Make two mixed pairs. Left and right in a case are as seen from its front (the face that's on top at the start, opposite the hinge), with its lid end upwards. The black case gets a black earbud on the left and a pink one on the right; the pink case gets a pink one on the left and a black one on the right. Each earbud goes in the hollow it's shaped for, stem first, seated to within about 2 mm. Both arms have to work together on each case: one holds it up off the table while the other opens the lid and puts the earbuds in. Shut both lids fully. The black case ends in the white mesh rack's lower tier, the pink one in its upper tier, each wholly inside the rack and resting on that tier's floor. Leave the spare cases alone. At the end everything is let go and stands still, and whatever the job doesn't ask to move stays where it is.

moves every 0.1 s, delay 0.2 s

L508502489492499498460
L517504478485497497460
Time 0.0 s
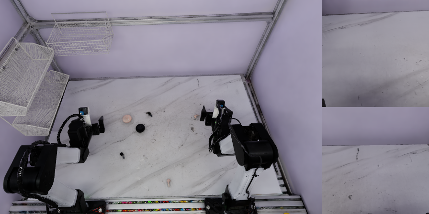C555 R562701389505520598600499495097 L408704376492537592600508506098

L523504469479496496460
L523505465477494495475
L518511463473492495485
L517516460470491496500
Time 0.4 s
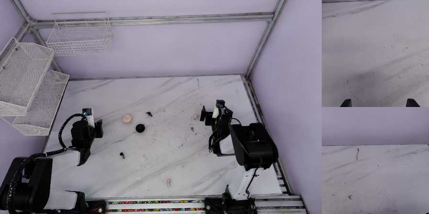C555 R562701389505520598600499495097 L417703370495550586600505503037

L516517457469490496500
L516515456470490497500
L515513454471489497500
L515510454471489497500
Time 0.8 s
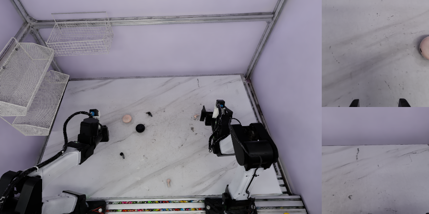C555 R562701389505520598600499495097 L426707360495572569600501506034

L515508454472490497500
L515508455472490498500
L516510453471491498500
L518510452470491497500
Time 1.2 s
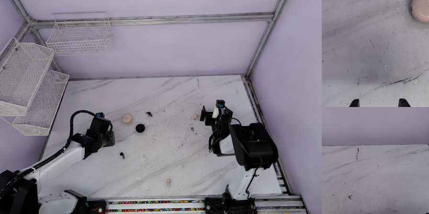C555 R562701389505520598600499495097 L433708348495587549599499512034

L511506464478492498500
L510505466480493498500
L510503468481494498500
L513502470481495498500
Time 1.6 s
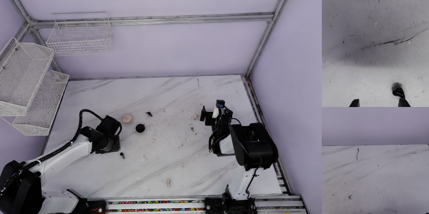C555 R562701389505520598600499495097 L438711338496596528598499517034

L509500478486495499500
L506500480488496499500
L505499481489496499500
L506499483489497499500
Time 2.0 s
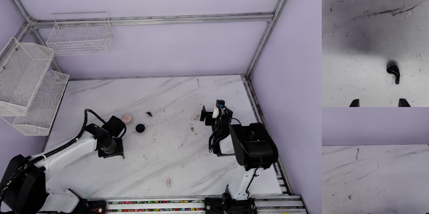C555 R562701389505520598600499495097 L442712332498599514598499521034

L506499485490497500500
L506498485491498500500
L505498485491498500500
L504498486491498500500
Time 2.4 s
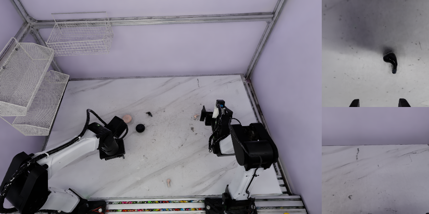C555 R562701389505520598600499495097 L445713329500600507597499522034

L503498487492498501500
L502498489494498501500
L500497491495498501500
L499497494496498501500
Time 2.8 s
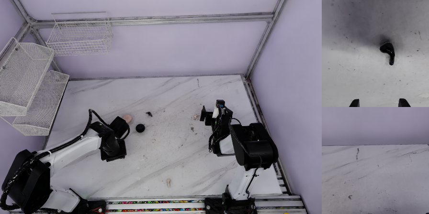C555 R562701389505520598600499495097 L447713327501600502597499523034

L498497494497499502500
L498497495497499502500
L498497495497499502500
L498497496497499502500
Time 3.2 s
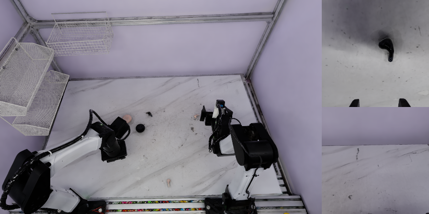C555 R562701389505520598600499495097 L447713326501600501597499524034

L499499497
L499500497
hold
hold
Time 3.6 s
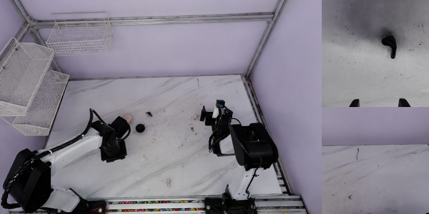C555 R562701389505520598600499495097 L446713325500600499597501525034

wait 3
L503501508501499500500
L506502514501498500500
L507503518501497499500
L507502518501497499500
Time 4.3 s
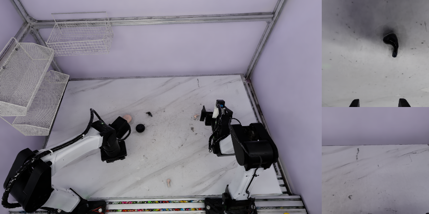C555 R562701389505520598600499495097 L447713326499600498597502525034

L506502516502497499500
L505501515502497499500
L504501514502497499500
L503501513501497499500
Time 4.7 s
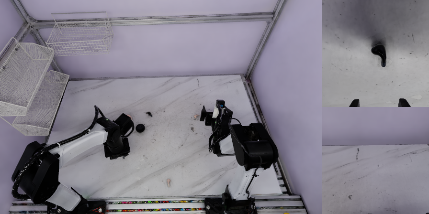C555 R562701389505520598600499495097 L449714330499600498596502526034

L503501514501497499500
L502501512501497499500
L501501509501497499500
L500501506
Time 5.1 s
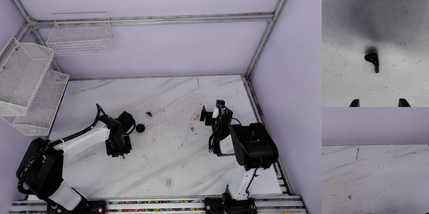C555 R562701389505520598600499495097 L451714333499600498596502528034

L499500505
L499500505
L499500505
L499500505
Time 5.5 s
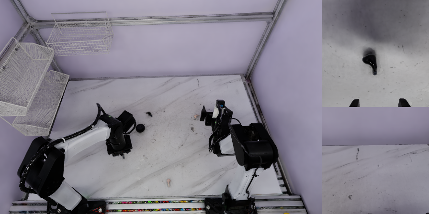C555 R562701389505520598600499495097 L451714333499600498596501529034

L500500503
hold
hold
hold
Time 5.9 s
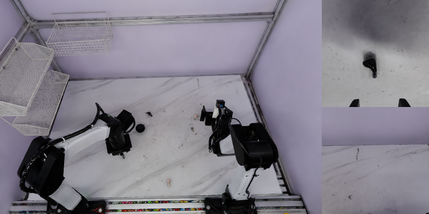C555 R562701389505520598600499495097 L450714334500600499595500530034

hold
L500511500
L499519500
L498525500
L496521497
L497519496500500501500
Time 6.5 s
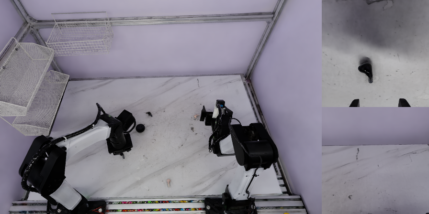C555 R562701389505520598600499495097 L451717335501600499595500530034

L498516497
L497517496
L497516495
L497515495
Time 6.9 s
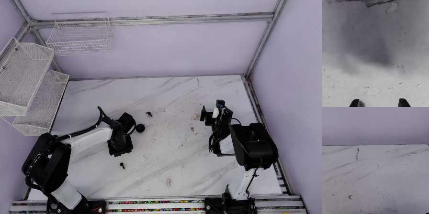C555 R562701389505520598600499495097 L451722335501600500595499531034

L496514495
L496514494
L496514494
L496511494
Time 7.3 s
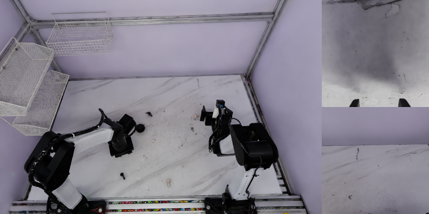C555 R562701389505520598600499495097 L451725336501600500595499531034

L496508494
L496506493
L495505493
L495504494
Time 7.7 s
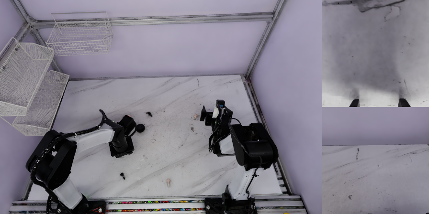C555 R562701389505520598600499495097 L451726336501600501595499531034

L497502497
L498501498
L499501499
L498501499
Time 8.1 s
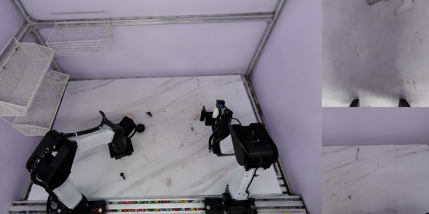C555 R562701389505520598600499495097 L450727335501600499595500531034

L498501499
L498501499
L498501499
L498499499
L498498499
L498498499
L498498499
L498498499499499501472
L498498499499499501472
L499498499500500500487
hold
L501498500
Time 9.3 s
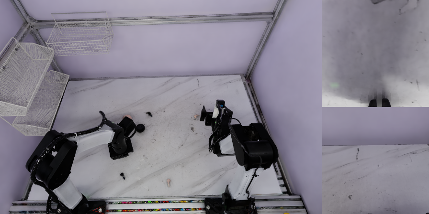C555 R562701389505520598600499495097 L450727334499600499595501531004

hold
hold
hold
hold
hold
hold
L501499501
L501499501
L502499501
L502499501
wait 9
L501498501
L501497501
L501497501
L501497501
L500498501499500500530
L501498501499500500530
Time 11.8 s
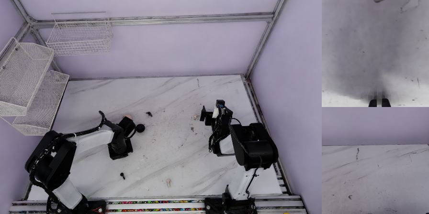C555 R562701389505520598600499495097 L450727334500600499595501531004

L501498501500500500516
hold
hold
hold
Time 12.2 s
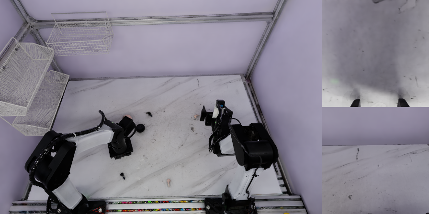C555 R562701389505520598600499495097 L450726334500600499595501531033

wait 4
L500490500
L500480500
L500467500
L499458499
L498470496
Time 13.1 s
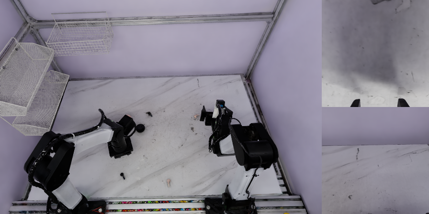C555 R562701389505520598600499495097 L450721335500600500595500531033

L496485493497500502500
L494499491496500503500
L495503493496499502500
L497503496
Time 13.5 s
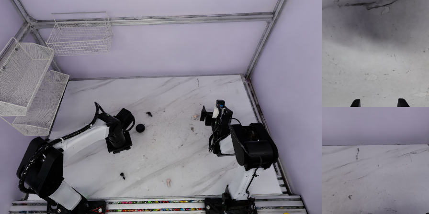C555 R562701389505520598600499495097 L450713335501600501595499531033

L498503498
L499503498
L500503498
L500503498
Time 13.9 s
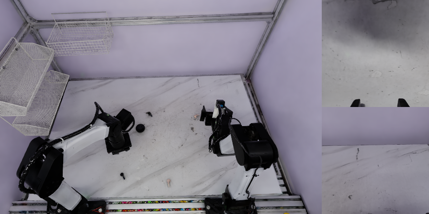C555 R562701389505520598600499495097 L450713335500600499595500531033

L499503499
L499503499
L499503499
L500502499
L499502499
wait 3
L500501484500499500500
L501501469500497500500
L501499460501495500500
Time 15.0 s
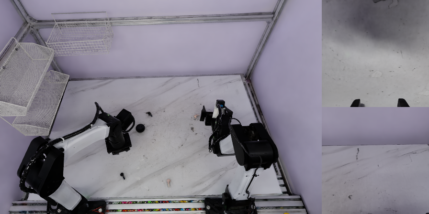C555 R562701389505520598600499495097 L450714334499600498595501532033

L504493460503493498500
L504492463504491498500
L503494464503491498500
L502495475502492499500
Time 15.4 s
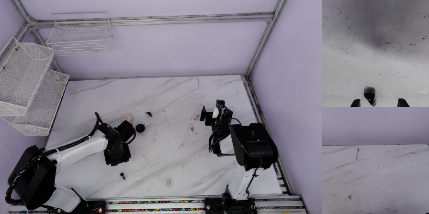C555 R562701389505520598600499495097 L450715319498600497594502535033

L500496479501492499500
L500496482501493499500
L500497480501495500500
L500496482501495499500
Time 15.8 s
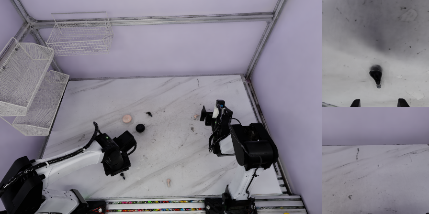C555 R562701389505520598600499495097 L450715311499600498592502540033

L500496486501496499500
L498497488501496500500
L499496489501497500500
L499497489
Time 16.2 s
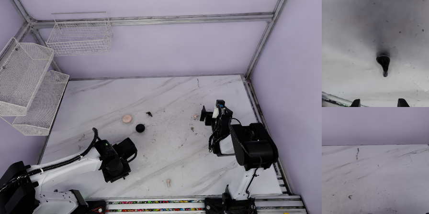C555 R562701389505520598600499495097 L451715306499600498590502543033

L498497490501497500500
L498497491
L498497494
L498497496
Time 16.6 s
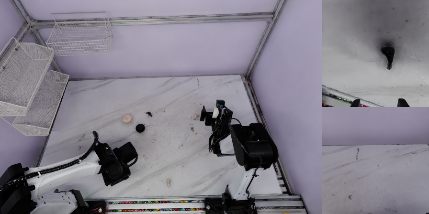C555 R562701389505520598600499495097 L451715303499600498589502545033

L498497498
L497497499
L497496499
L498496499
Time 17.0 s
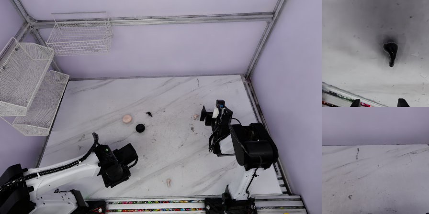C555 R562701389505520598600499495097 L451715303498600498589502546033

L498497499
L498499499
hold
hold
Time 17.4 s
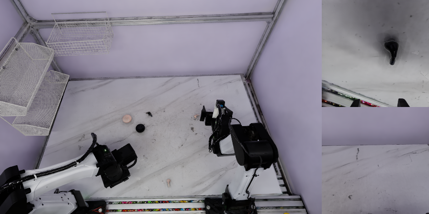C555 R562701389505520598600499495097 L451714302499600499589501546033

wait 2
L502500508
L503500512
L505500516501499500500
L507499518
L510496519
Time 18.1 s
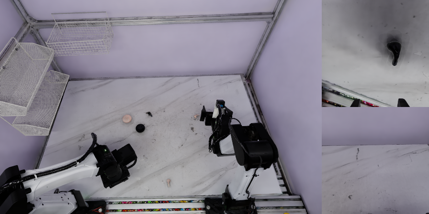C555 R562701389505520598600499495097 L450715303497600498589504546033

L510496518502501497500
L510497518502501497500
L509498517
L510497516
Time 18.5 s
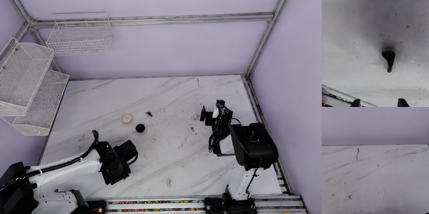C555 R562701389505520598600499495097 L451714306497600498588503547033

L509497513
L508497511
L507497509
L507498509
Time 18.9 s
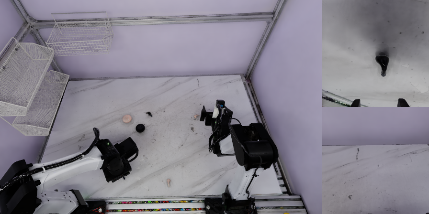C555 R562701389505520598600499495097 L452714307498600498588503547033

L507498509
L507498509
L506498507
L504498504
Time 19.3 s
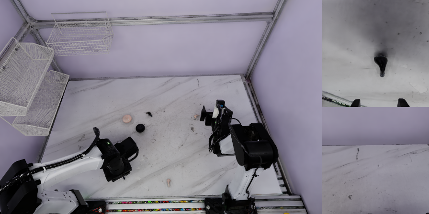C555 R562701389505520598600499495097 L452714309498600498588502547033

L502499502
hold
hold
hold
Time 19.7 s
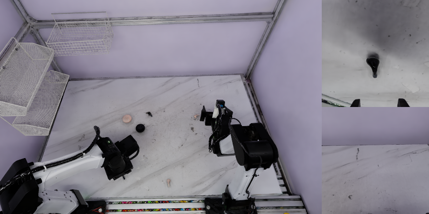C555 R562701389505520598600499495097 L453714310500600500589501546033

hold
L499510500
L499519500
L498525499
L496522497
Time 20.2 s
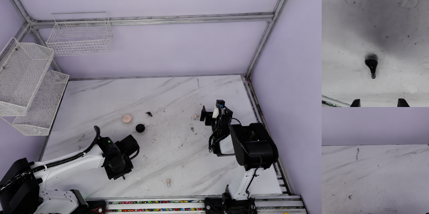C555 R562701389505520598600499495097 L454715311500600500588499547033

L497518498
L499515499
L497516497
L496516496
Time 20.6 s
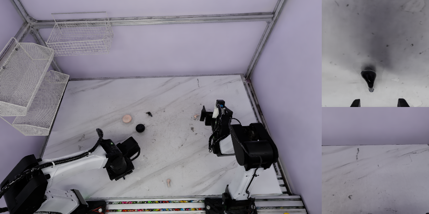C555 R562701389505520598600499495097 L454720311500600500588499547033

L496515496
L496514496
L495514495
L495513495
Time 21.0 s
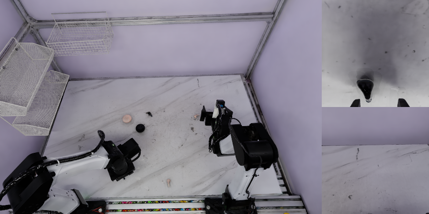C555 R562701389505520598600499495097 L454723311501600500589499547033

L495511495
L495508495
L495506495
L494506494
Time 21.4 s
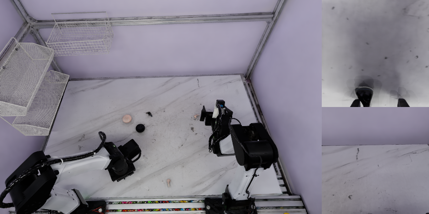C555 R562701389505520598600499495097 L454725311501600501589499547033

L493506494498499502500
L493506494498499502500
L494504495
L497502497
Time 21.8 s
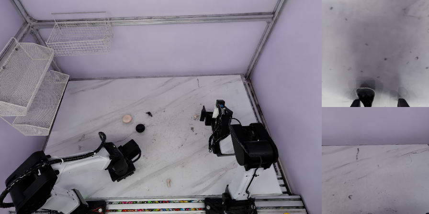C555 R562701389505520598600499495097 L454726311500600500588500547033

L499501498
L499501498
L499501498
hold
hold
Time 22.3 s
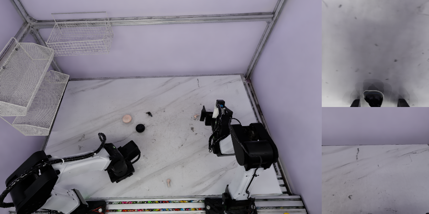C555 R562701389505520598600499495097 L453727310500600499588501547033

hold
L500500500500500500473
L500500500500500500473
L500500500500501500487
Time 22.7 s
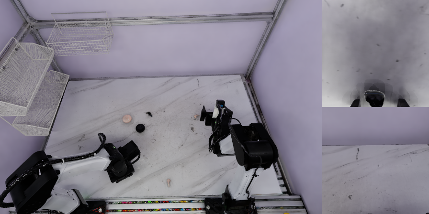C555 R562701389505520598600499495097 L453727310499600499588501547019

hold
hold
hold
hold
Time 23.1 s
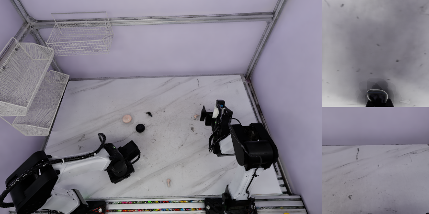C555 R562701389505520598600499495097 L453727310499600499588501547008

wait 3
L500495500
L500491500
L500491500500519500500
L501491500500539500500
L503491502501555499500
L505491504501563498500
L506491505501567497500
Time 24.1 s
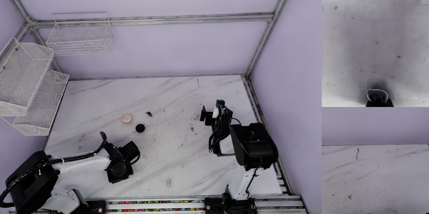C555 R562701389505520598600499495097 L451727309497600497597504522008

L507491506502569497500
L507491506502570496500
L507491507502570496500
L507491507502571496500
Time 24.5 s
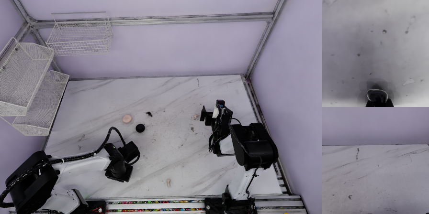C555 R562701389505520598600499495097 L451727309497600496591502459008

L508492507502571496500
L508492506502571496500
L508492507502571496500
L508495507502552496500
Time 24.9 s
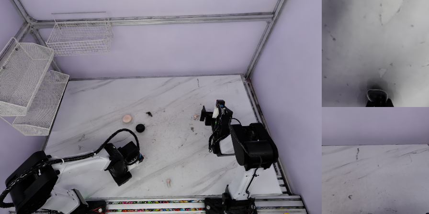C555 R562701389505520598600499495097 L452727309497600496546498411008

L507498507502532496500
L508500506503517496500
L508499506503509497500
L506499505502504497500
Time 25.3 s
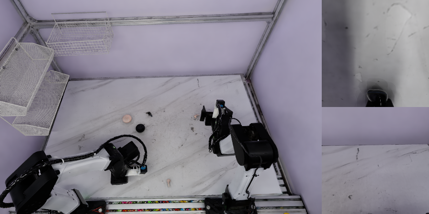C555 R562701389505520598600499495097 L452727309497600497506497400008

L505499504502502498514
L505499504502501498514
L504499503502501498510
L503499503
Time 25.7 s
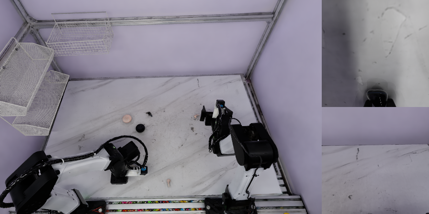C555 R562701389505520598600499495097 L453727309498600497503498400021

L502499502
hold
hold
hold
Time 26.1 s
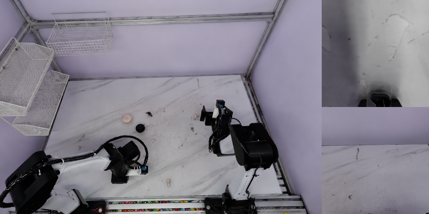C555 R562701389505520598600499495097 L454727310499600498503498400021

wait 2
L500486500
L500473500
L508469500500493500507
L516472500500486500507
L520483496499479501509
L520492493498474502505
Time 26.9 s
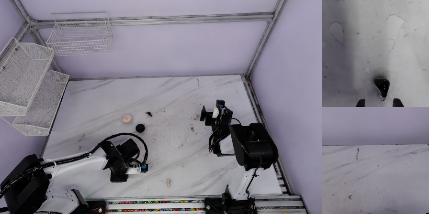C555 R562701389505520598600499495097 L456719311501600501506501400027

L520496493498471502500
L522497495498470501500
L524495497499469500500
L526495497499468500500
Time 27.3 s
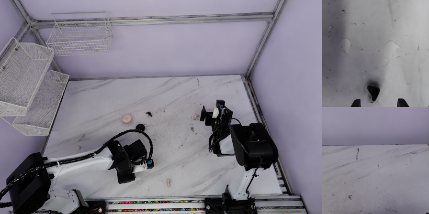C555 R562701389505520598600499495097 L462718309499600500527500404032

L526496497500468500500
L526496496499468500500
L525497496499468501500
L526496496499468501500
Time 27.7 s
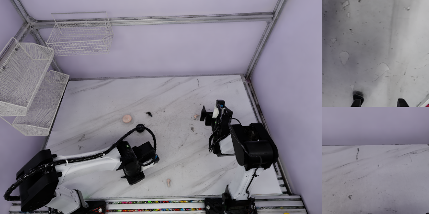C555 R562701389505520598600499495097 L469717308500600500552500415032

L526497495499469500500
L525497495499469500500
L525497495499468500500
L526497495498468501500
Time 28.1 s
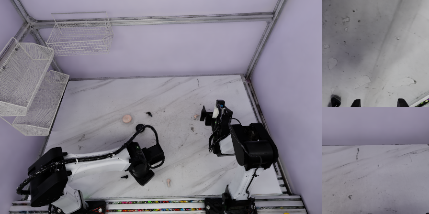C555 R562701389505520598600499495097 L477716307500600500573500432032

L526497494498469501500
L525497494498469501500
L523498493498469501500
L523498494498469501500
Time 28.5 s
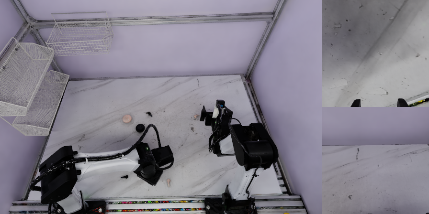C555 R562701389505520598600499495097 L485715306500600500589500454032

L523499494498469502500
L523499494498469502500
L515500494499477502500
L513500494499478502500
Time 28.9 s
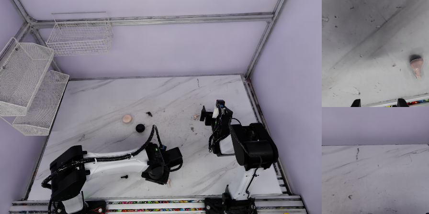C555 R562701389505520598600499495097 L493714305501600500598499480032

L511500495498480503500
L514500496499480503500
L510501497499485502500
L506502496499487503500
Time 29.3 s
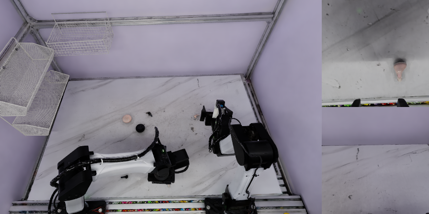C555 R562701389505520598600499495097 L498713304501600500600499498032

L505502496499488503500
L508501496499488503500
L509501496499488502500
L509501496499487502500
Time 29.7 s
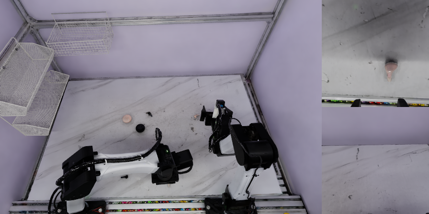C555 R562701389505520598600499495097 L500713303501600500600499509032

L506502497499490503500
L503503497499493503500
L500503498499495503500
L499503498499497503500
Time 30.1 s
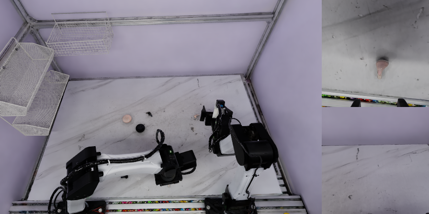C555 R562701389505520598600499495097 L502713303501600501598499517032

L499503498499498503500
L499503498499498503500
L500503498499498502500
L500501498
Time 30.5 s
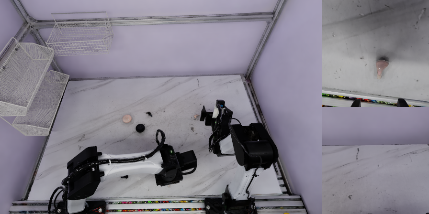C555 R562701389505520598600499495097 L502713303500600500598500519032

hold
hold
hold
hold
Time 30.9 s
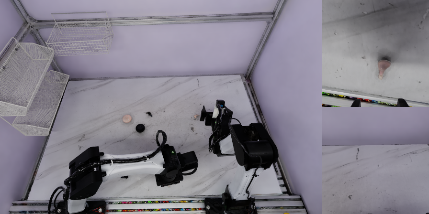C555 R562701389505520598600499495097 L502714302499600500598501521032

hold
L503511500
L504519501
L506525501
L504520500
L502518500
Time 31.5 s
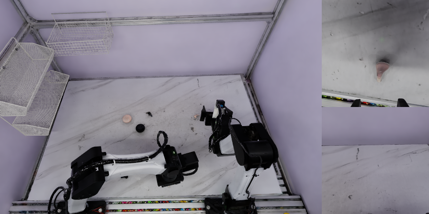C555 R562701389505520598600499495097 L503717302498600499598502521032

L501516500500499500500
L500517500
L498517499
L497516499
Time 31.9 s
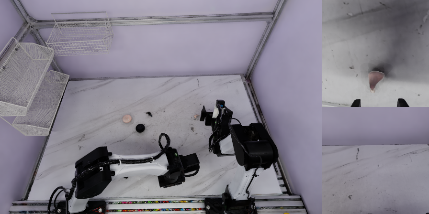C555 R562701389505520598600499495097 L505721303499600500598501521032

L497515499
L497515499
L497514499
L497511499
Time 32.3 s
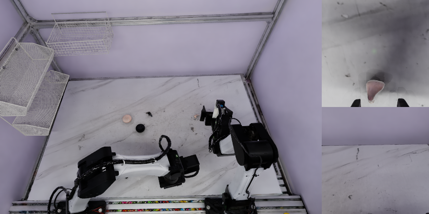C555 R562701389505520598600499495097 L505724303499600499598502522032

L497508500
L497507499
L496506499
L495506499
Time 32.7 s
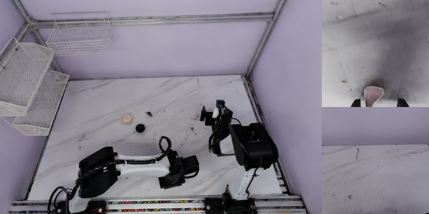C555 R562701389505520598600499495097 L505725303499600500598501522032

L495506499
L496505499
L499502500
hold
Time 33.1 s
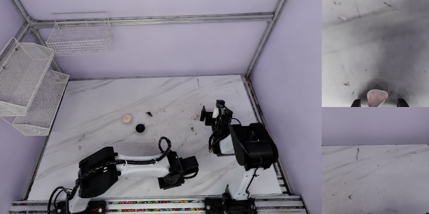C555 R562701389505520598600499495097 L504727302498600499598502522032

hold
L500501500500500500474
L499501500500500500474
L499501500500500500488
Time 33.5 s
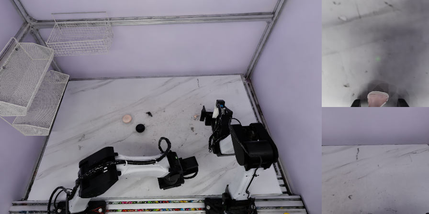C555 R562701389505520598600499495097 L504727302498600499598502522019

hold
hold
hold
hold
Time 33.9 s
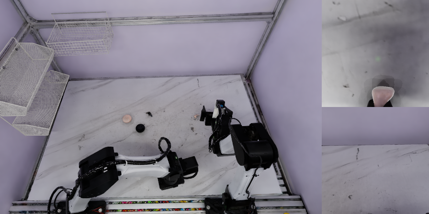C555 R562701389505520598600499495097 L504727302498600499598502522006

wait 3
L499492500
L499484500
L499477500
L499469500
L503470501500520498500
L507472502500541496500
L506477502500557496500
L507479502500566496500
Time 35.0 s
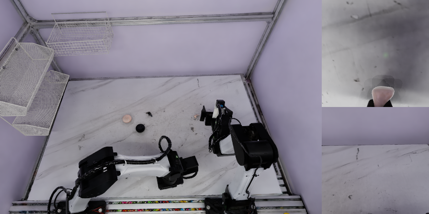C555 R562701389505520598600499495097 L502725302495600498599505509006

L508479502500570495500
L509479503500573495500
L510479503500574494500
L510479503500575494500
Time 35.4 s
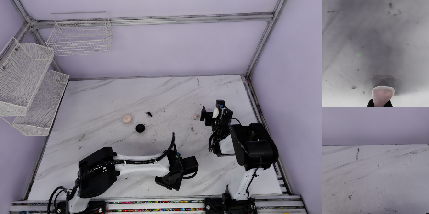C555 R562701389505520598600499495097 L502724302494600498586504449006

L510479503500575494500
L510479503500575494500
L500480513500555494500
L492480521501535494500
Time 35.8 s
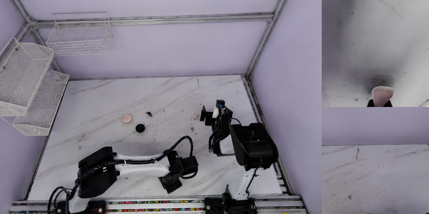C555 R562701389505520598600499495097 L502724302493600497533500405006

L487481524501519494500
L487483526502510494500
L496484519502506494500
L502491511502505494500
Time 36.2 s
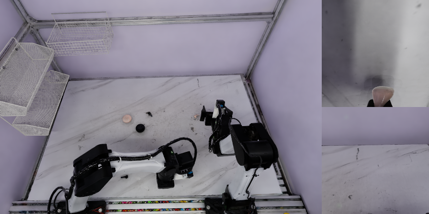C555 R562701389505520598600499495097 L497723306493600497507497400006

L507495508502504494500
L506498507502503494500
L508495508503502494500
L508496508503501494500
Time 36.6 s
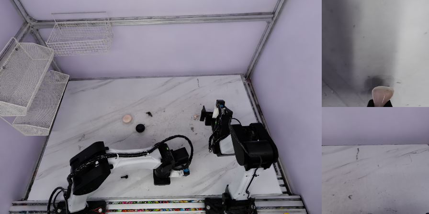C555 R562701389505520598600499495097 L495725308494600497503497400006

L509496507503501495500
L508498507502501495500
L508500507502501495500
L506500506502501496500
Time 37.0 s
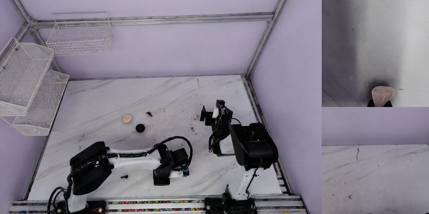C555 R562701389505520598600499495097 L495726308496600497503497400006

L506498506502500497500
L505497505
L505497505501500497516
L505497505501500497516
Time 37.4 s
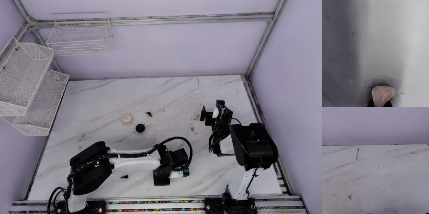C555 R562701389505520598600499495097 L496727308496600498502498400006

L505497505501500497510
L504497506
L504497506
L504497506
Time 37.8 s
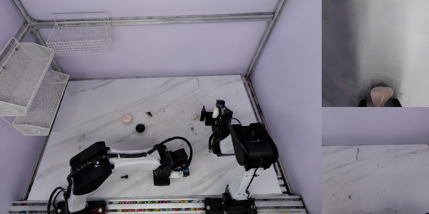C555 R562701389505520598600499495097 L496727308496600497502497400021

L503497504
L501497501
L500497499
L500497499
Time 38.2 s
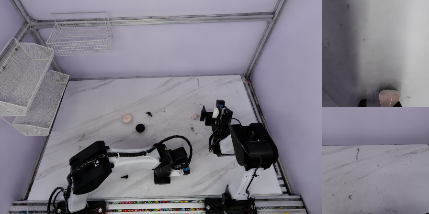C555 R562701389505520598600499495097 L497727310499600498503498400021

L500497499
L500497499
L501498499
L501498500
L501498500
L501498500
L501498500
L501498500
L501498500
L501498500
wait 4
L500486500
L500473500
L500470510502494499506
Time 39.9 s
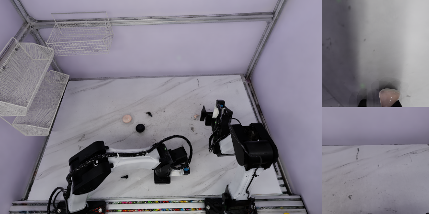C555 R562701389505520598600499495097 L497726309499600498503498400021

L499474519503487498506
L494487527503480499508
L490496532503475500505
L491499534504473500505
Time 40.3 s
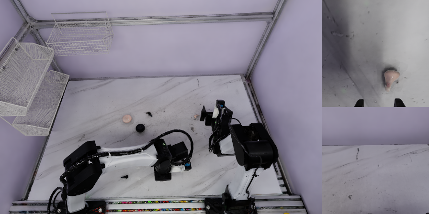C555 R562701389505520598600499495097 L497718313502600501510501400029

L495499534504473499500
L497499535505473498500
L496501536505472498500
L495504536504472498500
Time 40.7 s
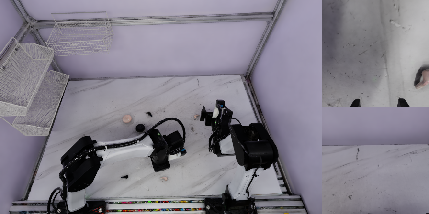C555 R562701389505520598600499495097 L494716324502600505535504406033

L496506536504472498500
L497507537504472498500
L497510537504472499500
L497510537504472499500
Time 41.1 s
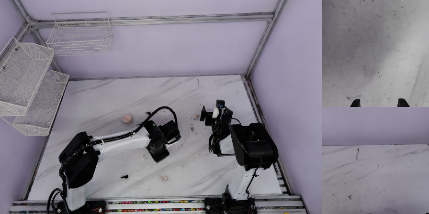C555 R562701389505520598600499495097 L492713334503599511558507419033

L496510538505472499500
L496510538505471499500
L495510538505471499500
L495510538505471499500
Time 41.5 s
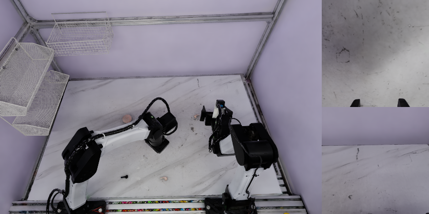C555 R562701389505520598600499495097 L490713345502599516577509437033

L494511538504471499500
L493511537504471499500
L492511537504471499500
L490512535503471500500
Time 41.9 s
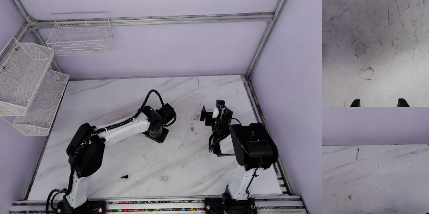C555 R562701389505520598600499495097 L489712356501598522591508460033

L490512535503471500500
L490513535503471500500
L488513534503471501500
L488513534503471501500
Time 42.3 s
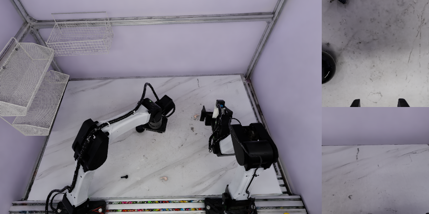C555 R562701389505520598600499495097 L488711367498597526599506486033

L487514534503471501500
L488515523501479502500
L488516520500480502500
L489516517500481503500
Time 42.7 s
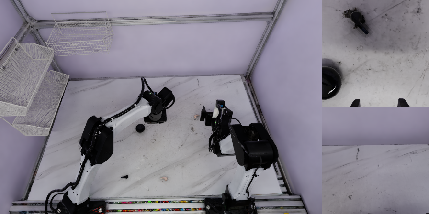C555 R562701389505520598600499495097 L487710377494595530599502511033

L490516520501481502500
L489518514500485503500
L488519511499487504500
L490518511499488504500
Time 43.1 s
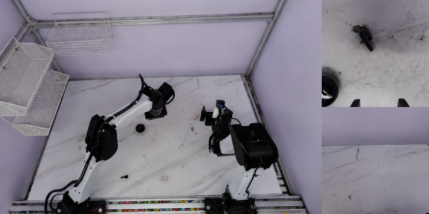C555 R562701389505520598600499495097 L486710382492595530597500526033

L492518512499489503500
L490518511499489503500
L489518510499489504500
L489518511499490504500
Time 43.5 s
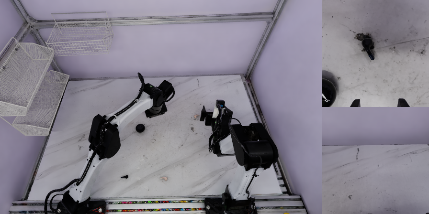C555 R562701389505520598600499495097 L485710385490595531594499534033

L491519510499491504500
L490520506498493504500
L490520503498495505500
L491520502498496505500
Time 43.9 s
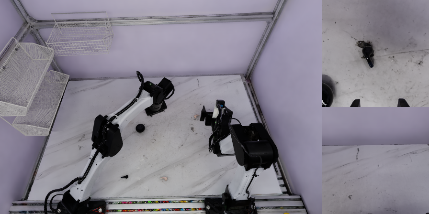C555 R562701389505520598600499495097 L485709388489594531592498540033

L493519502498497505500
L493519502498497504500
L494519503499497504500
L494518502498497504500
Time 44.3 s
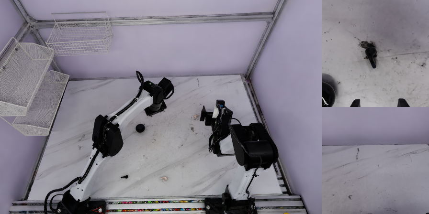C555 R562701389505520598600499495097 L484710388487594530591499541033

L495513502499498503500
L497506501
L499498501
L500496500
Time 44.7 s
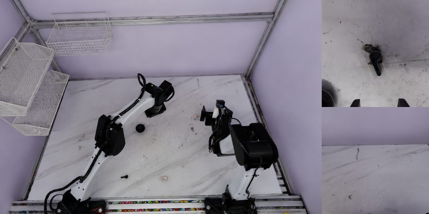C555 R562701389505520598600499495097 L482715388483595528590504543033

L501496500
L501496500
L501496500
L501496500
L501496500
L501496500
L501497500
L501497500
L501497500
L501497500
L501497500
L501497500
L501497500
L501497500
L500498502500502499500
L498499505500504499500
L497500507500506499500
L495502508500507499500
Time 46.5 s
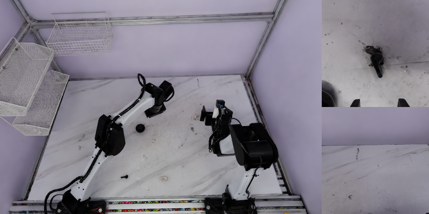C555 R562701389505520598600499495097 L482715389483594529590503543033

L497503507500506499500
L500503504499505499500
L503502502499504498500
L503502501499503498500
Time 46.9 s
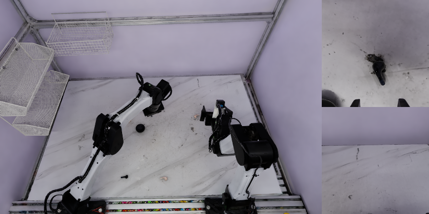C555 R562701389505520598600499495097 L480715391484594530592503539033

L503502500
L502502500
L501501499
hold
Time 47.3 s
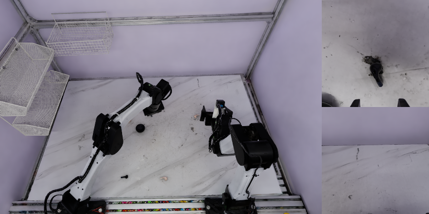C555 R562701389505520598600499495097 L481715391485594530593503537033

hold
hold
hold
hold
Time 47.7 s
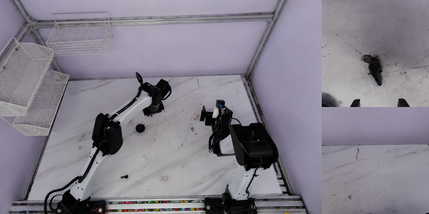C555 R562701389505520598600499495097 L481715391486595530593502537033

hold
L501507501505494503500
L503514503510488506500
L502518505513485507500
L502518506513486507500
L502522505511488507500
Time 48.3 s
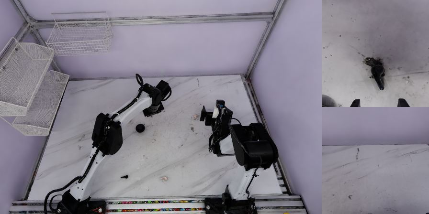C555 R562701389505520598600499495097 L480717392482593533590502543033

L499521505508490506500
L496524505505492506500
L495528504502495506500
L494532503500497506500
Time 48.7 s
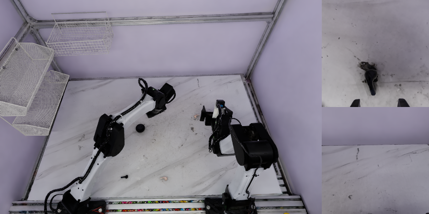C555 R562701389505520598600499495097 L482716393478589541586498551033

L494533503499498506500
L494532502499498506500
L495530500499498506500
L495528499498498506500
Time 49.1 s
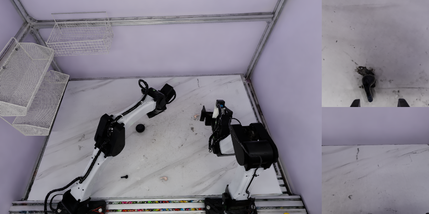C555 R562701389505520598600499495097 L482718394477588542586498552033

L495526498498498506500
L495526498498498506500
L495524498498498506500
L495523498499498506500
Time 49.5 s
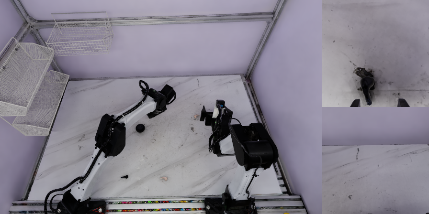C555 R562701389505520598600499495097 L482720394477588542586498552033

L497520498499499505500
L498510499
L499502501
L500498501
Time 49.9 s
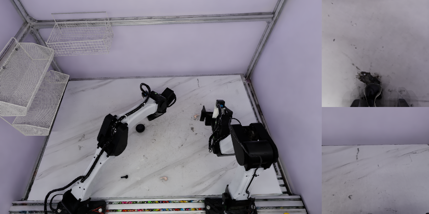C555 R562701389505520598600499495097 L480726394472587539585503553033

hold
hold
hold
L501499500500500499473
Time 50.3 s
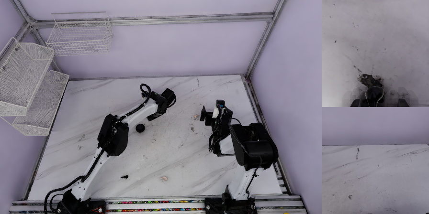C555 R562701389505520598600499495097 L479726394471587540584503553033

L501499500500500499473
L500499500500500499487
hold
hold
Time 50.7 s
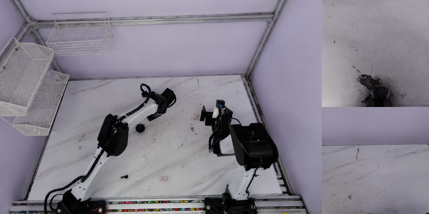C555 R562701389505520598600499495097 L480726394471587540584503553008

hold
hold
hold
hold
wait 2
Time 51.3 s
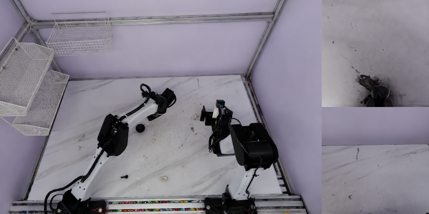C555 R562701389505520598600499495097 L480726394472587541584503553008

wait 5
L501488499
L501476499
L503473499499507500500
L505471501501514499500
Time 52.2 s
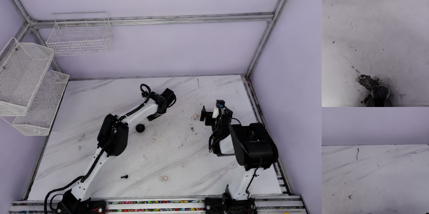C555 R562701389505520598600499495097 L479725393471587539584504553008

L506476502502521499500
L508481503503525498500
L513485508505528497500
L516488511505529496500
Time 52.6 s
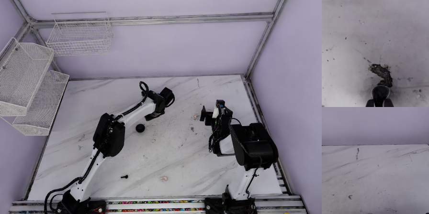C555 R562701389505520598600499495097 L478721390476589539591507540008

L516488513505529496500
L516487514506529495500
L514485514506529495500
L514484513506529495500
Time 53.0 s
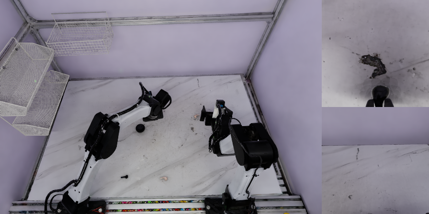C555 R562701389505520598600499495097 L480722388488590542599506514008

L516483514507529495500
L516484513507530495500
L516485511506530496500
L515485511506530496500
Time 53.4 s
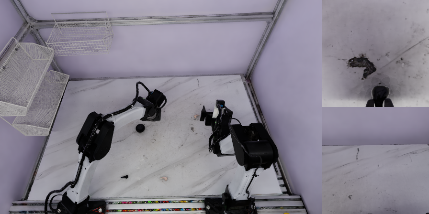C555 R562701389505520598600499495097 L482721388502591542599504488008

L515484511507530495500
L515484510506530495500
L515483509506530495500
L516483509507530495500
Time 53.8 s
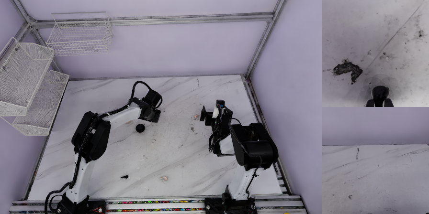C555 R562701389505520598600499495097 L483722387514591539592502462008

L515483508507530495500
L514484507506530495500
L514484507506530495500
L514484507506530495500
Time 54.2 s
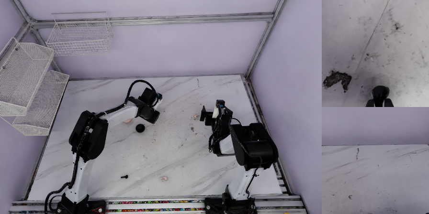C555 R562701389505520598600499495097 L485722387526591533579500439008

L514484506506531495500
L515484507506531495500
L514487506505531495500
L513492505504531496500
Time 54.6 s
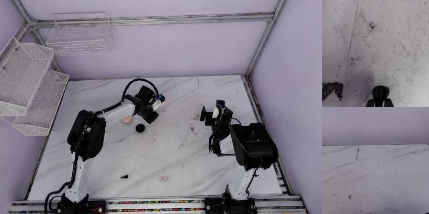C555 R562701389505520598600499495097 L487719386536590526560499420008

L512499502502530497500
L510506500500530498500
L509509498499531498500
L509509497500531497500
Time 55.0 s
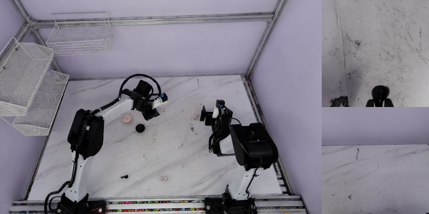C555 R562701389505520598600499495097 L489716386543588517536500407008

L507513497500524497500
L506516497500518497500
L506517499500512497500
L507514503500508497500
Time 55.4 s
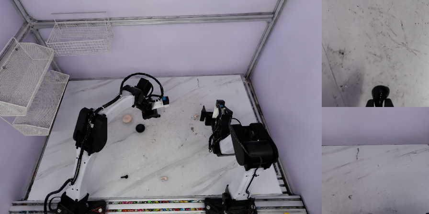C555 R562701389505520598600499495097 L490718385546589506514499401008

L507512506500506496500
L507512507501504496500
L506512507501503496500
L506513507501502496500
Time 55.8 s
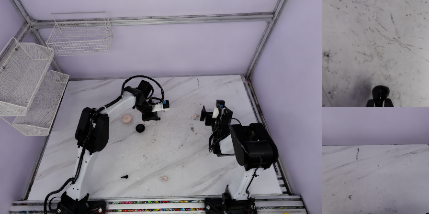C555 R562701389505520598600499495097 L490721383546589502509498400008

L506515507501502496500
L505515506500502496500
L504514505500502497500
L504513504499502497514
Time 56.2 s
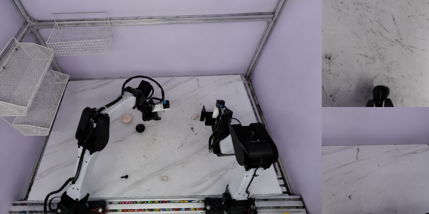C555 R562701389505520598600499495097 L491721384546588503508499400008

L504512504499502497514
L504512504499502497509
L504509504500501497500
L504502505
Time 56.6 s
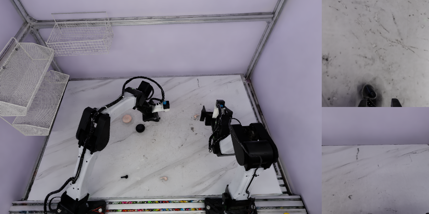C555 R562701389505520598600499495097 L491724384547588501507498400021

L504495505502501498500
L503495503
L501496502
hold
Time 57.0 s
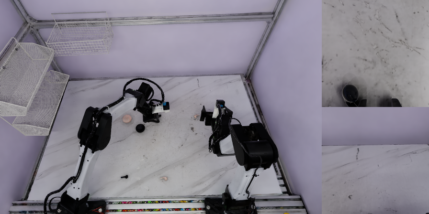C555 R562701389505520598600499495097 L492725385549587502506498400021

hold
hold
L499487499
L499474499
L491471497501493499538
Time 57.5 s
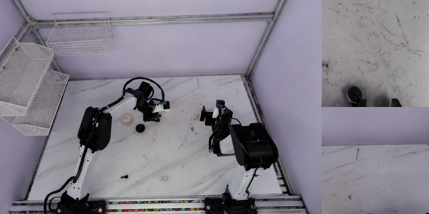C555 R562701389505520598600499495097 L492724385549587502506498400021

L481474493501487499538
L471479488501480498534
L469475495505475497515
L469473501509472496508
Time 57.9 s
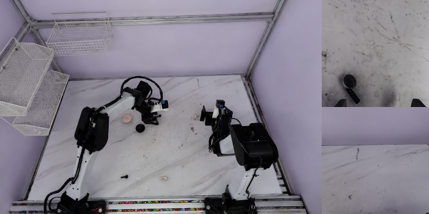C555 R562701389505520598600499495097 L487722381548588501514494401065

L470475505510471496500
L470478506511471496500
L469479507510470496500
L468480506510470497500
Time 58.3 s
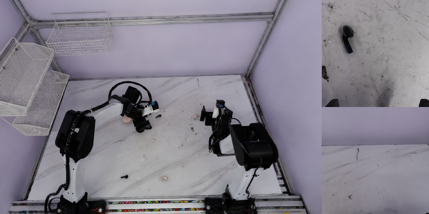C555 R562701389505520598600499495097 L477718377548587515537496407073

L467479506510470497500
L466479505510470497500
L465480503510469497500
L465481503510469497500
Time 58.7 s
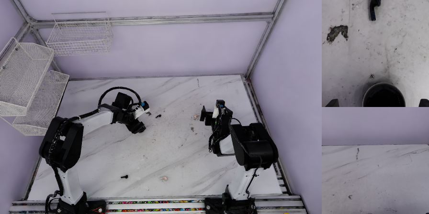C555 R562701389505520598600499495097 L466717374543585530560498420073

L464481502510469497500
L465481503510470497500
L468482504509473497500
L473483505509476497500
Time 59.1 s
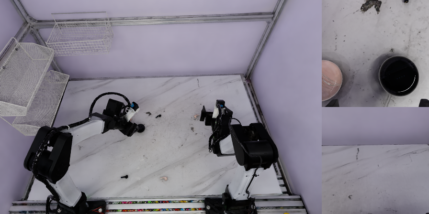C555 R562701389505520598600499495097 L456715371535584543579499438073

L480485506508483498500
L482487504507485499500
L483487503507486499500
L483488502507487500500
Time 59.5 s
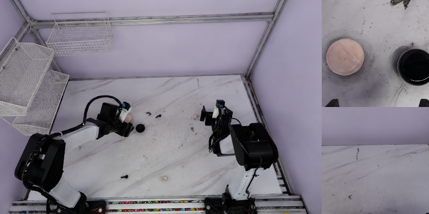C555 R562701389505520598600499495097 L451714371529582550587498451073

L484487502507487500500
L484487503507488500500
L484488502507488500500
L484488502507488500500
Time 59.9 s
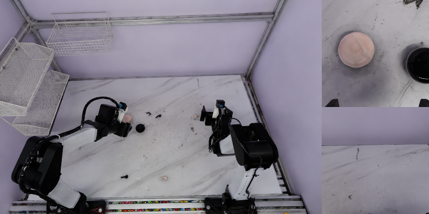C555 R562701389505520598600499495097 L448713370525581553591499458073

L487489503506490500500
L490489504506492500500
L491489504506494500500
L492489504506495500500
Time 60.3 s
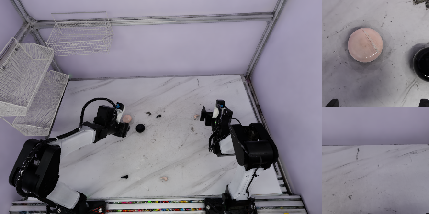C555 R562701389505520598600499495097 L446713369523581554593498464073

L493489504506495501500
L494489503506495501500
L495490503505496500500
L497494502504498500500
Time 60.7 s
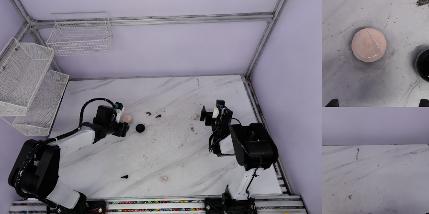C555 R562701389505520598600499495097 L445712370521580556594499466073

L499498501
hold
hold
hold
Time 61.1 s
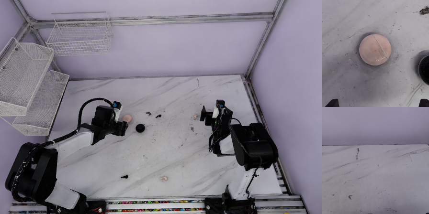C555 R562701389505520598600499495097 L444710370520578560595500468073

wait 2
L499502503501508499500
L497503507502515497500
L496503511503522496500
L500505511504527495500
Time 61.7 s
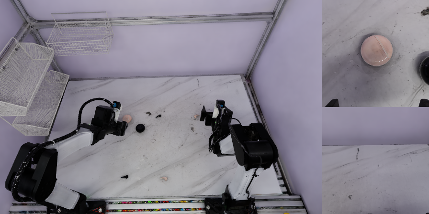C555 R562701389505520598600499495097 L442709371522577560594500466073

L506508510504530495500
L508505511505532494500
L509499513506533493500
L509495515508533492500
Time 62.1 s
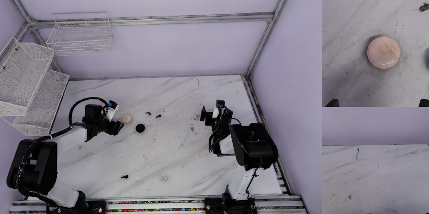C555 R562701389505520598600499495097 L439713374537575555585497448073

L509496513507533492500
L508501508505533492500
L507503505504533492500
L507504503504533492500
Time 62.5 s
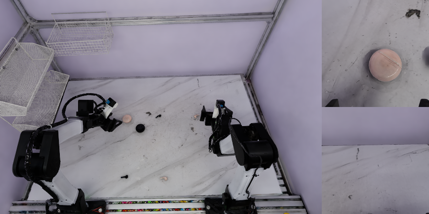C555 R562701389505520598600499495097 L438711381554568549569498427073

L508503497502526493500
L508503495501524493500
L508503493500522492500
L505503497500521492500
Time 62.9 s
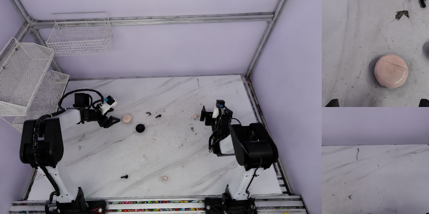C555 R562701389505520598600499495097 L437712384566564538550501413073

L503504496499521492500
L504504495499521491500
L504504494498521491500
L505503490497516491500
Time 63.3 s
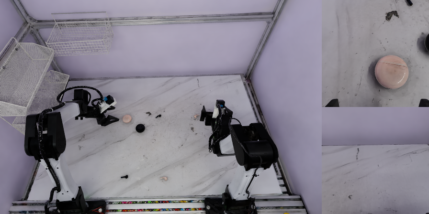C555 R562701389505520598600499495097 L437712387573562528534503406073

L506503487496511492500
L507501485495507492500
L507500489495504493500
L506500492495503493500
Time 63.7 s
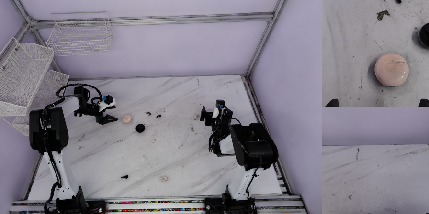C555 R562701389505520598600499495097 L436713387577560520523504403073

L505500494496502493500
L504501495496502494500
L503501496497501496500
L501500498
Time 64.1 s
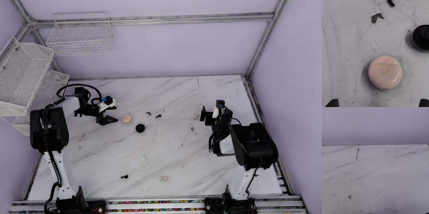C555 R562701389505520598600499495097 L438713386580557517520501402073

hold
hold
hold
hold
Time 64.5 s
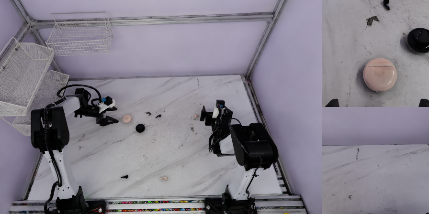C555 R562701389505520598600499495097 L438713385581556516520499402073

hold
L511508501
L520514501
L523518500
L525520497
L521519499
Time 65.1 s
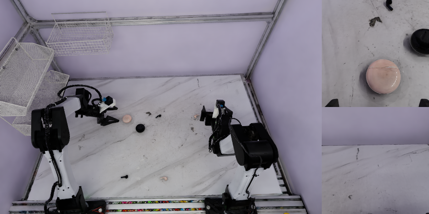C555 R562701389505520598600499495097 L441715385582555517520500402073

L516518500
L513518500
L511516499
L510515498
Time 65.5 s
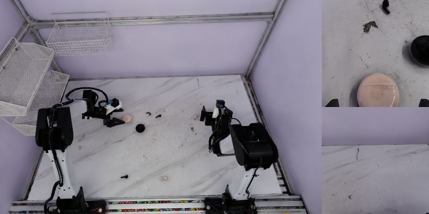C555 R562701389505520598600499495097 L446718386582555517520500402073

L509515498
L508516498498500503500
L508518498498500503500
L507516498498499503500
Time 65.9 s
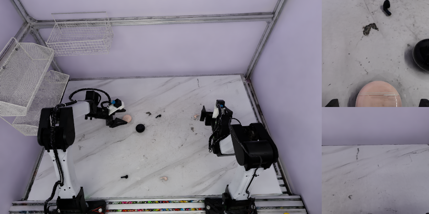C555 R562701389505520598600499495097 L449719386583554517520500402073

L505512499499499503500
L503509498499499503500
L502510497499499503500
L502510496498499503500
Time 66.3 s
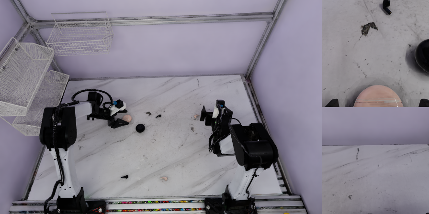C555 R562701389505520598600499495097 L450721386583554516519500402073

L502510496498499503500
L501508496498499503500
L501506498499499502460
L500503500500500501460
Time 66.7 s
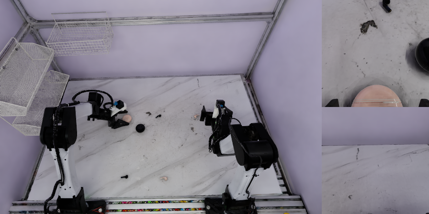C555 R562701389505520598600499495097 L450723386582555516520499402073

L500501500500500501476
L500501500500500500481
L500500500500500500481
L499500500500500500481
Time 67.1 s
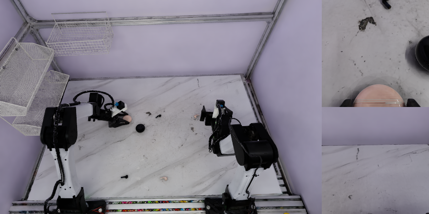C555 R562701389505520598600499495097 L451723385581556516520499402050

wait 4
R494497496499495498460 L502486497
R487494491497490497460 L505471495500501498490
R482492487496486496460 L507457492
R479490485496484495460 L516451484502502493490
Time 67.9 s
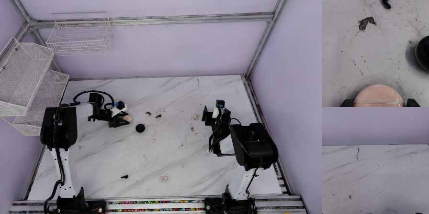C555 R561701388503521598600498498059 L451723385581556516520498402050

R478495484494483494460 L524448479504503489490
R478500483493483494476 L530453473504504485490
R483504486493486495491 L526462480504504486490
R483504485493486495493 L526461482505504485490
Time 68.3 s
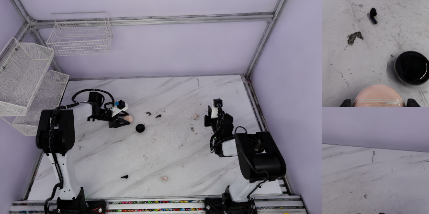C555 R555695385489522597599494513006 L456715378584553513518496402050

R482504484492486494500 L527457482506504483490
R481500483493485494500 L531452477507504481490
R485500486494487495500 L526455484508504484490
R484501486494486495500 L526454485508504483490
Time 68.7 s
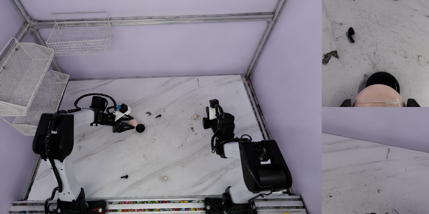C555 R550694381478526594596490525000 L463711370589545511516493402050

R482501486494485495500 L527453484508505482490
R480495486495484495500 L530452476508505481490
R484492490497487496500 L526455482508505484490
R483491490497487496500 L525452484509505483490
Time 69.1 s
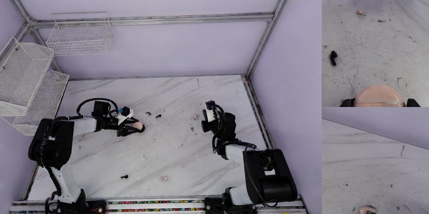C555 R545694377468533589592488538000 L471706363594534509513491401050

R482492489496486495500 L526450484510505483490
R480490487495484495500 L529450476509506482490
R483490489497486496500 L524454480509506484490
R481491487496485496500 L523451481510505483490
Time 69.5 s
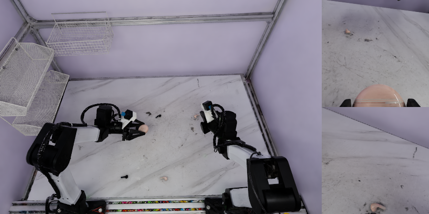C555 R542692374459537584586486548000 L479700356597523507510491401050

R479494485495484496500 L523450480511504483490
R477491484495483495500 L526450474510504482490
R481491487497486496500 L521456480510503485490
R478489483496483495500 L511464492509501489490
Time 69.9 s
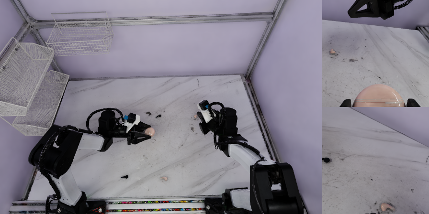C555 R537690372451541577579484559000 L487693348599511502503491400050

R474489479494479494500 L502473502508499492490
R468485475493475493500 L499481504506498495490
R467484472493473493500 L499485503506498496490
R467487468492472493500 L499488503505499497490
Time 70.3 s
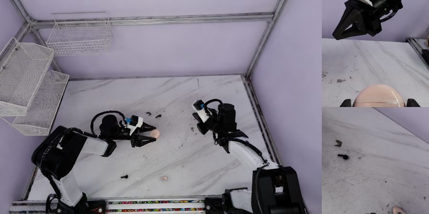C555 R530686368442547566567482572000 L490687345600503500500495400050

R468490466490472492500 L499488502505499497490
R468492466489472492500 L499490502504499498490
R469495465488473492500 L499492502503499498490
R471497464487473492500 L499494502
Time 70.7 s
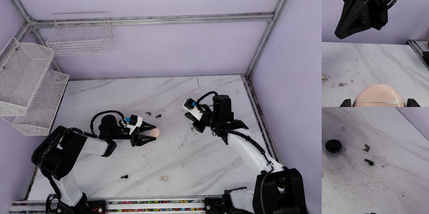C555 R520679363431554548545480587000 L490685345600502500500497400050

R472497463487473492500 L499495501
R472495463488473492500 L499497501
R475495464488475492500 L499498501
R482497468489480494500
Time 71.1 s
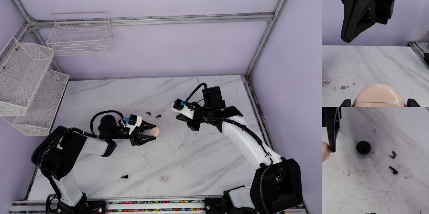C555 R511676356427563527521483596000 L490684345600501501501499400050

R485502473490485496500
R487506477491489497500
R485506481492491498500
R486503485494493499500
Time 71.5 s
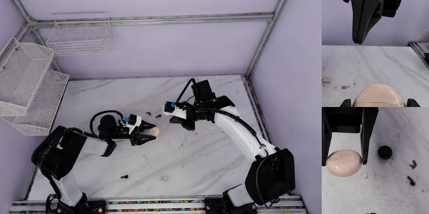C555 R505675351428569511504488599000 L490684345600501501501499400050

R489501489495495500500
R490501490495496500500
R490501491495496500500
R490501492495496499500
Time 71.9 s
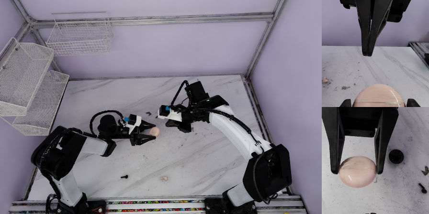C555 R501677348429570506499490599000 L490684345600500501501499400050

R491500492495496499500
R494500493496497499500
R497501493496498499500
R499501493496499499500
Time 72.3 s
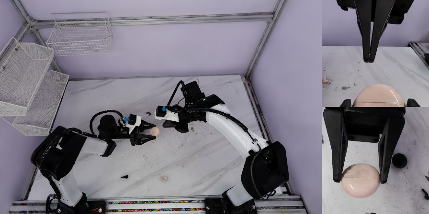C555 R498677347429570504495490599000 L490684345600500501501499400050

R500501494496499499500
R500501494496499499500
R500501494496499499500
R500501495496499500500
R499500496
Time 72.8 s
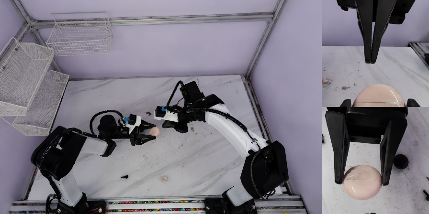C555 R498677347429570503495491600000 L490684345600500501501499400050

R499500497
R499498498
R499498499
R499498499
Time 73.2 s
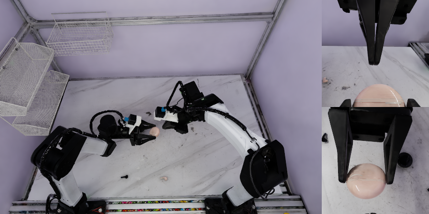C555 R498678346430571501495494600000 L490684345600500501501499400050

hold
hold
hold
hold
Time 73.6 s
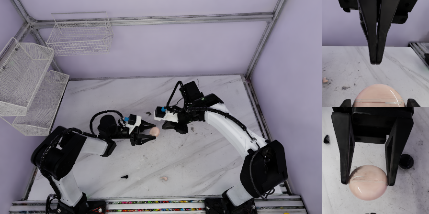C555 R498677346429570500494494600000 L490684345600500501501499400050

R490499499
R482498497
R477497497
R481498501
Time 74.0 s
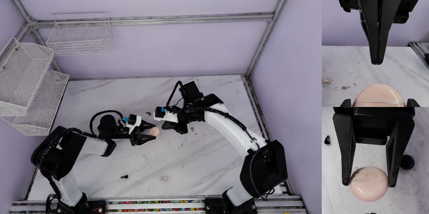C555 R496677344429570498493495600000 L490684345600500501501499400050

R487502506502504500500
R491506508502504499500
R492508508502504499500
R493511506501503498500
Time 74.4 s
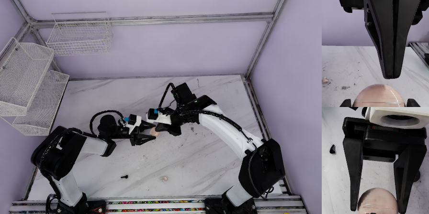C555 R490676343427568497492495600000 L490684345600500501501499400050

R495511505501503498500
R499513505501503498500
R503515505501503498500
R505516504501503497500
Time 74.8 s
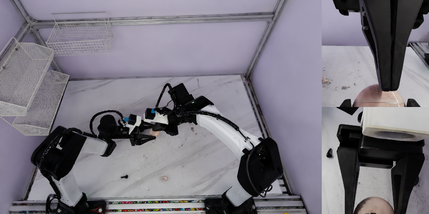C555 R488676343427568498492495600000 L490684345600500501501499400050

R505514504501503497500
R504510504501503498500
R504509504501503498500
R504509504501503498500
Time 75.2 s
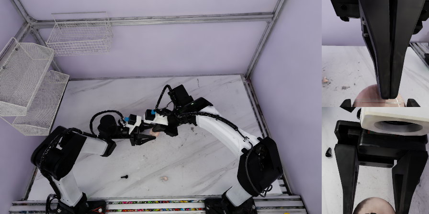C555 R488678343427568498492495600000 L490684345600500501501499400050

R504508503501502498500
R503506503501502498500
R502503503
R502502502
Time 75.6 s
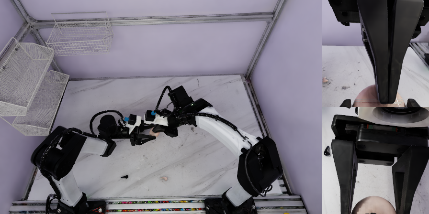C555 R488680344427569499493494600000 L490684345600501501501499400050

R502502501
R502502500
R502501500
R502501499
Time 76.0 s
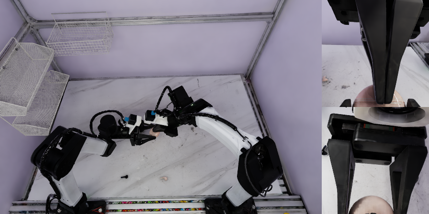C555 R488680344427569500494494600000 L490684345600501501501498400050

hold
hold
hold
hold
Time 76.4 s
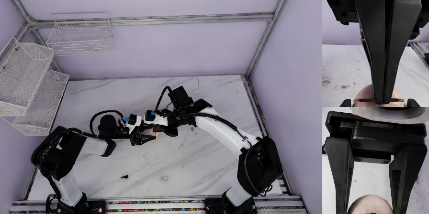C555 R488680344428569500494493600000 L490684345600501501501498400050

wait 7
R503501499
R506501499
R509503500
R510505500
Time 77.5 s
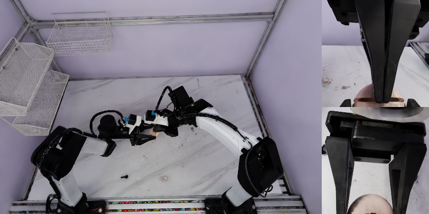C555 R489680344428569501494493600000 L490684345600501501501499400050

R511506500
R511507500
R513497499
R515484500502497502500
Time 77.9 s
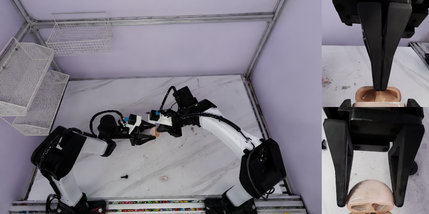C555 R494683344429571500497496600000 L490683345600500501501500400050

R510482500503497502500 L500502500
R502481500504496504500 L500503500
R494481501505496505500 L500503500
R492482503505496505500 L500503500
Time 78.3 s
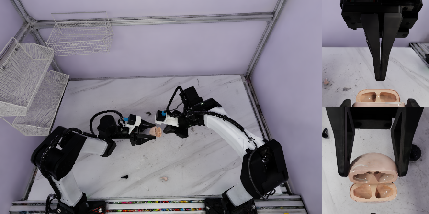C555 R500684344432573500498499600000 L490683345600500501501501400050

R491481503505496506500 L500503500
R491481504505496506500 L500503500
R492484504504497505500 L500502500
R494490502503498504500
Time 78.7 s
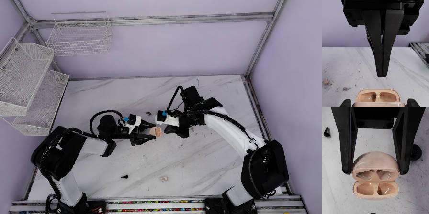C555 R499681344430572499496497600000 L490683345600500501501500400050

R497496500
R498499500
hold
hold
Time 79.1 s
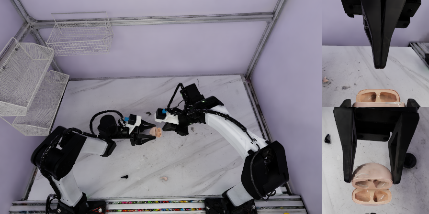C555 R498679345428569500495495600000 L490684345600501501501499400050

R500502500
R500503500
R500503499
R501503499
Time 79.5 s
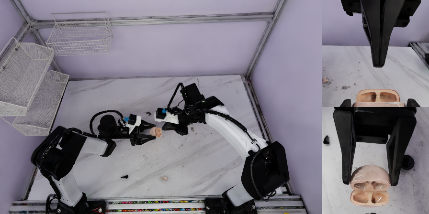C555 R498678345428569501495493600000 L490684345600501501501499400050

R501503499
R501503498
R501503499
R501502499
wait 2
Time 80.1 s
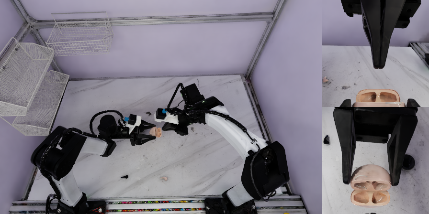C555 R498679345428569500495494600000 L490684345600501501501499400050

R509497503499506500514
R517492506499512500510
R519496511500520500519
R517501517500525500511
R514508520500528500515
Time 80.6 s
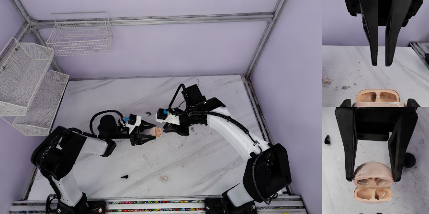C555 R501677345427569504501495600014 L490684345600501501501499400050

R512511525500530500510
R512510528501531501509
R512507530502532501500
R512505530503532501500
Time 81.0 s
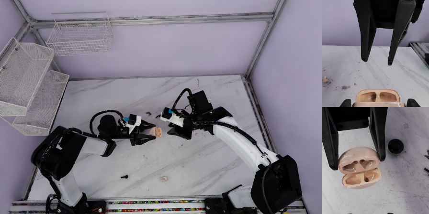C555 R505682347431570520525497597031 L490684345600501501501499400050

R511505529504532501500
R511505529504532502500
R513504530504533502500
R514503530504533502500
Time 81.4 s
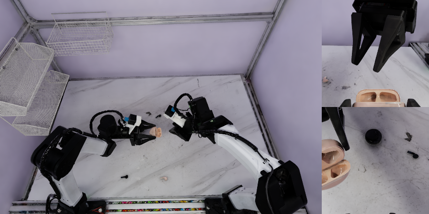C555 R508687351439570537550498587033 L490684345600501501501499400050

R514502530505533502500
R514502529505533502500
R515502529505534502500
R516503529505534502500
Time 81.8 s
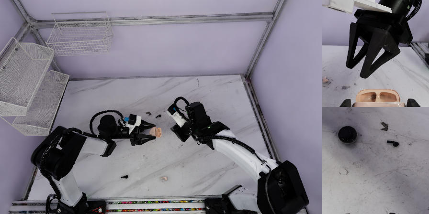C555 R511691356451571552571498570033 L490684345600501501501499400050

R517506529504534502500
R518510528503534501500
R518511526503534501500
R518510525504534501500
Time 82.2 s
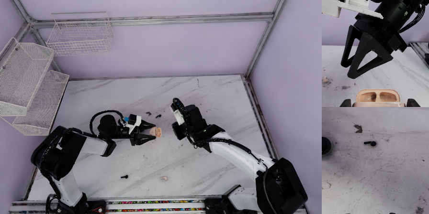C555 R514693361466570563587498549033 L490684345600501501501499400050

R519508526504535501500
R519507526505535502500
R518503527506535502500
R516498528507534502500
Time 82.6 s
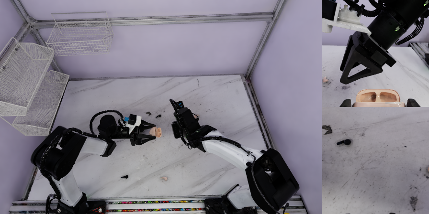C555 R518700364486572568597498523033 L490684345600501501501499400050

R516497528507534502500
R518500525506534501500
R520504522505534500500
R520506520504534499500
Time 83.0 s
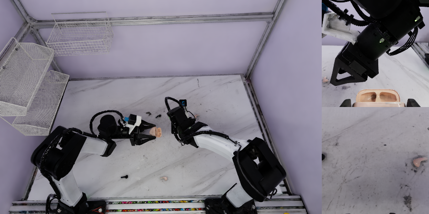C555 R520702370503571571600500495033 L490684345600501501501499400050

R520506519504534498500
R521506517504534498500
R522506515504533497500
R523507514504533497500
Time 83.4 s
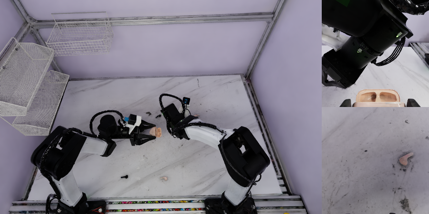C555 R523705375522571566594502467033 L490684345600501501501499400050

R524508514503533496500
R525509513503533496500
R526509512502533495500
R528509510502533494500
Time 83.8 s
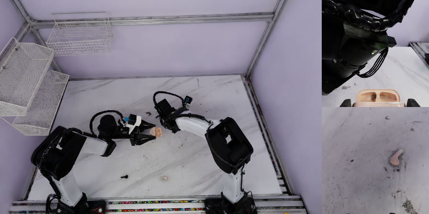C555 R524709379537572558582504443033 L490684345600501501501499400050

R529510509502533493500
R526506504501524492500
R526506502501522492500
R524504501500520492500
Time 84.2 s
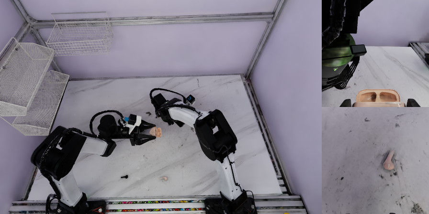C555 R527713383550574545562506422033 L490684345600501501501499400050

R522504505501519492500
R521503503500515491500
R521504500499513491500
R520503501499513491500
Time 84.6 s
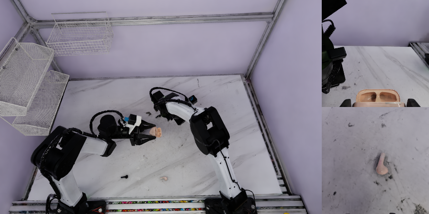C555 R529714385556574536548506413033 L490684345600501501501499400050

R519505504499514492500
R520506504499515492500
R519506500498512492500
R517504497497508492500
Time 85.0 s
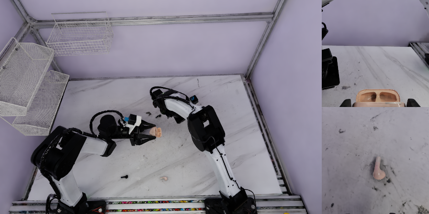C555 R531715387560574530538507408033 L490684345600501501501499400050

R515502495497504492500
R513502497497503493500
R512502498498502493500
R512502498498502493500
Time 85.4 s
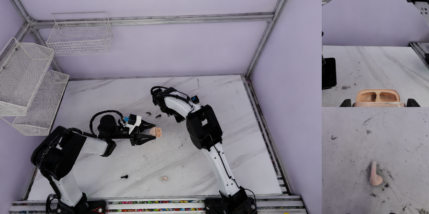C555 R532716386563573526533506406033 L490684345600501501501499400050

R511502499498501493500
R509500500499500494500
R505498502500500496500
R503497502
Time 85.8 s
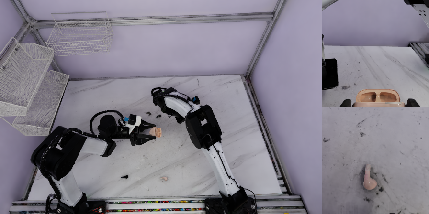C555 R534717385566572523531502405033 L490684345600501501501499400050

R501498502
hold
hold
hold
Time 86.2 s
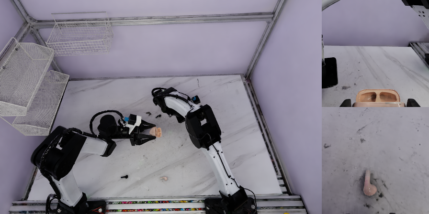C555 R535716386568570524531502405033 L490684345600500501501499400050

hold
R505507502503502502500
R510512504505504503500
R513516506506506504500
R510510507507505505500
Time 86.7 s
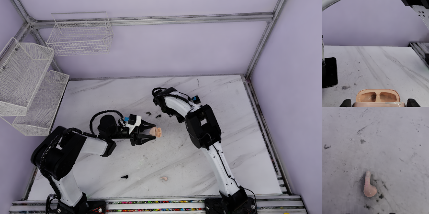C555 R537718386568570523530502405033 L490684345600500501501499400050

R505508508507503505500
R501508506506501504500
R499505506505501504500
R498502505505501504500
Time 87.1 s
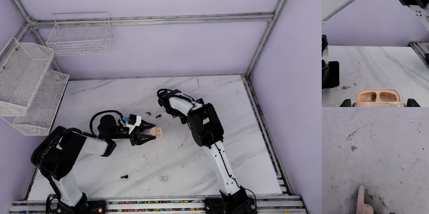C555 R541723387568570521526505403033 L490684345600500501501499400050

R500503504504500503500
R500506503503500503500
R501506503503500503500
R499503504503500503500
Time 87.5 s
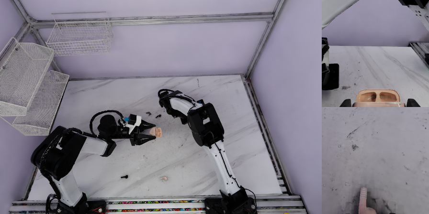C555 R542724388567570522525507403033 L490684345600500501501499400050

R498501503502500502500
R498501502502499503500
R498501502501499503500
R498501502501499503500
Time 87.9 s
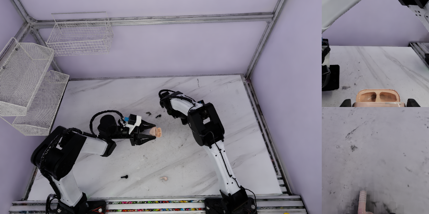C555 R542725388567570523524508403033 L490684345600500501501499400050

R497501501501500503500
R497501501501500503500
R497501501501500503500
R497501501501500503500
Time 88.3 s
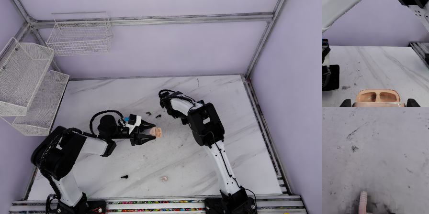C555 R542725388568570524525508404033 L490684345600500501501499400050

R497501501501500503500
R497501501
R497501501
R497501501
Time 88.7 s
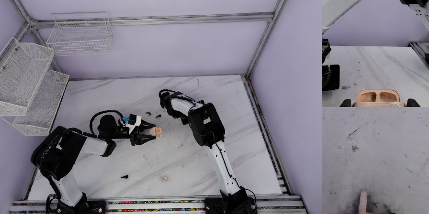C555 R542725388567570524525509404033 L490684345600500501501499400050

R497501501
R497501501
R497501501
R497501500
R498500500
R498500500
R498500500500500501476
R498500500500500500476
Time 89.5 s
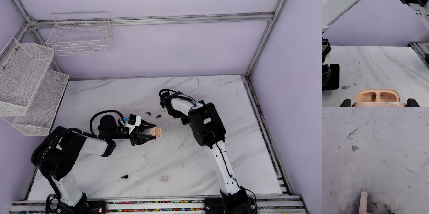C555 R542725389566571524525509404033 L490684345600500501501499400050

R499500500500500500487
R500500500500500500495
R500500500500500499495
R499500499500500499495
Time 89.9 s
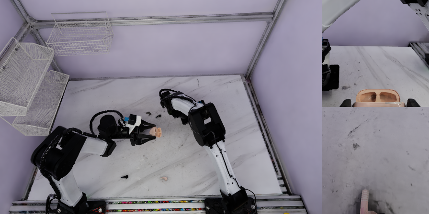C555 R541725389565572524525510404015 L490684345600500501501499400050

R500500500500500500505
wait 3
R499481498500497499500
R498462497500494498500
R496458494500486496500
R495457491500479494500
R494465489500474491500
R492472493502472490500
R493475497503471489500
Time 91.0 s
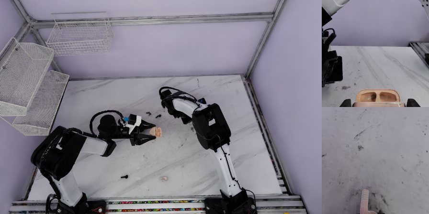C555 R539717385560573532538509408015 L490684345600500501501499400050

R493473500505471489500
R492469503506471490500
R491468503507472490500
R491468503507472490500
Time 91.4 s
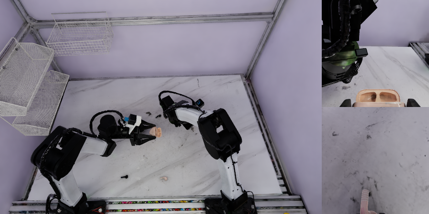C555 R537715380552571548563506423015 L490684345600500501501499400050

R490471501506472489500
R489472500506472490500
R488473499505472491500
R487473499505472492500
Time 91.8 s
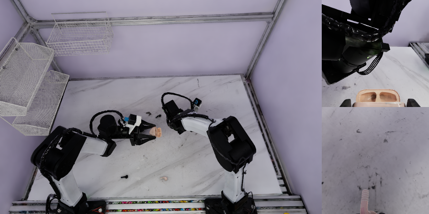C555 R535710378541567562582502443015 L490684345600500501501499400050

R486473499505471493500
R485474498505471493500
R484475496505471493500
R484475496505471493500
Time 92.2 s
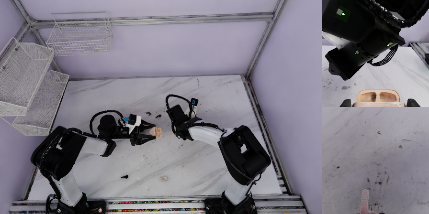C555 R532705375526565572595498468015 L490684345600500501501499400050

R485476496505471493500
R485476496505471493500
R486477495505471493500
R487477495505472494500
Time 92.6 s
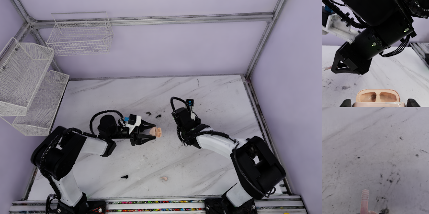C555 R528701371507563577600494497015 L490684345600500501501499400050

R488478494505472494500
R487478493505472494500
R487479492505471494500
R487480491505471494500
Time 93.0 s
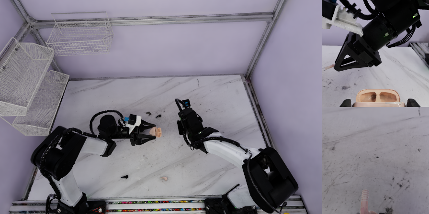C555 R524697369488563577597489523015 L490684345600500501501499400050

R487482490504471493500
R487484488503471493500
R487485486502471493500
R488482486503471493500
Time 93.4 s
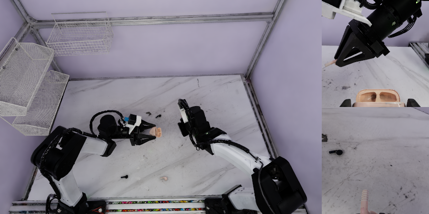C555 R521692366471562573586484548015 L490684345600500501501499400050

R487478488504470494500
R485474489505470495500
R485473489505470495500
R485474487505469495500
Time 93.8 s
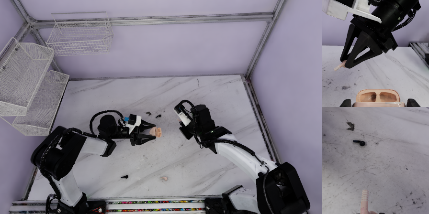C555 R518691362456565562569481569015 L490684345600500501501499400050

R487475486504469495500
R487478486504470495500
R487481485503470495500
R488486483502470494500
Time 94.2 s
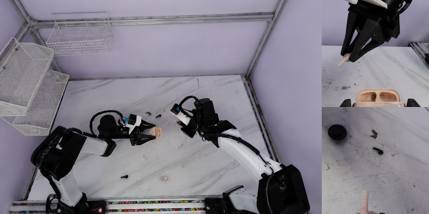C555 R515684359443565550547476585015 L490684345600500501501499400050

R489488483501470494500
R490487482501470494500
R490487482501469494500
R489488481500469494500
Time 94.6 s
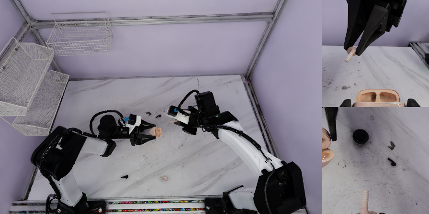C555 R511680355435568534521473594015 L490684345600500501501499400050

R489490479500470494500
R487496481499476496500
R487501483499483497500
R486503486499488498500
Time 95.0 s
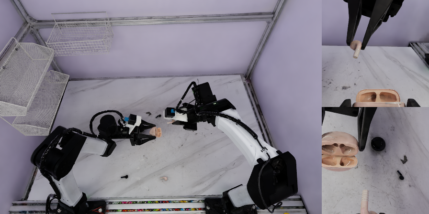C555 R508677352433572518494471596015 L490684345600500501501499400050

R488501491499492499500
R489499496500494500500
R489498498500495500500
R489498498500496500500
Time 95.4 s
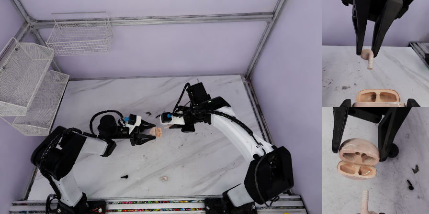C555 R504679349433574510485473595015 L490684345600500501501499400050

R489498498501496500500
R492497499501497501500
R494496501
R496496502
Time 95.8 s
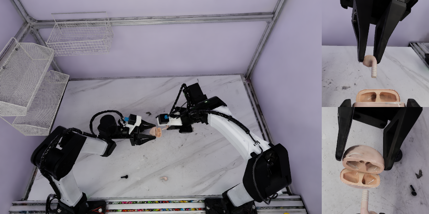C555 R502680348433574508482474595015 L490684345600500501501499400050

R497496502
R497496502
R496496502
R497496502
R497496501
R498497500
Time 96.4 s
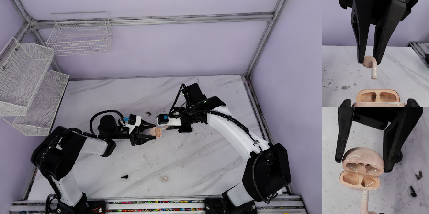C555 R501679348433574508482473595015 L490684345600500501501499400050

hold
hold
hold
hold
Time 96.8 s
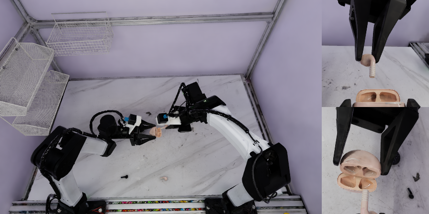C555 R501679348432573508481472594015 L490684345600500501501499400050

R496504500499500500500
R492506501498500500500
R491506501
R492505502
R493503503
R493503503
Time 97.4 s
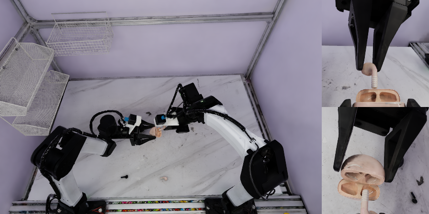C555 R498681348432573505479474594015 L490684345600500501501499400050

R493505502499503500500
R493506502498503500500
R494506502499503500500
R497506503499503499500
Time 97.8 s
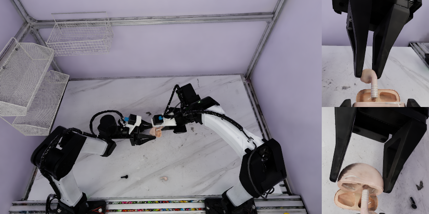C555 R495681348431572505479473594015 L490684345600500501501499400050

R500505503499503499500
R501505503499503499500
R502504502499503499500
R502504502499503499500
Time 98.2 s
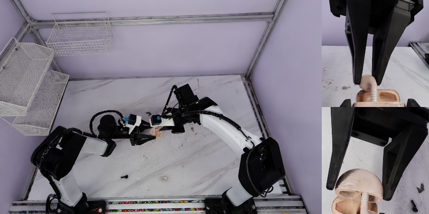C555 R494681348431572505479474594015 L490684345600500501501499400050

R502504502
R502504502
R502504501
R502504501
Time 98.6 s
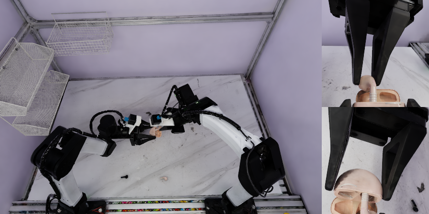C555 R494681348431572505480474595015 L490684345600500501501499400050

R502504500
R502503499
R502502499
R501501499
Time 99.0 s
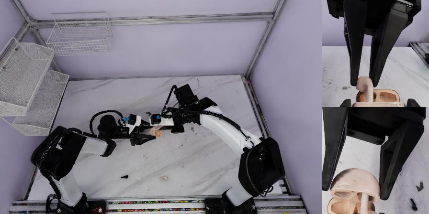C555 R494682349431573506481474595015 L490684345600500501501499400050

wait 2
R500499498502498500500
R498497496504497500500
R497495495506496500500
R495492495509495500500
R496491496508496501500
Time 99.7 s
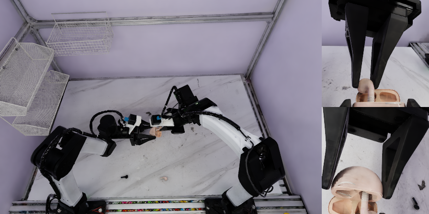C555 R494683348432573506481474595015 L490684345600501501501499400050

R498491497507496501500
R499492499505497501500
R500492499504498501500
R500492499504498501500
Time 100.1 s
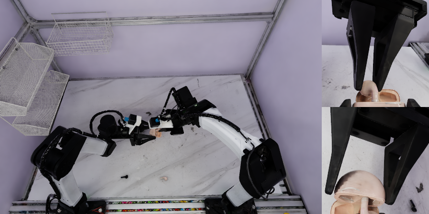C555 R494683348432573507478471593015 L490684345600501501501499400050

R499492499504498501500
R499492499503499501500
R499494499
R499496499
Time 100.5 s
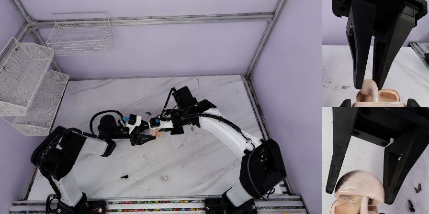C555 R494682348432573508478469592015 L490684345600501501501499400050

R499497499
R499498499
R499498499
R499498499
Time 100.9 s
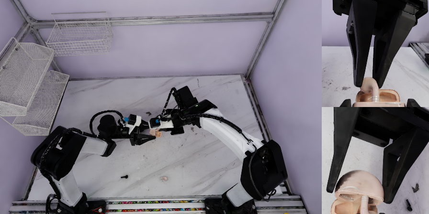C555 R494681347432573509478468592015 L490683345600500501501500400050

R499498499
R499498499
R499498499
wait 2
R497500499501499501500
R495501499502498501500
R494502500
R492504501
R491504501
R490505502
R491504502
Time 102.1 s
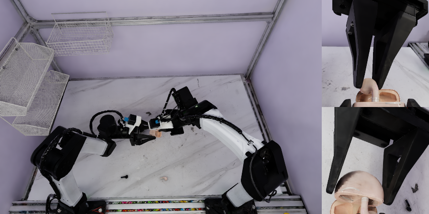C555 R493682347433573510477467591015 L490683345600500500500500400050

R492504502
R492503502
R492503502
R492503502
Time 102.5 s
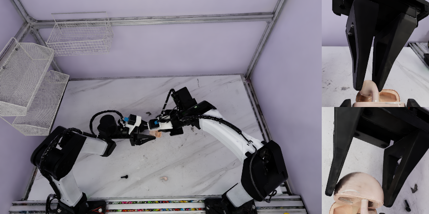C555 R493682347433573510477466591015 L490683345600500500500500400050

R492503502
R492503502
R493503501
R496501501
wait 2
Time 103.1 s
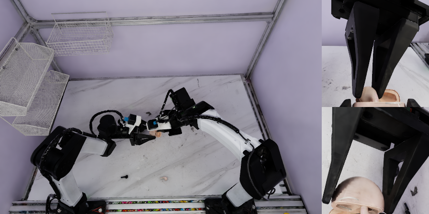C555 R491683348432573510476465591015 L490684345600500501501499400050

hold
R499499500499500501514
R500500500499500501508
hold
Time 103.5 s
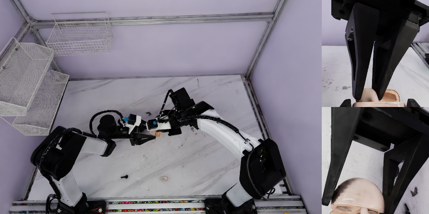C555 R491682348431572509476465591019 L490684346600501502502499400050

R507505501499502496500
R508507502499503495500 L500498499
R508507502500503495500 L500498499
R508504501500503495506 L500498499
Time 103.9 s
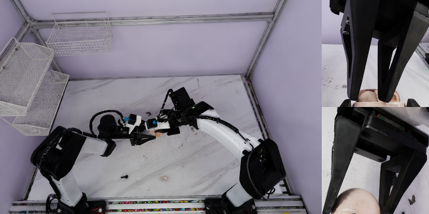C555 R489681347428569508476465590023 L490684346600501502502498400050

R506501499500502496506 L500498499
R505496497500502497510 L500498499
R503492497500501498507
R502486496
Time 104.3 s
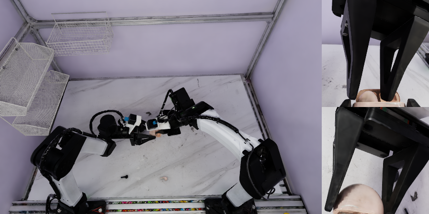C555 R490682347430571508476466591031 L490684346600501502502498400050

R500481495
R499481497
R500485497
R509484499503501500500
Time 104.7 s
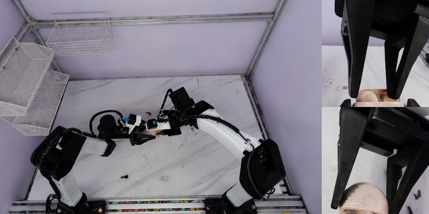C555 R490681346432573507475469592034 L490684346600500502502499400050

R516483501503501500500
R519481501504501501500
R519484502504500501500
R515487499504498502500
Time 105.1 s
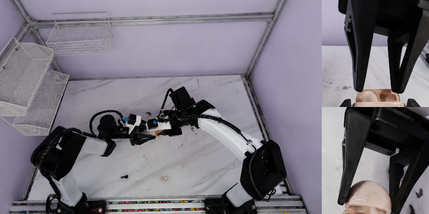C555 R493680346433574507477470592034 L490684346600500502502499400050

R512491497503497502500
R511493496503497502500
R511494494502497501500
R511496493502497501500
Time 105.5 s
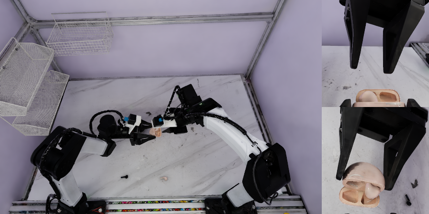C555 R497678347432573509478468592034 L490684346600500502502499400050

R511497493501497501500
R509498493501497501500
R505497493
R503496492501498501500
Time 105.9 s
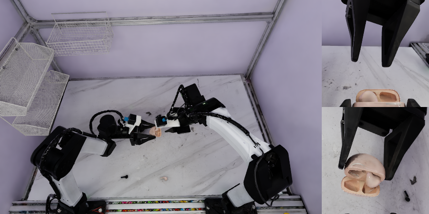C555 R500679348433573510477467592034 L490684346600500502502499400050

R502496493
R502496493
R502496493
R501496495
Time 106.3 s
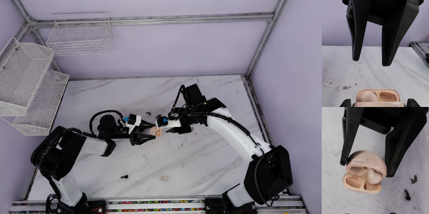C555 R501679347433573509477467592034 L490684346600500502502499400050

R501497497
R500499498
hold
hold
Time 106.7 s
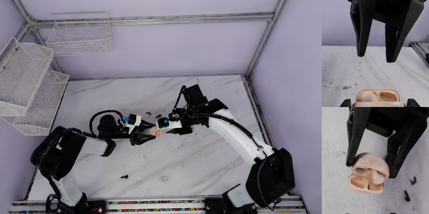C555 R501678346432572509476466591034 L490684346600500502502499400050

hold
R501508514498502497500
R501515527497505494500
R501517533496506493500
R498521540497508491500
R497522542497509490500
R495524545497510489500
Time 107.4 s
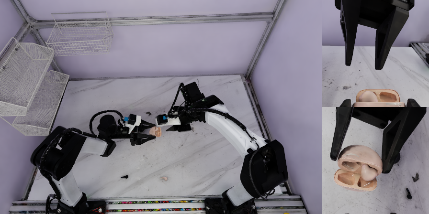C555 R501682352435576508477471593034 L490684346600500502502499400050

R495528546496510488500
R496529545495511488500
R497529544495511487500
R497529543495511487500
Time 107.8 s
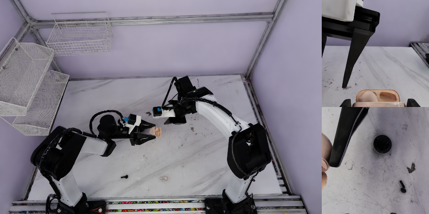C555 R498689365442581509482477595034 L490684346600500502502499400050

R497530542495511487500
R498530538494511487500
R500525527495509489500
R501523522495508490500
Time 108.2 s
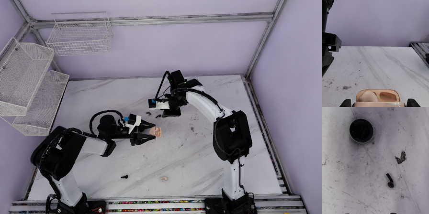C555 R496696378451587510488482598034 L490684346600500502502499400050

R501521518496507491500
R499520519496507492500
R500521516496506492500
R500520513496505492500
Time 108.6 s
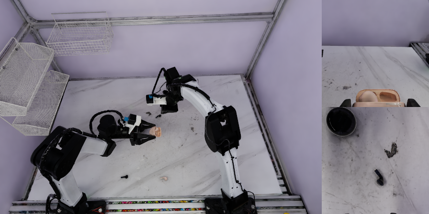C555 R495700385456589511493485599034 L490684346600500502502499400050

R501518511497504493500
R501517509497504493500
R500517508497504494500
R500517509498504494500
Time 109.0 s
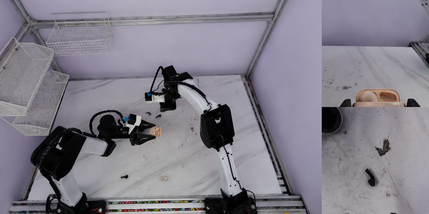C555 R495702388460591510495487599034 L490684346600500502502499400050

R499517509498504494500
R500516507498503494500
R500514505498502495500
R500513502498502496500
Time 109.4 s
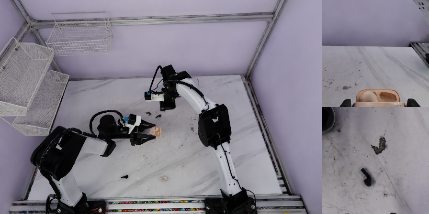C555 R495704391462592510497488599034 L490684346600500502502499400050

R500512501499502496500
R500512502499502496500
R500512502499502496500
R499512502499501497500
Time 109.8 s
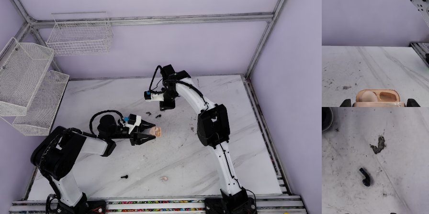C555 R495704391463592510497489599034 L490684346600500502502499400050

R500509502
R501503501
R500498502
R500496502
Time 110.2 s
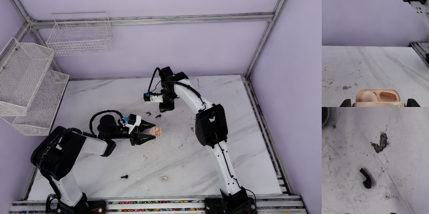C555 R495708391465593508498490600034 L490684346600500502502499400050

R500496501
hold
hold
hold
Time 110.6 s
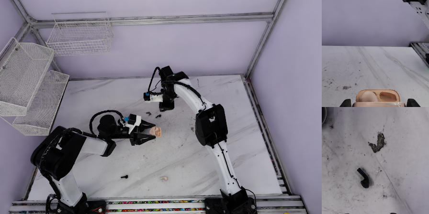C555 R495707392465593509498489599034 L490684346600500502502499400050

R501502498498507499500
R501504497497514498500
R502505496496520498500
R501505495496522498500
R500498498498524498500
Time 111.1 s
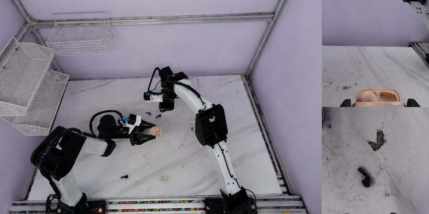C555 R495710390468595508507494600034 L490684346600500502502499400050

R499491501500525499500
R500488502501525499500
R500488501501525499500
R501488501501525499500
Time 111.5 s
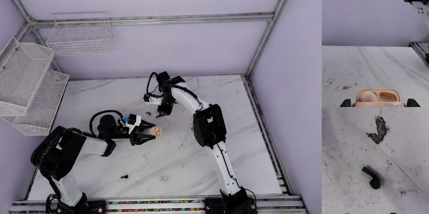C555 R496714388475596508529499596034 L490684346600500502502499400050

R501489500501526499500
R501489500501526499500
R501489500501526499500
R500488501501526499500
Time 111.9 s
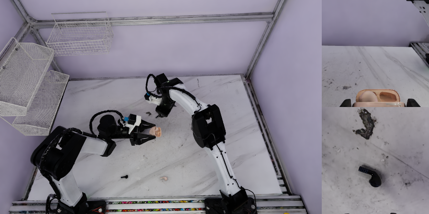C555 R496716387481598510551501586034 L490684346600500502502499400050

R501490500500526498500
R501489500501519499500
R501488502502511500500
R501488503503506500500
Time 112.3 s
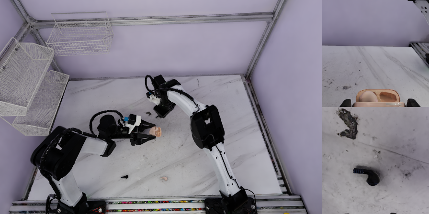C555 R497716387486598512569501572034 L490684346600500502502499400050

R500488503503503500500
R500488504503502501500
R499488504504501501500
R499488504504500501500
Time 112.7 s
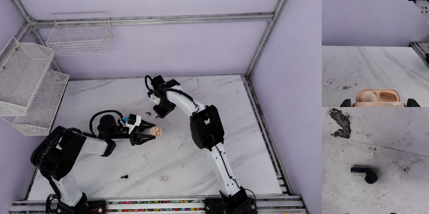C555 R497716387487598512573501569034 L490684346600500502502499400050

R499489503503500501500
R499490502
R499493501
R499496501
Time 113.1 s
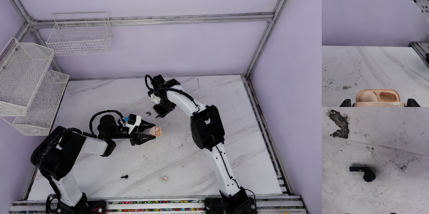C555 R497714387487598514573500568034 L490684346600500502502499400050

hold
hold
hold
hold
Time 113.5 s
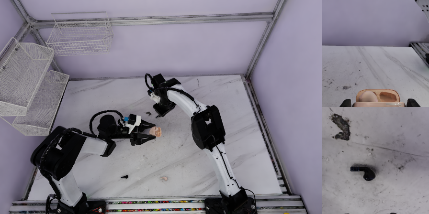C555 R497713387487598515573500568034 L490684346600500502502499400050

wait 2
R496511503498499498500
R494519505496499496500
R492528505494499495500
R498539498491499493500
R504546491488499491500
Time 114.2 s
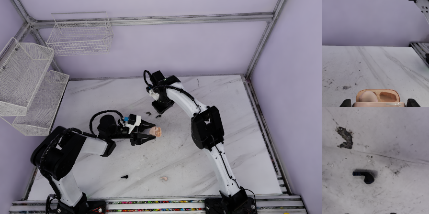C555 R493709392484597520573498569034 L490684346600500502502499400050

R506542491489500492500
R504536495491500493500
R504534495492500493500
R504535494491500493500
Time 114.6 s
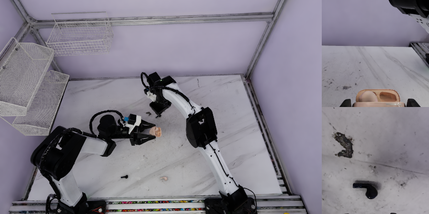C555 R492715391488598514572499569034 L490684346600500502502499400050

R505536491491500493500
R506537491490500493500
R507536490490500493500
R506532492492500494500
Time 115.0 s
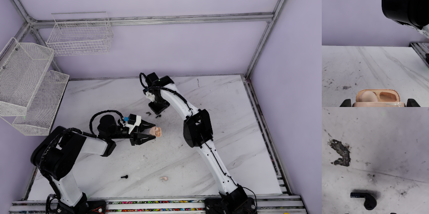C555 R492718392491599512572499569034 L490684346600500502502499400050

R508530489492500494500
R508527489492500495500
R507527491493500495500
R506527491493500496500
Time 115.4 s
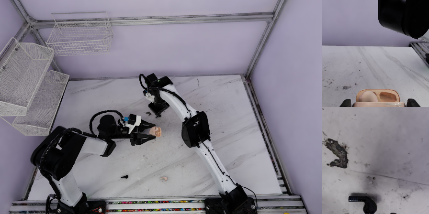C555 R492719392492599510572499569034 L490684346600500502502499400050

R506526492494500496500
R505524493494500496474
R504520495496500497474
R502511498498500499486
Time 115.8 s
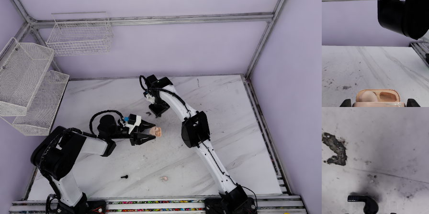C555 R493723390494600506572500569023 L490684346600500502502499400050

R500500500500500500500
hold
hold
R500500500500500500514
R500500500500500500510
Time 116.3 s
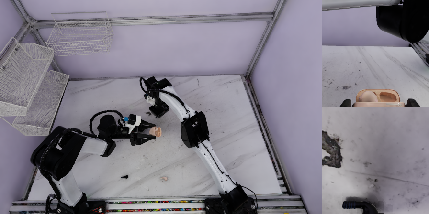C555 R493724390495600506572500569014 L490684346600500502502499400050

R500500500500500500506
hold
hold
hold
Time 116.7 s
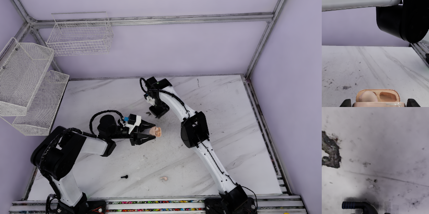C555 R493724390495600506572499569024 L490684346600500502502499400050

R501499499
R503499497
R502500497
R501496500
R500496501
R500496501
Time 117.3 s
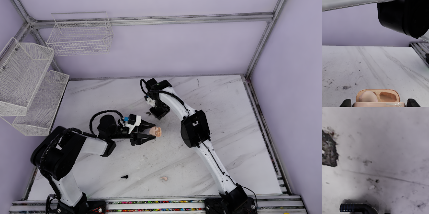C555 R494726389496600505572499569024 L490684346600500502502499400050

R500496501
R500496501
R500496501
R500496501
R500496501
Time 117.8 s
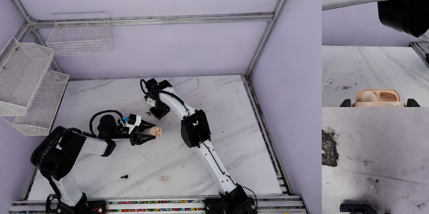C555 R494726389496600505572499569024 L490684346600500502502499400050

R500496501
R500496501
R500496501
R500496501
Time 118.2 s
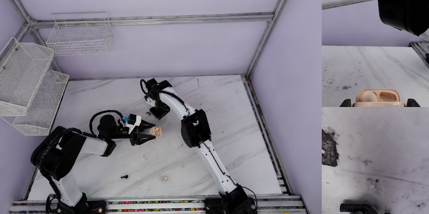C555 R494726389496600505572499569024 L490684346600500502502499400050

R500496501
R500496501
R500496501
R500496501
R500496501
R500496501
R500497501
R500496501
R500497501
R500497501
R500497500
R499497500
R500497500
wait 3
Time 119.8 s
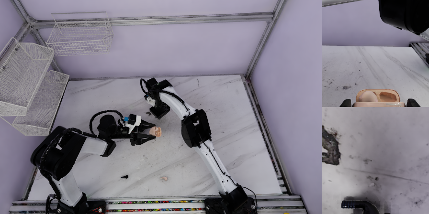C555 R494725389495600506572499569024 L490684346600500502502499400050

hold
R500503499
R500504499
R500503500
R499502502
R498501503
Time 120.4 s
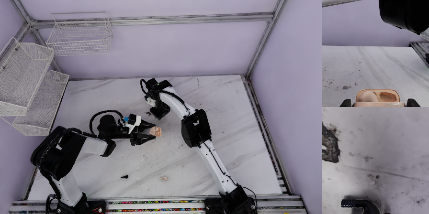C555 R494726389496600505572499569024 L490684346600500502502499400050

R498500503
R498501503
R499500503
R499500503
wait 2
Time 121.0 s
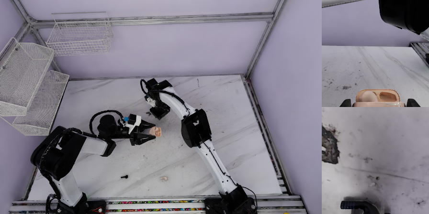C555 R494726389496600506572499569024 L490684346600500502502499400050

hold
R499500501500500500485
R499500501500500500485
R500502500499500500492
R502506497
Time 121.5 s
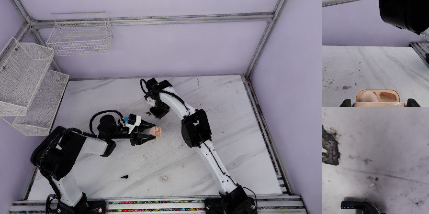C555 R493724390494600508572499569014 L490684346600500502502499400050

R503508495497500498500
R502509495497500499500
R502509496497500499505
R502510497
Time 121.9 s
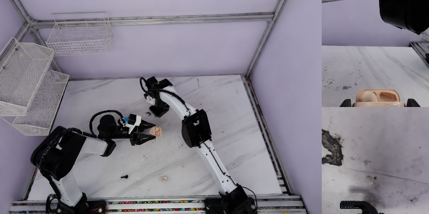C555 R493723390494600508572499569014 L490684346600500502502499400050

R501509496
R500507497
R500502499
hold
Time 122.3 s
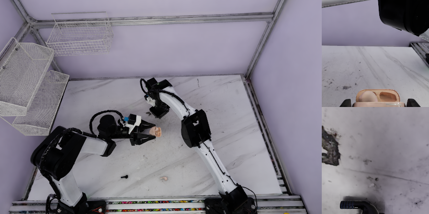C555 R494725389495600506572499569014 L490684346600500502502499400050

hold
R501490496503500503500
R503479494506500507500
R509476491512503509500
R509472497520507511500
R509472507527511513500
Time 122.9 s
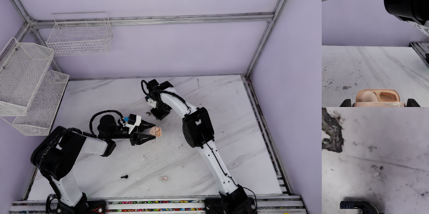C555 R497725384494600505572501570014 L490684346600500502502499400050

R506472517531514514500
R505471524534516514500
R506470526536518514500
R508469525536519514500
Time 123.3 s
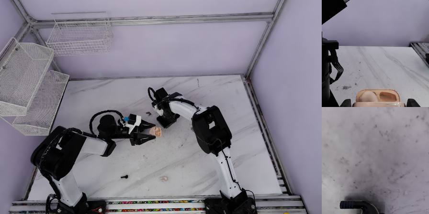C555 R503726376489598519578497563014 L490684346600500502502499400050

R509468524536519514500
R509467523535519514500
R510467521535519513500
R511467519535519513500
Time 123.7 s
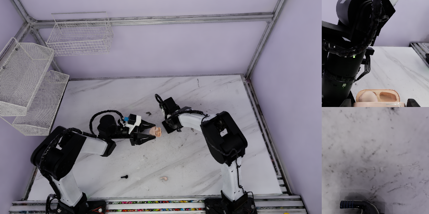C555 R509725376486589543587490548014 L490684346600500502502499400050

R511466517535519513500
R513466515534519513500
R515466514534520513500
R516466513533520513500
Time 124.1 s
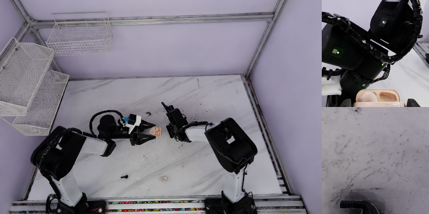C555 R514725375488575565594488532014 L490684346600500502502499400050

R517465511533520513500
R519465509533520513500
R518465509534520514500
R513472510530517513500
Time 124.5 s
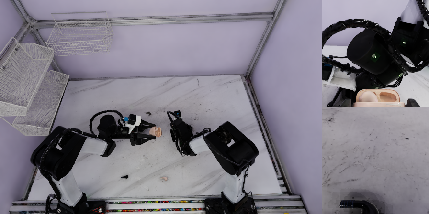C555 R520724373494559581598488516014 L490684346600500502502499400050

R510477510526514512500
R506477511522511511500
R505478508517509509500
R504481507513507508500
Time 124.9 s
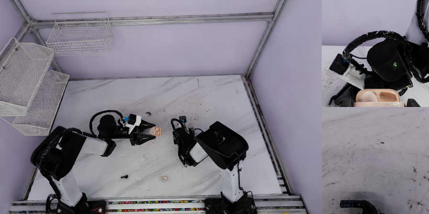C555 R523724374500543590600493503014 L490684346600500502502499400050

R502485505511506507500
R502489504509505506500
R502491503508504505500
R501492503507503504500
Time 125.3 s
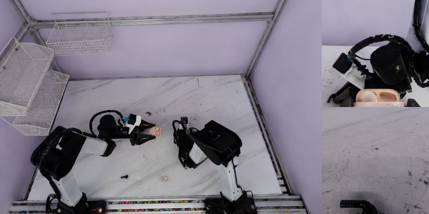C555 R524724374502538592600495499014 L490684346600500502502499400050

R501492502506503503500
R502492502505503503500
R502492501504503502500
R502492501504503502500
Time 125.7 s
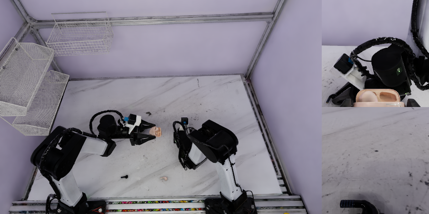C555 R524724375502536593600497499014 L490684346600500502502499400050

R502492501504502502500
R502492501504503502500
R502492501504502502500
R501492501503502502500
R500493501503501502500
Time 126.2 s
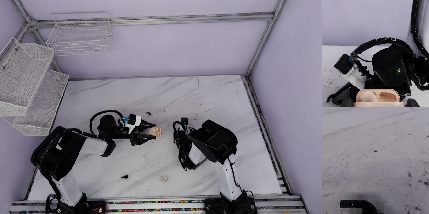C555 R524724375503535594600497498014 L490684346600500502502499400050

R500495501
R499496501
R500497501
R500499500
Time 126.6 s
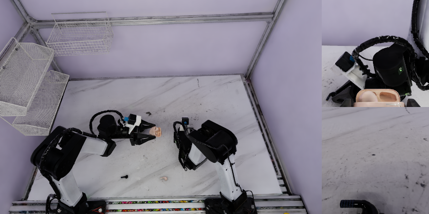C555 R524723375504533594600499496014 L490684346600500502502499400050

hold
hold
R499499500500500500540
R499499501500500500540
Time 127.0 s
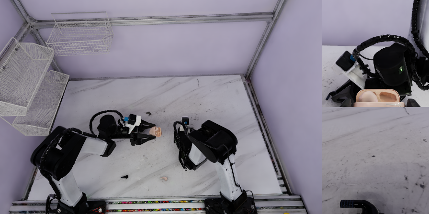C555 R524723375504533594600499496014 L490684346600500502502499400050

R499499500500500500523
R499500500
hold
R500499501
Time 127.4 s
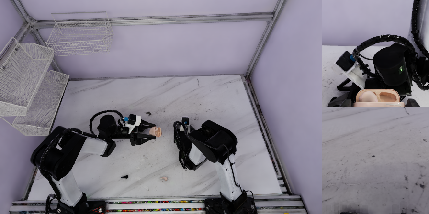C555 R524723375504533594600499496052 L490684346600500502502499400050

R500499501
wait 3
R500488501
R500476501
R500473501499494499490
R502477501497488498490
R503495498493481494486
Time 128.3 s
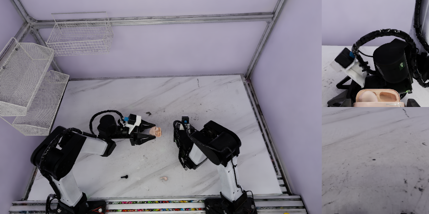C555 R523716376503531595600501497049 L490684346600500502502499400050

R504508497491476491491
R498511496491472490494
R493508496492469491500
R490505495493468492500
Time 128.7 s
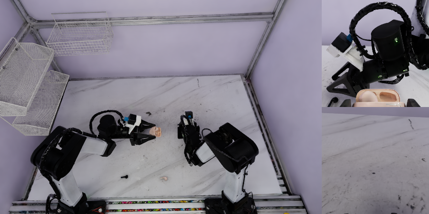C555 R527714377490536593599497512035 L490684346600500502502499400050

R490503494494467493500
R490505493493466493500
R490504493493466493500
R488501494494466493500
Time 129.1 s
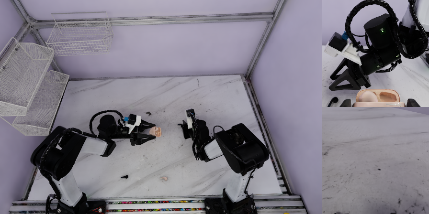C555 R529715377471544585593492536034 L490684346600500502502499400050

R487498495495466494500
R488499493495466495500
R490501492494466495500
R492502490494466495500
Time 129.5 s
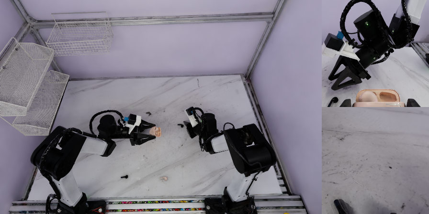C555 R529716379453551572580489559034 L490684346600500502502499400050

R492502488493466495500
R493506486492466495500
R494510483490467495500
R495515481488467496500
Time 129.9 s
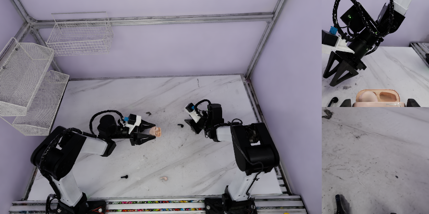C555 R529713381440556557560485578034 L490684346600500502502499400050

R496515479488467496500
R497513478488468497500
R498510477488468497500
R498509476487469498500
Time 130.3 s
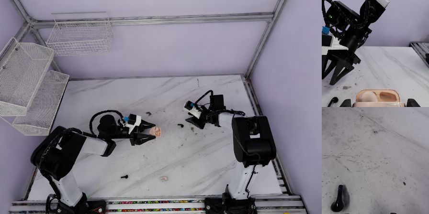C555 R529714382433565536536486592034 L490684346600500502502499400050

R499508476487469498500
R498507474488477501500
R498506473489485503500
R497504474490492505500
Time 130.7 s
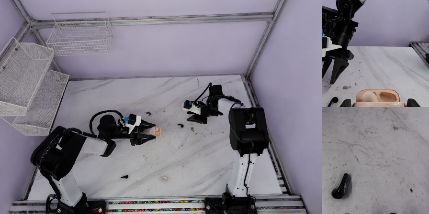C555 R529716383432572515509488599034 L490684346600500502502499400050

R497502482492495505500
R497501487493497506500
R497501489494498506500
R497500492495499505500
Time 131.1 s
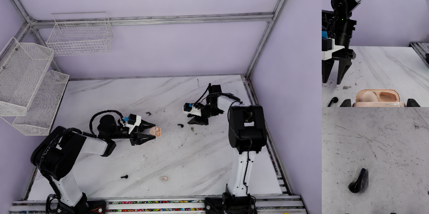C555 R530716378432573508503492600034 L490684346600500502502499400050

R497499495497499504500
R497499498498500502500
hold
hold
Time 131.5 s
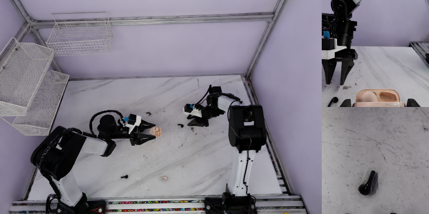C555 R529717376429570504502497600034 L490684346600500502502499400050

hold
hold
R496504499502506498500
R492508497503512497500
R490511495505517495500
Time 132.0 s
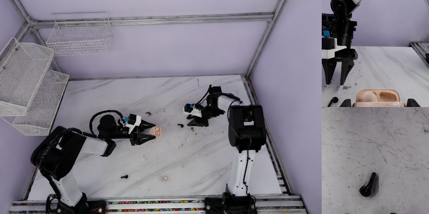C555 R529717376428570504503497600034 L490684346600500502502499400050

R488505501509518494500
R492495512512515494500
R496495519512513495500
R500498518510510496500
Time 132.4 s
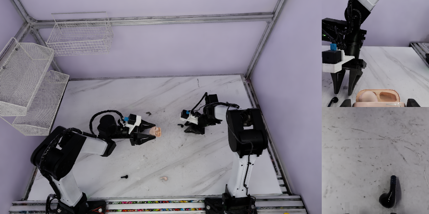C555 R524723370432572511515499599034 L490684346600500502502499400050

R500501513508508496500
R499500509506506497500
R499501508506504497500
R499503507505503497500
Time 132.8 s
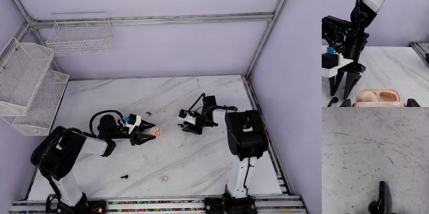C555 R524724373434572519522495597034 L490684346600500502502499400050

R499506505505503497500
R500506503504502497500
R501506502503502497500
R502505502502502497500
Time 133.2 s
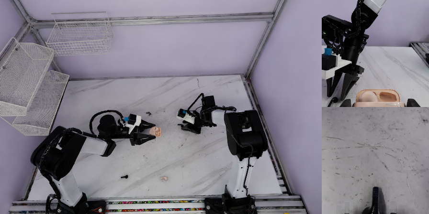C555 R523724374434572522523493597034 L490684346600500502502499400050

R502505501502502497500
R503505501502502497500
R502505501502502497500
R502504501502501498500
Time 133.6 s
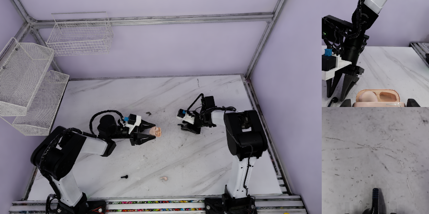C555 R523724375434572522524492597034 L490684346600500502502499400050

R501502501
hold
hold
R501502499
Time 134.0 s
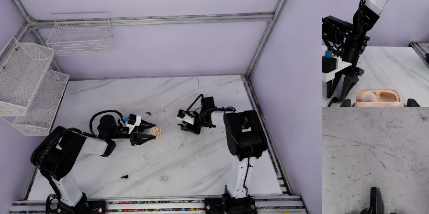C555 R523725375435572524525490596034 L490684346600500502502499400050

R501502498
R502502498
R500501499
R498500499
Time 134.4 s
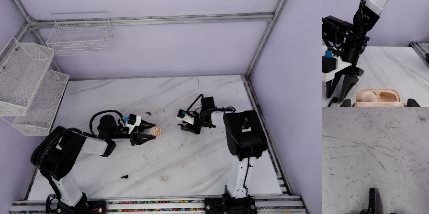C555 R523725375435572525525489596034 L490684346600500502502499400050

hold
hold
R499500498499500499475
R500500498499500499475
R500500498499500499487
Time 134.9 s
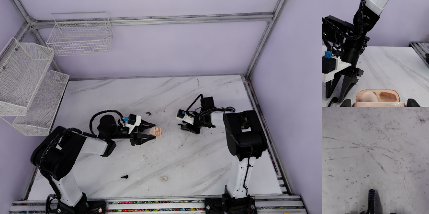C555 R522725375435572525525489596023 L490684346600500502502499400050

R501499499499501500495
R501499499499501500495
R501499499499501500495
R501499500499500500505
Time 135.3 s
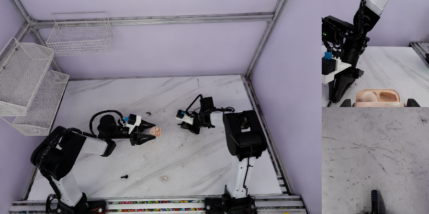C555 R522725375436572525525489596015 L490684346600500502502499400050

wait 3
R499477496
R498454493498499500500
R490438480496497501500
R481428474496495503500
R476432463493493504500
R476440455489493504500
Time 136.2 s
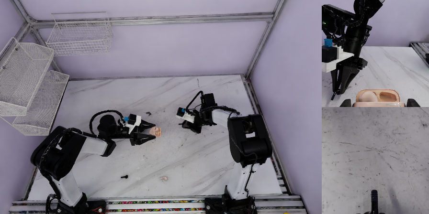C555 R521711370437575520523493597015 L490684346600500502502499400050

R477443453487493505500
R477441452487493506500
R476438452488493507500
R475436452488493507500
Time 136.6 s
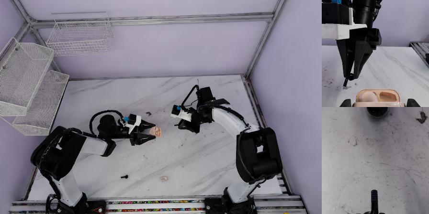C555 R515695356437577508517504599015 L490684346600500502502499400050

R475454463491495507500
R477473476493497506500
R480488487495499506500
R482492495497499506500
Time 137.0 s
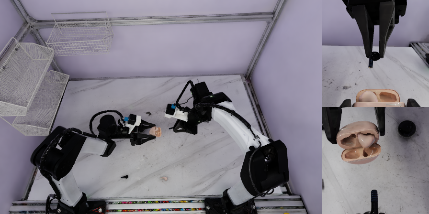C555 R509682345436577498511512599015 L490684346600500502502499400050

R482492500499499506500
R482492501500499507500
R482493502501499507500
R482493503501499507500
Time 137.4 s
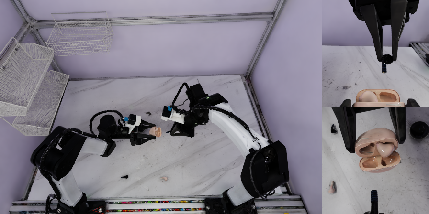C555 R506682342436577494511517598015 L490684346600500502502499400050

R483494504502499506500
R486494505502499506500
R488494506502499506500
R490494507503499506500
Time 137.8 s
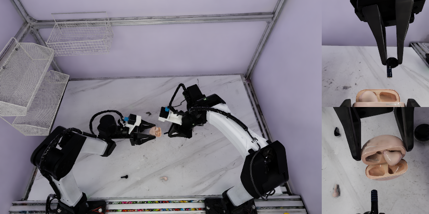C555 R504682340436576493511518598015 L490684346600500502502499400050

R490494507503499506500
R490495507503499506500
R491495505502498506500
R493496503501498504500
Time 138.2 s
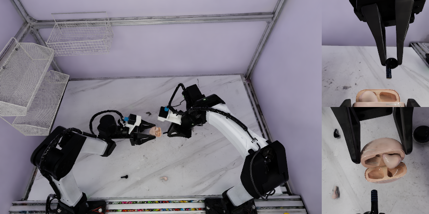C555 R503681342435576495511516598015 L490684346600500502502499400050

R495498501500499503500
R497498500
R499498500
hold
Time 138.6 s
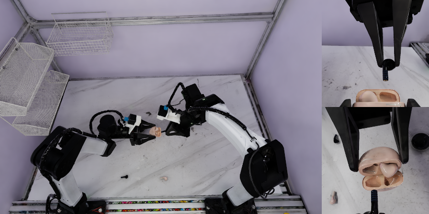C555 R501680342432573494509516598015 L490684346600500502502499400050

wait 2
R496502500501500500500
R491503500502499500500
R491504500
R492506500
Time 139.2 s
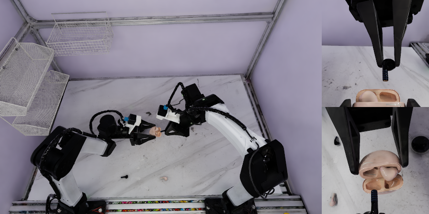C555 R500680342431572494508515598015 L490684346600500502502499400050

R494508502
R494510501
R494512501
R495513502500502497500
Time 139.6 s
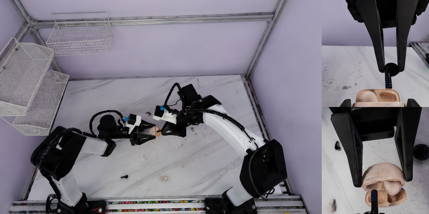C555 R497680342430571495507514599015 L490684346600500502502499400050

R496513502500502497500
R499512503500502497500
R501511503500502497500
R502511503500502497500
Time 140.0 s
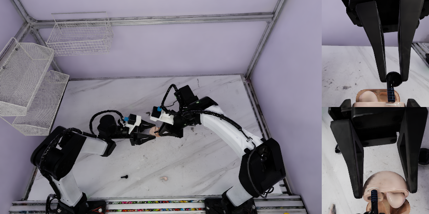C555 R495680341430571494506514599015 L490684346600501502502499400050

R502510503500502497500
R502510503500502497500
R502510503500501497500
R502510502500501497500
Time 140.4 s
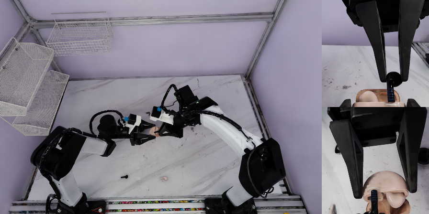C555 R494681342430571495507515599015 L490684346600501502502499400050

R502508501500501497500
R501505500
hold
R501497500
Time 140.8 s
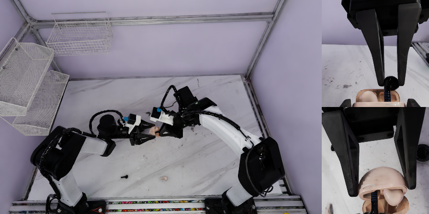C555 R495684342432573495508514599015 L489684346600501502502499400050

R501497500
R501497500
R501497500
R501497500
R501498500
R501498500
R501498500
R500498499
R500498499
R500498499
R501498500
R500498499
R500498499
R500498499
R499496501498501500500
R498495502496502500500
R496494504494503501500
R494495506493504501500
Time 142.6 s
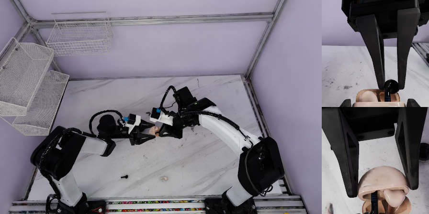C555 R495683342432573495509516598015 L489683346600500502502500400050

R494500504493503501500 L500502500
R495503503495502501500 L500502500
R495503502496500501500 L500502500
R495503502497500501500
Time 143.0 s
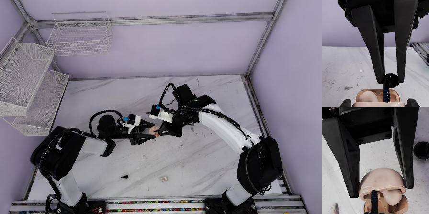C555 R495681342432573494513519597015 L489683346600500502502500400050

R495503502
R495503502
R496503502
R496501502
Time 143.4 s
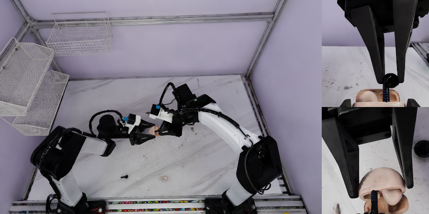C555 R495681343433574494514521597015 L489684346600501502502499400050

R496500502
R497498502
R498497502
R499498501
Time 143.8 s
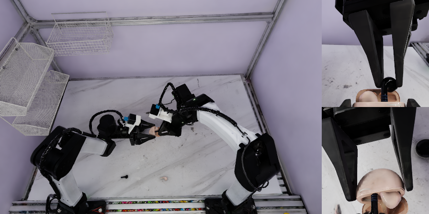C555 R494682343432573492513523597015 L489684346600501502502499400050

hold
hold
hold
R500498500
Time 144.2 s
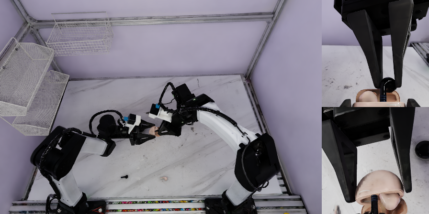C555 R494682343432573493513522597015 L489683346600500503503500400050

R499498500
R499498500
R499498500
R499498500
R499498500
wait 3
R497500500
R495501500499500501500
R494502500
R493504500
R492505499
R492505499
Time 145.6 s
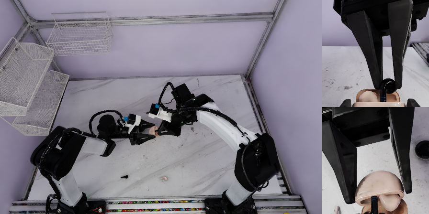C555 R493682343432573493514523596015 L489683346600500502502500400050

R493505500
R493504500
R494504500
R494503500
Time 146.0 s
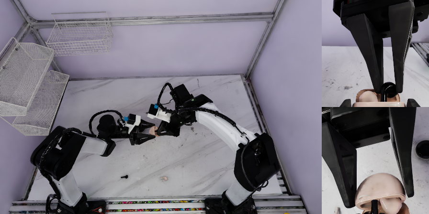C555 R493683343433574493515523596015 L489683346600500502502500400050

R495503500
R495503500
R496503500
R497502500
R498501500
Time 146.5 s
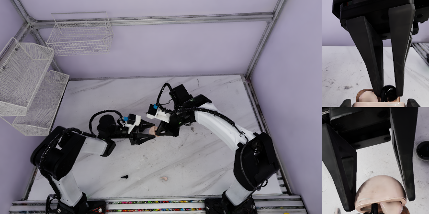C555 R492683343432573492514523596015 L489683346600500502502500400050

hold
hold
hold
hold
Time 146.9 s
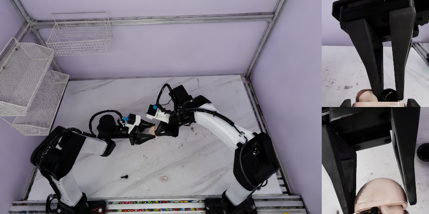C555 R491684343432573492514523596015 L489683346600500503503500400050

R500499499500500500514
R500499498500501500506
R501501497
R507505497499502496500 L500497500
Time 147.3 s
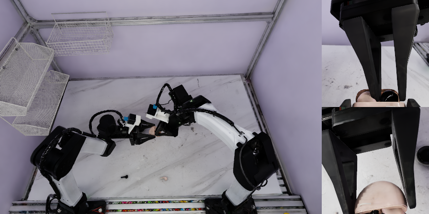C555 R489682343429570492511522597024 L489684346600501503503498400050

R510507496497502494500 L500497500
R511508495497503493500 L500497500
R511505496497503493500 L500497500
R511502497497503493500 L500497501
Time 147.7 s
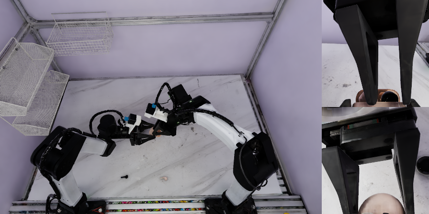C555 R488681344427568492510521597021 L490684346600501502502498400050

R511500497497503493500 L500498501
R510497498497503493500 L500498501
R509492499497503493500 L500498501
R509489501498503493500
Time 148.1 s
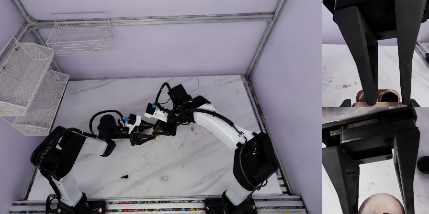C555 R488681343427568492510522597021 L490684346600501502502499400050

R509494500498503493500
R510501499497503493500
R519504497496503492500
R526502498496503492500
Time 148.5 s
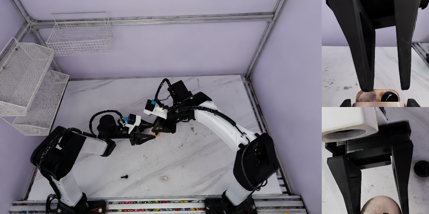C555 R488676344427568493510521597021 L490683346600500502502500400050

R528500498497502493500
R528500499498502494500
R524500497499500495500
R521499496499500496500
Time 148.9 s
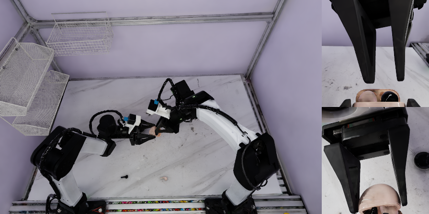C555 R492678345429570492513523596021 L490683346600500502502500400050

R520499495499500496500
R520500494499500496500
R520501493499500496500
R520502493499500496500
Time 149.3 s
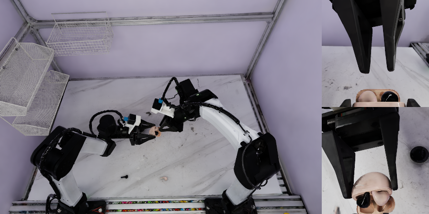C555 R496678346429570493512523597021 L490683346600500502502500400050

R518502492498500495500
R515503491497500495500
R512502490497500495500
R512502490497500496500
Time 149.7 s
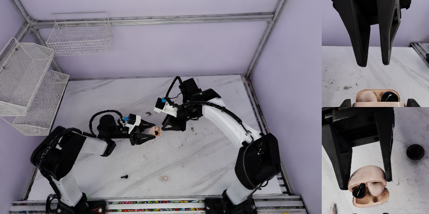C555 R498678347429570493512521597021 L490683346600500502502500400050

R511502491497501496500
R511502491497501496500
R510502492497501496500
R508502494498501496500
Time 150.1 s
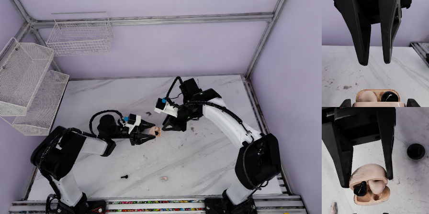C555 R499677346429570493512522597021 L490684346600500502502499400050

R506503496498501497500
R504504499499501497500
R502503500
R501502501
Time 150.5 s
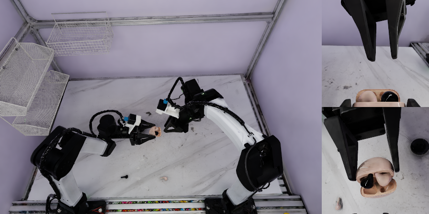C555 R500678344430571492513524596021 L490684346600500502502499400050

hold
hold
hold
hold
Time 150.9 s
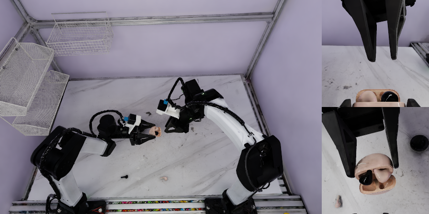C555 R501678345431572492514523596021 L490684346600500502502499400050

R498504502504498506492
R497509503508496513492
R496511504511495518490
R492506508515493523494
R489501511518492526494
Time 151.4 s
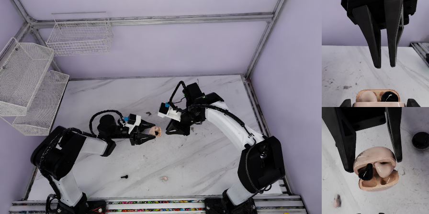C555 R503684343429570492512523597011 L490684346600500502502499400050

R488499512519492527500
R491500512520491528496
R495500512520491528500
R492502511520491526500
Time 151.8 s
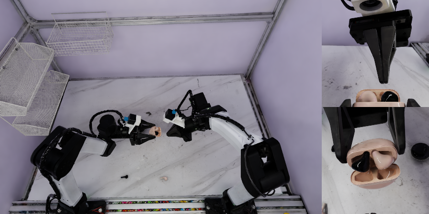C555 R502690344416555496504514599000 L490684346600500502502499400050

R489505509518492524500
R478506507514493518500
R471505506509495513500
R474497507507496509500
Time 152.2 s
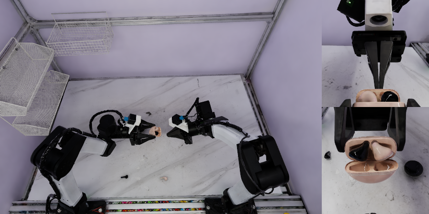C555 R502695345408538498498500600000 L490684346600500502502499400050

R483495506504497507500
R490489505502499505500
R490486502500499503500
R491483501499499503500
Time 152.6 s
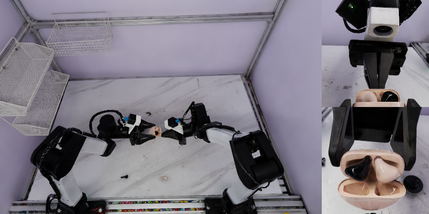C555 R496694346406533498496493600000 L490684346600500502502499400050

R493479501
R494474502
R495471503
R494470502501498502500
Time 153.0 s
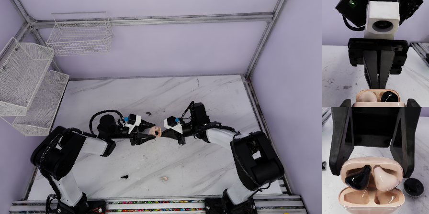C555 R495692346406533498496496600000 L490683346600500502502500400050

R493466502502498503500
R492468502504497504500 L500502499
R492470501505497506500 L500503499
R497471502505496506500 L501503498
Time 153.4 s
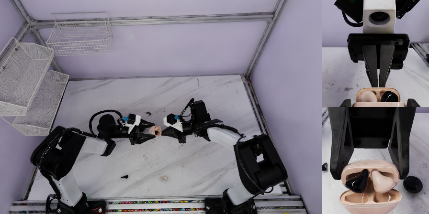C555 R496689346407536499498499600000 L489683346600500502502501400050

R502472502505496506500 L501502498
R506474502504496505500 L500501498
R505480501503497504500
R505483501502497504500
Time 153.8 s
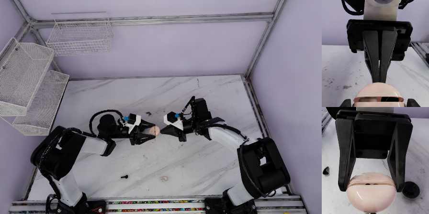C555 R496684346406534498497496600000 L490684346600501502502499400050

R504485500502497503500
R505483501502497503500
R506482502503497503500
R506482501503497504500
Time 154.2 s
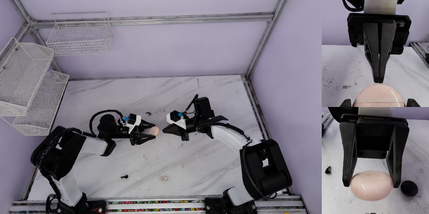C555 R499683345406534498497497600000 L490684346600501502502499400050

R505484501503498504500
R502486500502498504500
R499486500502497503500
R498488500502497503500
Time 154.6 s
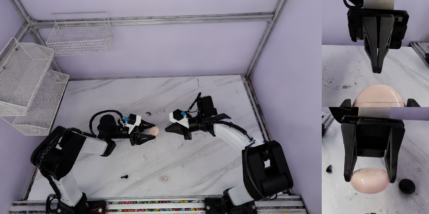C555 R501682346406533498497496600000 L490684346600501502502499400050

R498488501502498503500
R498488502502498504500
R498489502502498503500
R499491502502499502500
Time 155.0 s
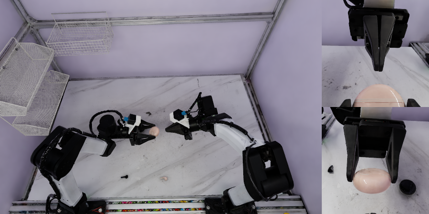C555 R501681345406533497496496600000 L490684346600500502502499400050

R499496502
hold
hold
hold
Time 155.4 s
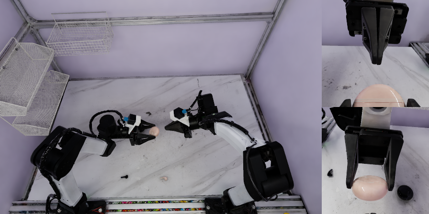C555 R500678346405531497494494600000 L490684346600500502502499400050

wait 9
R514494500 L493495502500494500490
R527487500 L486489504500488501490
R533482500 L483484505500485500490
R521486494 L478476510501480500490
R508495488497496501500 L474476514500476500490
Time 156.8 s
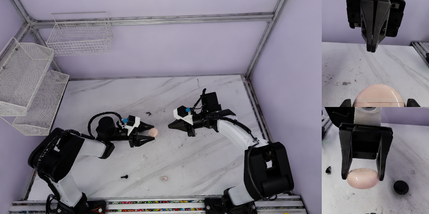C555 R507675349405532501498492600000 L487683344600501508508498400050

R500501486496496501500 L470479515498473501490
R499500490496497501500 L468479516498472501490
R499499493497497502500 L468481517497471501490
R498499494498498502500 L467484518496470502490
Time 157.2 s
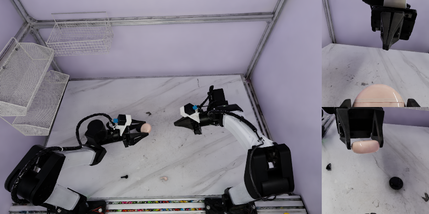C555 R510674348405532500497492600000 L479674346595500530530501405050

R498499496 L466486518495470502490
R499500498 L464488518494469502490
L463489517493469502490
L462491517493469501490
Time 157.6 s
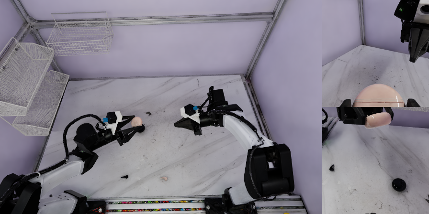C555 R510673347405531498496493600000 L470665349584499554554502416050

L463491516493470501490
L463488516494470501490
L463483515495470501490
L464475514497470500490
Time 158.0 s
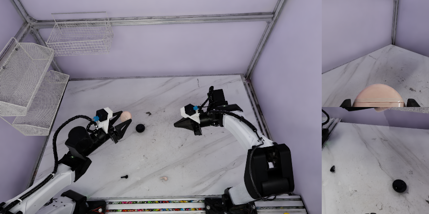C555 R510673347405530498495493600000 L459662352565503576576499435050

L463471513498470500490
L461471512498469500490
L460472510498469500490
L460472509499469500490
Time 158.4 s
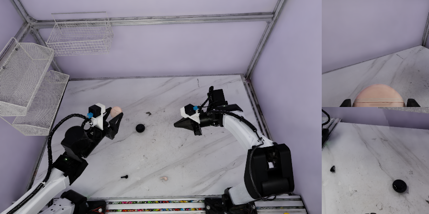C555 R510673347405530498495493600000 L450656356542506590591499458050

L459471508499469500490
L459469507500469499490
L459469506500469499490
L459470506500469499490
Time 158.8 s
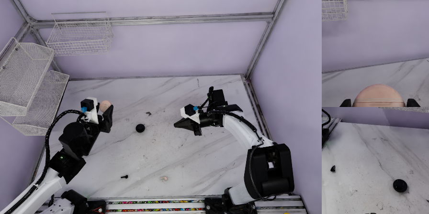C555 R510674346405530498495493600000 L440649358516508598599501484050

L459472505499470500490
L459471504500470500490
L460471503500470500490
L460471502500470500490
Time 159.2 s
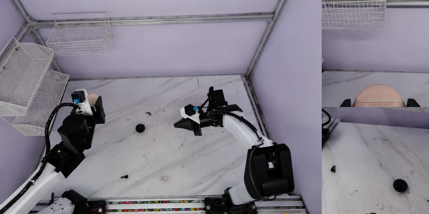C555 R510674346405530498495493600000 L430642361488509599599502512050

L460471501500470500490
L459471500500470499490
L461473499500471499490
L463477498500473500490
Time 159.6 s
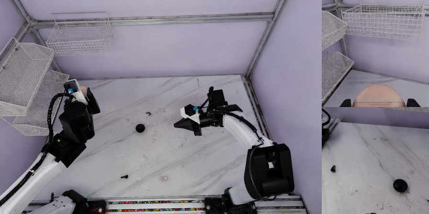C555 R510674346405530498495493600000 L421634363463509592593503537050

L469481496500477500490
L477487495500484500490
L481487495500486500490
L483487495500488500490
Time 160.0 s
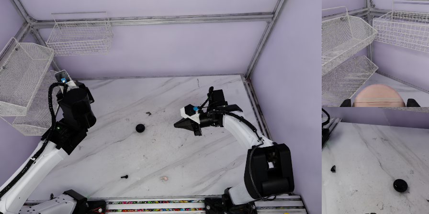C555 R510674346405530498495493600000 L413630365444509582583504556050

L484486497501488500490
L485487496501489500490
L485487496501490500490
L486487496501490500490
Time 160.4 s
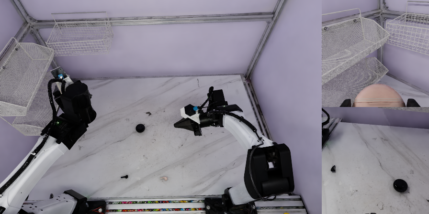C555 R510674346405530498495493600000 L410628365437509577577504563050

L486487497501490500490
L489489497500492500490
L491491496500494500490
L493493495500496500490
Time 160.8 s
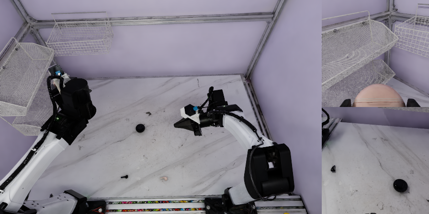C555 R510674346405530498495493600000 L407626365432509572573504568050

L494493495501496500490
L494492496501497499490
L494492496501497499490
L495493497501497499490
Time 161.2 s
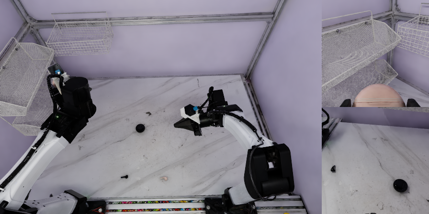C555 R510674346405530498495493600000 L407626365431510571572505569050

L497497498
hold
hold
hold
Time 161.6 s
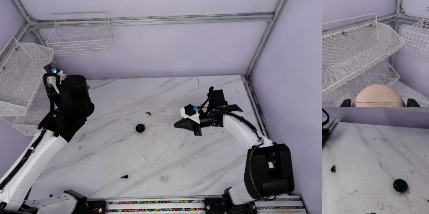C555 R510674346405530498495493600000 L405624364429510570570504571050

hold
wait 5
L487501507497504497490
L474502514493507494490
L472504517491509493490
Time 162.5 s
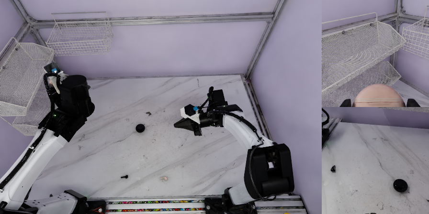C555 R510674346405530498495493600000 L404624364429510569570504572050

L476508522488514491490
L480514526485518490490
L483516525486518490490
L483517524485519489490
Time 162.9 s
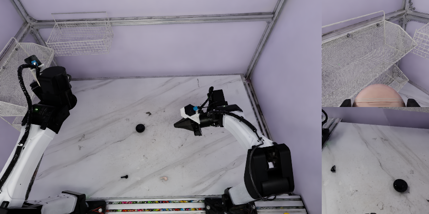C555 R510674346405530498495493600000 L390622368431521570572503570050

L484517525485520489490
L485514523486519490490
L483515520485520492490
L482515517483522493490
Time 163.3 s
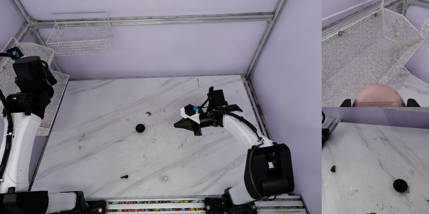C555 R510674346405530498495493600000 L378624374441536572578502563050

L488512513487520495490
L486512509486521498490
L484515506484523499490
L491510506488520500490
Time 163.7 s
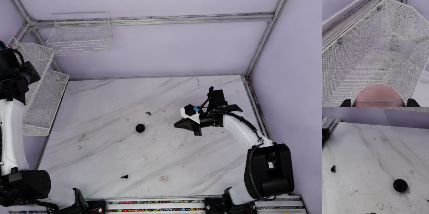C555 R510674346405530498495493600000 L367627377451549572584505553050

L487514505486520500490
L490519504483522499490
L492523505481523498490
L494534502479522496490
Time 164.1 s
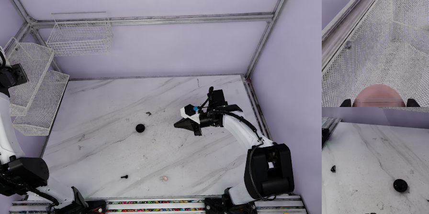C555 R510674346405530498495493600000 L359628378462559571591511540050

L506542499479520494490
L511541499482518494490
L513530498488513495490
L511523499492511496490
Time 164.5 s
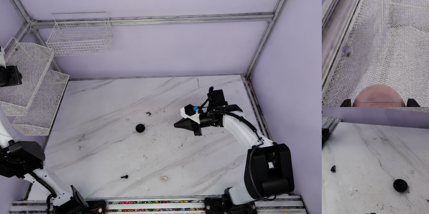C555 R510674346405530498495493600000 L354638379473572563596514525050

L509518501495509497490
L507517502496508497490
L506520503496506497490
L506520503496505497490
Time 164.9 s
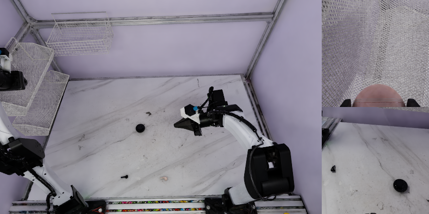C555 R510674346405530498495493600000 L355642378478577560597514518050

L505519503497505497490
L505511504499505498490
L505509505500504499490
L504508505501504499490
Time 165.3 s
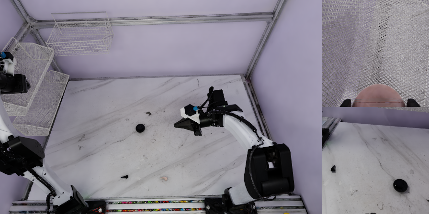C555 R510674346405530498495493600000 L355647377480580556598513516050

L505511505501504499490
L505506504502504499490
L506506502500504498490
L507506501500504498490
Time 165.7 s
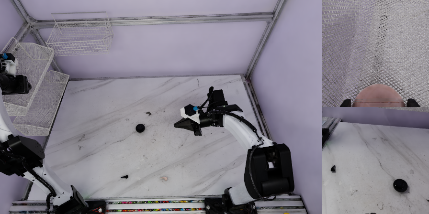C555 R510674346405530498495493600000 L355648378480580557598514516050

L507506501500504498490
L507506501500503498490
L507506500499503498490
L507506500499503497490
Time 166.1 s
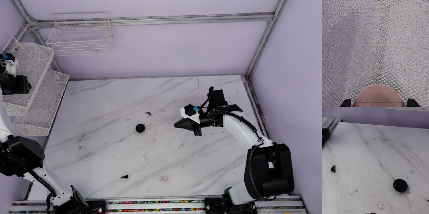C555 R510674346405530498495493600000 L355648379480579558598514516050

L507506500499503497490
L506506499498502497490
L505506499498502498490
L504506498498501498490
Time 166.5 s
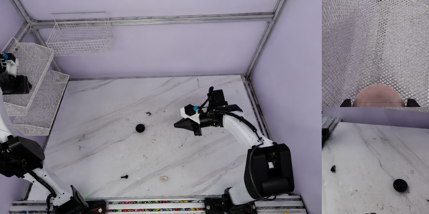C555 R510674346405530498495493600000 L355648379481578559598513514050

L503506498498501498490
L503505498
L502505497497500498490
L502505497497500499490
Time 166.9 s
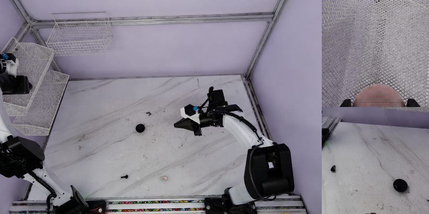C555 R510674346405530498495493600000 L356648379482578559598513513050

L501505497497499499514
L501504498498499499508
L500504498498499499506
L495496506503499502500
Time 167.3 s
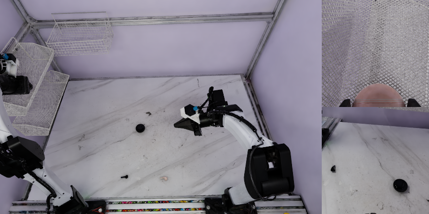C555 R510674346405530498495493600000 L357651377484582556599510513059

L494494507504499503500
L494494507504499503500
L494494507504499503500
L495494506503500503500
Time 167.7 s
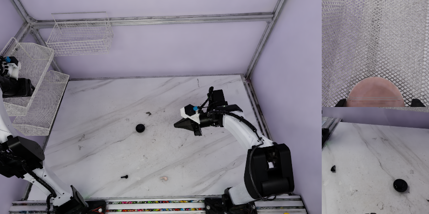C555 R510674346405530498495493600000 L357651377485582555599510513058

L496495504503500502500
L497496503
L498496501
L499497500
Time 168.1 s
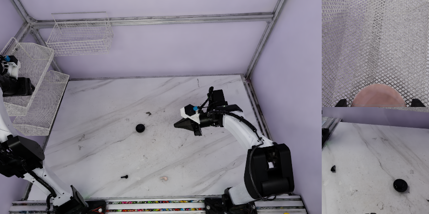C555 R510674346405530498495493600000 L356650378484580557599511513058

L500498499
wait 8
L500492499
L500485499501500501500
L501477500503499501500
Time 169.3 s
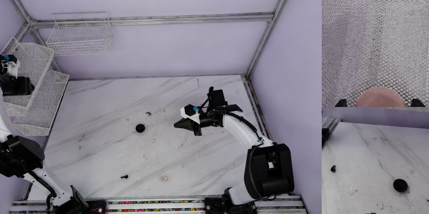C555 R510674346405530498495493600000 L356650378483580558599511513058

L502478499504498501500
L503478499507495500500
L504476499510492500500
L509469499515489501500
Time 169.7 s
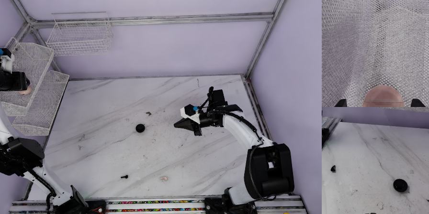C555 R510674346405530498495493600000 L356641379480576562598513515058

L514459498520487504500
L525459499522485504500
L532463501523484503500
L530472503520484502500
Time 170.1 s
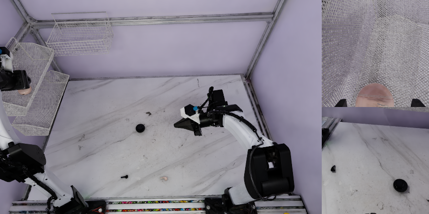C555 R510674346405530498495493600000 L362636378475569568596511525058

L529479504519483501500
L527481503518482500500
L529484501517481500500
L528491497514487500510
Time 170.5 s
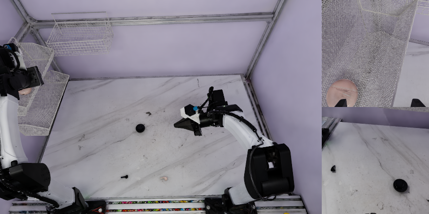C555 R510674346405530498495493600000 L376633379467559574593508535058

L525500493511492500510
L523508490507496500506
L523513490505501500507
L526516492503505500507
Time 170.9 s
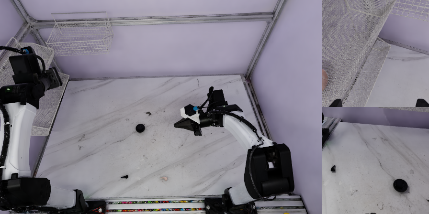C555 R510674346405530498495493600000 L388636378464554576591506540067

L526520491502507500500
L517510495502505500500
L519511496502507500500
L523514496502509500500
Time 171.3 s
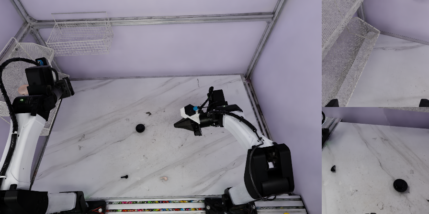C555 R510674346405530498495493600000 L396645374469557576594506533073

L531523493500512500500
L523515495500509500500
L522513496501509500500
L524515496501510500500
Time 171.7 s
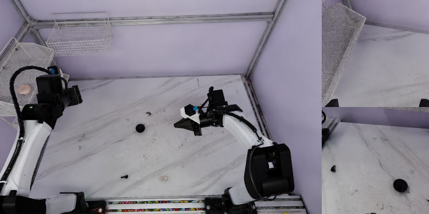C555 R510674346405530498495493600000 L404653372477560577597507524073

L531523493499513500500
L523515495500510500500
L523515496500510500500
L525517495501510500500
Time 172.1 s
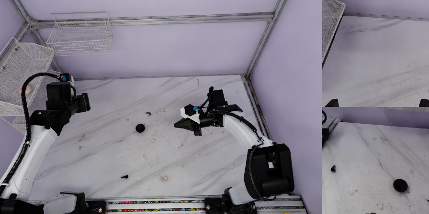C555 R510674346405530498495493600000 L412661370485563576599507514073

L531523493500513500500
L523516495500510500500
L523515496500509500500
L525516497501510500500
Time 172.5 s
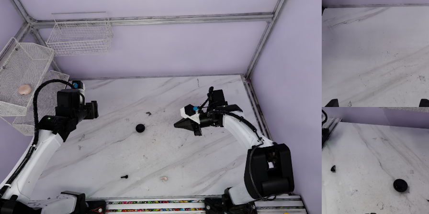C555 R510674346405530498495493600000 L419670368493566575600507503073

L531525494499512500500
L522518495500509500500
L522516496500510499500
L525518496500510499500
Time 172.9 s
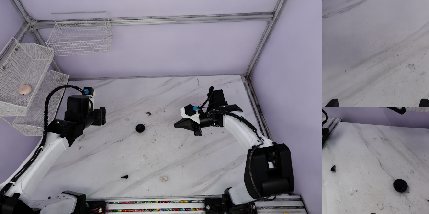C555 R510674346405530498495493600000 L427677366501569572599507493073

L531526494499513499500
L524520495499510499500
L523522497498510499500
L526523497498510500500
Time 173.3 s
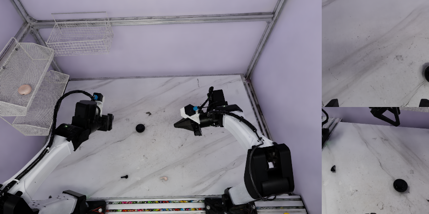C555 R510674346405530498495493600000 L435684363509571570598506482073

L532531494497513500500
L524525495498510500500
L523524496498510499500
L526524497499510499500
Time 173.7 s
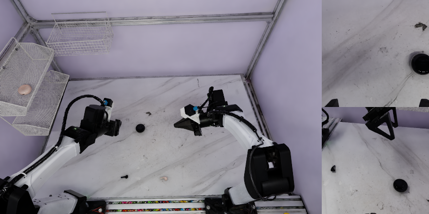C555 R510674346405530498495493600000 L442693361516574565596505471073

L530528495498512499500
L524524494498510500500
L520519496499508499500
L518515498500507499500
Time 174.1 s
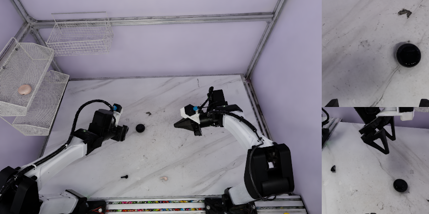C555 R510674346405530498495493600000 L449701359522576561593504462073

L518516497499507499500
L515516496498507500500
L513513497499506500500
L511511497500505500500
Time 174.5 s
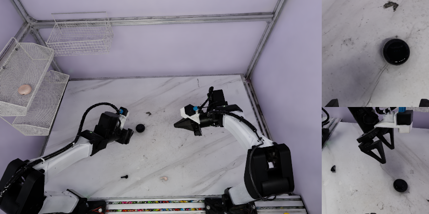C555 R510674346405530498495493600000 L454705359526577558590502457073

L509511497500504500500
L508511496499504500500
L508511497499504500500
L509511496499504500500
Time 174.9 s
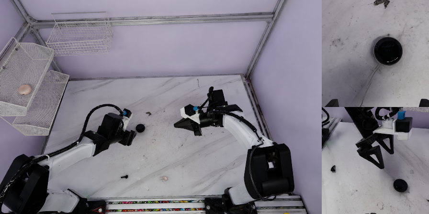C555 R510674346405530498495493600000 L457707358528577557589502454073

L507509496499503500500
L504507497
L502505498
L502505498
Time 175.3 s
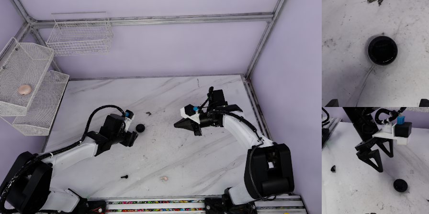C555 R510674346405530498495493600000 L458709358529578556588502452073

L501505498
L501505497
L501505497
L501503498
hold
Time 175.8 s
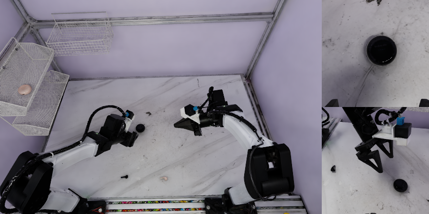C555 R510674346405530498495493600000 L458709357530578555587501451073

hold
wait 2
L507508510505497497500
L513516520511494495500
L518522528515490493500
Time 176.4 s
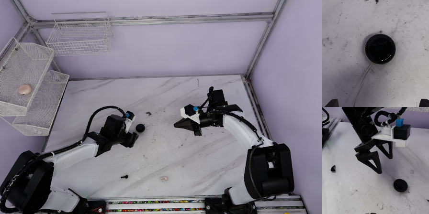C555 R510674346405530498495493600000 L459710358531577556587501451073

L517516533517488491500
L514501535518488491500
L511491535518488490500
L509490531516489491500
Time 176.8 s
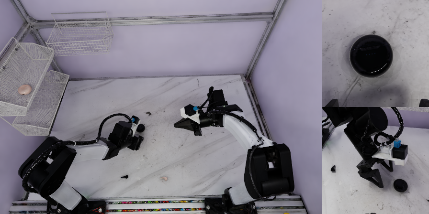C555 R510674346405530498495493600000 L465723362530572562589502454073

L507494526513491493500
L505497522510492495500
L503494519509493495500
L503493518507494496500
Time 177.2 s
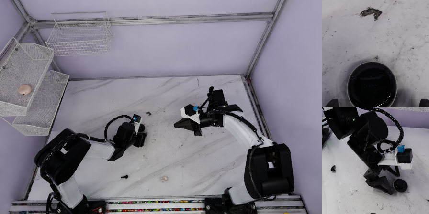C555 R510674346405530498495493600000 L467724368530564571591502460073

L503493517506495496500
L503494517505495497500
L503495517504496497500
L502495516504496498500
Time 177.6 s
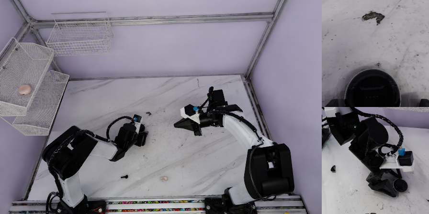C555 R510674346405530498495493600000 L468725370530561574592502461073

L500495513503496498500
L499495510503496499500
L498495509502496499500
L498495509502496499500
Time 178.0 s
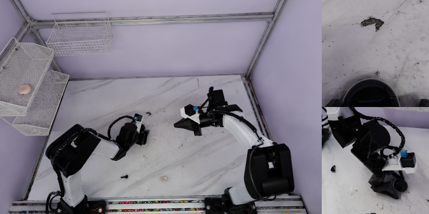C555 R510674346405530498495493600000 L469725372530559575592502461073

L498495509502496499500
L498496508502497499500
L499497505501497499460
L499498503501498499460
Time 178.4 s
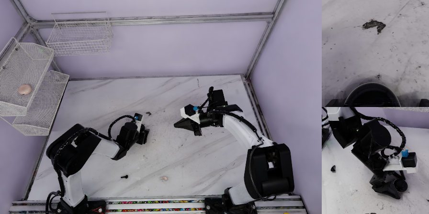C555 R510674346405530498495493600000 L469725373529558576593502463073

L500499501500499500475
L500499501500500500481
L501499501500500500481
L500499500500500500481
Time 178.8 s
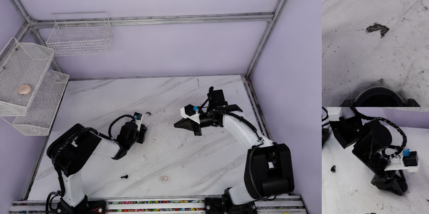C555 R510674346405530498495493600000 L469724374528558577594502465050

hold
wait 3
R497499501499500495500 L501486498500502499490
R495499501499501490500 L502471496501504499490
R493498502499501487500 L504459495502505498490
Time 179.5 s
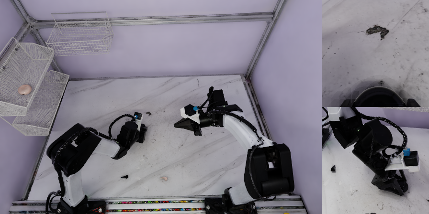C555 R510674346405531497495494600000 L469724374528558577594502465050

R493498504499502483500 L510455491505512494490
R494499505498504479500 L513465485506519492490
R494501505497504477500 L514478479505524492490
R494503504496505475500 L514483475505527492490
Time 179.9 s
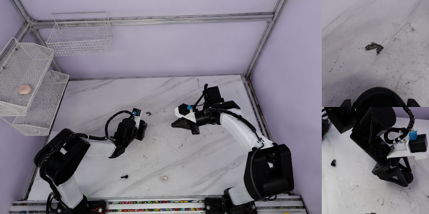C555 R506673346410544497494493600000 L471711373535552578591499459050

R496506504495506474500 L519477476508529490490
R497506504495506474500 L522468477511530488490
R489513504495506477500 L523464476512530486490
R481520503496506480500 L523464475513530486490
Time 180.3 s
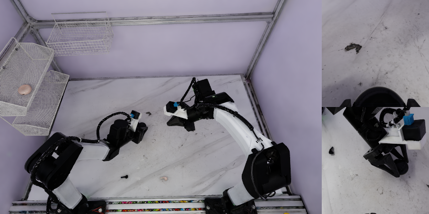C555 R502672347422563498494496600000 L473710367555548568580493441050

R486519503497506486500 L522464474513530486490
R495511506499506492500 L522464472513531486490
R502501509501505496500 L521464471513531487490
R502497510502504498500 L520465470513531487490
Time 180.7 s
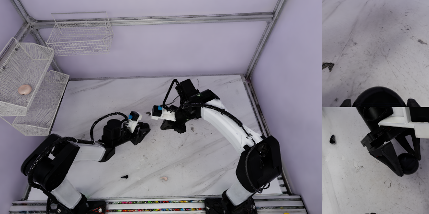C555 R496678345433574495494502600000 L479703362575535556563489423050

R502496509502503499500 L518467468513531487490
R501496509502503500500 L517468469512530487490
R501497507 L513477475510523490490
R500498505 L512480477509522491490
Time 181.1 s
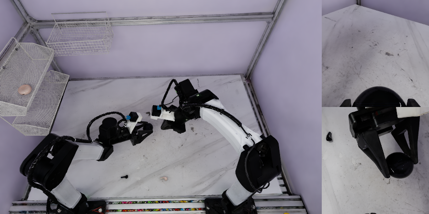C555 R497677346434575498497501600000 L484694356590521538540490409050

R499498503 L511479480509520491490
R499499502 L510478482509520492490
L506482486507515493490
L505484487506513494490
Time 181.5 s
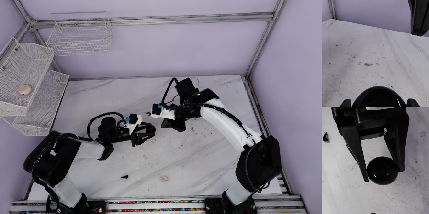C555 R497677347434576499499500600000 L487690351597512522523493403050

L504488487505512495490
L504488488505512495490
L504488488505512495490
L504489488504512495490
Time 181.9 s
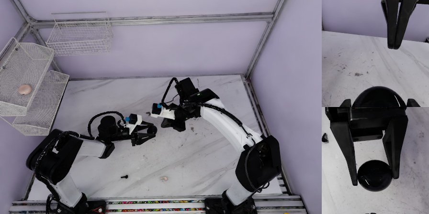C555 R497677347434575499499500600000 L489687349599507514514496401050

L504489488504512495490
L502491490503510496490
L501493491503507498490
L500495493502505499490
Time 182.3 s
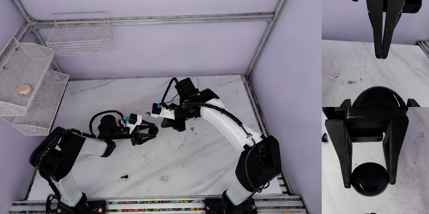C555 R497677347434575499499500600000 L490685347600502506506497400050

L500496494502504499490
L500496495502504499490
L500496495502504499490
L500497496502503499490
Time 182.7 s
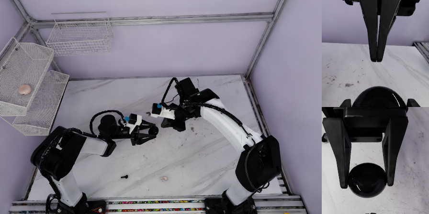C555 R497677347434575499499500600000 L490684347600502504504498400050

L499498498
hold
hold
hold
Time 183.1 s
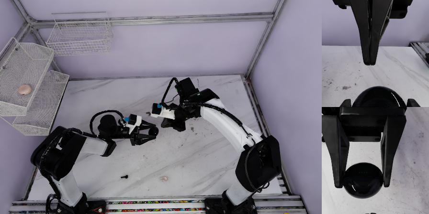C555 R497677347434575499499500600000 L490684345600500501501500400050

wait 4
R489498497
R481496495
R476495495500501500500
R478495497
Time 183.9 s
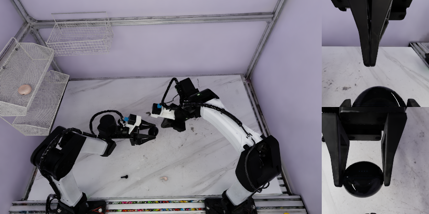C555 R496677347434575499499500600000 L490683345600500501501500400050

R483497502
R486499506502503501500
R486499506502503501500
R487501505
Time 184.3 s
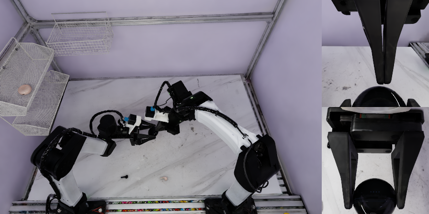C555 R491678344434575497498502600000 L490684345600500501501500400050

R489503503
R494505503
R498507502
R500508502
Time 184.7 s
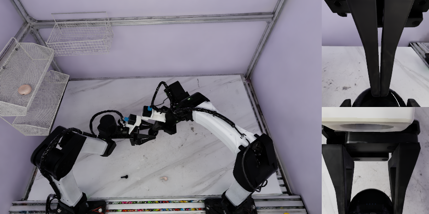C555 R488678345433575499499501600000 L490684345600500501501500400050

R500506501
R500504501
R500503500 L500498499
L500498499
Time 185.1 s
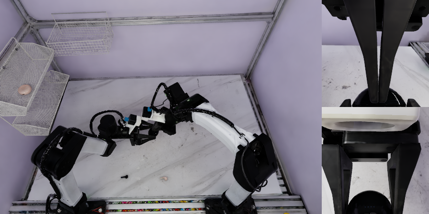C555 R488680345433574499499501600000 L490684346600501501501499400050

L500498499
L500498499
hold
L500498499
hold
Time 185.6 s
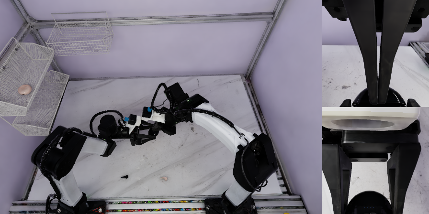C555 R488680345433574499500501600000 L490684346600501501501499400050

hold
hold
hold
hold
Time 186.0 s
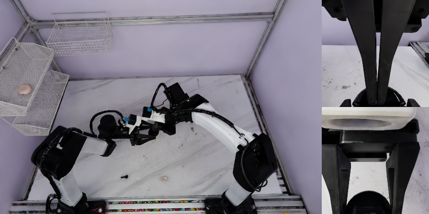C555 R488680346433575500500500600000 L490684346600501501501499400050

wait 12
R505501500
R509501500
R513503500
R516504499 L500498501
R522496499 L500498501
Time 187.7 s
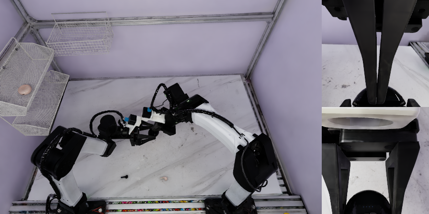C555 R488680345434575500500500600000 L490685345600501501501498400050

R525487499 L501498501
R517484498 L501499501
R507481498503497503500 L501506501
R498479499505496505500 L501510502495500502490
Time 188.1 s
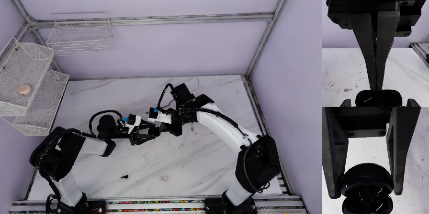C555 R497683345438578498503505600000 L490681345600499502502503400050

R495478501505497506500 L501510502495500502490
R494478503505497506500 L501509501495500502490
R494478503506497507500 L501509501496500502490
R494480503505498506500 L500508501496500502490
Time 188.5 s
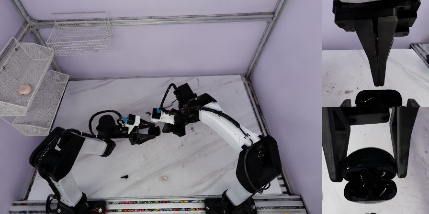C555 R498683345438579497503505600000 L490681345600499502502503400050

R495484502504498506500 L500506501497500501490
R495490502502499504500 L500504501
R496497502
R498500501
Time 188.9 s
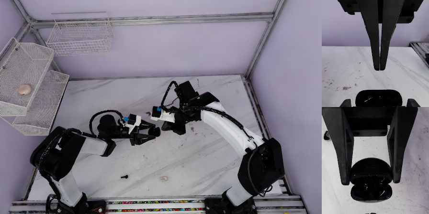C555 R497678345435576499500501600000 L490684346600501502502499400050

R499501502 L500498500
R500501501 L500498500
R500502501 L500498500
L500498500
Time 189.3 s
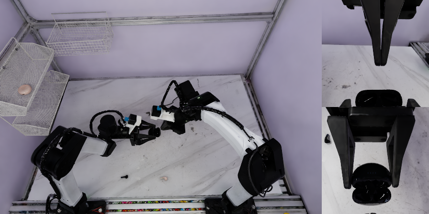C555 R497677345434575500500500600000 L490684346600501502502498400050

L500498500
R500502500
R500502500
R500502500
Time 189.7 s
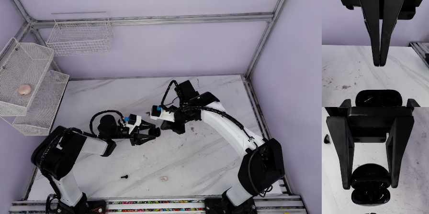C555 R496677345434575500500500600000 L490684346600501502502499400050

R501502500
R501502500
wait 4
R508507489500499500533
R516513478500498500533
R517523469501497501522
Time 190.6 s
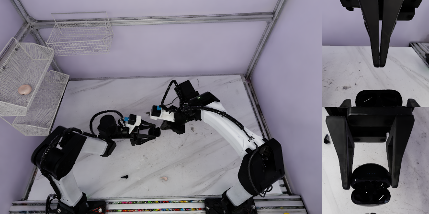C555 R497678345434575500500500600011 L490684346600500502502499400050

R513525469503496502500
R506527472505495504500
R501519483505496504500
R500519483505496504500
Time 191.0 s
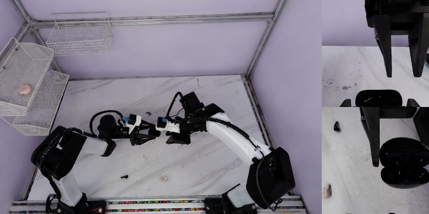C555 R503688335435576497499503600032 L490684346600500502502499400050

R499520481506495505500
R501527473505495504500
R500520480504496504500
R499519482504496504500
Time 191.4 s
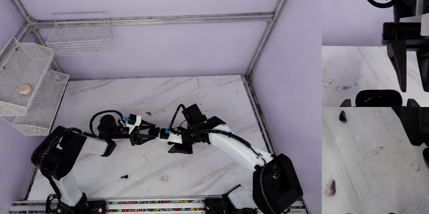C555 R505697328434575497496501600032 L490684346600500502502499400050

R500521482505496505500
R502527475504496504500
R501521480504496504500
R498515486504497504500
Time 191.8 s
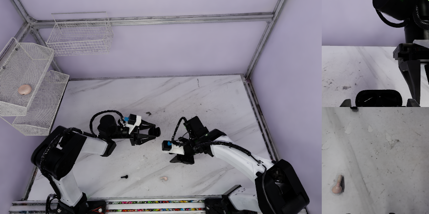C555 R506706320434575495493500600032 L490684346600500502502499400050

R498512489504498504500
R499513487503498503500
R500512488502498503500
R499509491502499503500
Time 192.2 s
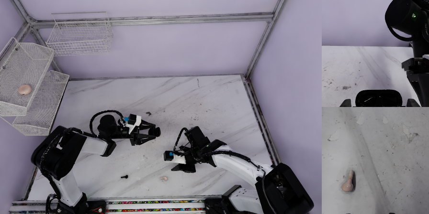C555 R507711315432574495490497599032 L490684346600500502502499400050

R499507493502499502500
R499506492502499502500
R499506493
R501507493
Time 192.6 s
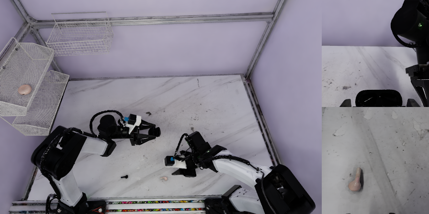C555 R507714313432573495489496599032 L490684346600500502502499400050

R501507493
R501505495
R500503496
R500502498
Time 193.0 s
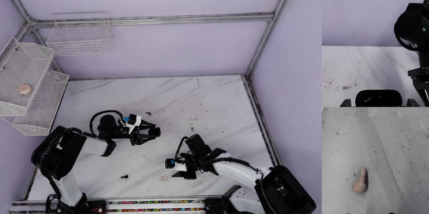C555 R507716311431572495489496599032 L490684346600500502502499400050

R501502498
R502502497
R502502497
R501502497
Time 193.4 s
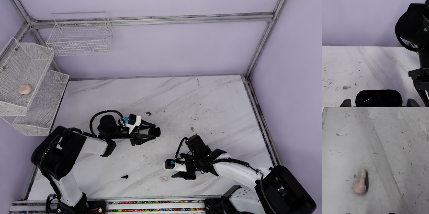C555 R507716311430572495489495599032 L490684346600500502502499400050

hold
hold
hold
hold
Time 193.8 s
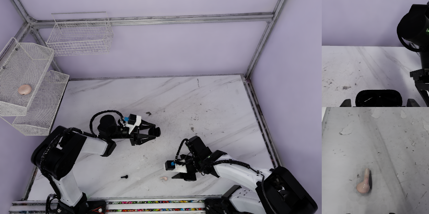C555 R507717310431572495489495599032 L490684346600500502502499400050

hold
hold
hold
R494507496499500502500
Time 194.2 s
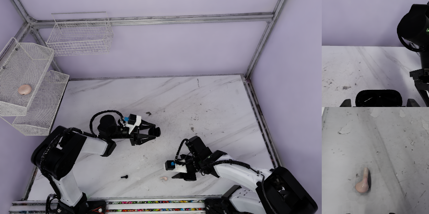C555 R507717311431572496489495599032 L490684346600500502502499400050

R489512493498500504500
R486515492498500504500
R488511497498501504500
R488507502500502504500
R489506504500502504500
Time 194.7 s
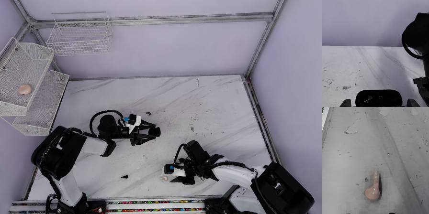C555 R505721307430571493488498599032 L490684346600500502502499400050

R490508502500501503500
R492507502
R493506503
R494507503
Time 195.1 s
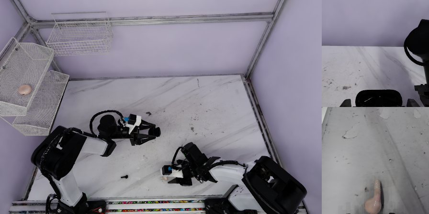C555 R502724307428569493489498599032 L490684346600500502502499400050

R495509503
R496508502
R497504502
R499504501
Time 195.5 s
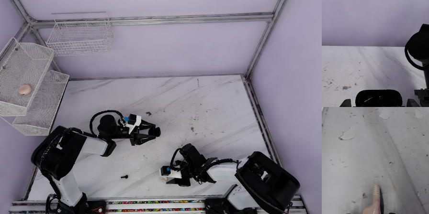C555 R501725307427568494489497599032 L490684346600500502502499400050

R501504500
R501504500
R501504500
R501504499
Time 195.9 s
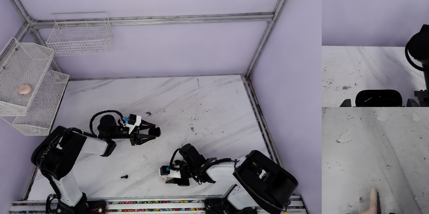C555 R500725308426567495489496599032 L490684346600500502502499400050

R502504499
R503504499
R503504499
R503504499
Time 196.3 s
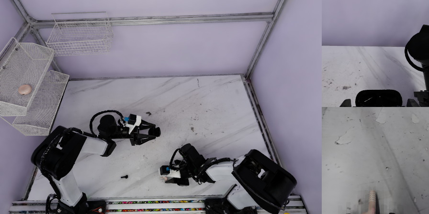C555 R500725308426567495489496599032 L490684346600500502502499400050

R503502499
R504500498
R504500498
R504500498
R503500499499501498477
R503500499499501498477
R503500500500501498487
R502500502501501499495
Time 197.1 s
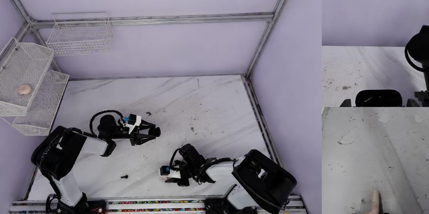C555 R500725307426567493489498599015 L490684346600500502502499400050

R501500501501501499495
R501500501500500499495
R501500501500500500505
hold
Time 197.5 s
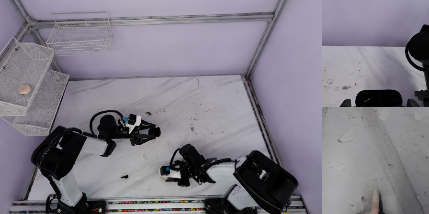C555 R500725307427568494490497599015 L490684346600500502502499400050

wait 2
R500477504499500500500
R501454507498501499500
R502438522496504498500
R503434533493505498500
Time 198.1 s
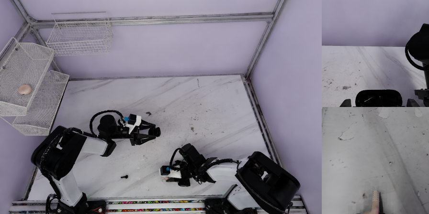C555 R501721308428570495491498600015 L490684346600500502502499400050

R509444535487506494500
R512450530483505493500
R510450526482504494500
R509448526483504496500
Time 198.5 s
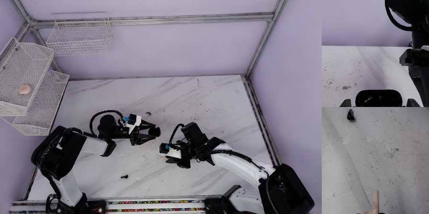C555 R502700325431572501502501600015 L490684346600500502502499400050

R507446526483504497500
R507445527483504497500
R499464515486502499500
R493483502489500501500
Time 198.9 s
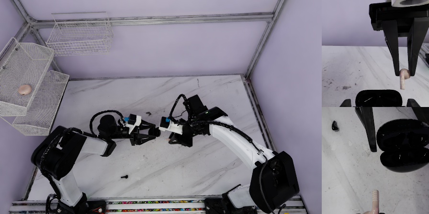C555 R505682339437577498512512599015 L490684346600500502502499400050

R489498491490499502500
R486499494493499503500
R483496501496500504500
R482493505498500505500
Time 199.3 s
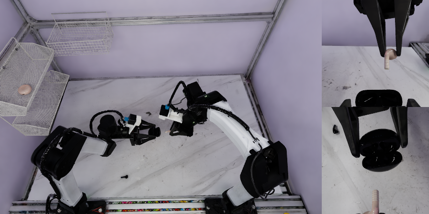C555 R505680340440580493514520597015 L490684346600500502502499400050

R481492507499501505500
R483493507500501505500
R486493506500500505500
R489493506501500505500
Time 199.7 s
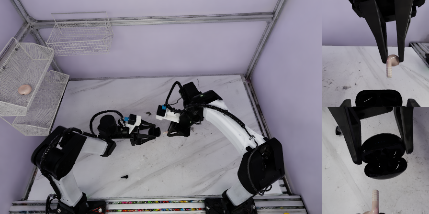C555 R503680340440580491515522596015 L490684346600500502502499400050

R490493506501500505500
R490492506501500505500
R490493505501500505500
R491493505501499505500
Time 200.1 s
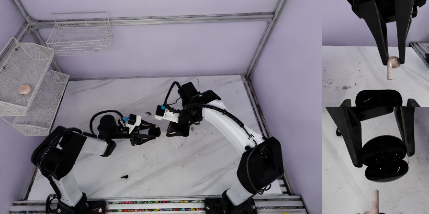C555 R502680341440580491515523596015 L490684346600500502502499400050

R492495503501499505500
R494496501500499504500
R496497500
R498499499
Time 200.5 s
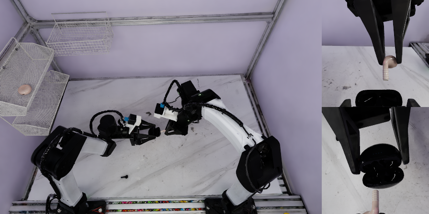C555 R500679342437578491514522596015 L490684346600500502502499400050

hold
hold
hold
hold
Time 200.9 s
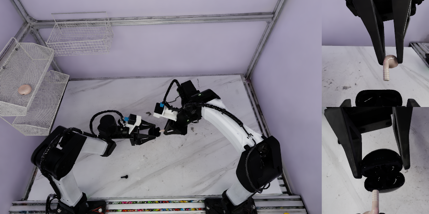C555 R500679342436577491513523596015 L490684346600500502502499400050

R496503500
R492506499500499499500
R491506499
R492507500
R494506502
R495507502
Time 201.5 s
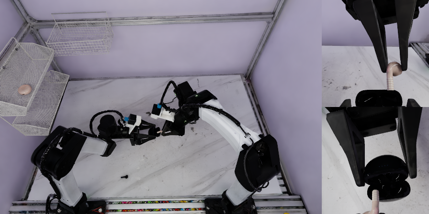C555 R497680341436576489511523597015 L490684346600500502502499400050

R495508502
R495509502
R496510502
R498510502
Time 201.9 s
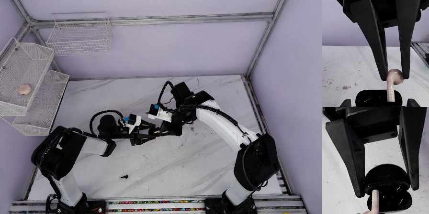C555 R494680341435576489511523597015 L490684346600500502502499400050

R500509501
R500508501
R501508501
R501508501
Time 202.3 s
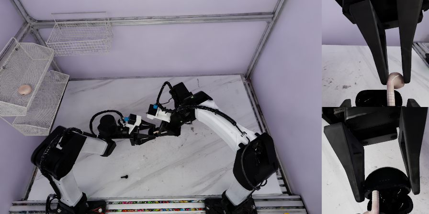C555 R494680341436576489512524596015 L490684346600501502502499400050

R501508501
R501508501
R501508500
R503505500
R504501500
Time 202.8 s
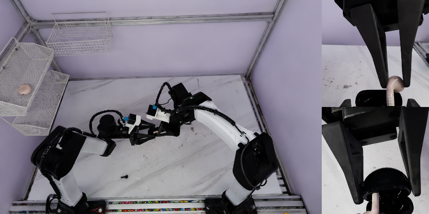C555 R493682341436576490512523597015 L490684346600501502502499400050

R503500500
R503500499
R503500499
R503500499
R502500498
R502500498
R502500498
hold
R500498500498501500500
R498497501496502500500
R497496503494503500500
R495494504493504500500
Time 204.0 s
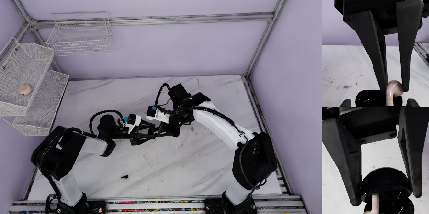C555 R493683342437577490512523597015 L490684346600501502502499400050

R495494505494503501500
R495495504496502501500
R495495504
R495495504
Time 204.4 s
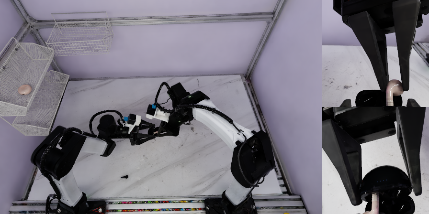C555 R493682342438577488516528595015 L490684346600500502502499400050

R495495504
R495495504
R495495504
R496496503
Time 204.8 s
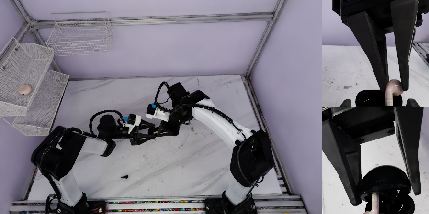C555 R493682342438578487517529594015 L490684346600500502502499400050

R497497501
R498497500
R498498500
R499498501
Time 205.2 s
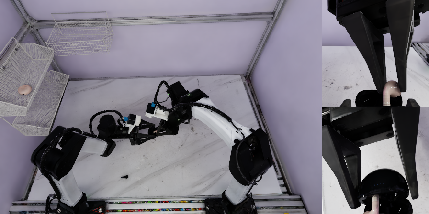C555 R492682342438577487517530594015 L490683346600500502502500400050

R499498501
R499499501
hold
hold
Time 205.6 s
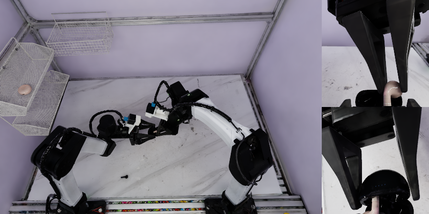C555 R492682342437577486516530594015 L490683346600500502502500400050

hold
hold
R500499500
R499498500
R499498500
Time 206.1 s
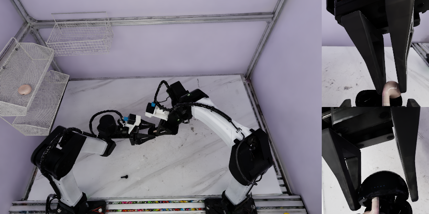C555 R492681342437576487516530594015 L490684346600500502502500400050

R499498500
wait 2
R498500499
R496502500499501500500
R496503500
R495505500
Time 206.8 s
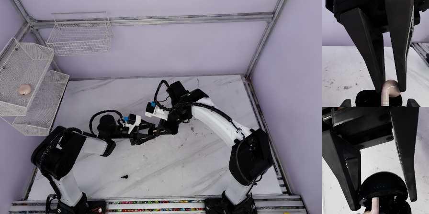C555 R492681343437576487517530594015 L490684346600500502502500400050

R494506499
R492507499
R493507499
R494507499
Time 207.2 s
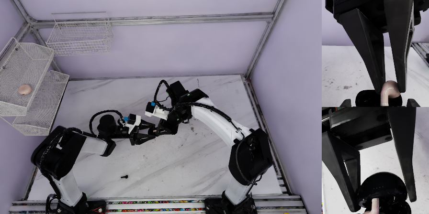C555 R491681343437577487519531593015 L490684346600500502502499400050

R495506499
R495505499
R495506499
R495506498
R496505498
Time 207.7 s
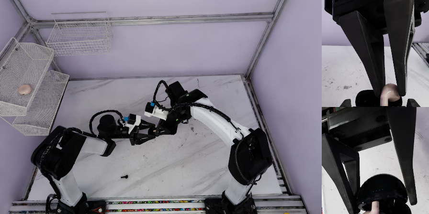C555 R491682343437577487519531593015 L490684346600500502502499400050

R498503498
hold
hold
hold
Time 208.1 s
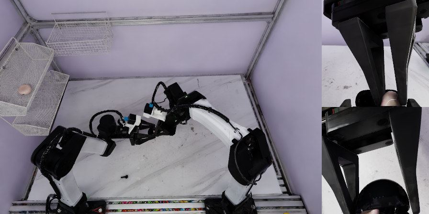C555 R490683343437576488517529594015 L490684346600500502502499400050

hold
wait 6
R501500499499501500514
R500500500499501500508
hold
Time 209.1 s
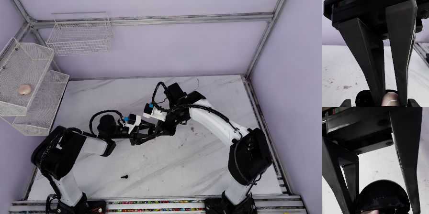C555 R489683343436576488517530594019 L490684346600500502502499400050

L500499502
hold
hold
R500497501500500499506
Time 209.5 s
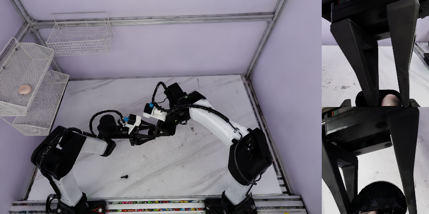C555 R489683343436576488518530594023 L490684345600500500500499400050

R500495502500500499506
R499492503500500499510
R498489504500500500507 L500499502
R497485504 L500499502
R496481504 L500500502
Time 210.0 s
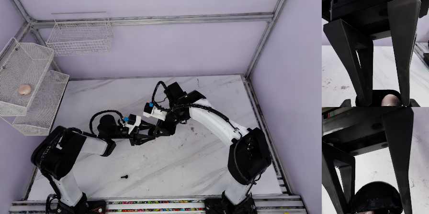C555 R489683344437577489519529594033 L490684345600500500500499400050

R496483504
R498490504
R508494502 L500500497
R515492502 L500500497
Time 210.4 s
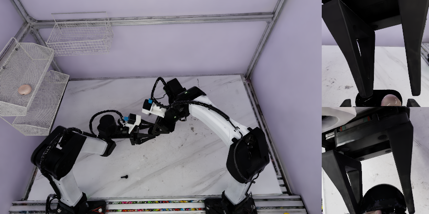C555 R488678344435575488518530594034 L490684347600500503503499400050

R518490503 L500500497
R519491504 L500500497
R517491503504499500500 L500500498
R515491502504498501500
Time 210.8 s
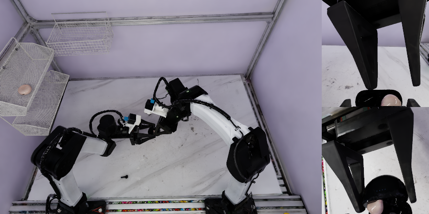C555 R492679344437576486519534592034 L490684347600500503503499400050

R514491500504498501500
R514491500504498501500
R514492499504498500500
R514493499504499500500
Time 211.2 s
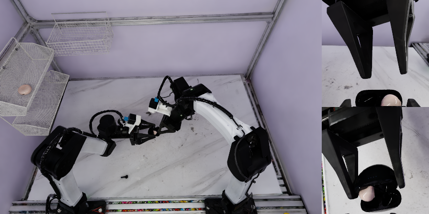C555 R495679345436576485519533592034 L490684346600500502502499400050

R512494498504499500500
R509494498504499500500
R507493499504499501500
R506493499504499501500
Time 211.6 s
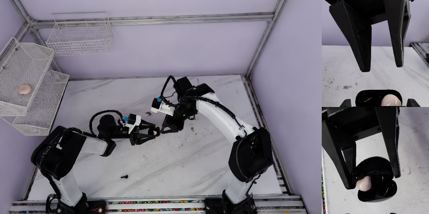C555 R497679345437576486518533593034 L490684346600500502502499400050

R505492500504499500500
R505492500504499500500
R504493500503499500500
R503495501
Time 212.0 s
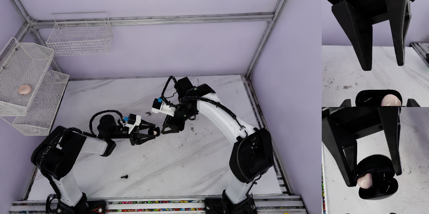C555 R498678344436576486518532593034 L490684346600500502502499400050

R502497502
R501498502
R500498503
R500499503
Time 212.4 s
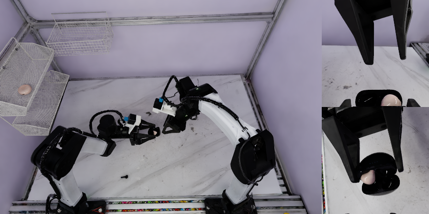C555 R499677344436576486517531593034 L490684346600500502502499400050

R500500503
hold
R500501502
hold
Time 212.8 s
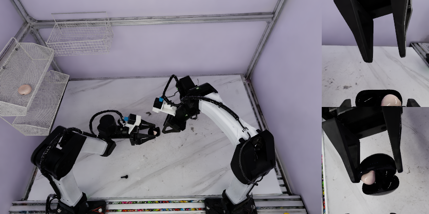C555 R499677344436576487517530594034 L490684346600500502502499400050

hold
R500502500
R500502500
R500502500
R500502500
R500502500
R500502500
hold
R500502500
hold
R500502500 L499500515
L499500530
L500501537
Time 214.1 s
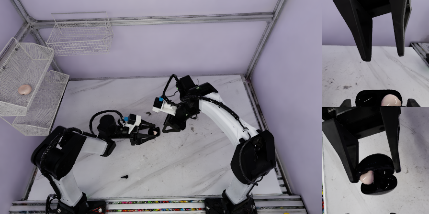C555 R499676345436576487517530594034 L490683346600500502502499400050

R493510492501500500500 L498510542497500502490
R487518485502499501500 L498516540495500503490
R484521481503498501500 L499516537495501503490
R477517480507498503500 L498516523495501502490
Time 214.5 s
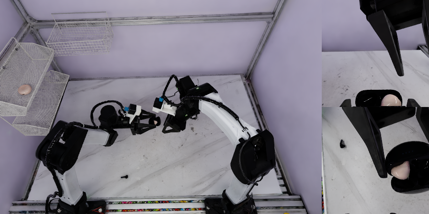C555 R498681343437577486517532593034 L490680360600499503503503400050

R472513484510498505500 L498517510495501502490
R471514485510499505500 L499517501495501502490
R469516486510499505500 L499515500496501502490
R469517487510500505500 L499515501496501502490
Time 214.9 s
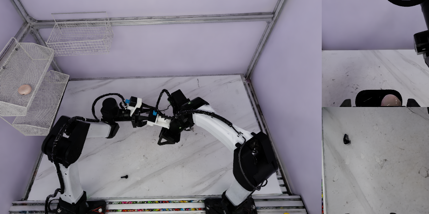C555 R492690334438577484513530594034 L490680365600499503503503400050

R470516487510500506500 L499514501497501501490
R469515488510500506500 L499512501
R467514488510500507500 L499508502
R467513489510500507500
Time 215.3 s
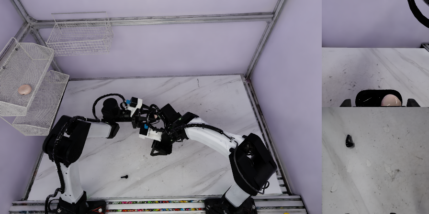C555 R484699327439578485509526596034 L490684365600501502502499400050

R467517488510500507500 L499497500
R467520488509501506500 L500497500
R469522489507501505500 L500498500
R476515494506502505500
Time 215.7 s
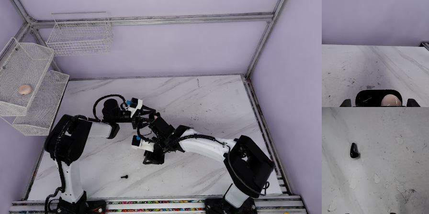C555 R475706320436576488505520598034 L490684366600501502502499400050

R479511497506502505500
R481508498506502505500
R481509495505501504500
R484510494504500503500
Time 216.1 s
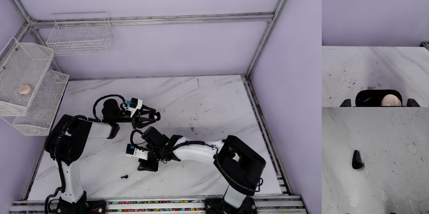C555 R470711317435576491505516599034 L490684366600500502502500400050

R487508496503501503500
R489506497503501503500
R491505497503501503500
R491505496503500503500
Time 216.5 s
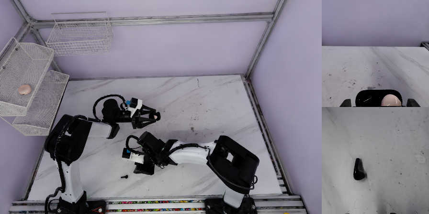C555 R466714315435575492504514599034 L490684366600500502502500400050

R491506495502500503500
R492506496502500503500
R494504497
R495502498
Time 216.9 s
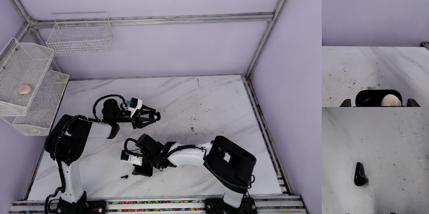C555 R464716314434575492503513599034 L490684366600500502502500400050

R496500499
R496501498
R497501498
R497501498
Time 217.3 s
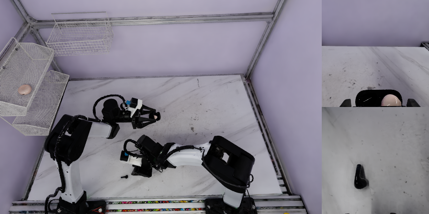C555 R464716314434574493503513599034 L490684366600500502502500400050

R498501499
hold
hold
hold
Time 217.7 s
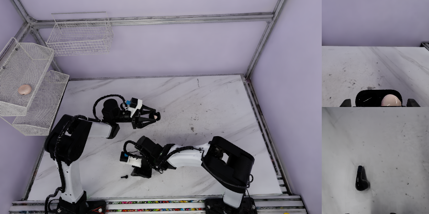C555 R463716313433574493503512599034 L490684366600500502502500400050

hold
hold
hold
R494506494500501499500
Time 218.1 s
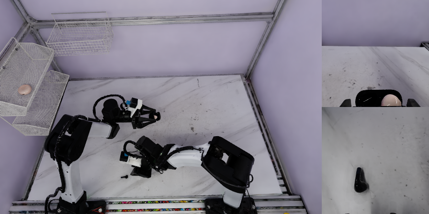C555 R463716314432573494503512599034 L490684366600500502502500400050

R488510491
R484513489
R487508495500502500500
R487503501501503502500
R486499504501503503500
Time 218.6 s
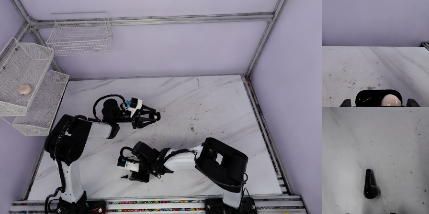C555 R461722309435576492503513599034 L490684366600500502502500400050

R486500503501502503500
R487500503501502503500
R488496504502501503500
R488496504502501503500
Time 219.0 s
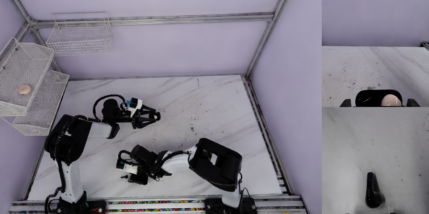C555 R459725308435576493505513599034 L490684366600500502502500400050

R489499504501501503500
R489501504
R492502504
R495502503
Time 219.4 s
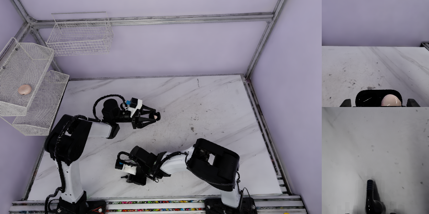C555 R457725309432574495505512599034 L490684366600500502502500400050

R497502502
R498502501
R498502501
R499502501
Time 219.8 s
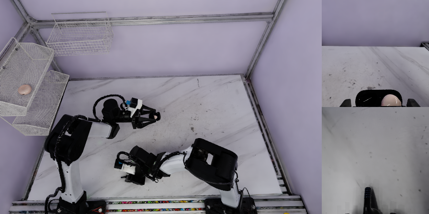C555 R456725309431572495505512599034 L490684366600500502502500400050

hold
R502502500
R502502499
R502502499
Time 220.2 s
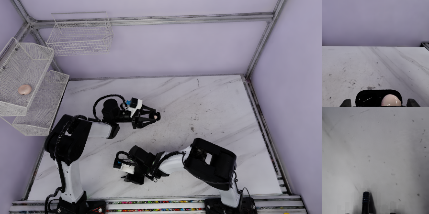C555 R455725310431573495506512599034 L490684366600500502502500400050

R502502499
R502502499
R502502499
R502502499
R502502500
R502502500
R502501500
R502502500
R502502499
R502502500
R502502500
R502501499
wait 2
R502501499
R503501499
R503501499
R503502499
R503502499500500499475
R504502499500500499475
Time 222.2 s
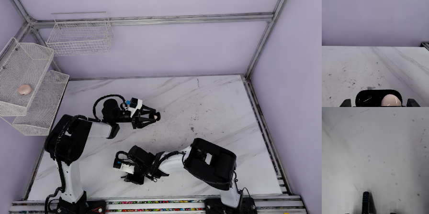C555 R455725310432573495506512599034 L490684366600500502502500400050

R503502498500499499487
R502501497500499500495
R502501497500499500495
R502501497500499500495
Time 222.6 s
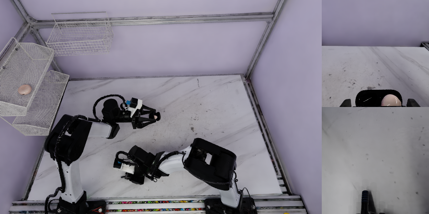C555 R455725310432573496506511599015 L490684366600500502502500400050

R502501498500499500505
R502501498
R502501497
R502501497
R502501497
R502501498
R502501498
R502501497
R505486499
R507472501501498499500
R508459504
R511451513505496502500
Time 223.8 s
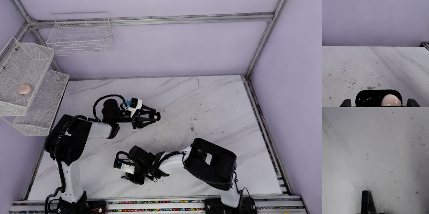C555 R457725309434575495507512599015 L490684366600500502502500400050

R511445524509495506500
R512443530511493508500
R503451523510493509500
R503452521510491509500
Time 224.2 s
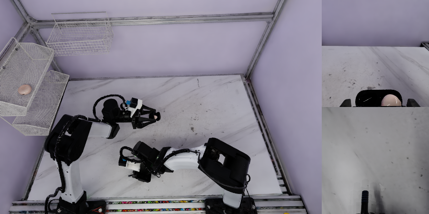C555 R467718313440580496507510599015 L490684366600500502502500400050

R505451522511490509500
R509445526512490510500
R502449524512492511500
R503449523512491511500
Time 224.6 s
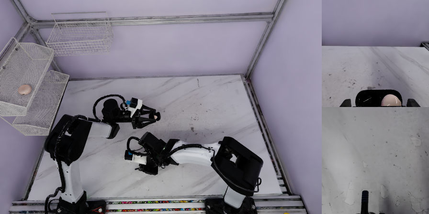C555 R474712318442582497503506600015 L490684366600500502502500400050

R506450522512490510500
R511446526513489509500
R504450523512491510500
R505450522513490510500
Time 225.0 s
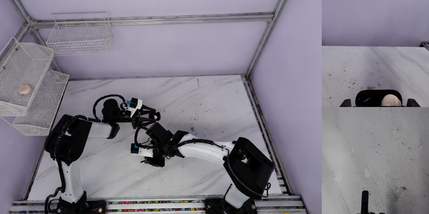C555 R481706324443582499498501600015 L490684366600500502502500400050

R509451521512490509500
R514447525513489508500
R507450523513491509500
R508451521513490509500
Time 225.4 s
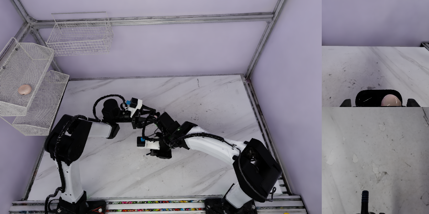C555 R487699331443582500493495600015 L490684366600500502502500400050

R511452519513489508500
R516448524514489508500
R510452521514491509500
R510452519514490509500 L500500487
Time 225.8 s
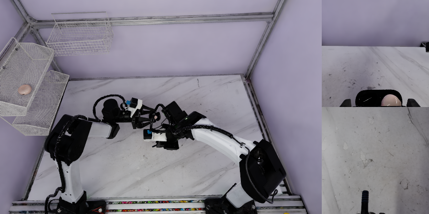C555 R494692337443582502488490599015 L490684366600500502502500400050

R512453518514490508500 L500500475
R514450522514490508500 L500500465
R512454521513491507500 L501492468
R501465514511491507500 L503484471505500498490
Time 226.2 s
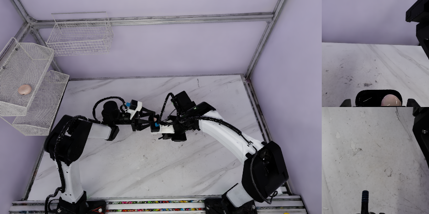C555 R500684343442581505484483597015 L488688361600502502502494400050

R491476508509492506500 L503484475506500498490
R487483507508493506500 L501488476505499499490
R486483509508495506500 L501490479504499499490
R485481510509495507500 L501491482504499499490
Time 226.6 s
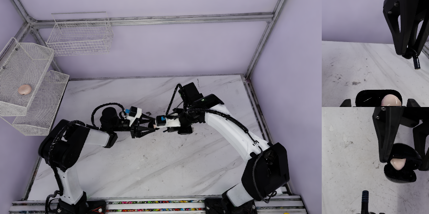C555 R503681345442581505480480596015 L489686354600502501501495400050

R485480512509496507500 L501492484504500498490
R486480513509496507500 L501492485505500498490
R485479514510497507500 L501491484505500498490
R485479514510496507500 L501490484504500499490
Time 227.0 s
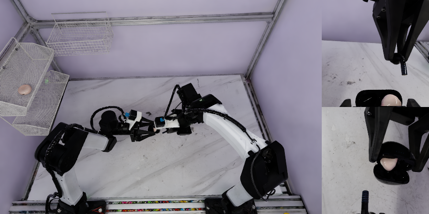C555 R502682345443582504478480596015 L489686350600502502502495400050

R485478514510497508500 L501489485504500498490
R487478515510497507500 L501490489504500498490
R488478514510497507500 L500493491503500499490
R488478513510497507500 L500493493503500499490
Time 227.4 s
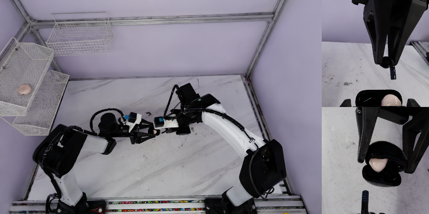C555 R501682346442582504478480595015 L489685348600502502502497400050

R488478513510497507500 L500494493503500499490
R488478513510498507500 L500493493
R490480511508498507500 L500493493
R493486506505498505500 L501493494503500499490
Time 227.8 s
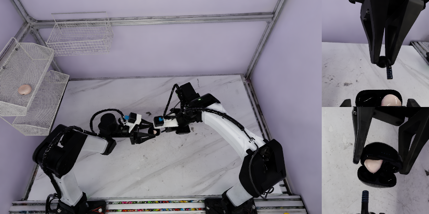C555 R500680347441580506477476594015 L489685347600502502502497400050

R496491502503499503500 L501495496
R498495500 L500498498
R499497499
R500498498
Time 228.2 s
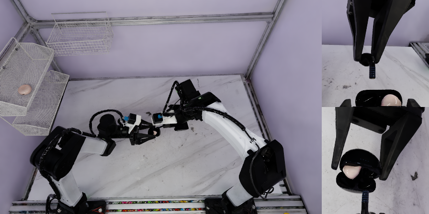C555 R498677349438578509477471593015 L490684346600501502502499400050

R501498498
R501498498
R501498498
R501499498
hold
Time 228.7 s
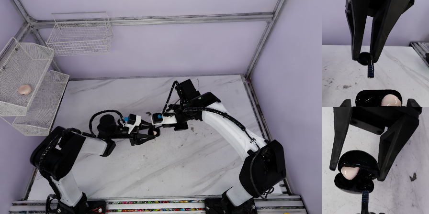C555 R498677349437577509477470593015 L490684346600501502502499400050

R501501499
R501502499
R501502499
R501503499
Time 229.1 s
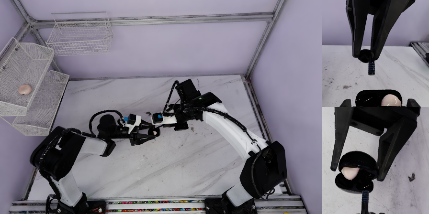C555 R498676349437577510477470593015 L490684346600501502502499400050

R501502499
R501502499
R501502499
R501502499
R501502499
R497508500
R495512500499502500500
R494512500
R493511503
R492507506502503501500
R492507507502503500500
R495506506502503500500
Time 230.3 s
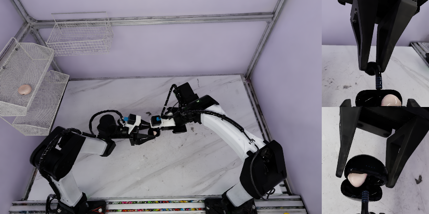C555 R496680347437577508478472593015 L490684346600501502502499400050

R495506507
R494508507
R493508507
R494508507
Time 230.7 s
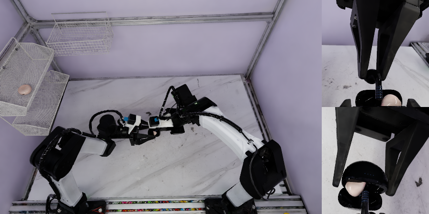C555 R494681347436577509479472594015 L490684346600501502502499400050

R497508507
R499508507
R500508507
R500508507
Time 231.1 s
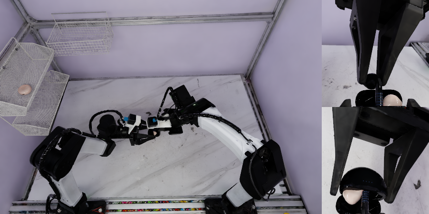C555 R493680347436576510479471593015 L490684346600501502502499400050

R500508506
R500508505
R500507504
R500505502
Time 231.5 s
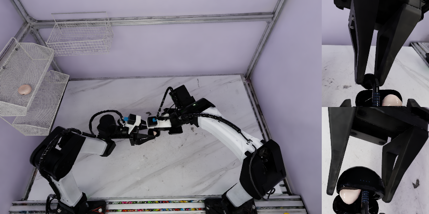C555 R493681348436576511480470593015 L489684346600501502502499400050

hold
hold
hold
R498498498502498500500
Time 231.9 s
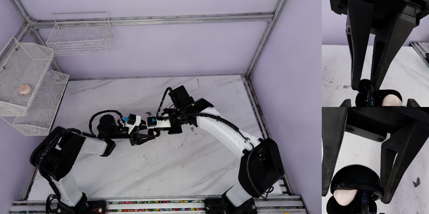C555 R493682349437577511480470593015 L489684346600501502502499400050

R497496497504497500500
R495494496506495500500
R495492496507494500500
R496492496506495501500
R496492497505496501500
R497492497504496502500
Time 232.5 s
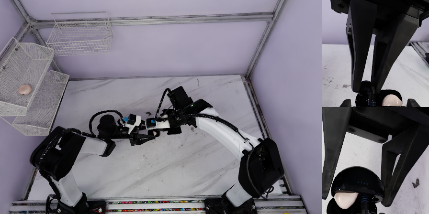C555 R492683348438578512478468592015 L489684346600501502502498400050

R497492497504497502500
R497492497504497502500
R497492496503497502500
R497492497503497502500
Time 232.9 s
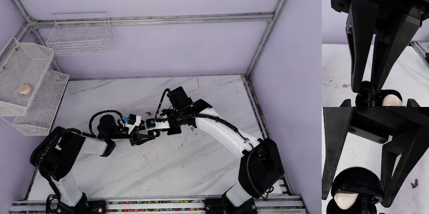C555 R492683348438577513477467591015 L489684346600501502502498400050

R499494498
R501495499
R501496499
R501497499
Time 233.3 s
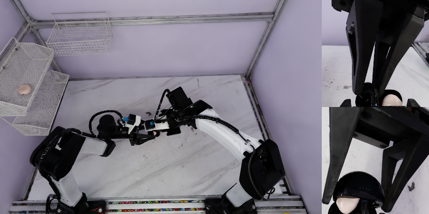C555 R491681348437576513475464590015 L489683346600501502502500400050

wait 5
R500499498
R500499498 L501502501
L501502501
hold
L500502501
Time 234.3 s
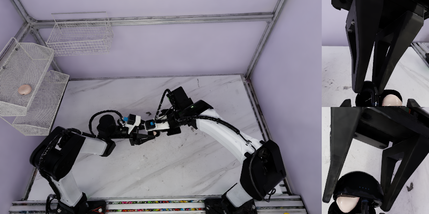C555 R491681348437576514475463590015 L490683346600500502502500400050

L500502501
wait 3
R497501500
R495502500501499500500
R494504500
R493505501
R491506501
R490507501
R490507501
R490507501
R491507501
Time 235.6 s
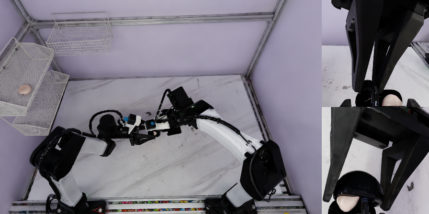C555 R491681348437576514475463590015 L490683346600501501501499400050

R491506501
R491506501
R491506501
R492506501
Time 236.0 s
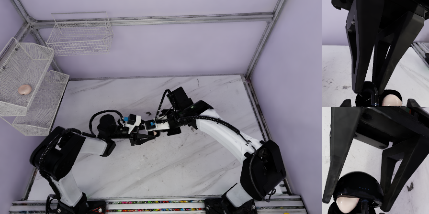C555 R491681348437576514475463589015 L490684346600501501501499400050

R493505501
R496503501
hold
hold
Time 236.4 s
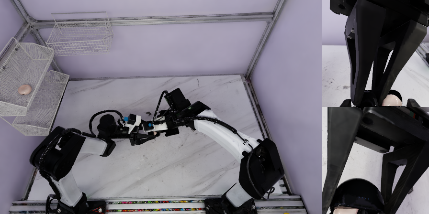C555 R489683348437576514474462589015 L490684346600501502502499400050

hold
R500499501500500500514
R500499502500500500505
hold
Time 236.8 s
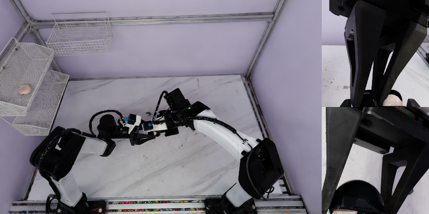C555 R489683348436576514475462589018 L490684346600501502502500400050

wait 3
R499496500
R499493499
R498491498
R497488497
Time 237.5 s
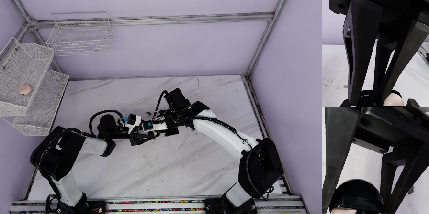C555 R489683348437576514475463590019 L489684346600501502502499400050

R497484495
R497482493
R502488497
R507492501501503498500
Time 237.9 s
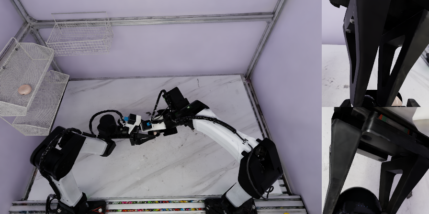C555 R486679346434575511472463589019 L490684346600501503503499400050

R518492505501505497500
R526490507502505497500
R528488507502505497500
R529488507504504497500
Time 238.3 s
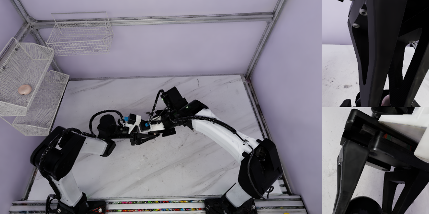C555 R486679344434575508472465589019 L490684346600501503503499400050

R526490504504503497500
R524492502504502497500
R524495502504503497500
R524498502504503496500
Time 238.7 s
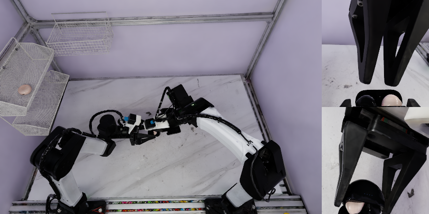C555 R491677346434574509473465590019 L490684346600501503503499400050

R524500501503503496500
R524502500502503495500
R522503500502503495500
R519502500502503495500
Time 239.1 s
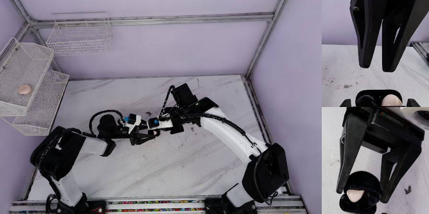C555 R494676346433574510473463589019 L490684346600501503503499400050

R516502500502503496500
R515501500502503496500
R515501501502504496500
R516500501502504496500
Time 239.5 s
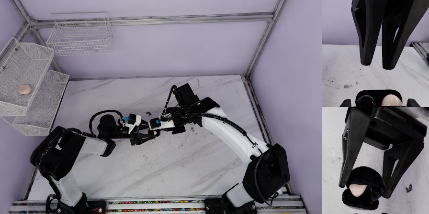C555 R494676346433574509473464589019 L490684346600501503503499400050

R514501502502503496500
R510502502502503496500
R506504502501502496500
R503504501
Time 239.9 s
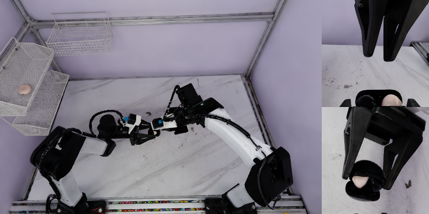C555 R497675346434574512474463589019 L490684346600501503503499400050

hold
hold
hold
hold
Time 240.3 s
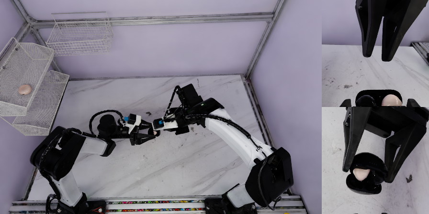C555 R499677346437576513474463589019 L490684346600501503503499400050

hold
R499505500494501507494
R499511499489503512494
R498515498484505518491
R495513498483505521494
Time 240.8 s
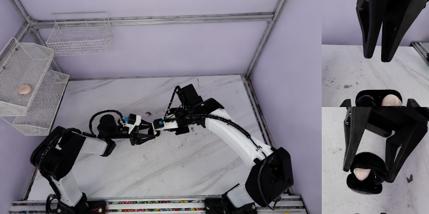C555 R500679346435575511476466591014 L490684346600501503503499400050

R491509499483505524494
R490507500483505525500
R493508501482505526495
R496510501481505526500
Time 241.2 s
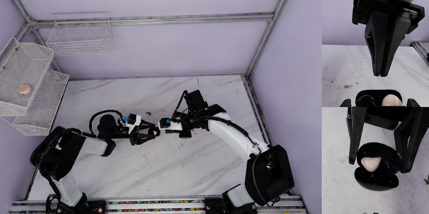C555 R501686345424565505488479597001 L490684346600501503503499400050

R495512502481504525500
R493514501482504524500
R480511502488502519500
R471508502494500513500
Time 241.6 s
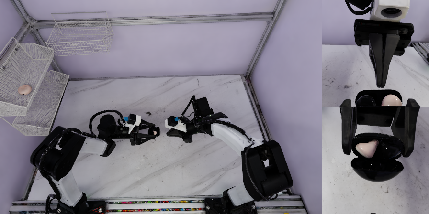C555 R502693345413549500499497600000 L490684346600501503503499400050

R474500505499499509500
R482496504500499507500
R489490504499500505500
R489487501498499504500
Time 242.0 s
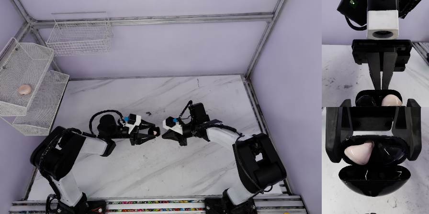C555 R496695345409542499499501600000 L490684346600501503503499400050

R490484501498499503500
R491479501499499503500
R492474503500499503500
R494472503
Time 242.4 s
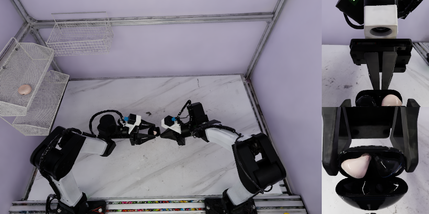C555 R495694345409541499500503600000 L490684346600501503503499400050

R493471502
R492471501
R492474501501498503500
R492476501503498504500 L500502500
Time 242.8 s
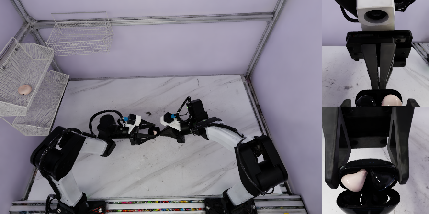C555 R495690345409542499501505600000 L490683346600500502502501400050

R498473501504497505500 L500503500
R505469501504497505500 L500503500
R511466502504497505500 L500503501
R515465501504496506500 L500503501
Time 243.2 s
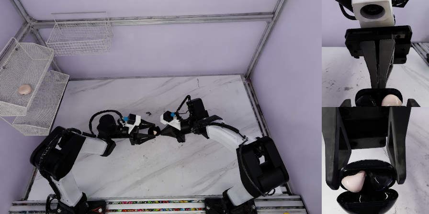C555 R495688345410544499502506600000 L490683346600500502502501400050

R511475499502497505500
R505484496501496504500
R499489495500496503500
R498489497501497503500
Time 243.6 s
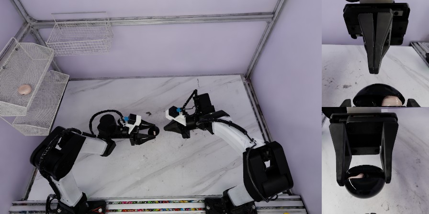C555 R500682347409542501502504600000 L490684346600501502502499400050

R497488499501497503500
R497488500502498504500
R497489500502498503500
R498494500
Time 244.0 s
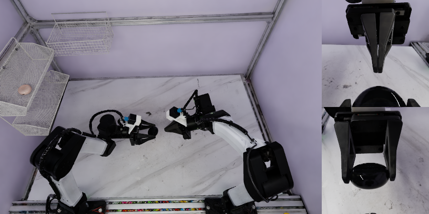C555 R500681346409541499500504600000 L490684346600501502502499400050

R499495501
R500497500
R500500500
hold
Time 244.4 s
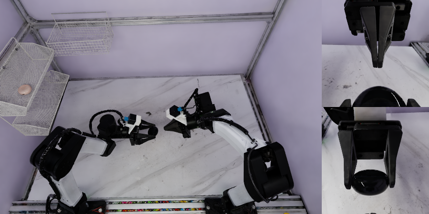C555 R499679346408539498499503600000 L490684346600501502502499400050

hold
hold
R513493500500500500540 L493499502499494500490
R525485501500500500540 L487498504499488500490
R531479500500500500540 L483497505499485500490
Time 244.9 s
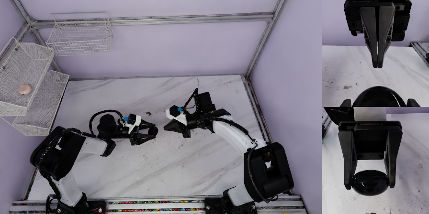C555 R500679346408539498499503600014 L490684346600501502502500400050

R522485497499499500522 L479493508500480500490
R509496490497498500514 L474491512500476500490
R502503489496497500500 L470492515500472500490
R500504492496498500500 L468494516499470500490
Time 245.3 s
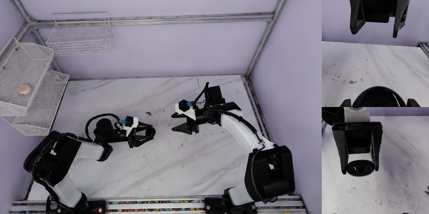C555 R508673348408539501501500600059 L485683345599501517517499401050

R500503494497499500500 L468496518498470500490
R500503496 L466498518496469500490
R500503497 L465499519496469500490
R500503498 L464500518495468501490
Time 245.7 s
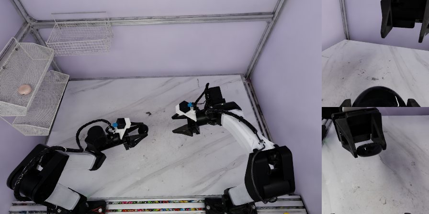C555 R508673347408539499500501600059 L477680348591500542542501409050

R500503498 L464502517495469501490
R500503499 L464503516494469500490
R500502499 L465506515494469500490
R500503499 L465507514494469500490
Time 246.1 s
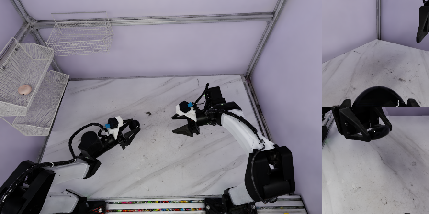C555 R508673347408539499499501600059 L467676352575500566566502425050

R500503499 L463506513494469500490
R500502499 L462505513494468500490
L461505512495468500490
L461506511495468500490
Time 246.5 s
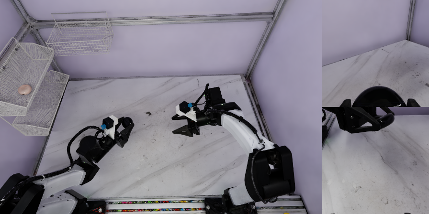C555 R508673346408539499499502600059 L459675355554501584584501446050

L459506511495468500490
L459504510495468500490
L459500510496468499490
L460496510497468499490
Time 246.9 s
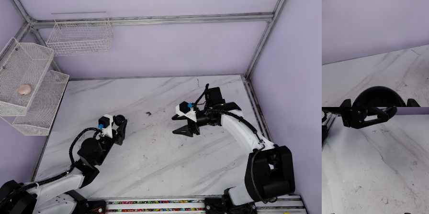C555 R508673346408539499499502600059 L450676357529504596596501471050

L460492510499468499490
L461491509500468499490
L461494508499468499490
L462496508498469499490
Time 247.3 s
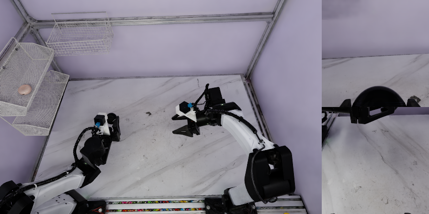C555 R508673346408539499499502600059 L440674360501505600600502499050

L462495507499469499490
L463495505499469499490
L462496504498469499490
L462495504498469499490
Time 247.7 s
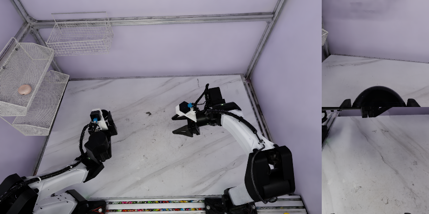C555 R508673346408539499499502600059 L431673362474506596597502526050

L462495503499469499490
L461498503498468500490
L461500501498468501490
L462499500498469501490
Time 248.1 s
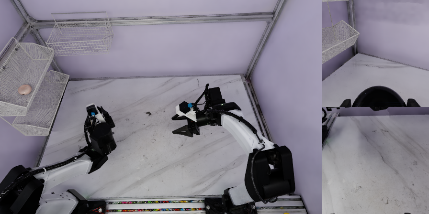C555 R508673346408539499499502600059 L423670365449506586586501551050

L471499498498477501490
L474499497498479501490
L476500497498480501490
L476501499497480501490
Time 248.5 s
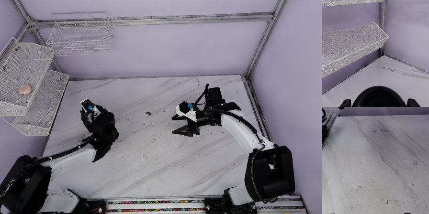C555 R508673346408539499499502600059 L415669366431506572572501570050

L481503497497484501490
L483503495497486502490
L484504495497487502490
L483503496497487502490
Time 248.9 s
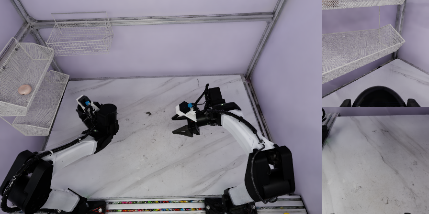C555 R508673346408539499499502600059 L411668367421507561562500579050

L483502496497486502490
L483502495497486503490
L483503494496487503490
L485504492496490504490
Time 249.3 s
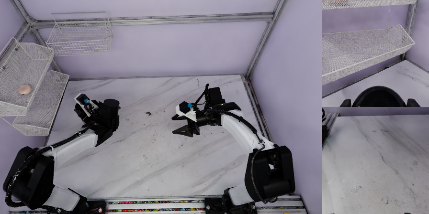C555 R508673346408539499499502600059 L408667368416509553554499584050

L487504490496493505490
L490502490497494505490
L491501491497495505490
L491501492497495505490
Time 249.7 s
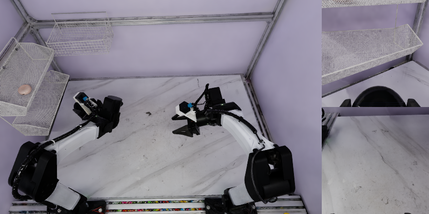C555 R508673346408539499499502600059 L407668368414510550550500587050

L492500493497495505490
L493501494498496504490
L496501496498498503490
L498500498
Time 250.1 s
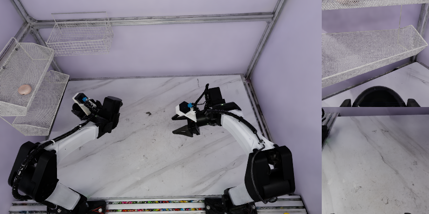C555 R508673346408539499499502600059 L405668367412508547547503588050

hold
hold
hold
hold
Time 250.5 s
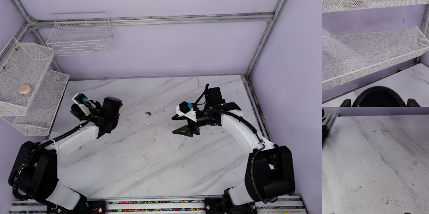C555 R508673346408539499499502600059 L405668366411507546546504589050

hold
hold
hold
L492499506499495494490
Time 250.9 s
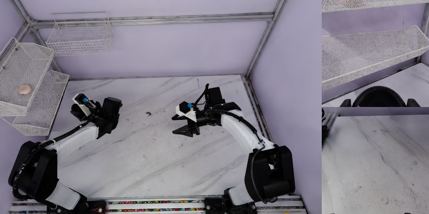C555 R508673346408539499499502600059 L405668366411507546546505589050

L484498511497491489490
L479499517495487485490
L476508511491487482490
L476514505488486482490
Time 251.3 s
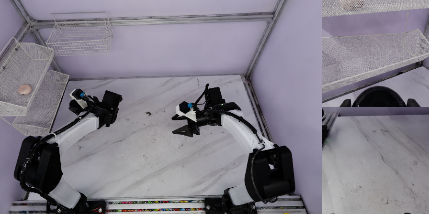C555 R508673346408539499499502600059 L401664372409512539539499592050

L477515504487486481490
L487513499469496492490
L495512493450508502490
L501512490434518509490
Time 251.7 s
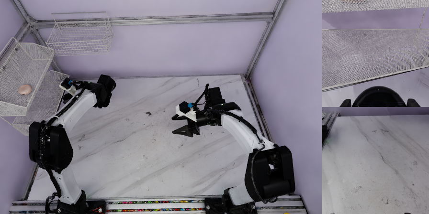C555 R508673346408539499499502600059 L392665377407528524525501597050

L503509493427523513490
L504507496424525514490
L504506497422526515490
L504506498421527516490
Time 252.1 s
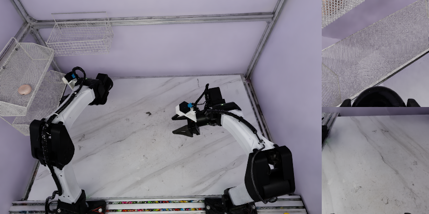C555 R508673346408539499499502600059 L392666375408532521537558572050

L504505499422527516490
L504505500422527516490
L504505500422527516490
L504505500422527516490
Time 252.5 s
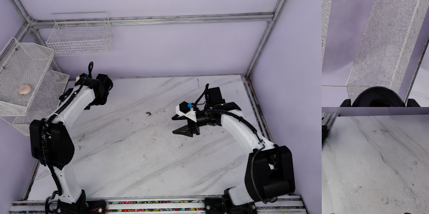C555 R508673346408539499499502600059 L392667375408533521534594505050

L504505500422528516490
L504505501423528516490
L504505500423527515490
L504505500423527515490
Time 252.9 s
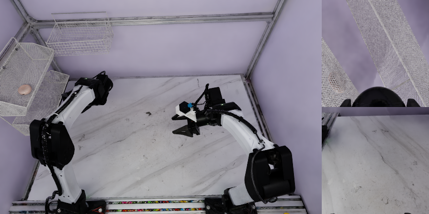C555 R508673346408539499499502600059 L392667375408533521511574433050

L504505499423527515490
L490506505443517509490
L476506510464506504490
L471506513481499500490
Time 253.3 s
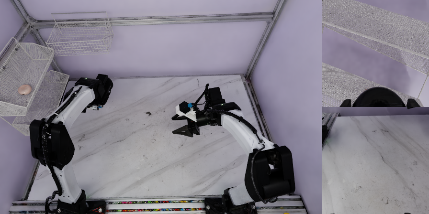C555 R508673346408539499499502600059 L392668375408533520484515402050

L466507516490495498490
L467509518494494497490
L472509517496494496490
L469512515497495493490
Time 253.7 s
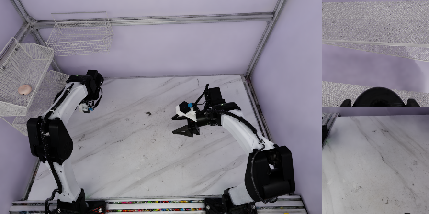C555 R508673346408539499499502600059 L380668379406534510489500401050

L467515511497496491490
L476513508497498491490
L476517509498499488490
L477522511498501484490
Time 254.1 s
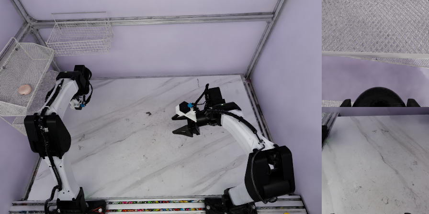C555 R508673346408539499499502600059 L367670380407538502497499400050

L484520511499501486490
L486525509499502482490
L491528509499503480490
L497525509499503482490
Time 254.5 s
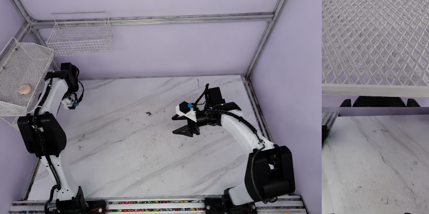C555 R508673346408539499499502600059 L359673381412547500499498400050

L498526509500502483490
L501526508500502485490
L503525507499502486490
L503523506499502489490
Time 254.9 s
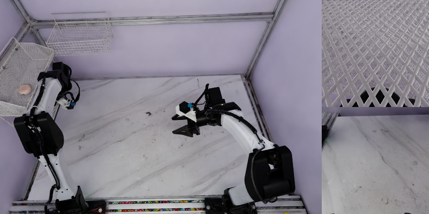C555 R508673346408539499499502600059 L357679381419559500498498400050

L504521506499502491490
L504520506500502492490
L504518505500501493490
L504520503499501493490
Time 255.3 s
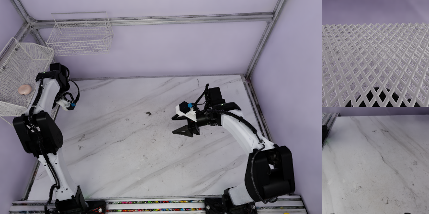C555 R508673346408539499499502600059 L356682382423563501497499400050

L504521502498501494490
L504523502498501494490
L504520502498501494490
L504517503499501494490
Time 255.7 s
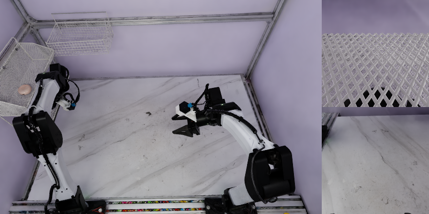C555 R508673346408539499499502600059 L356684382424565501497499400050

L504514503499501495490
L504514503499500495490
L504514502498500496490
L504514502498500496490
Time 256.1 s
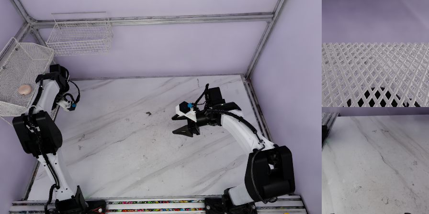C555 R508673346408539499499502600059 L356685382425566502497499400050

L504511502499500496490
L503506501
L503502500
L503501500
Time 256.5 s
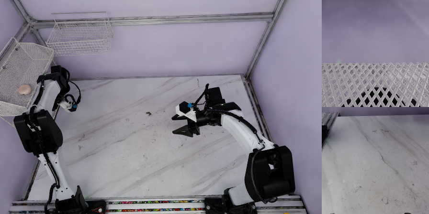C555 R508673346408539499499502600059 L357688383426568501497498400050

L502501501
L502501501
hold
hold
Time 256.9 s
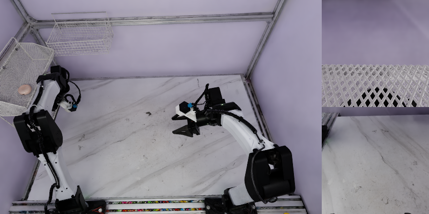C555 R508673346408539499499502600059 L357688383427569501497498400050

hold
L500500500499500500514
L500500500500500500508
L500500500500500500506
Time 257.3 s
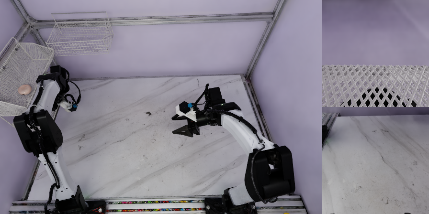C555 R508673346408539499499502600059 L357688383427569501497498400051

hold
hold
hold
hold
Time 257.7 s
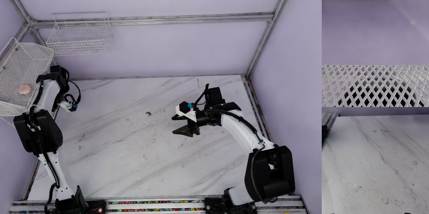C555 R508673346408539499499502600059 L357688382428569500497498400058

hold
hold
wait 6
L500493500500500502500
L501487499500500503500
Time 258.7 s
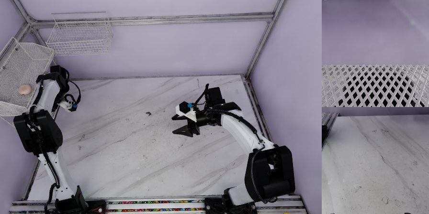C555 R508673346408539499499502600059 L357688383428569501497498400058

L503478499500500507500
L505469499500500511500
L511461500501500517500
L515456501502500522500
L526456499503501524500
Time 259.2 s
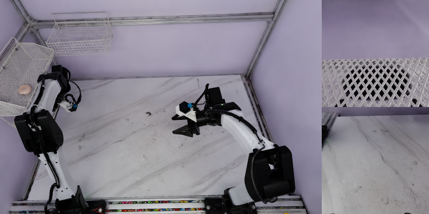C555 R508673346408539499499502600059 L358685383423564500497496400058

L532455495504501525500
L522461491504499520500
L523463487505500516500
L526464485506500513500
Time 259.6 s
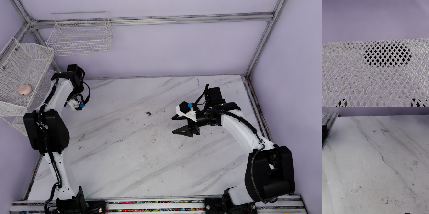C555 R508673346408539499499502600059 L369680385413549504492494401058

L528466484505501512500
L535468483505503509500
L538472481505505507500
L536474479504505506500
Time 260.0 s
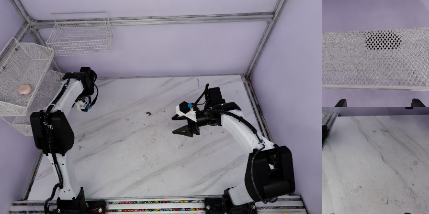C555 R508673346408539499499502600059 L379676383409541508489495401058

L524475482505503505500
L518476485505502505500
L515478485504502505500
L514478486504502505500
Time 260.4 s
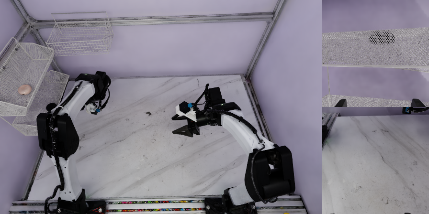C555 R508673346408539499499502600059 L391675380409540514483496402058

L513478487504502504500
L512477488504502504500
L508478489504502504500
L506478489503502504500
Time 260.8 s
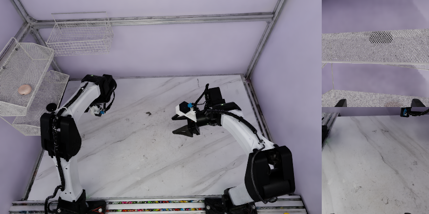C555 R508673346408539499499502600059 L395675378409539516481496402058

L505478490503502504500
L506478491503502504500
L506479491503502504500
L503479492503501504500
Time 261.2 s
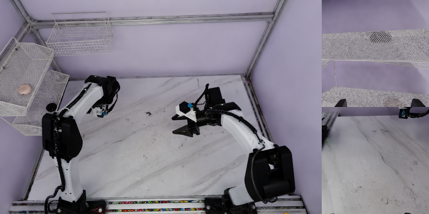C555 R508673346408539499499502600059 L398674377409539518479496402058

L500479493504500503500
L497479493503500503500
L497480495503500503500
L497480495504501503500
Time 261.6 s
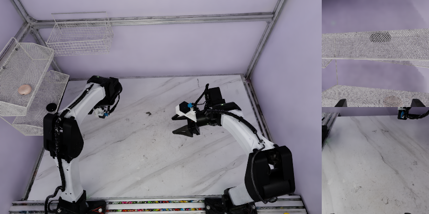C555 R508673346408539499499502600059 L400674376409538518479496402058

L497480495504501503500
L498481496503501503500
L499487497502500503500
L500495499
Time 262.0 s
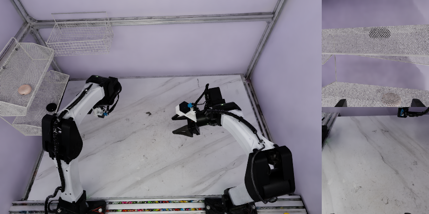C555 R508673346408539499499502600059 L399670376409537519479499402058

hold
L501501502
L501502503
L501503502
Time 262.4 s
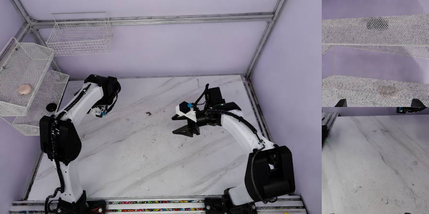C555 R508673346408539499499502600059 L399668375408535519479498402058

L501503502
L501504502
L500504501
L500504501
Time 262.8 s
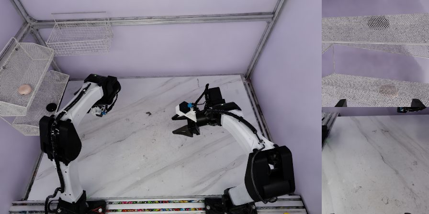C555 R508673346408539499499502600059 L399668375408535520479499402058

L500504501
L500503501
L500502500
hold
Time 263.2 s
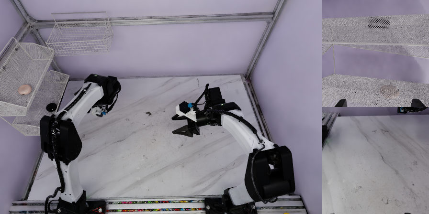C555 R508673346408539499499502600059 L399669375408535519479499402058

hold
hold
hold
hold
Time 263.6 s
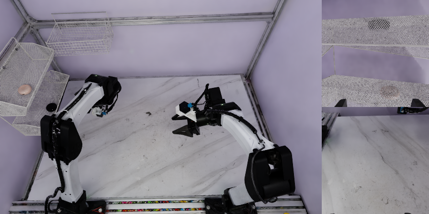C555 R508673346408539499499502600059 L399669375408535519479498402058

hold
hold
hold
hold
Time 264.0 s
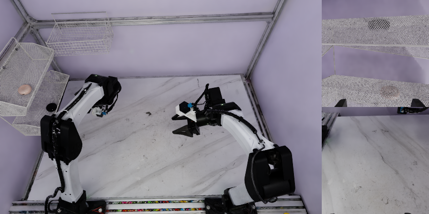C555 R508673346408539499499502600059 L399669375408535519479498402058

hold
hold
hold
hold
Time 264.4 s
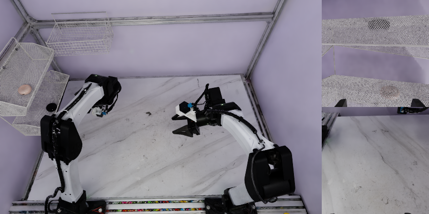C555 R508673346408539499499502600059 L399669375408535519479498402058

done
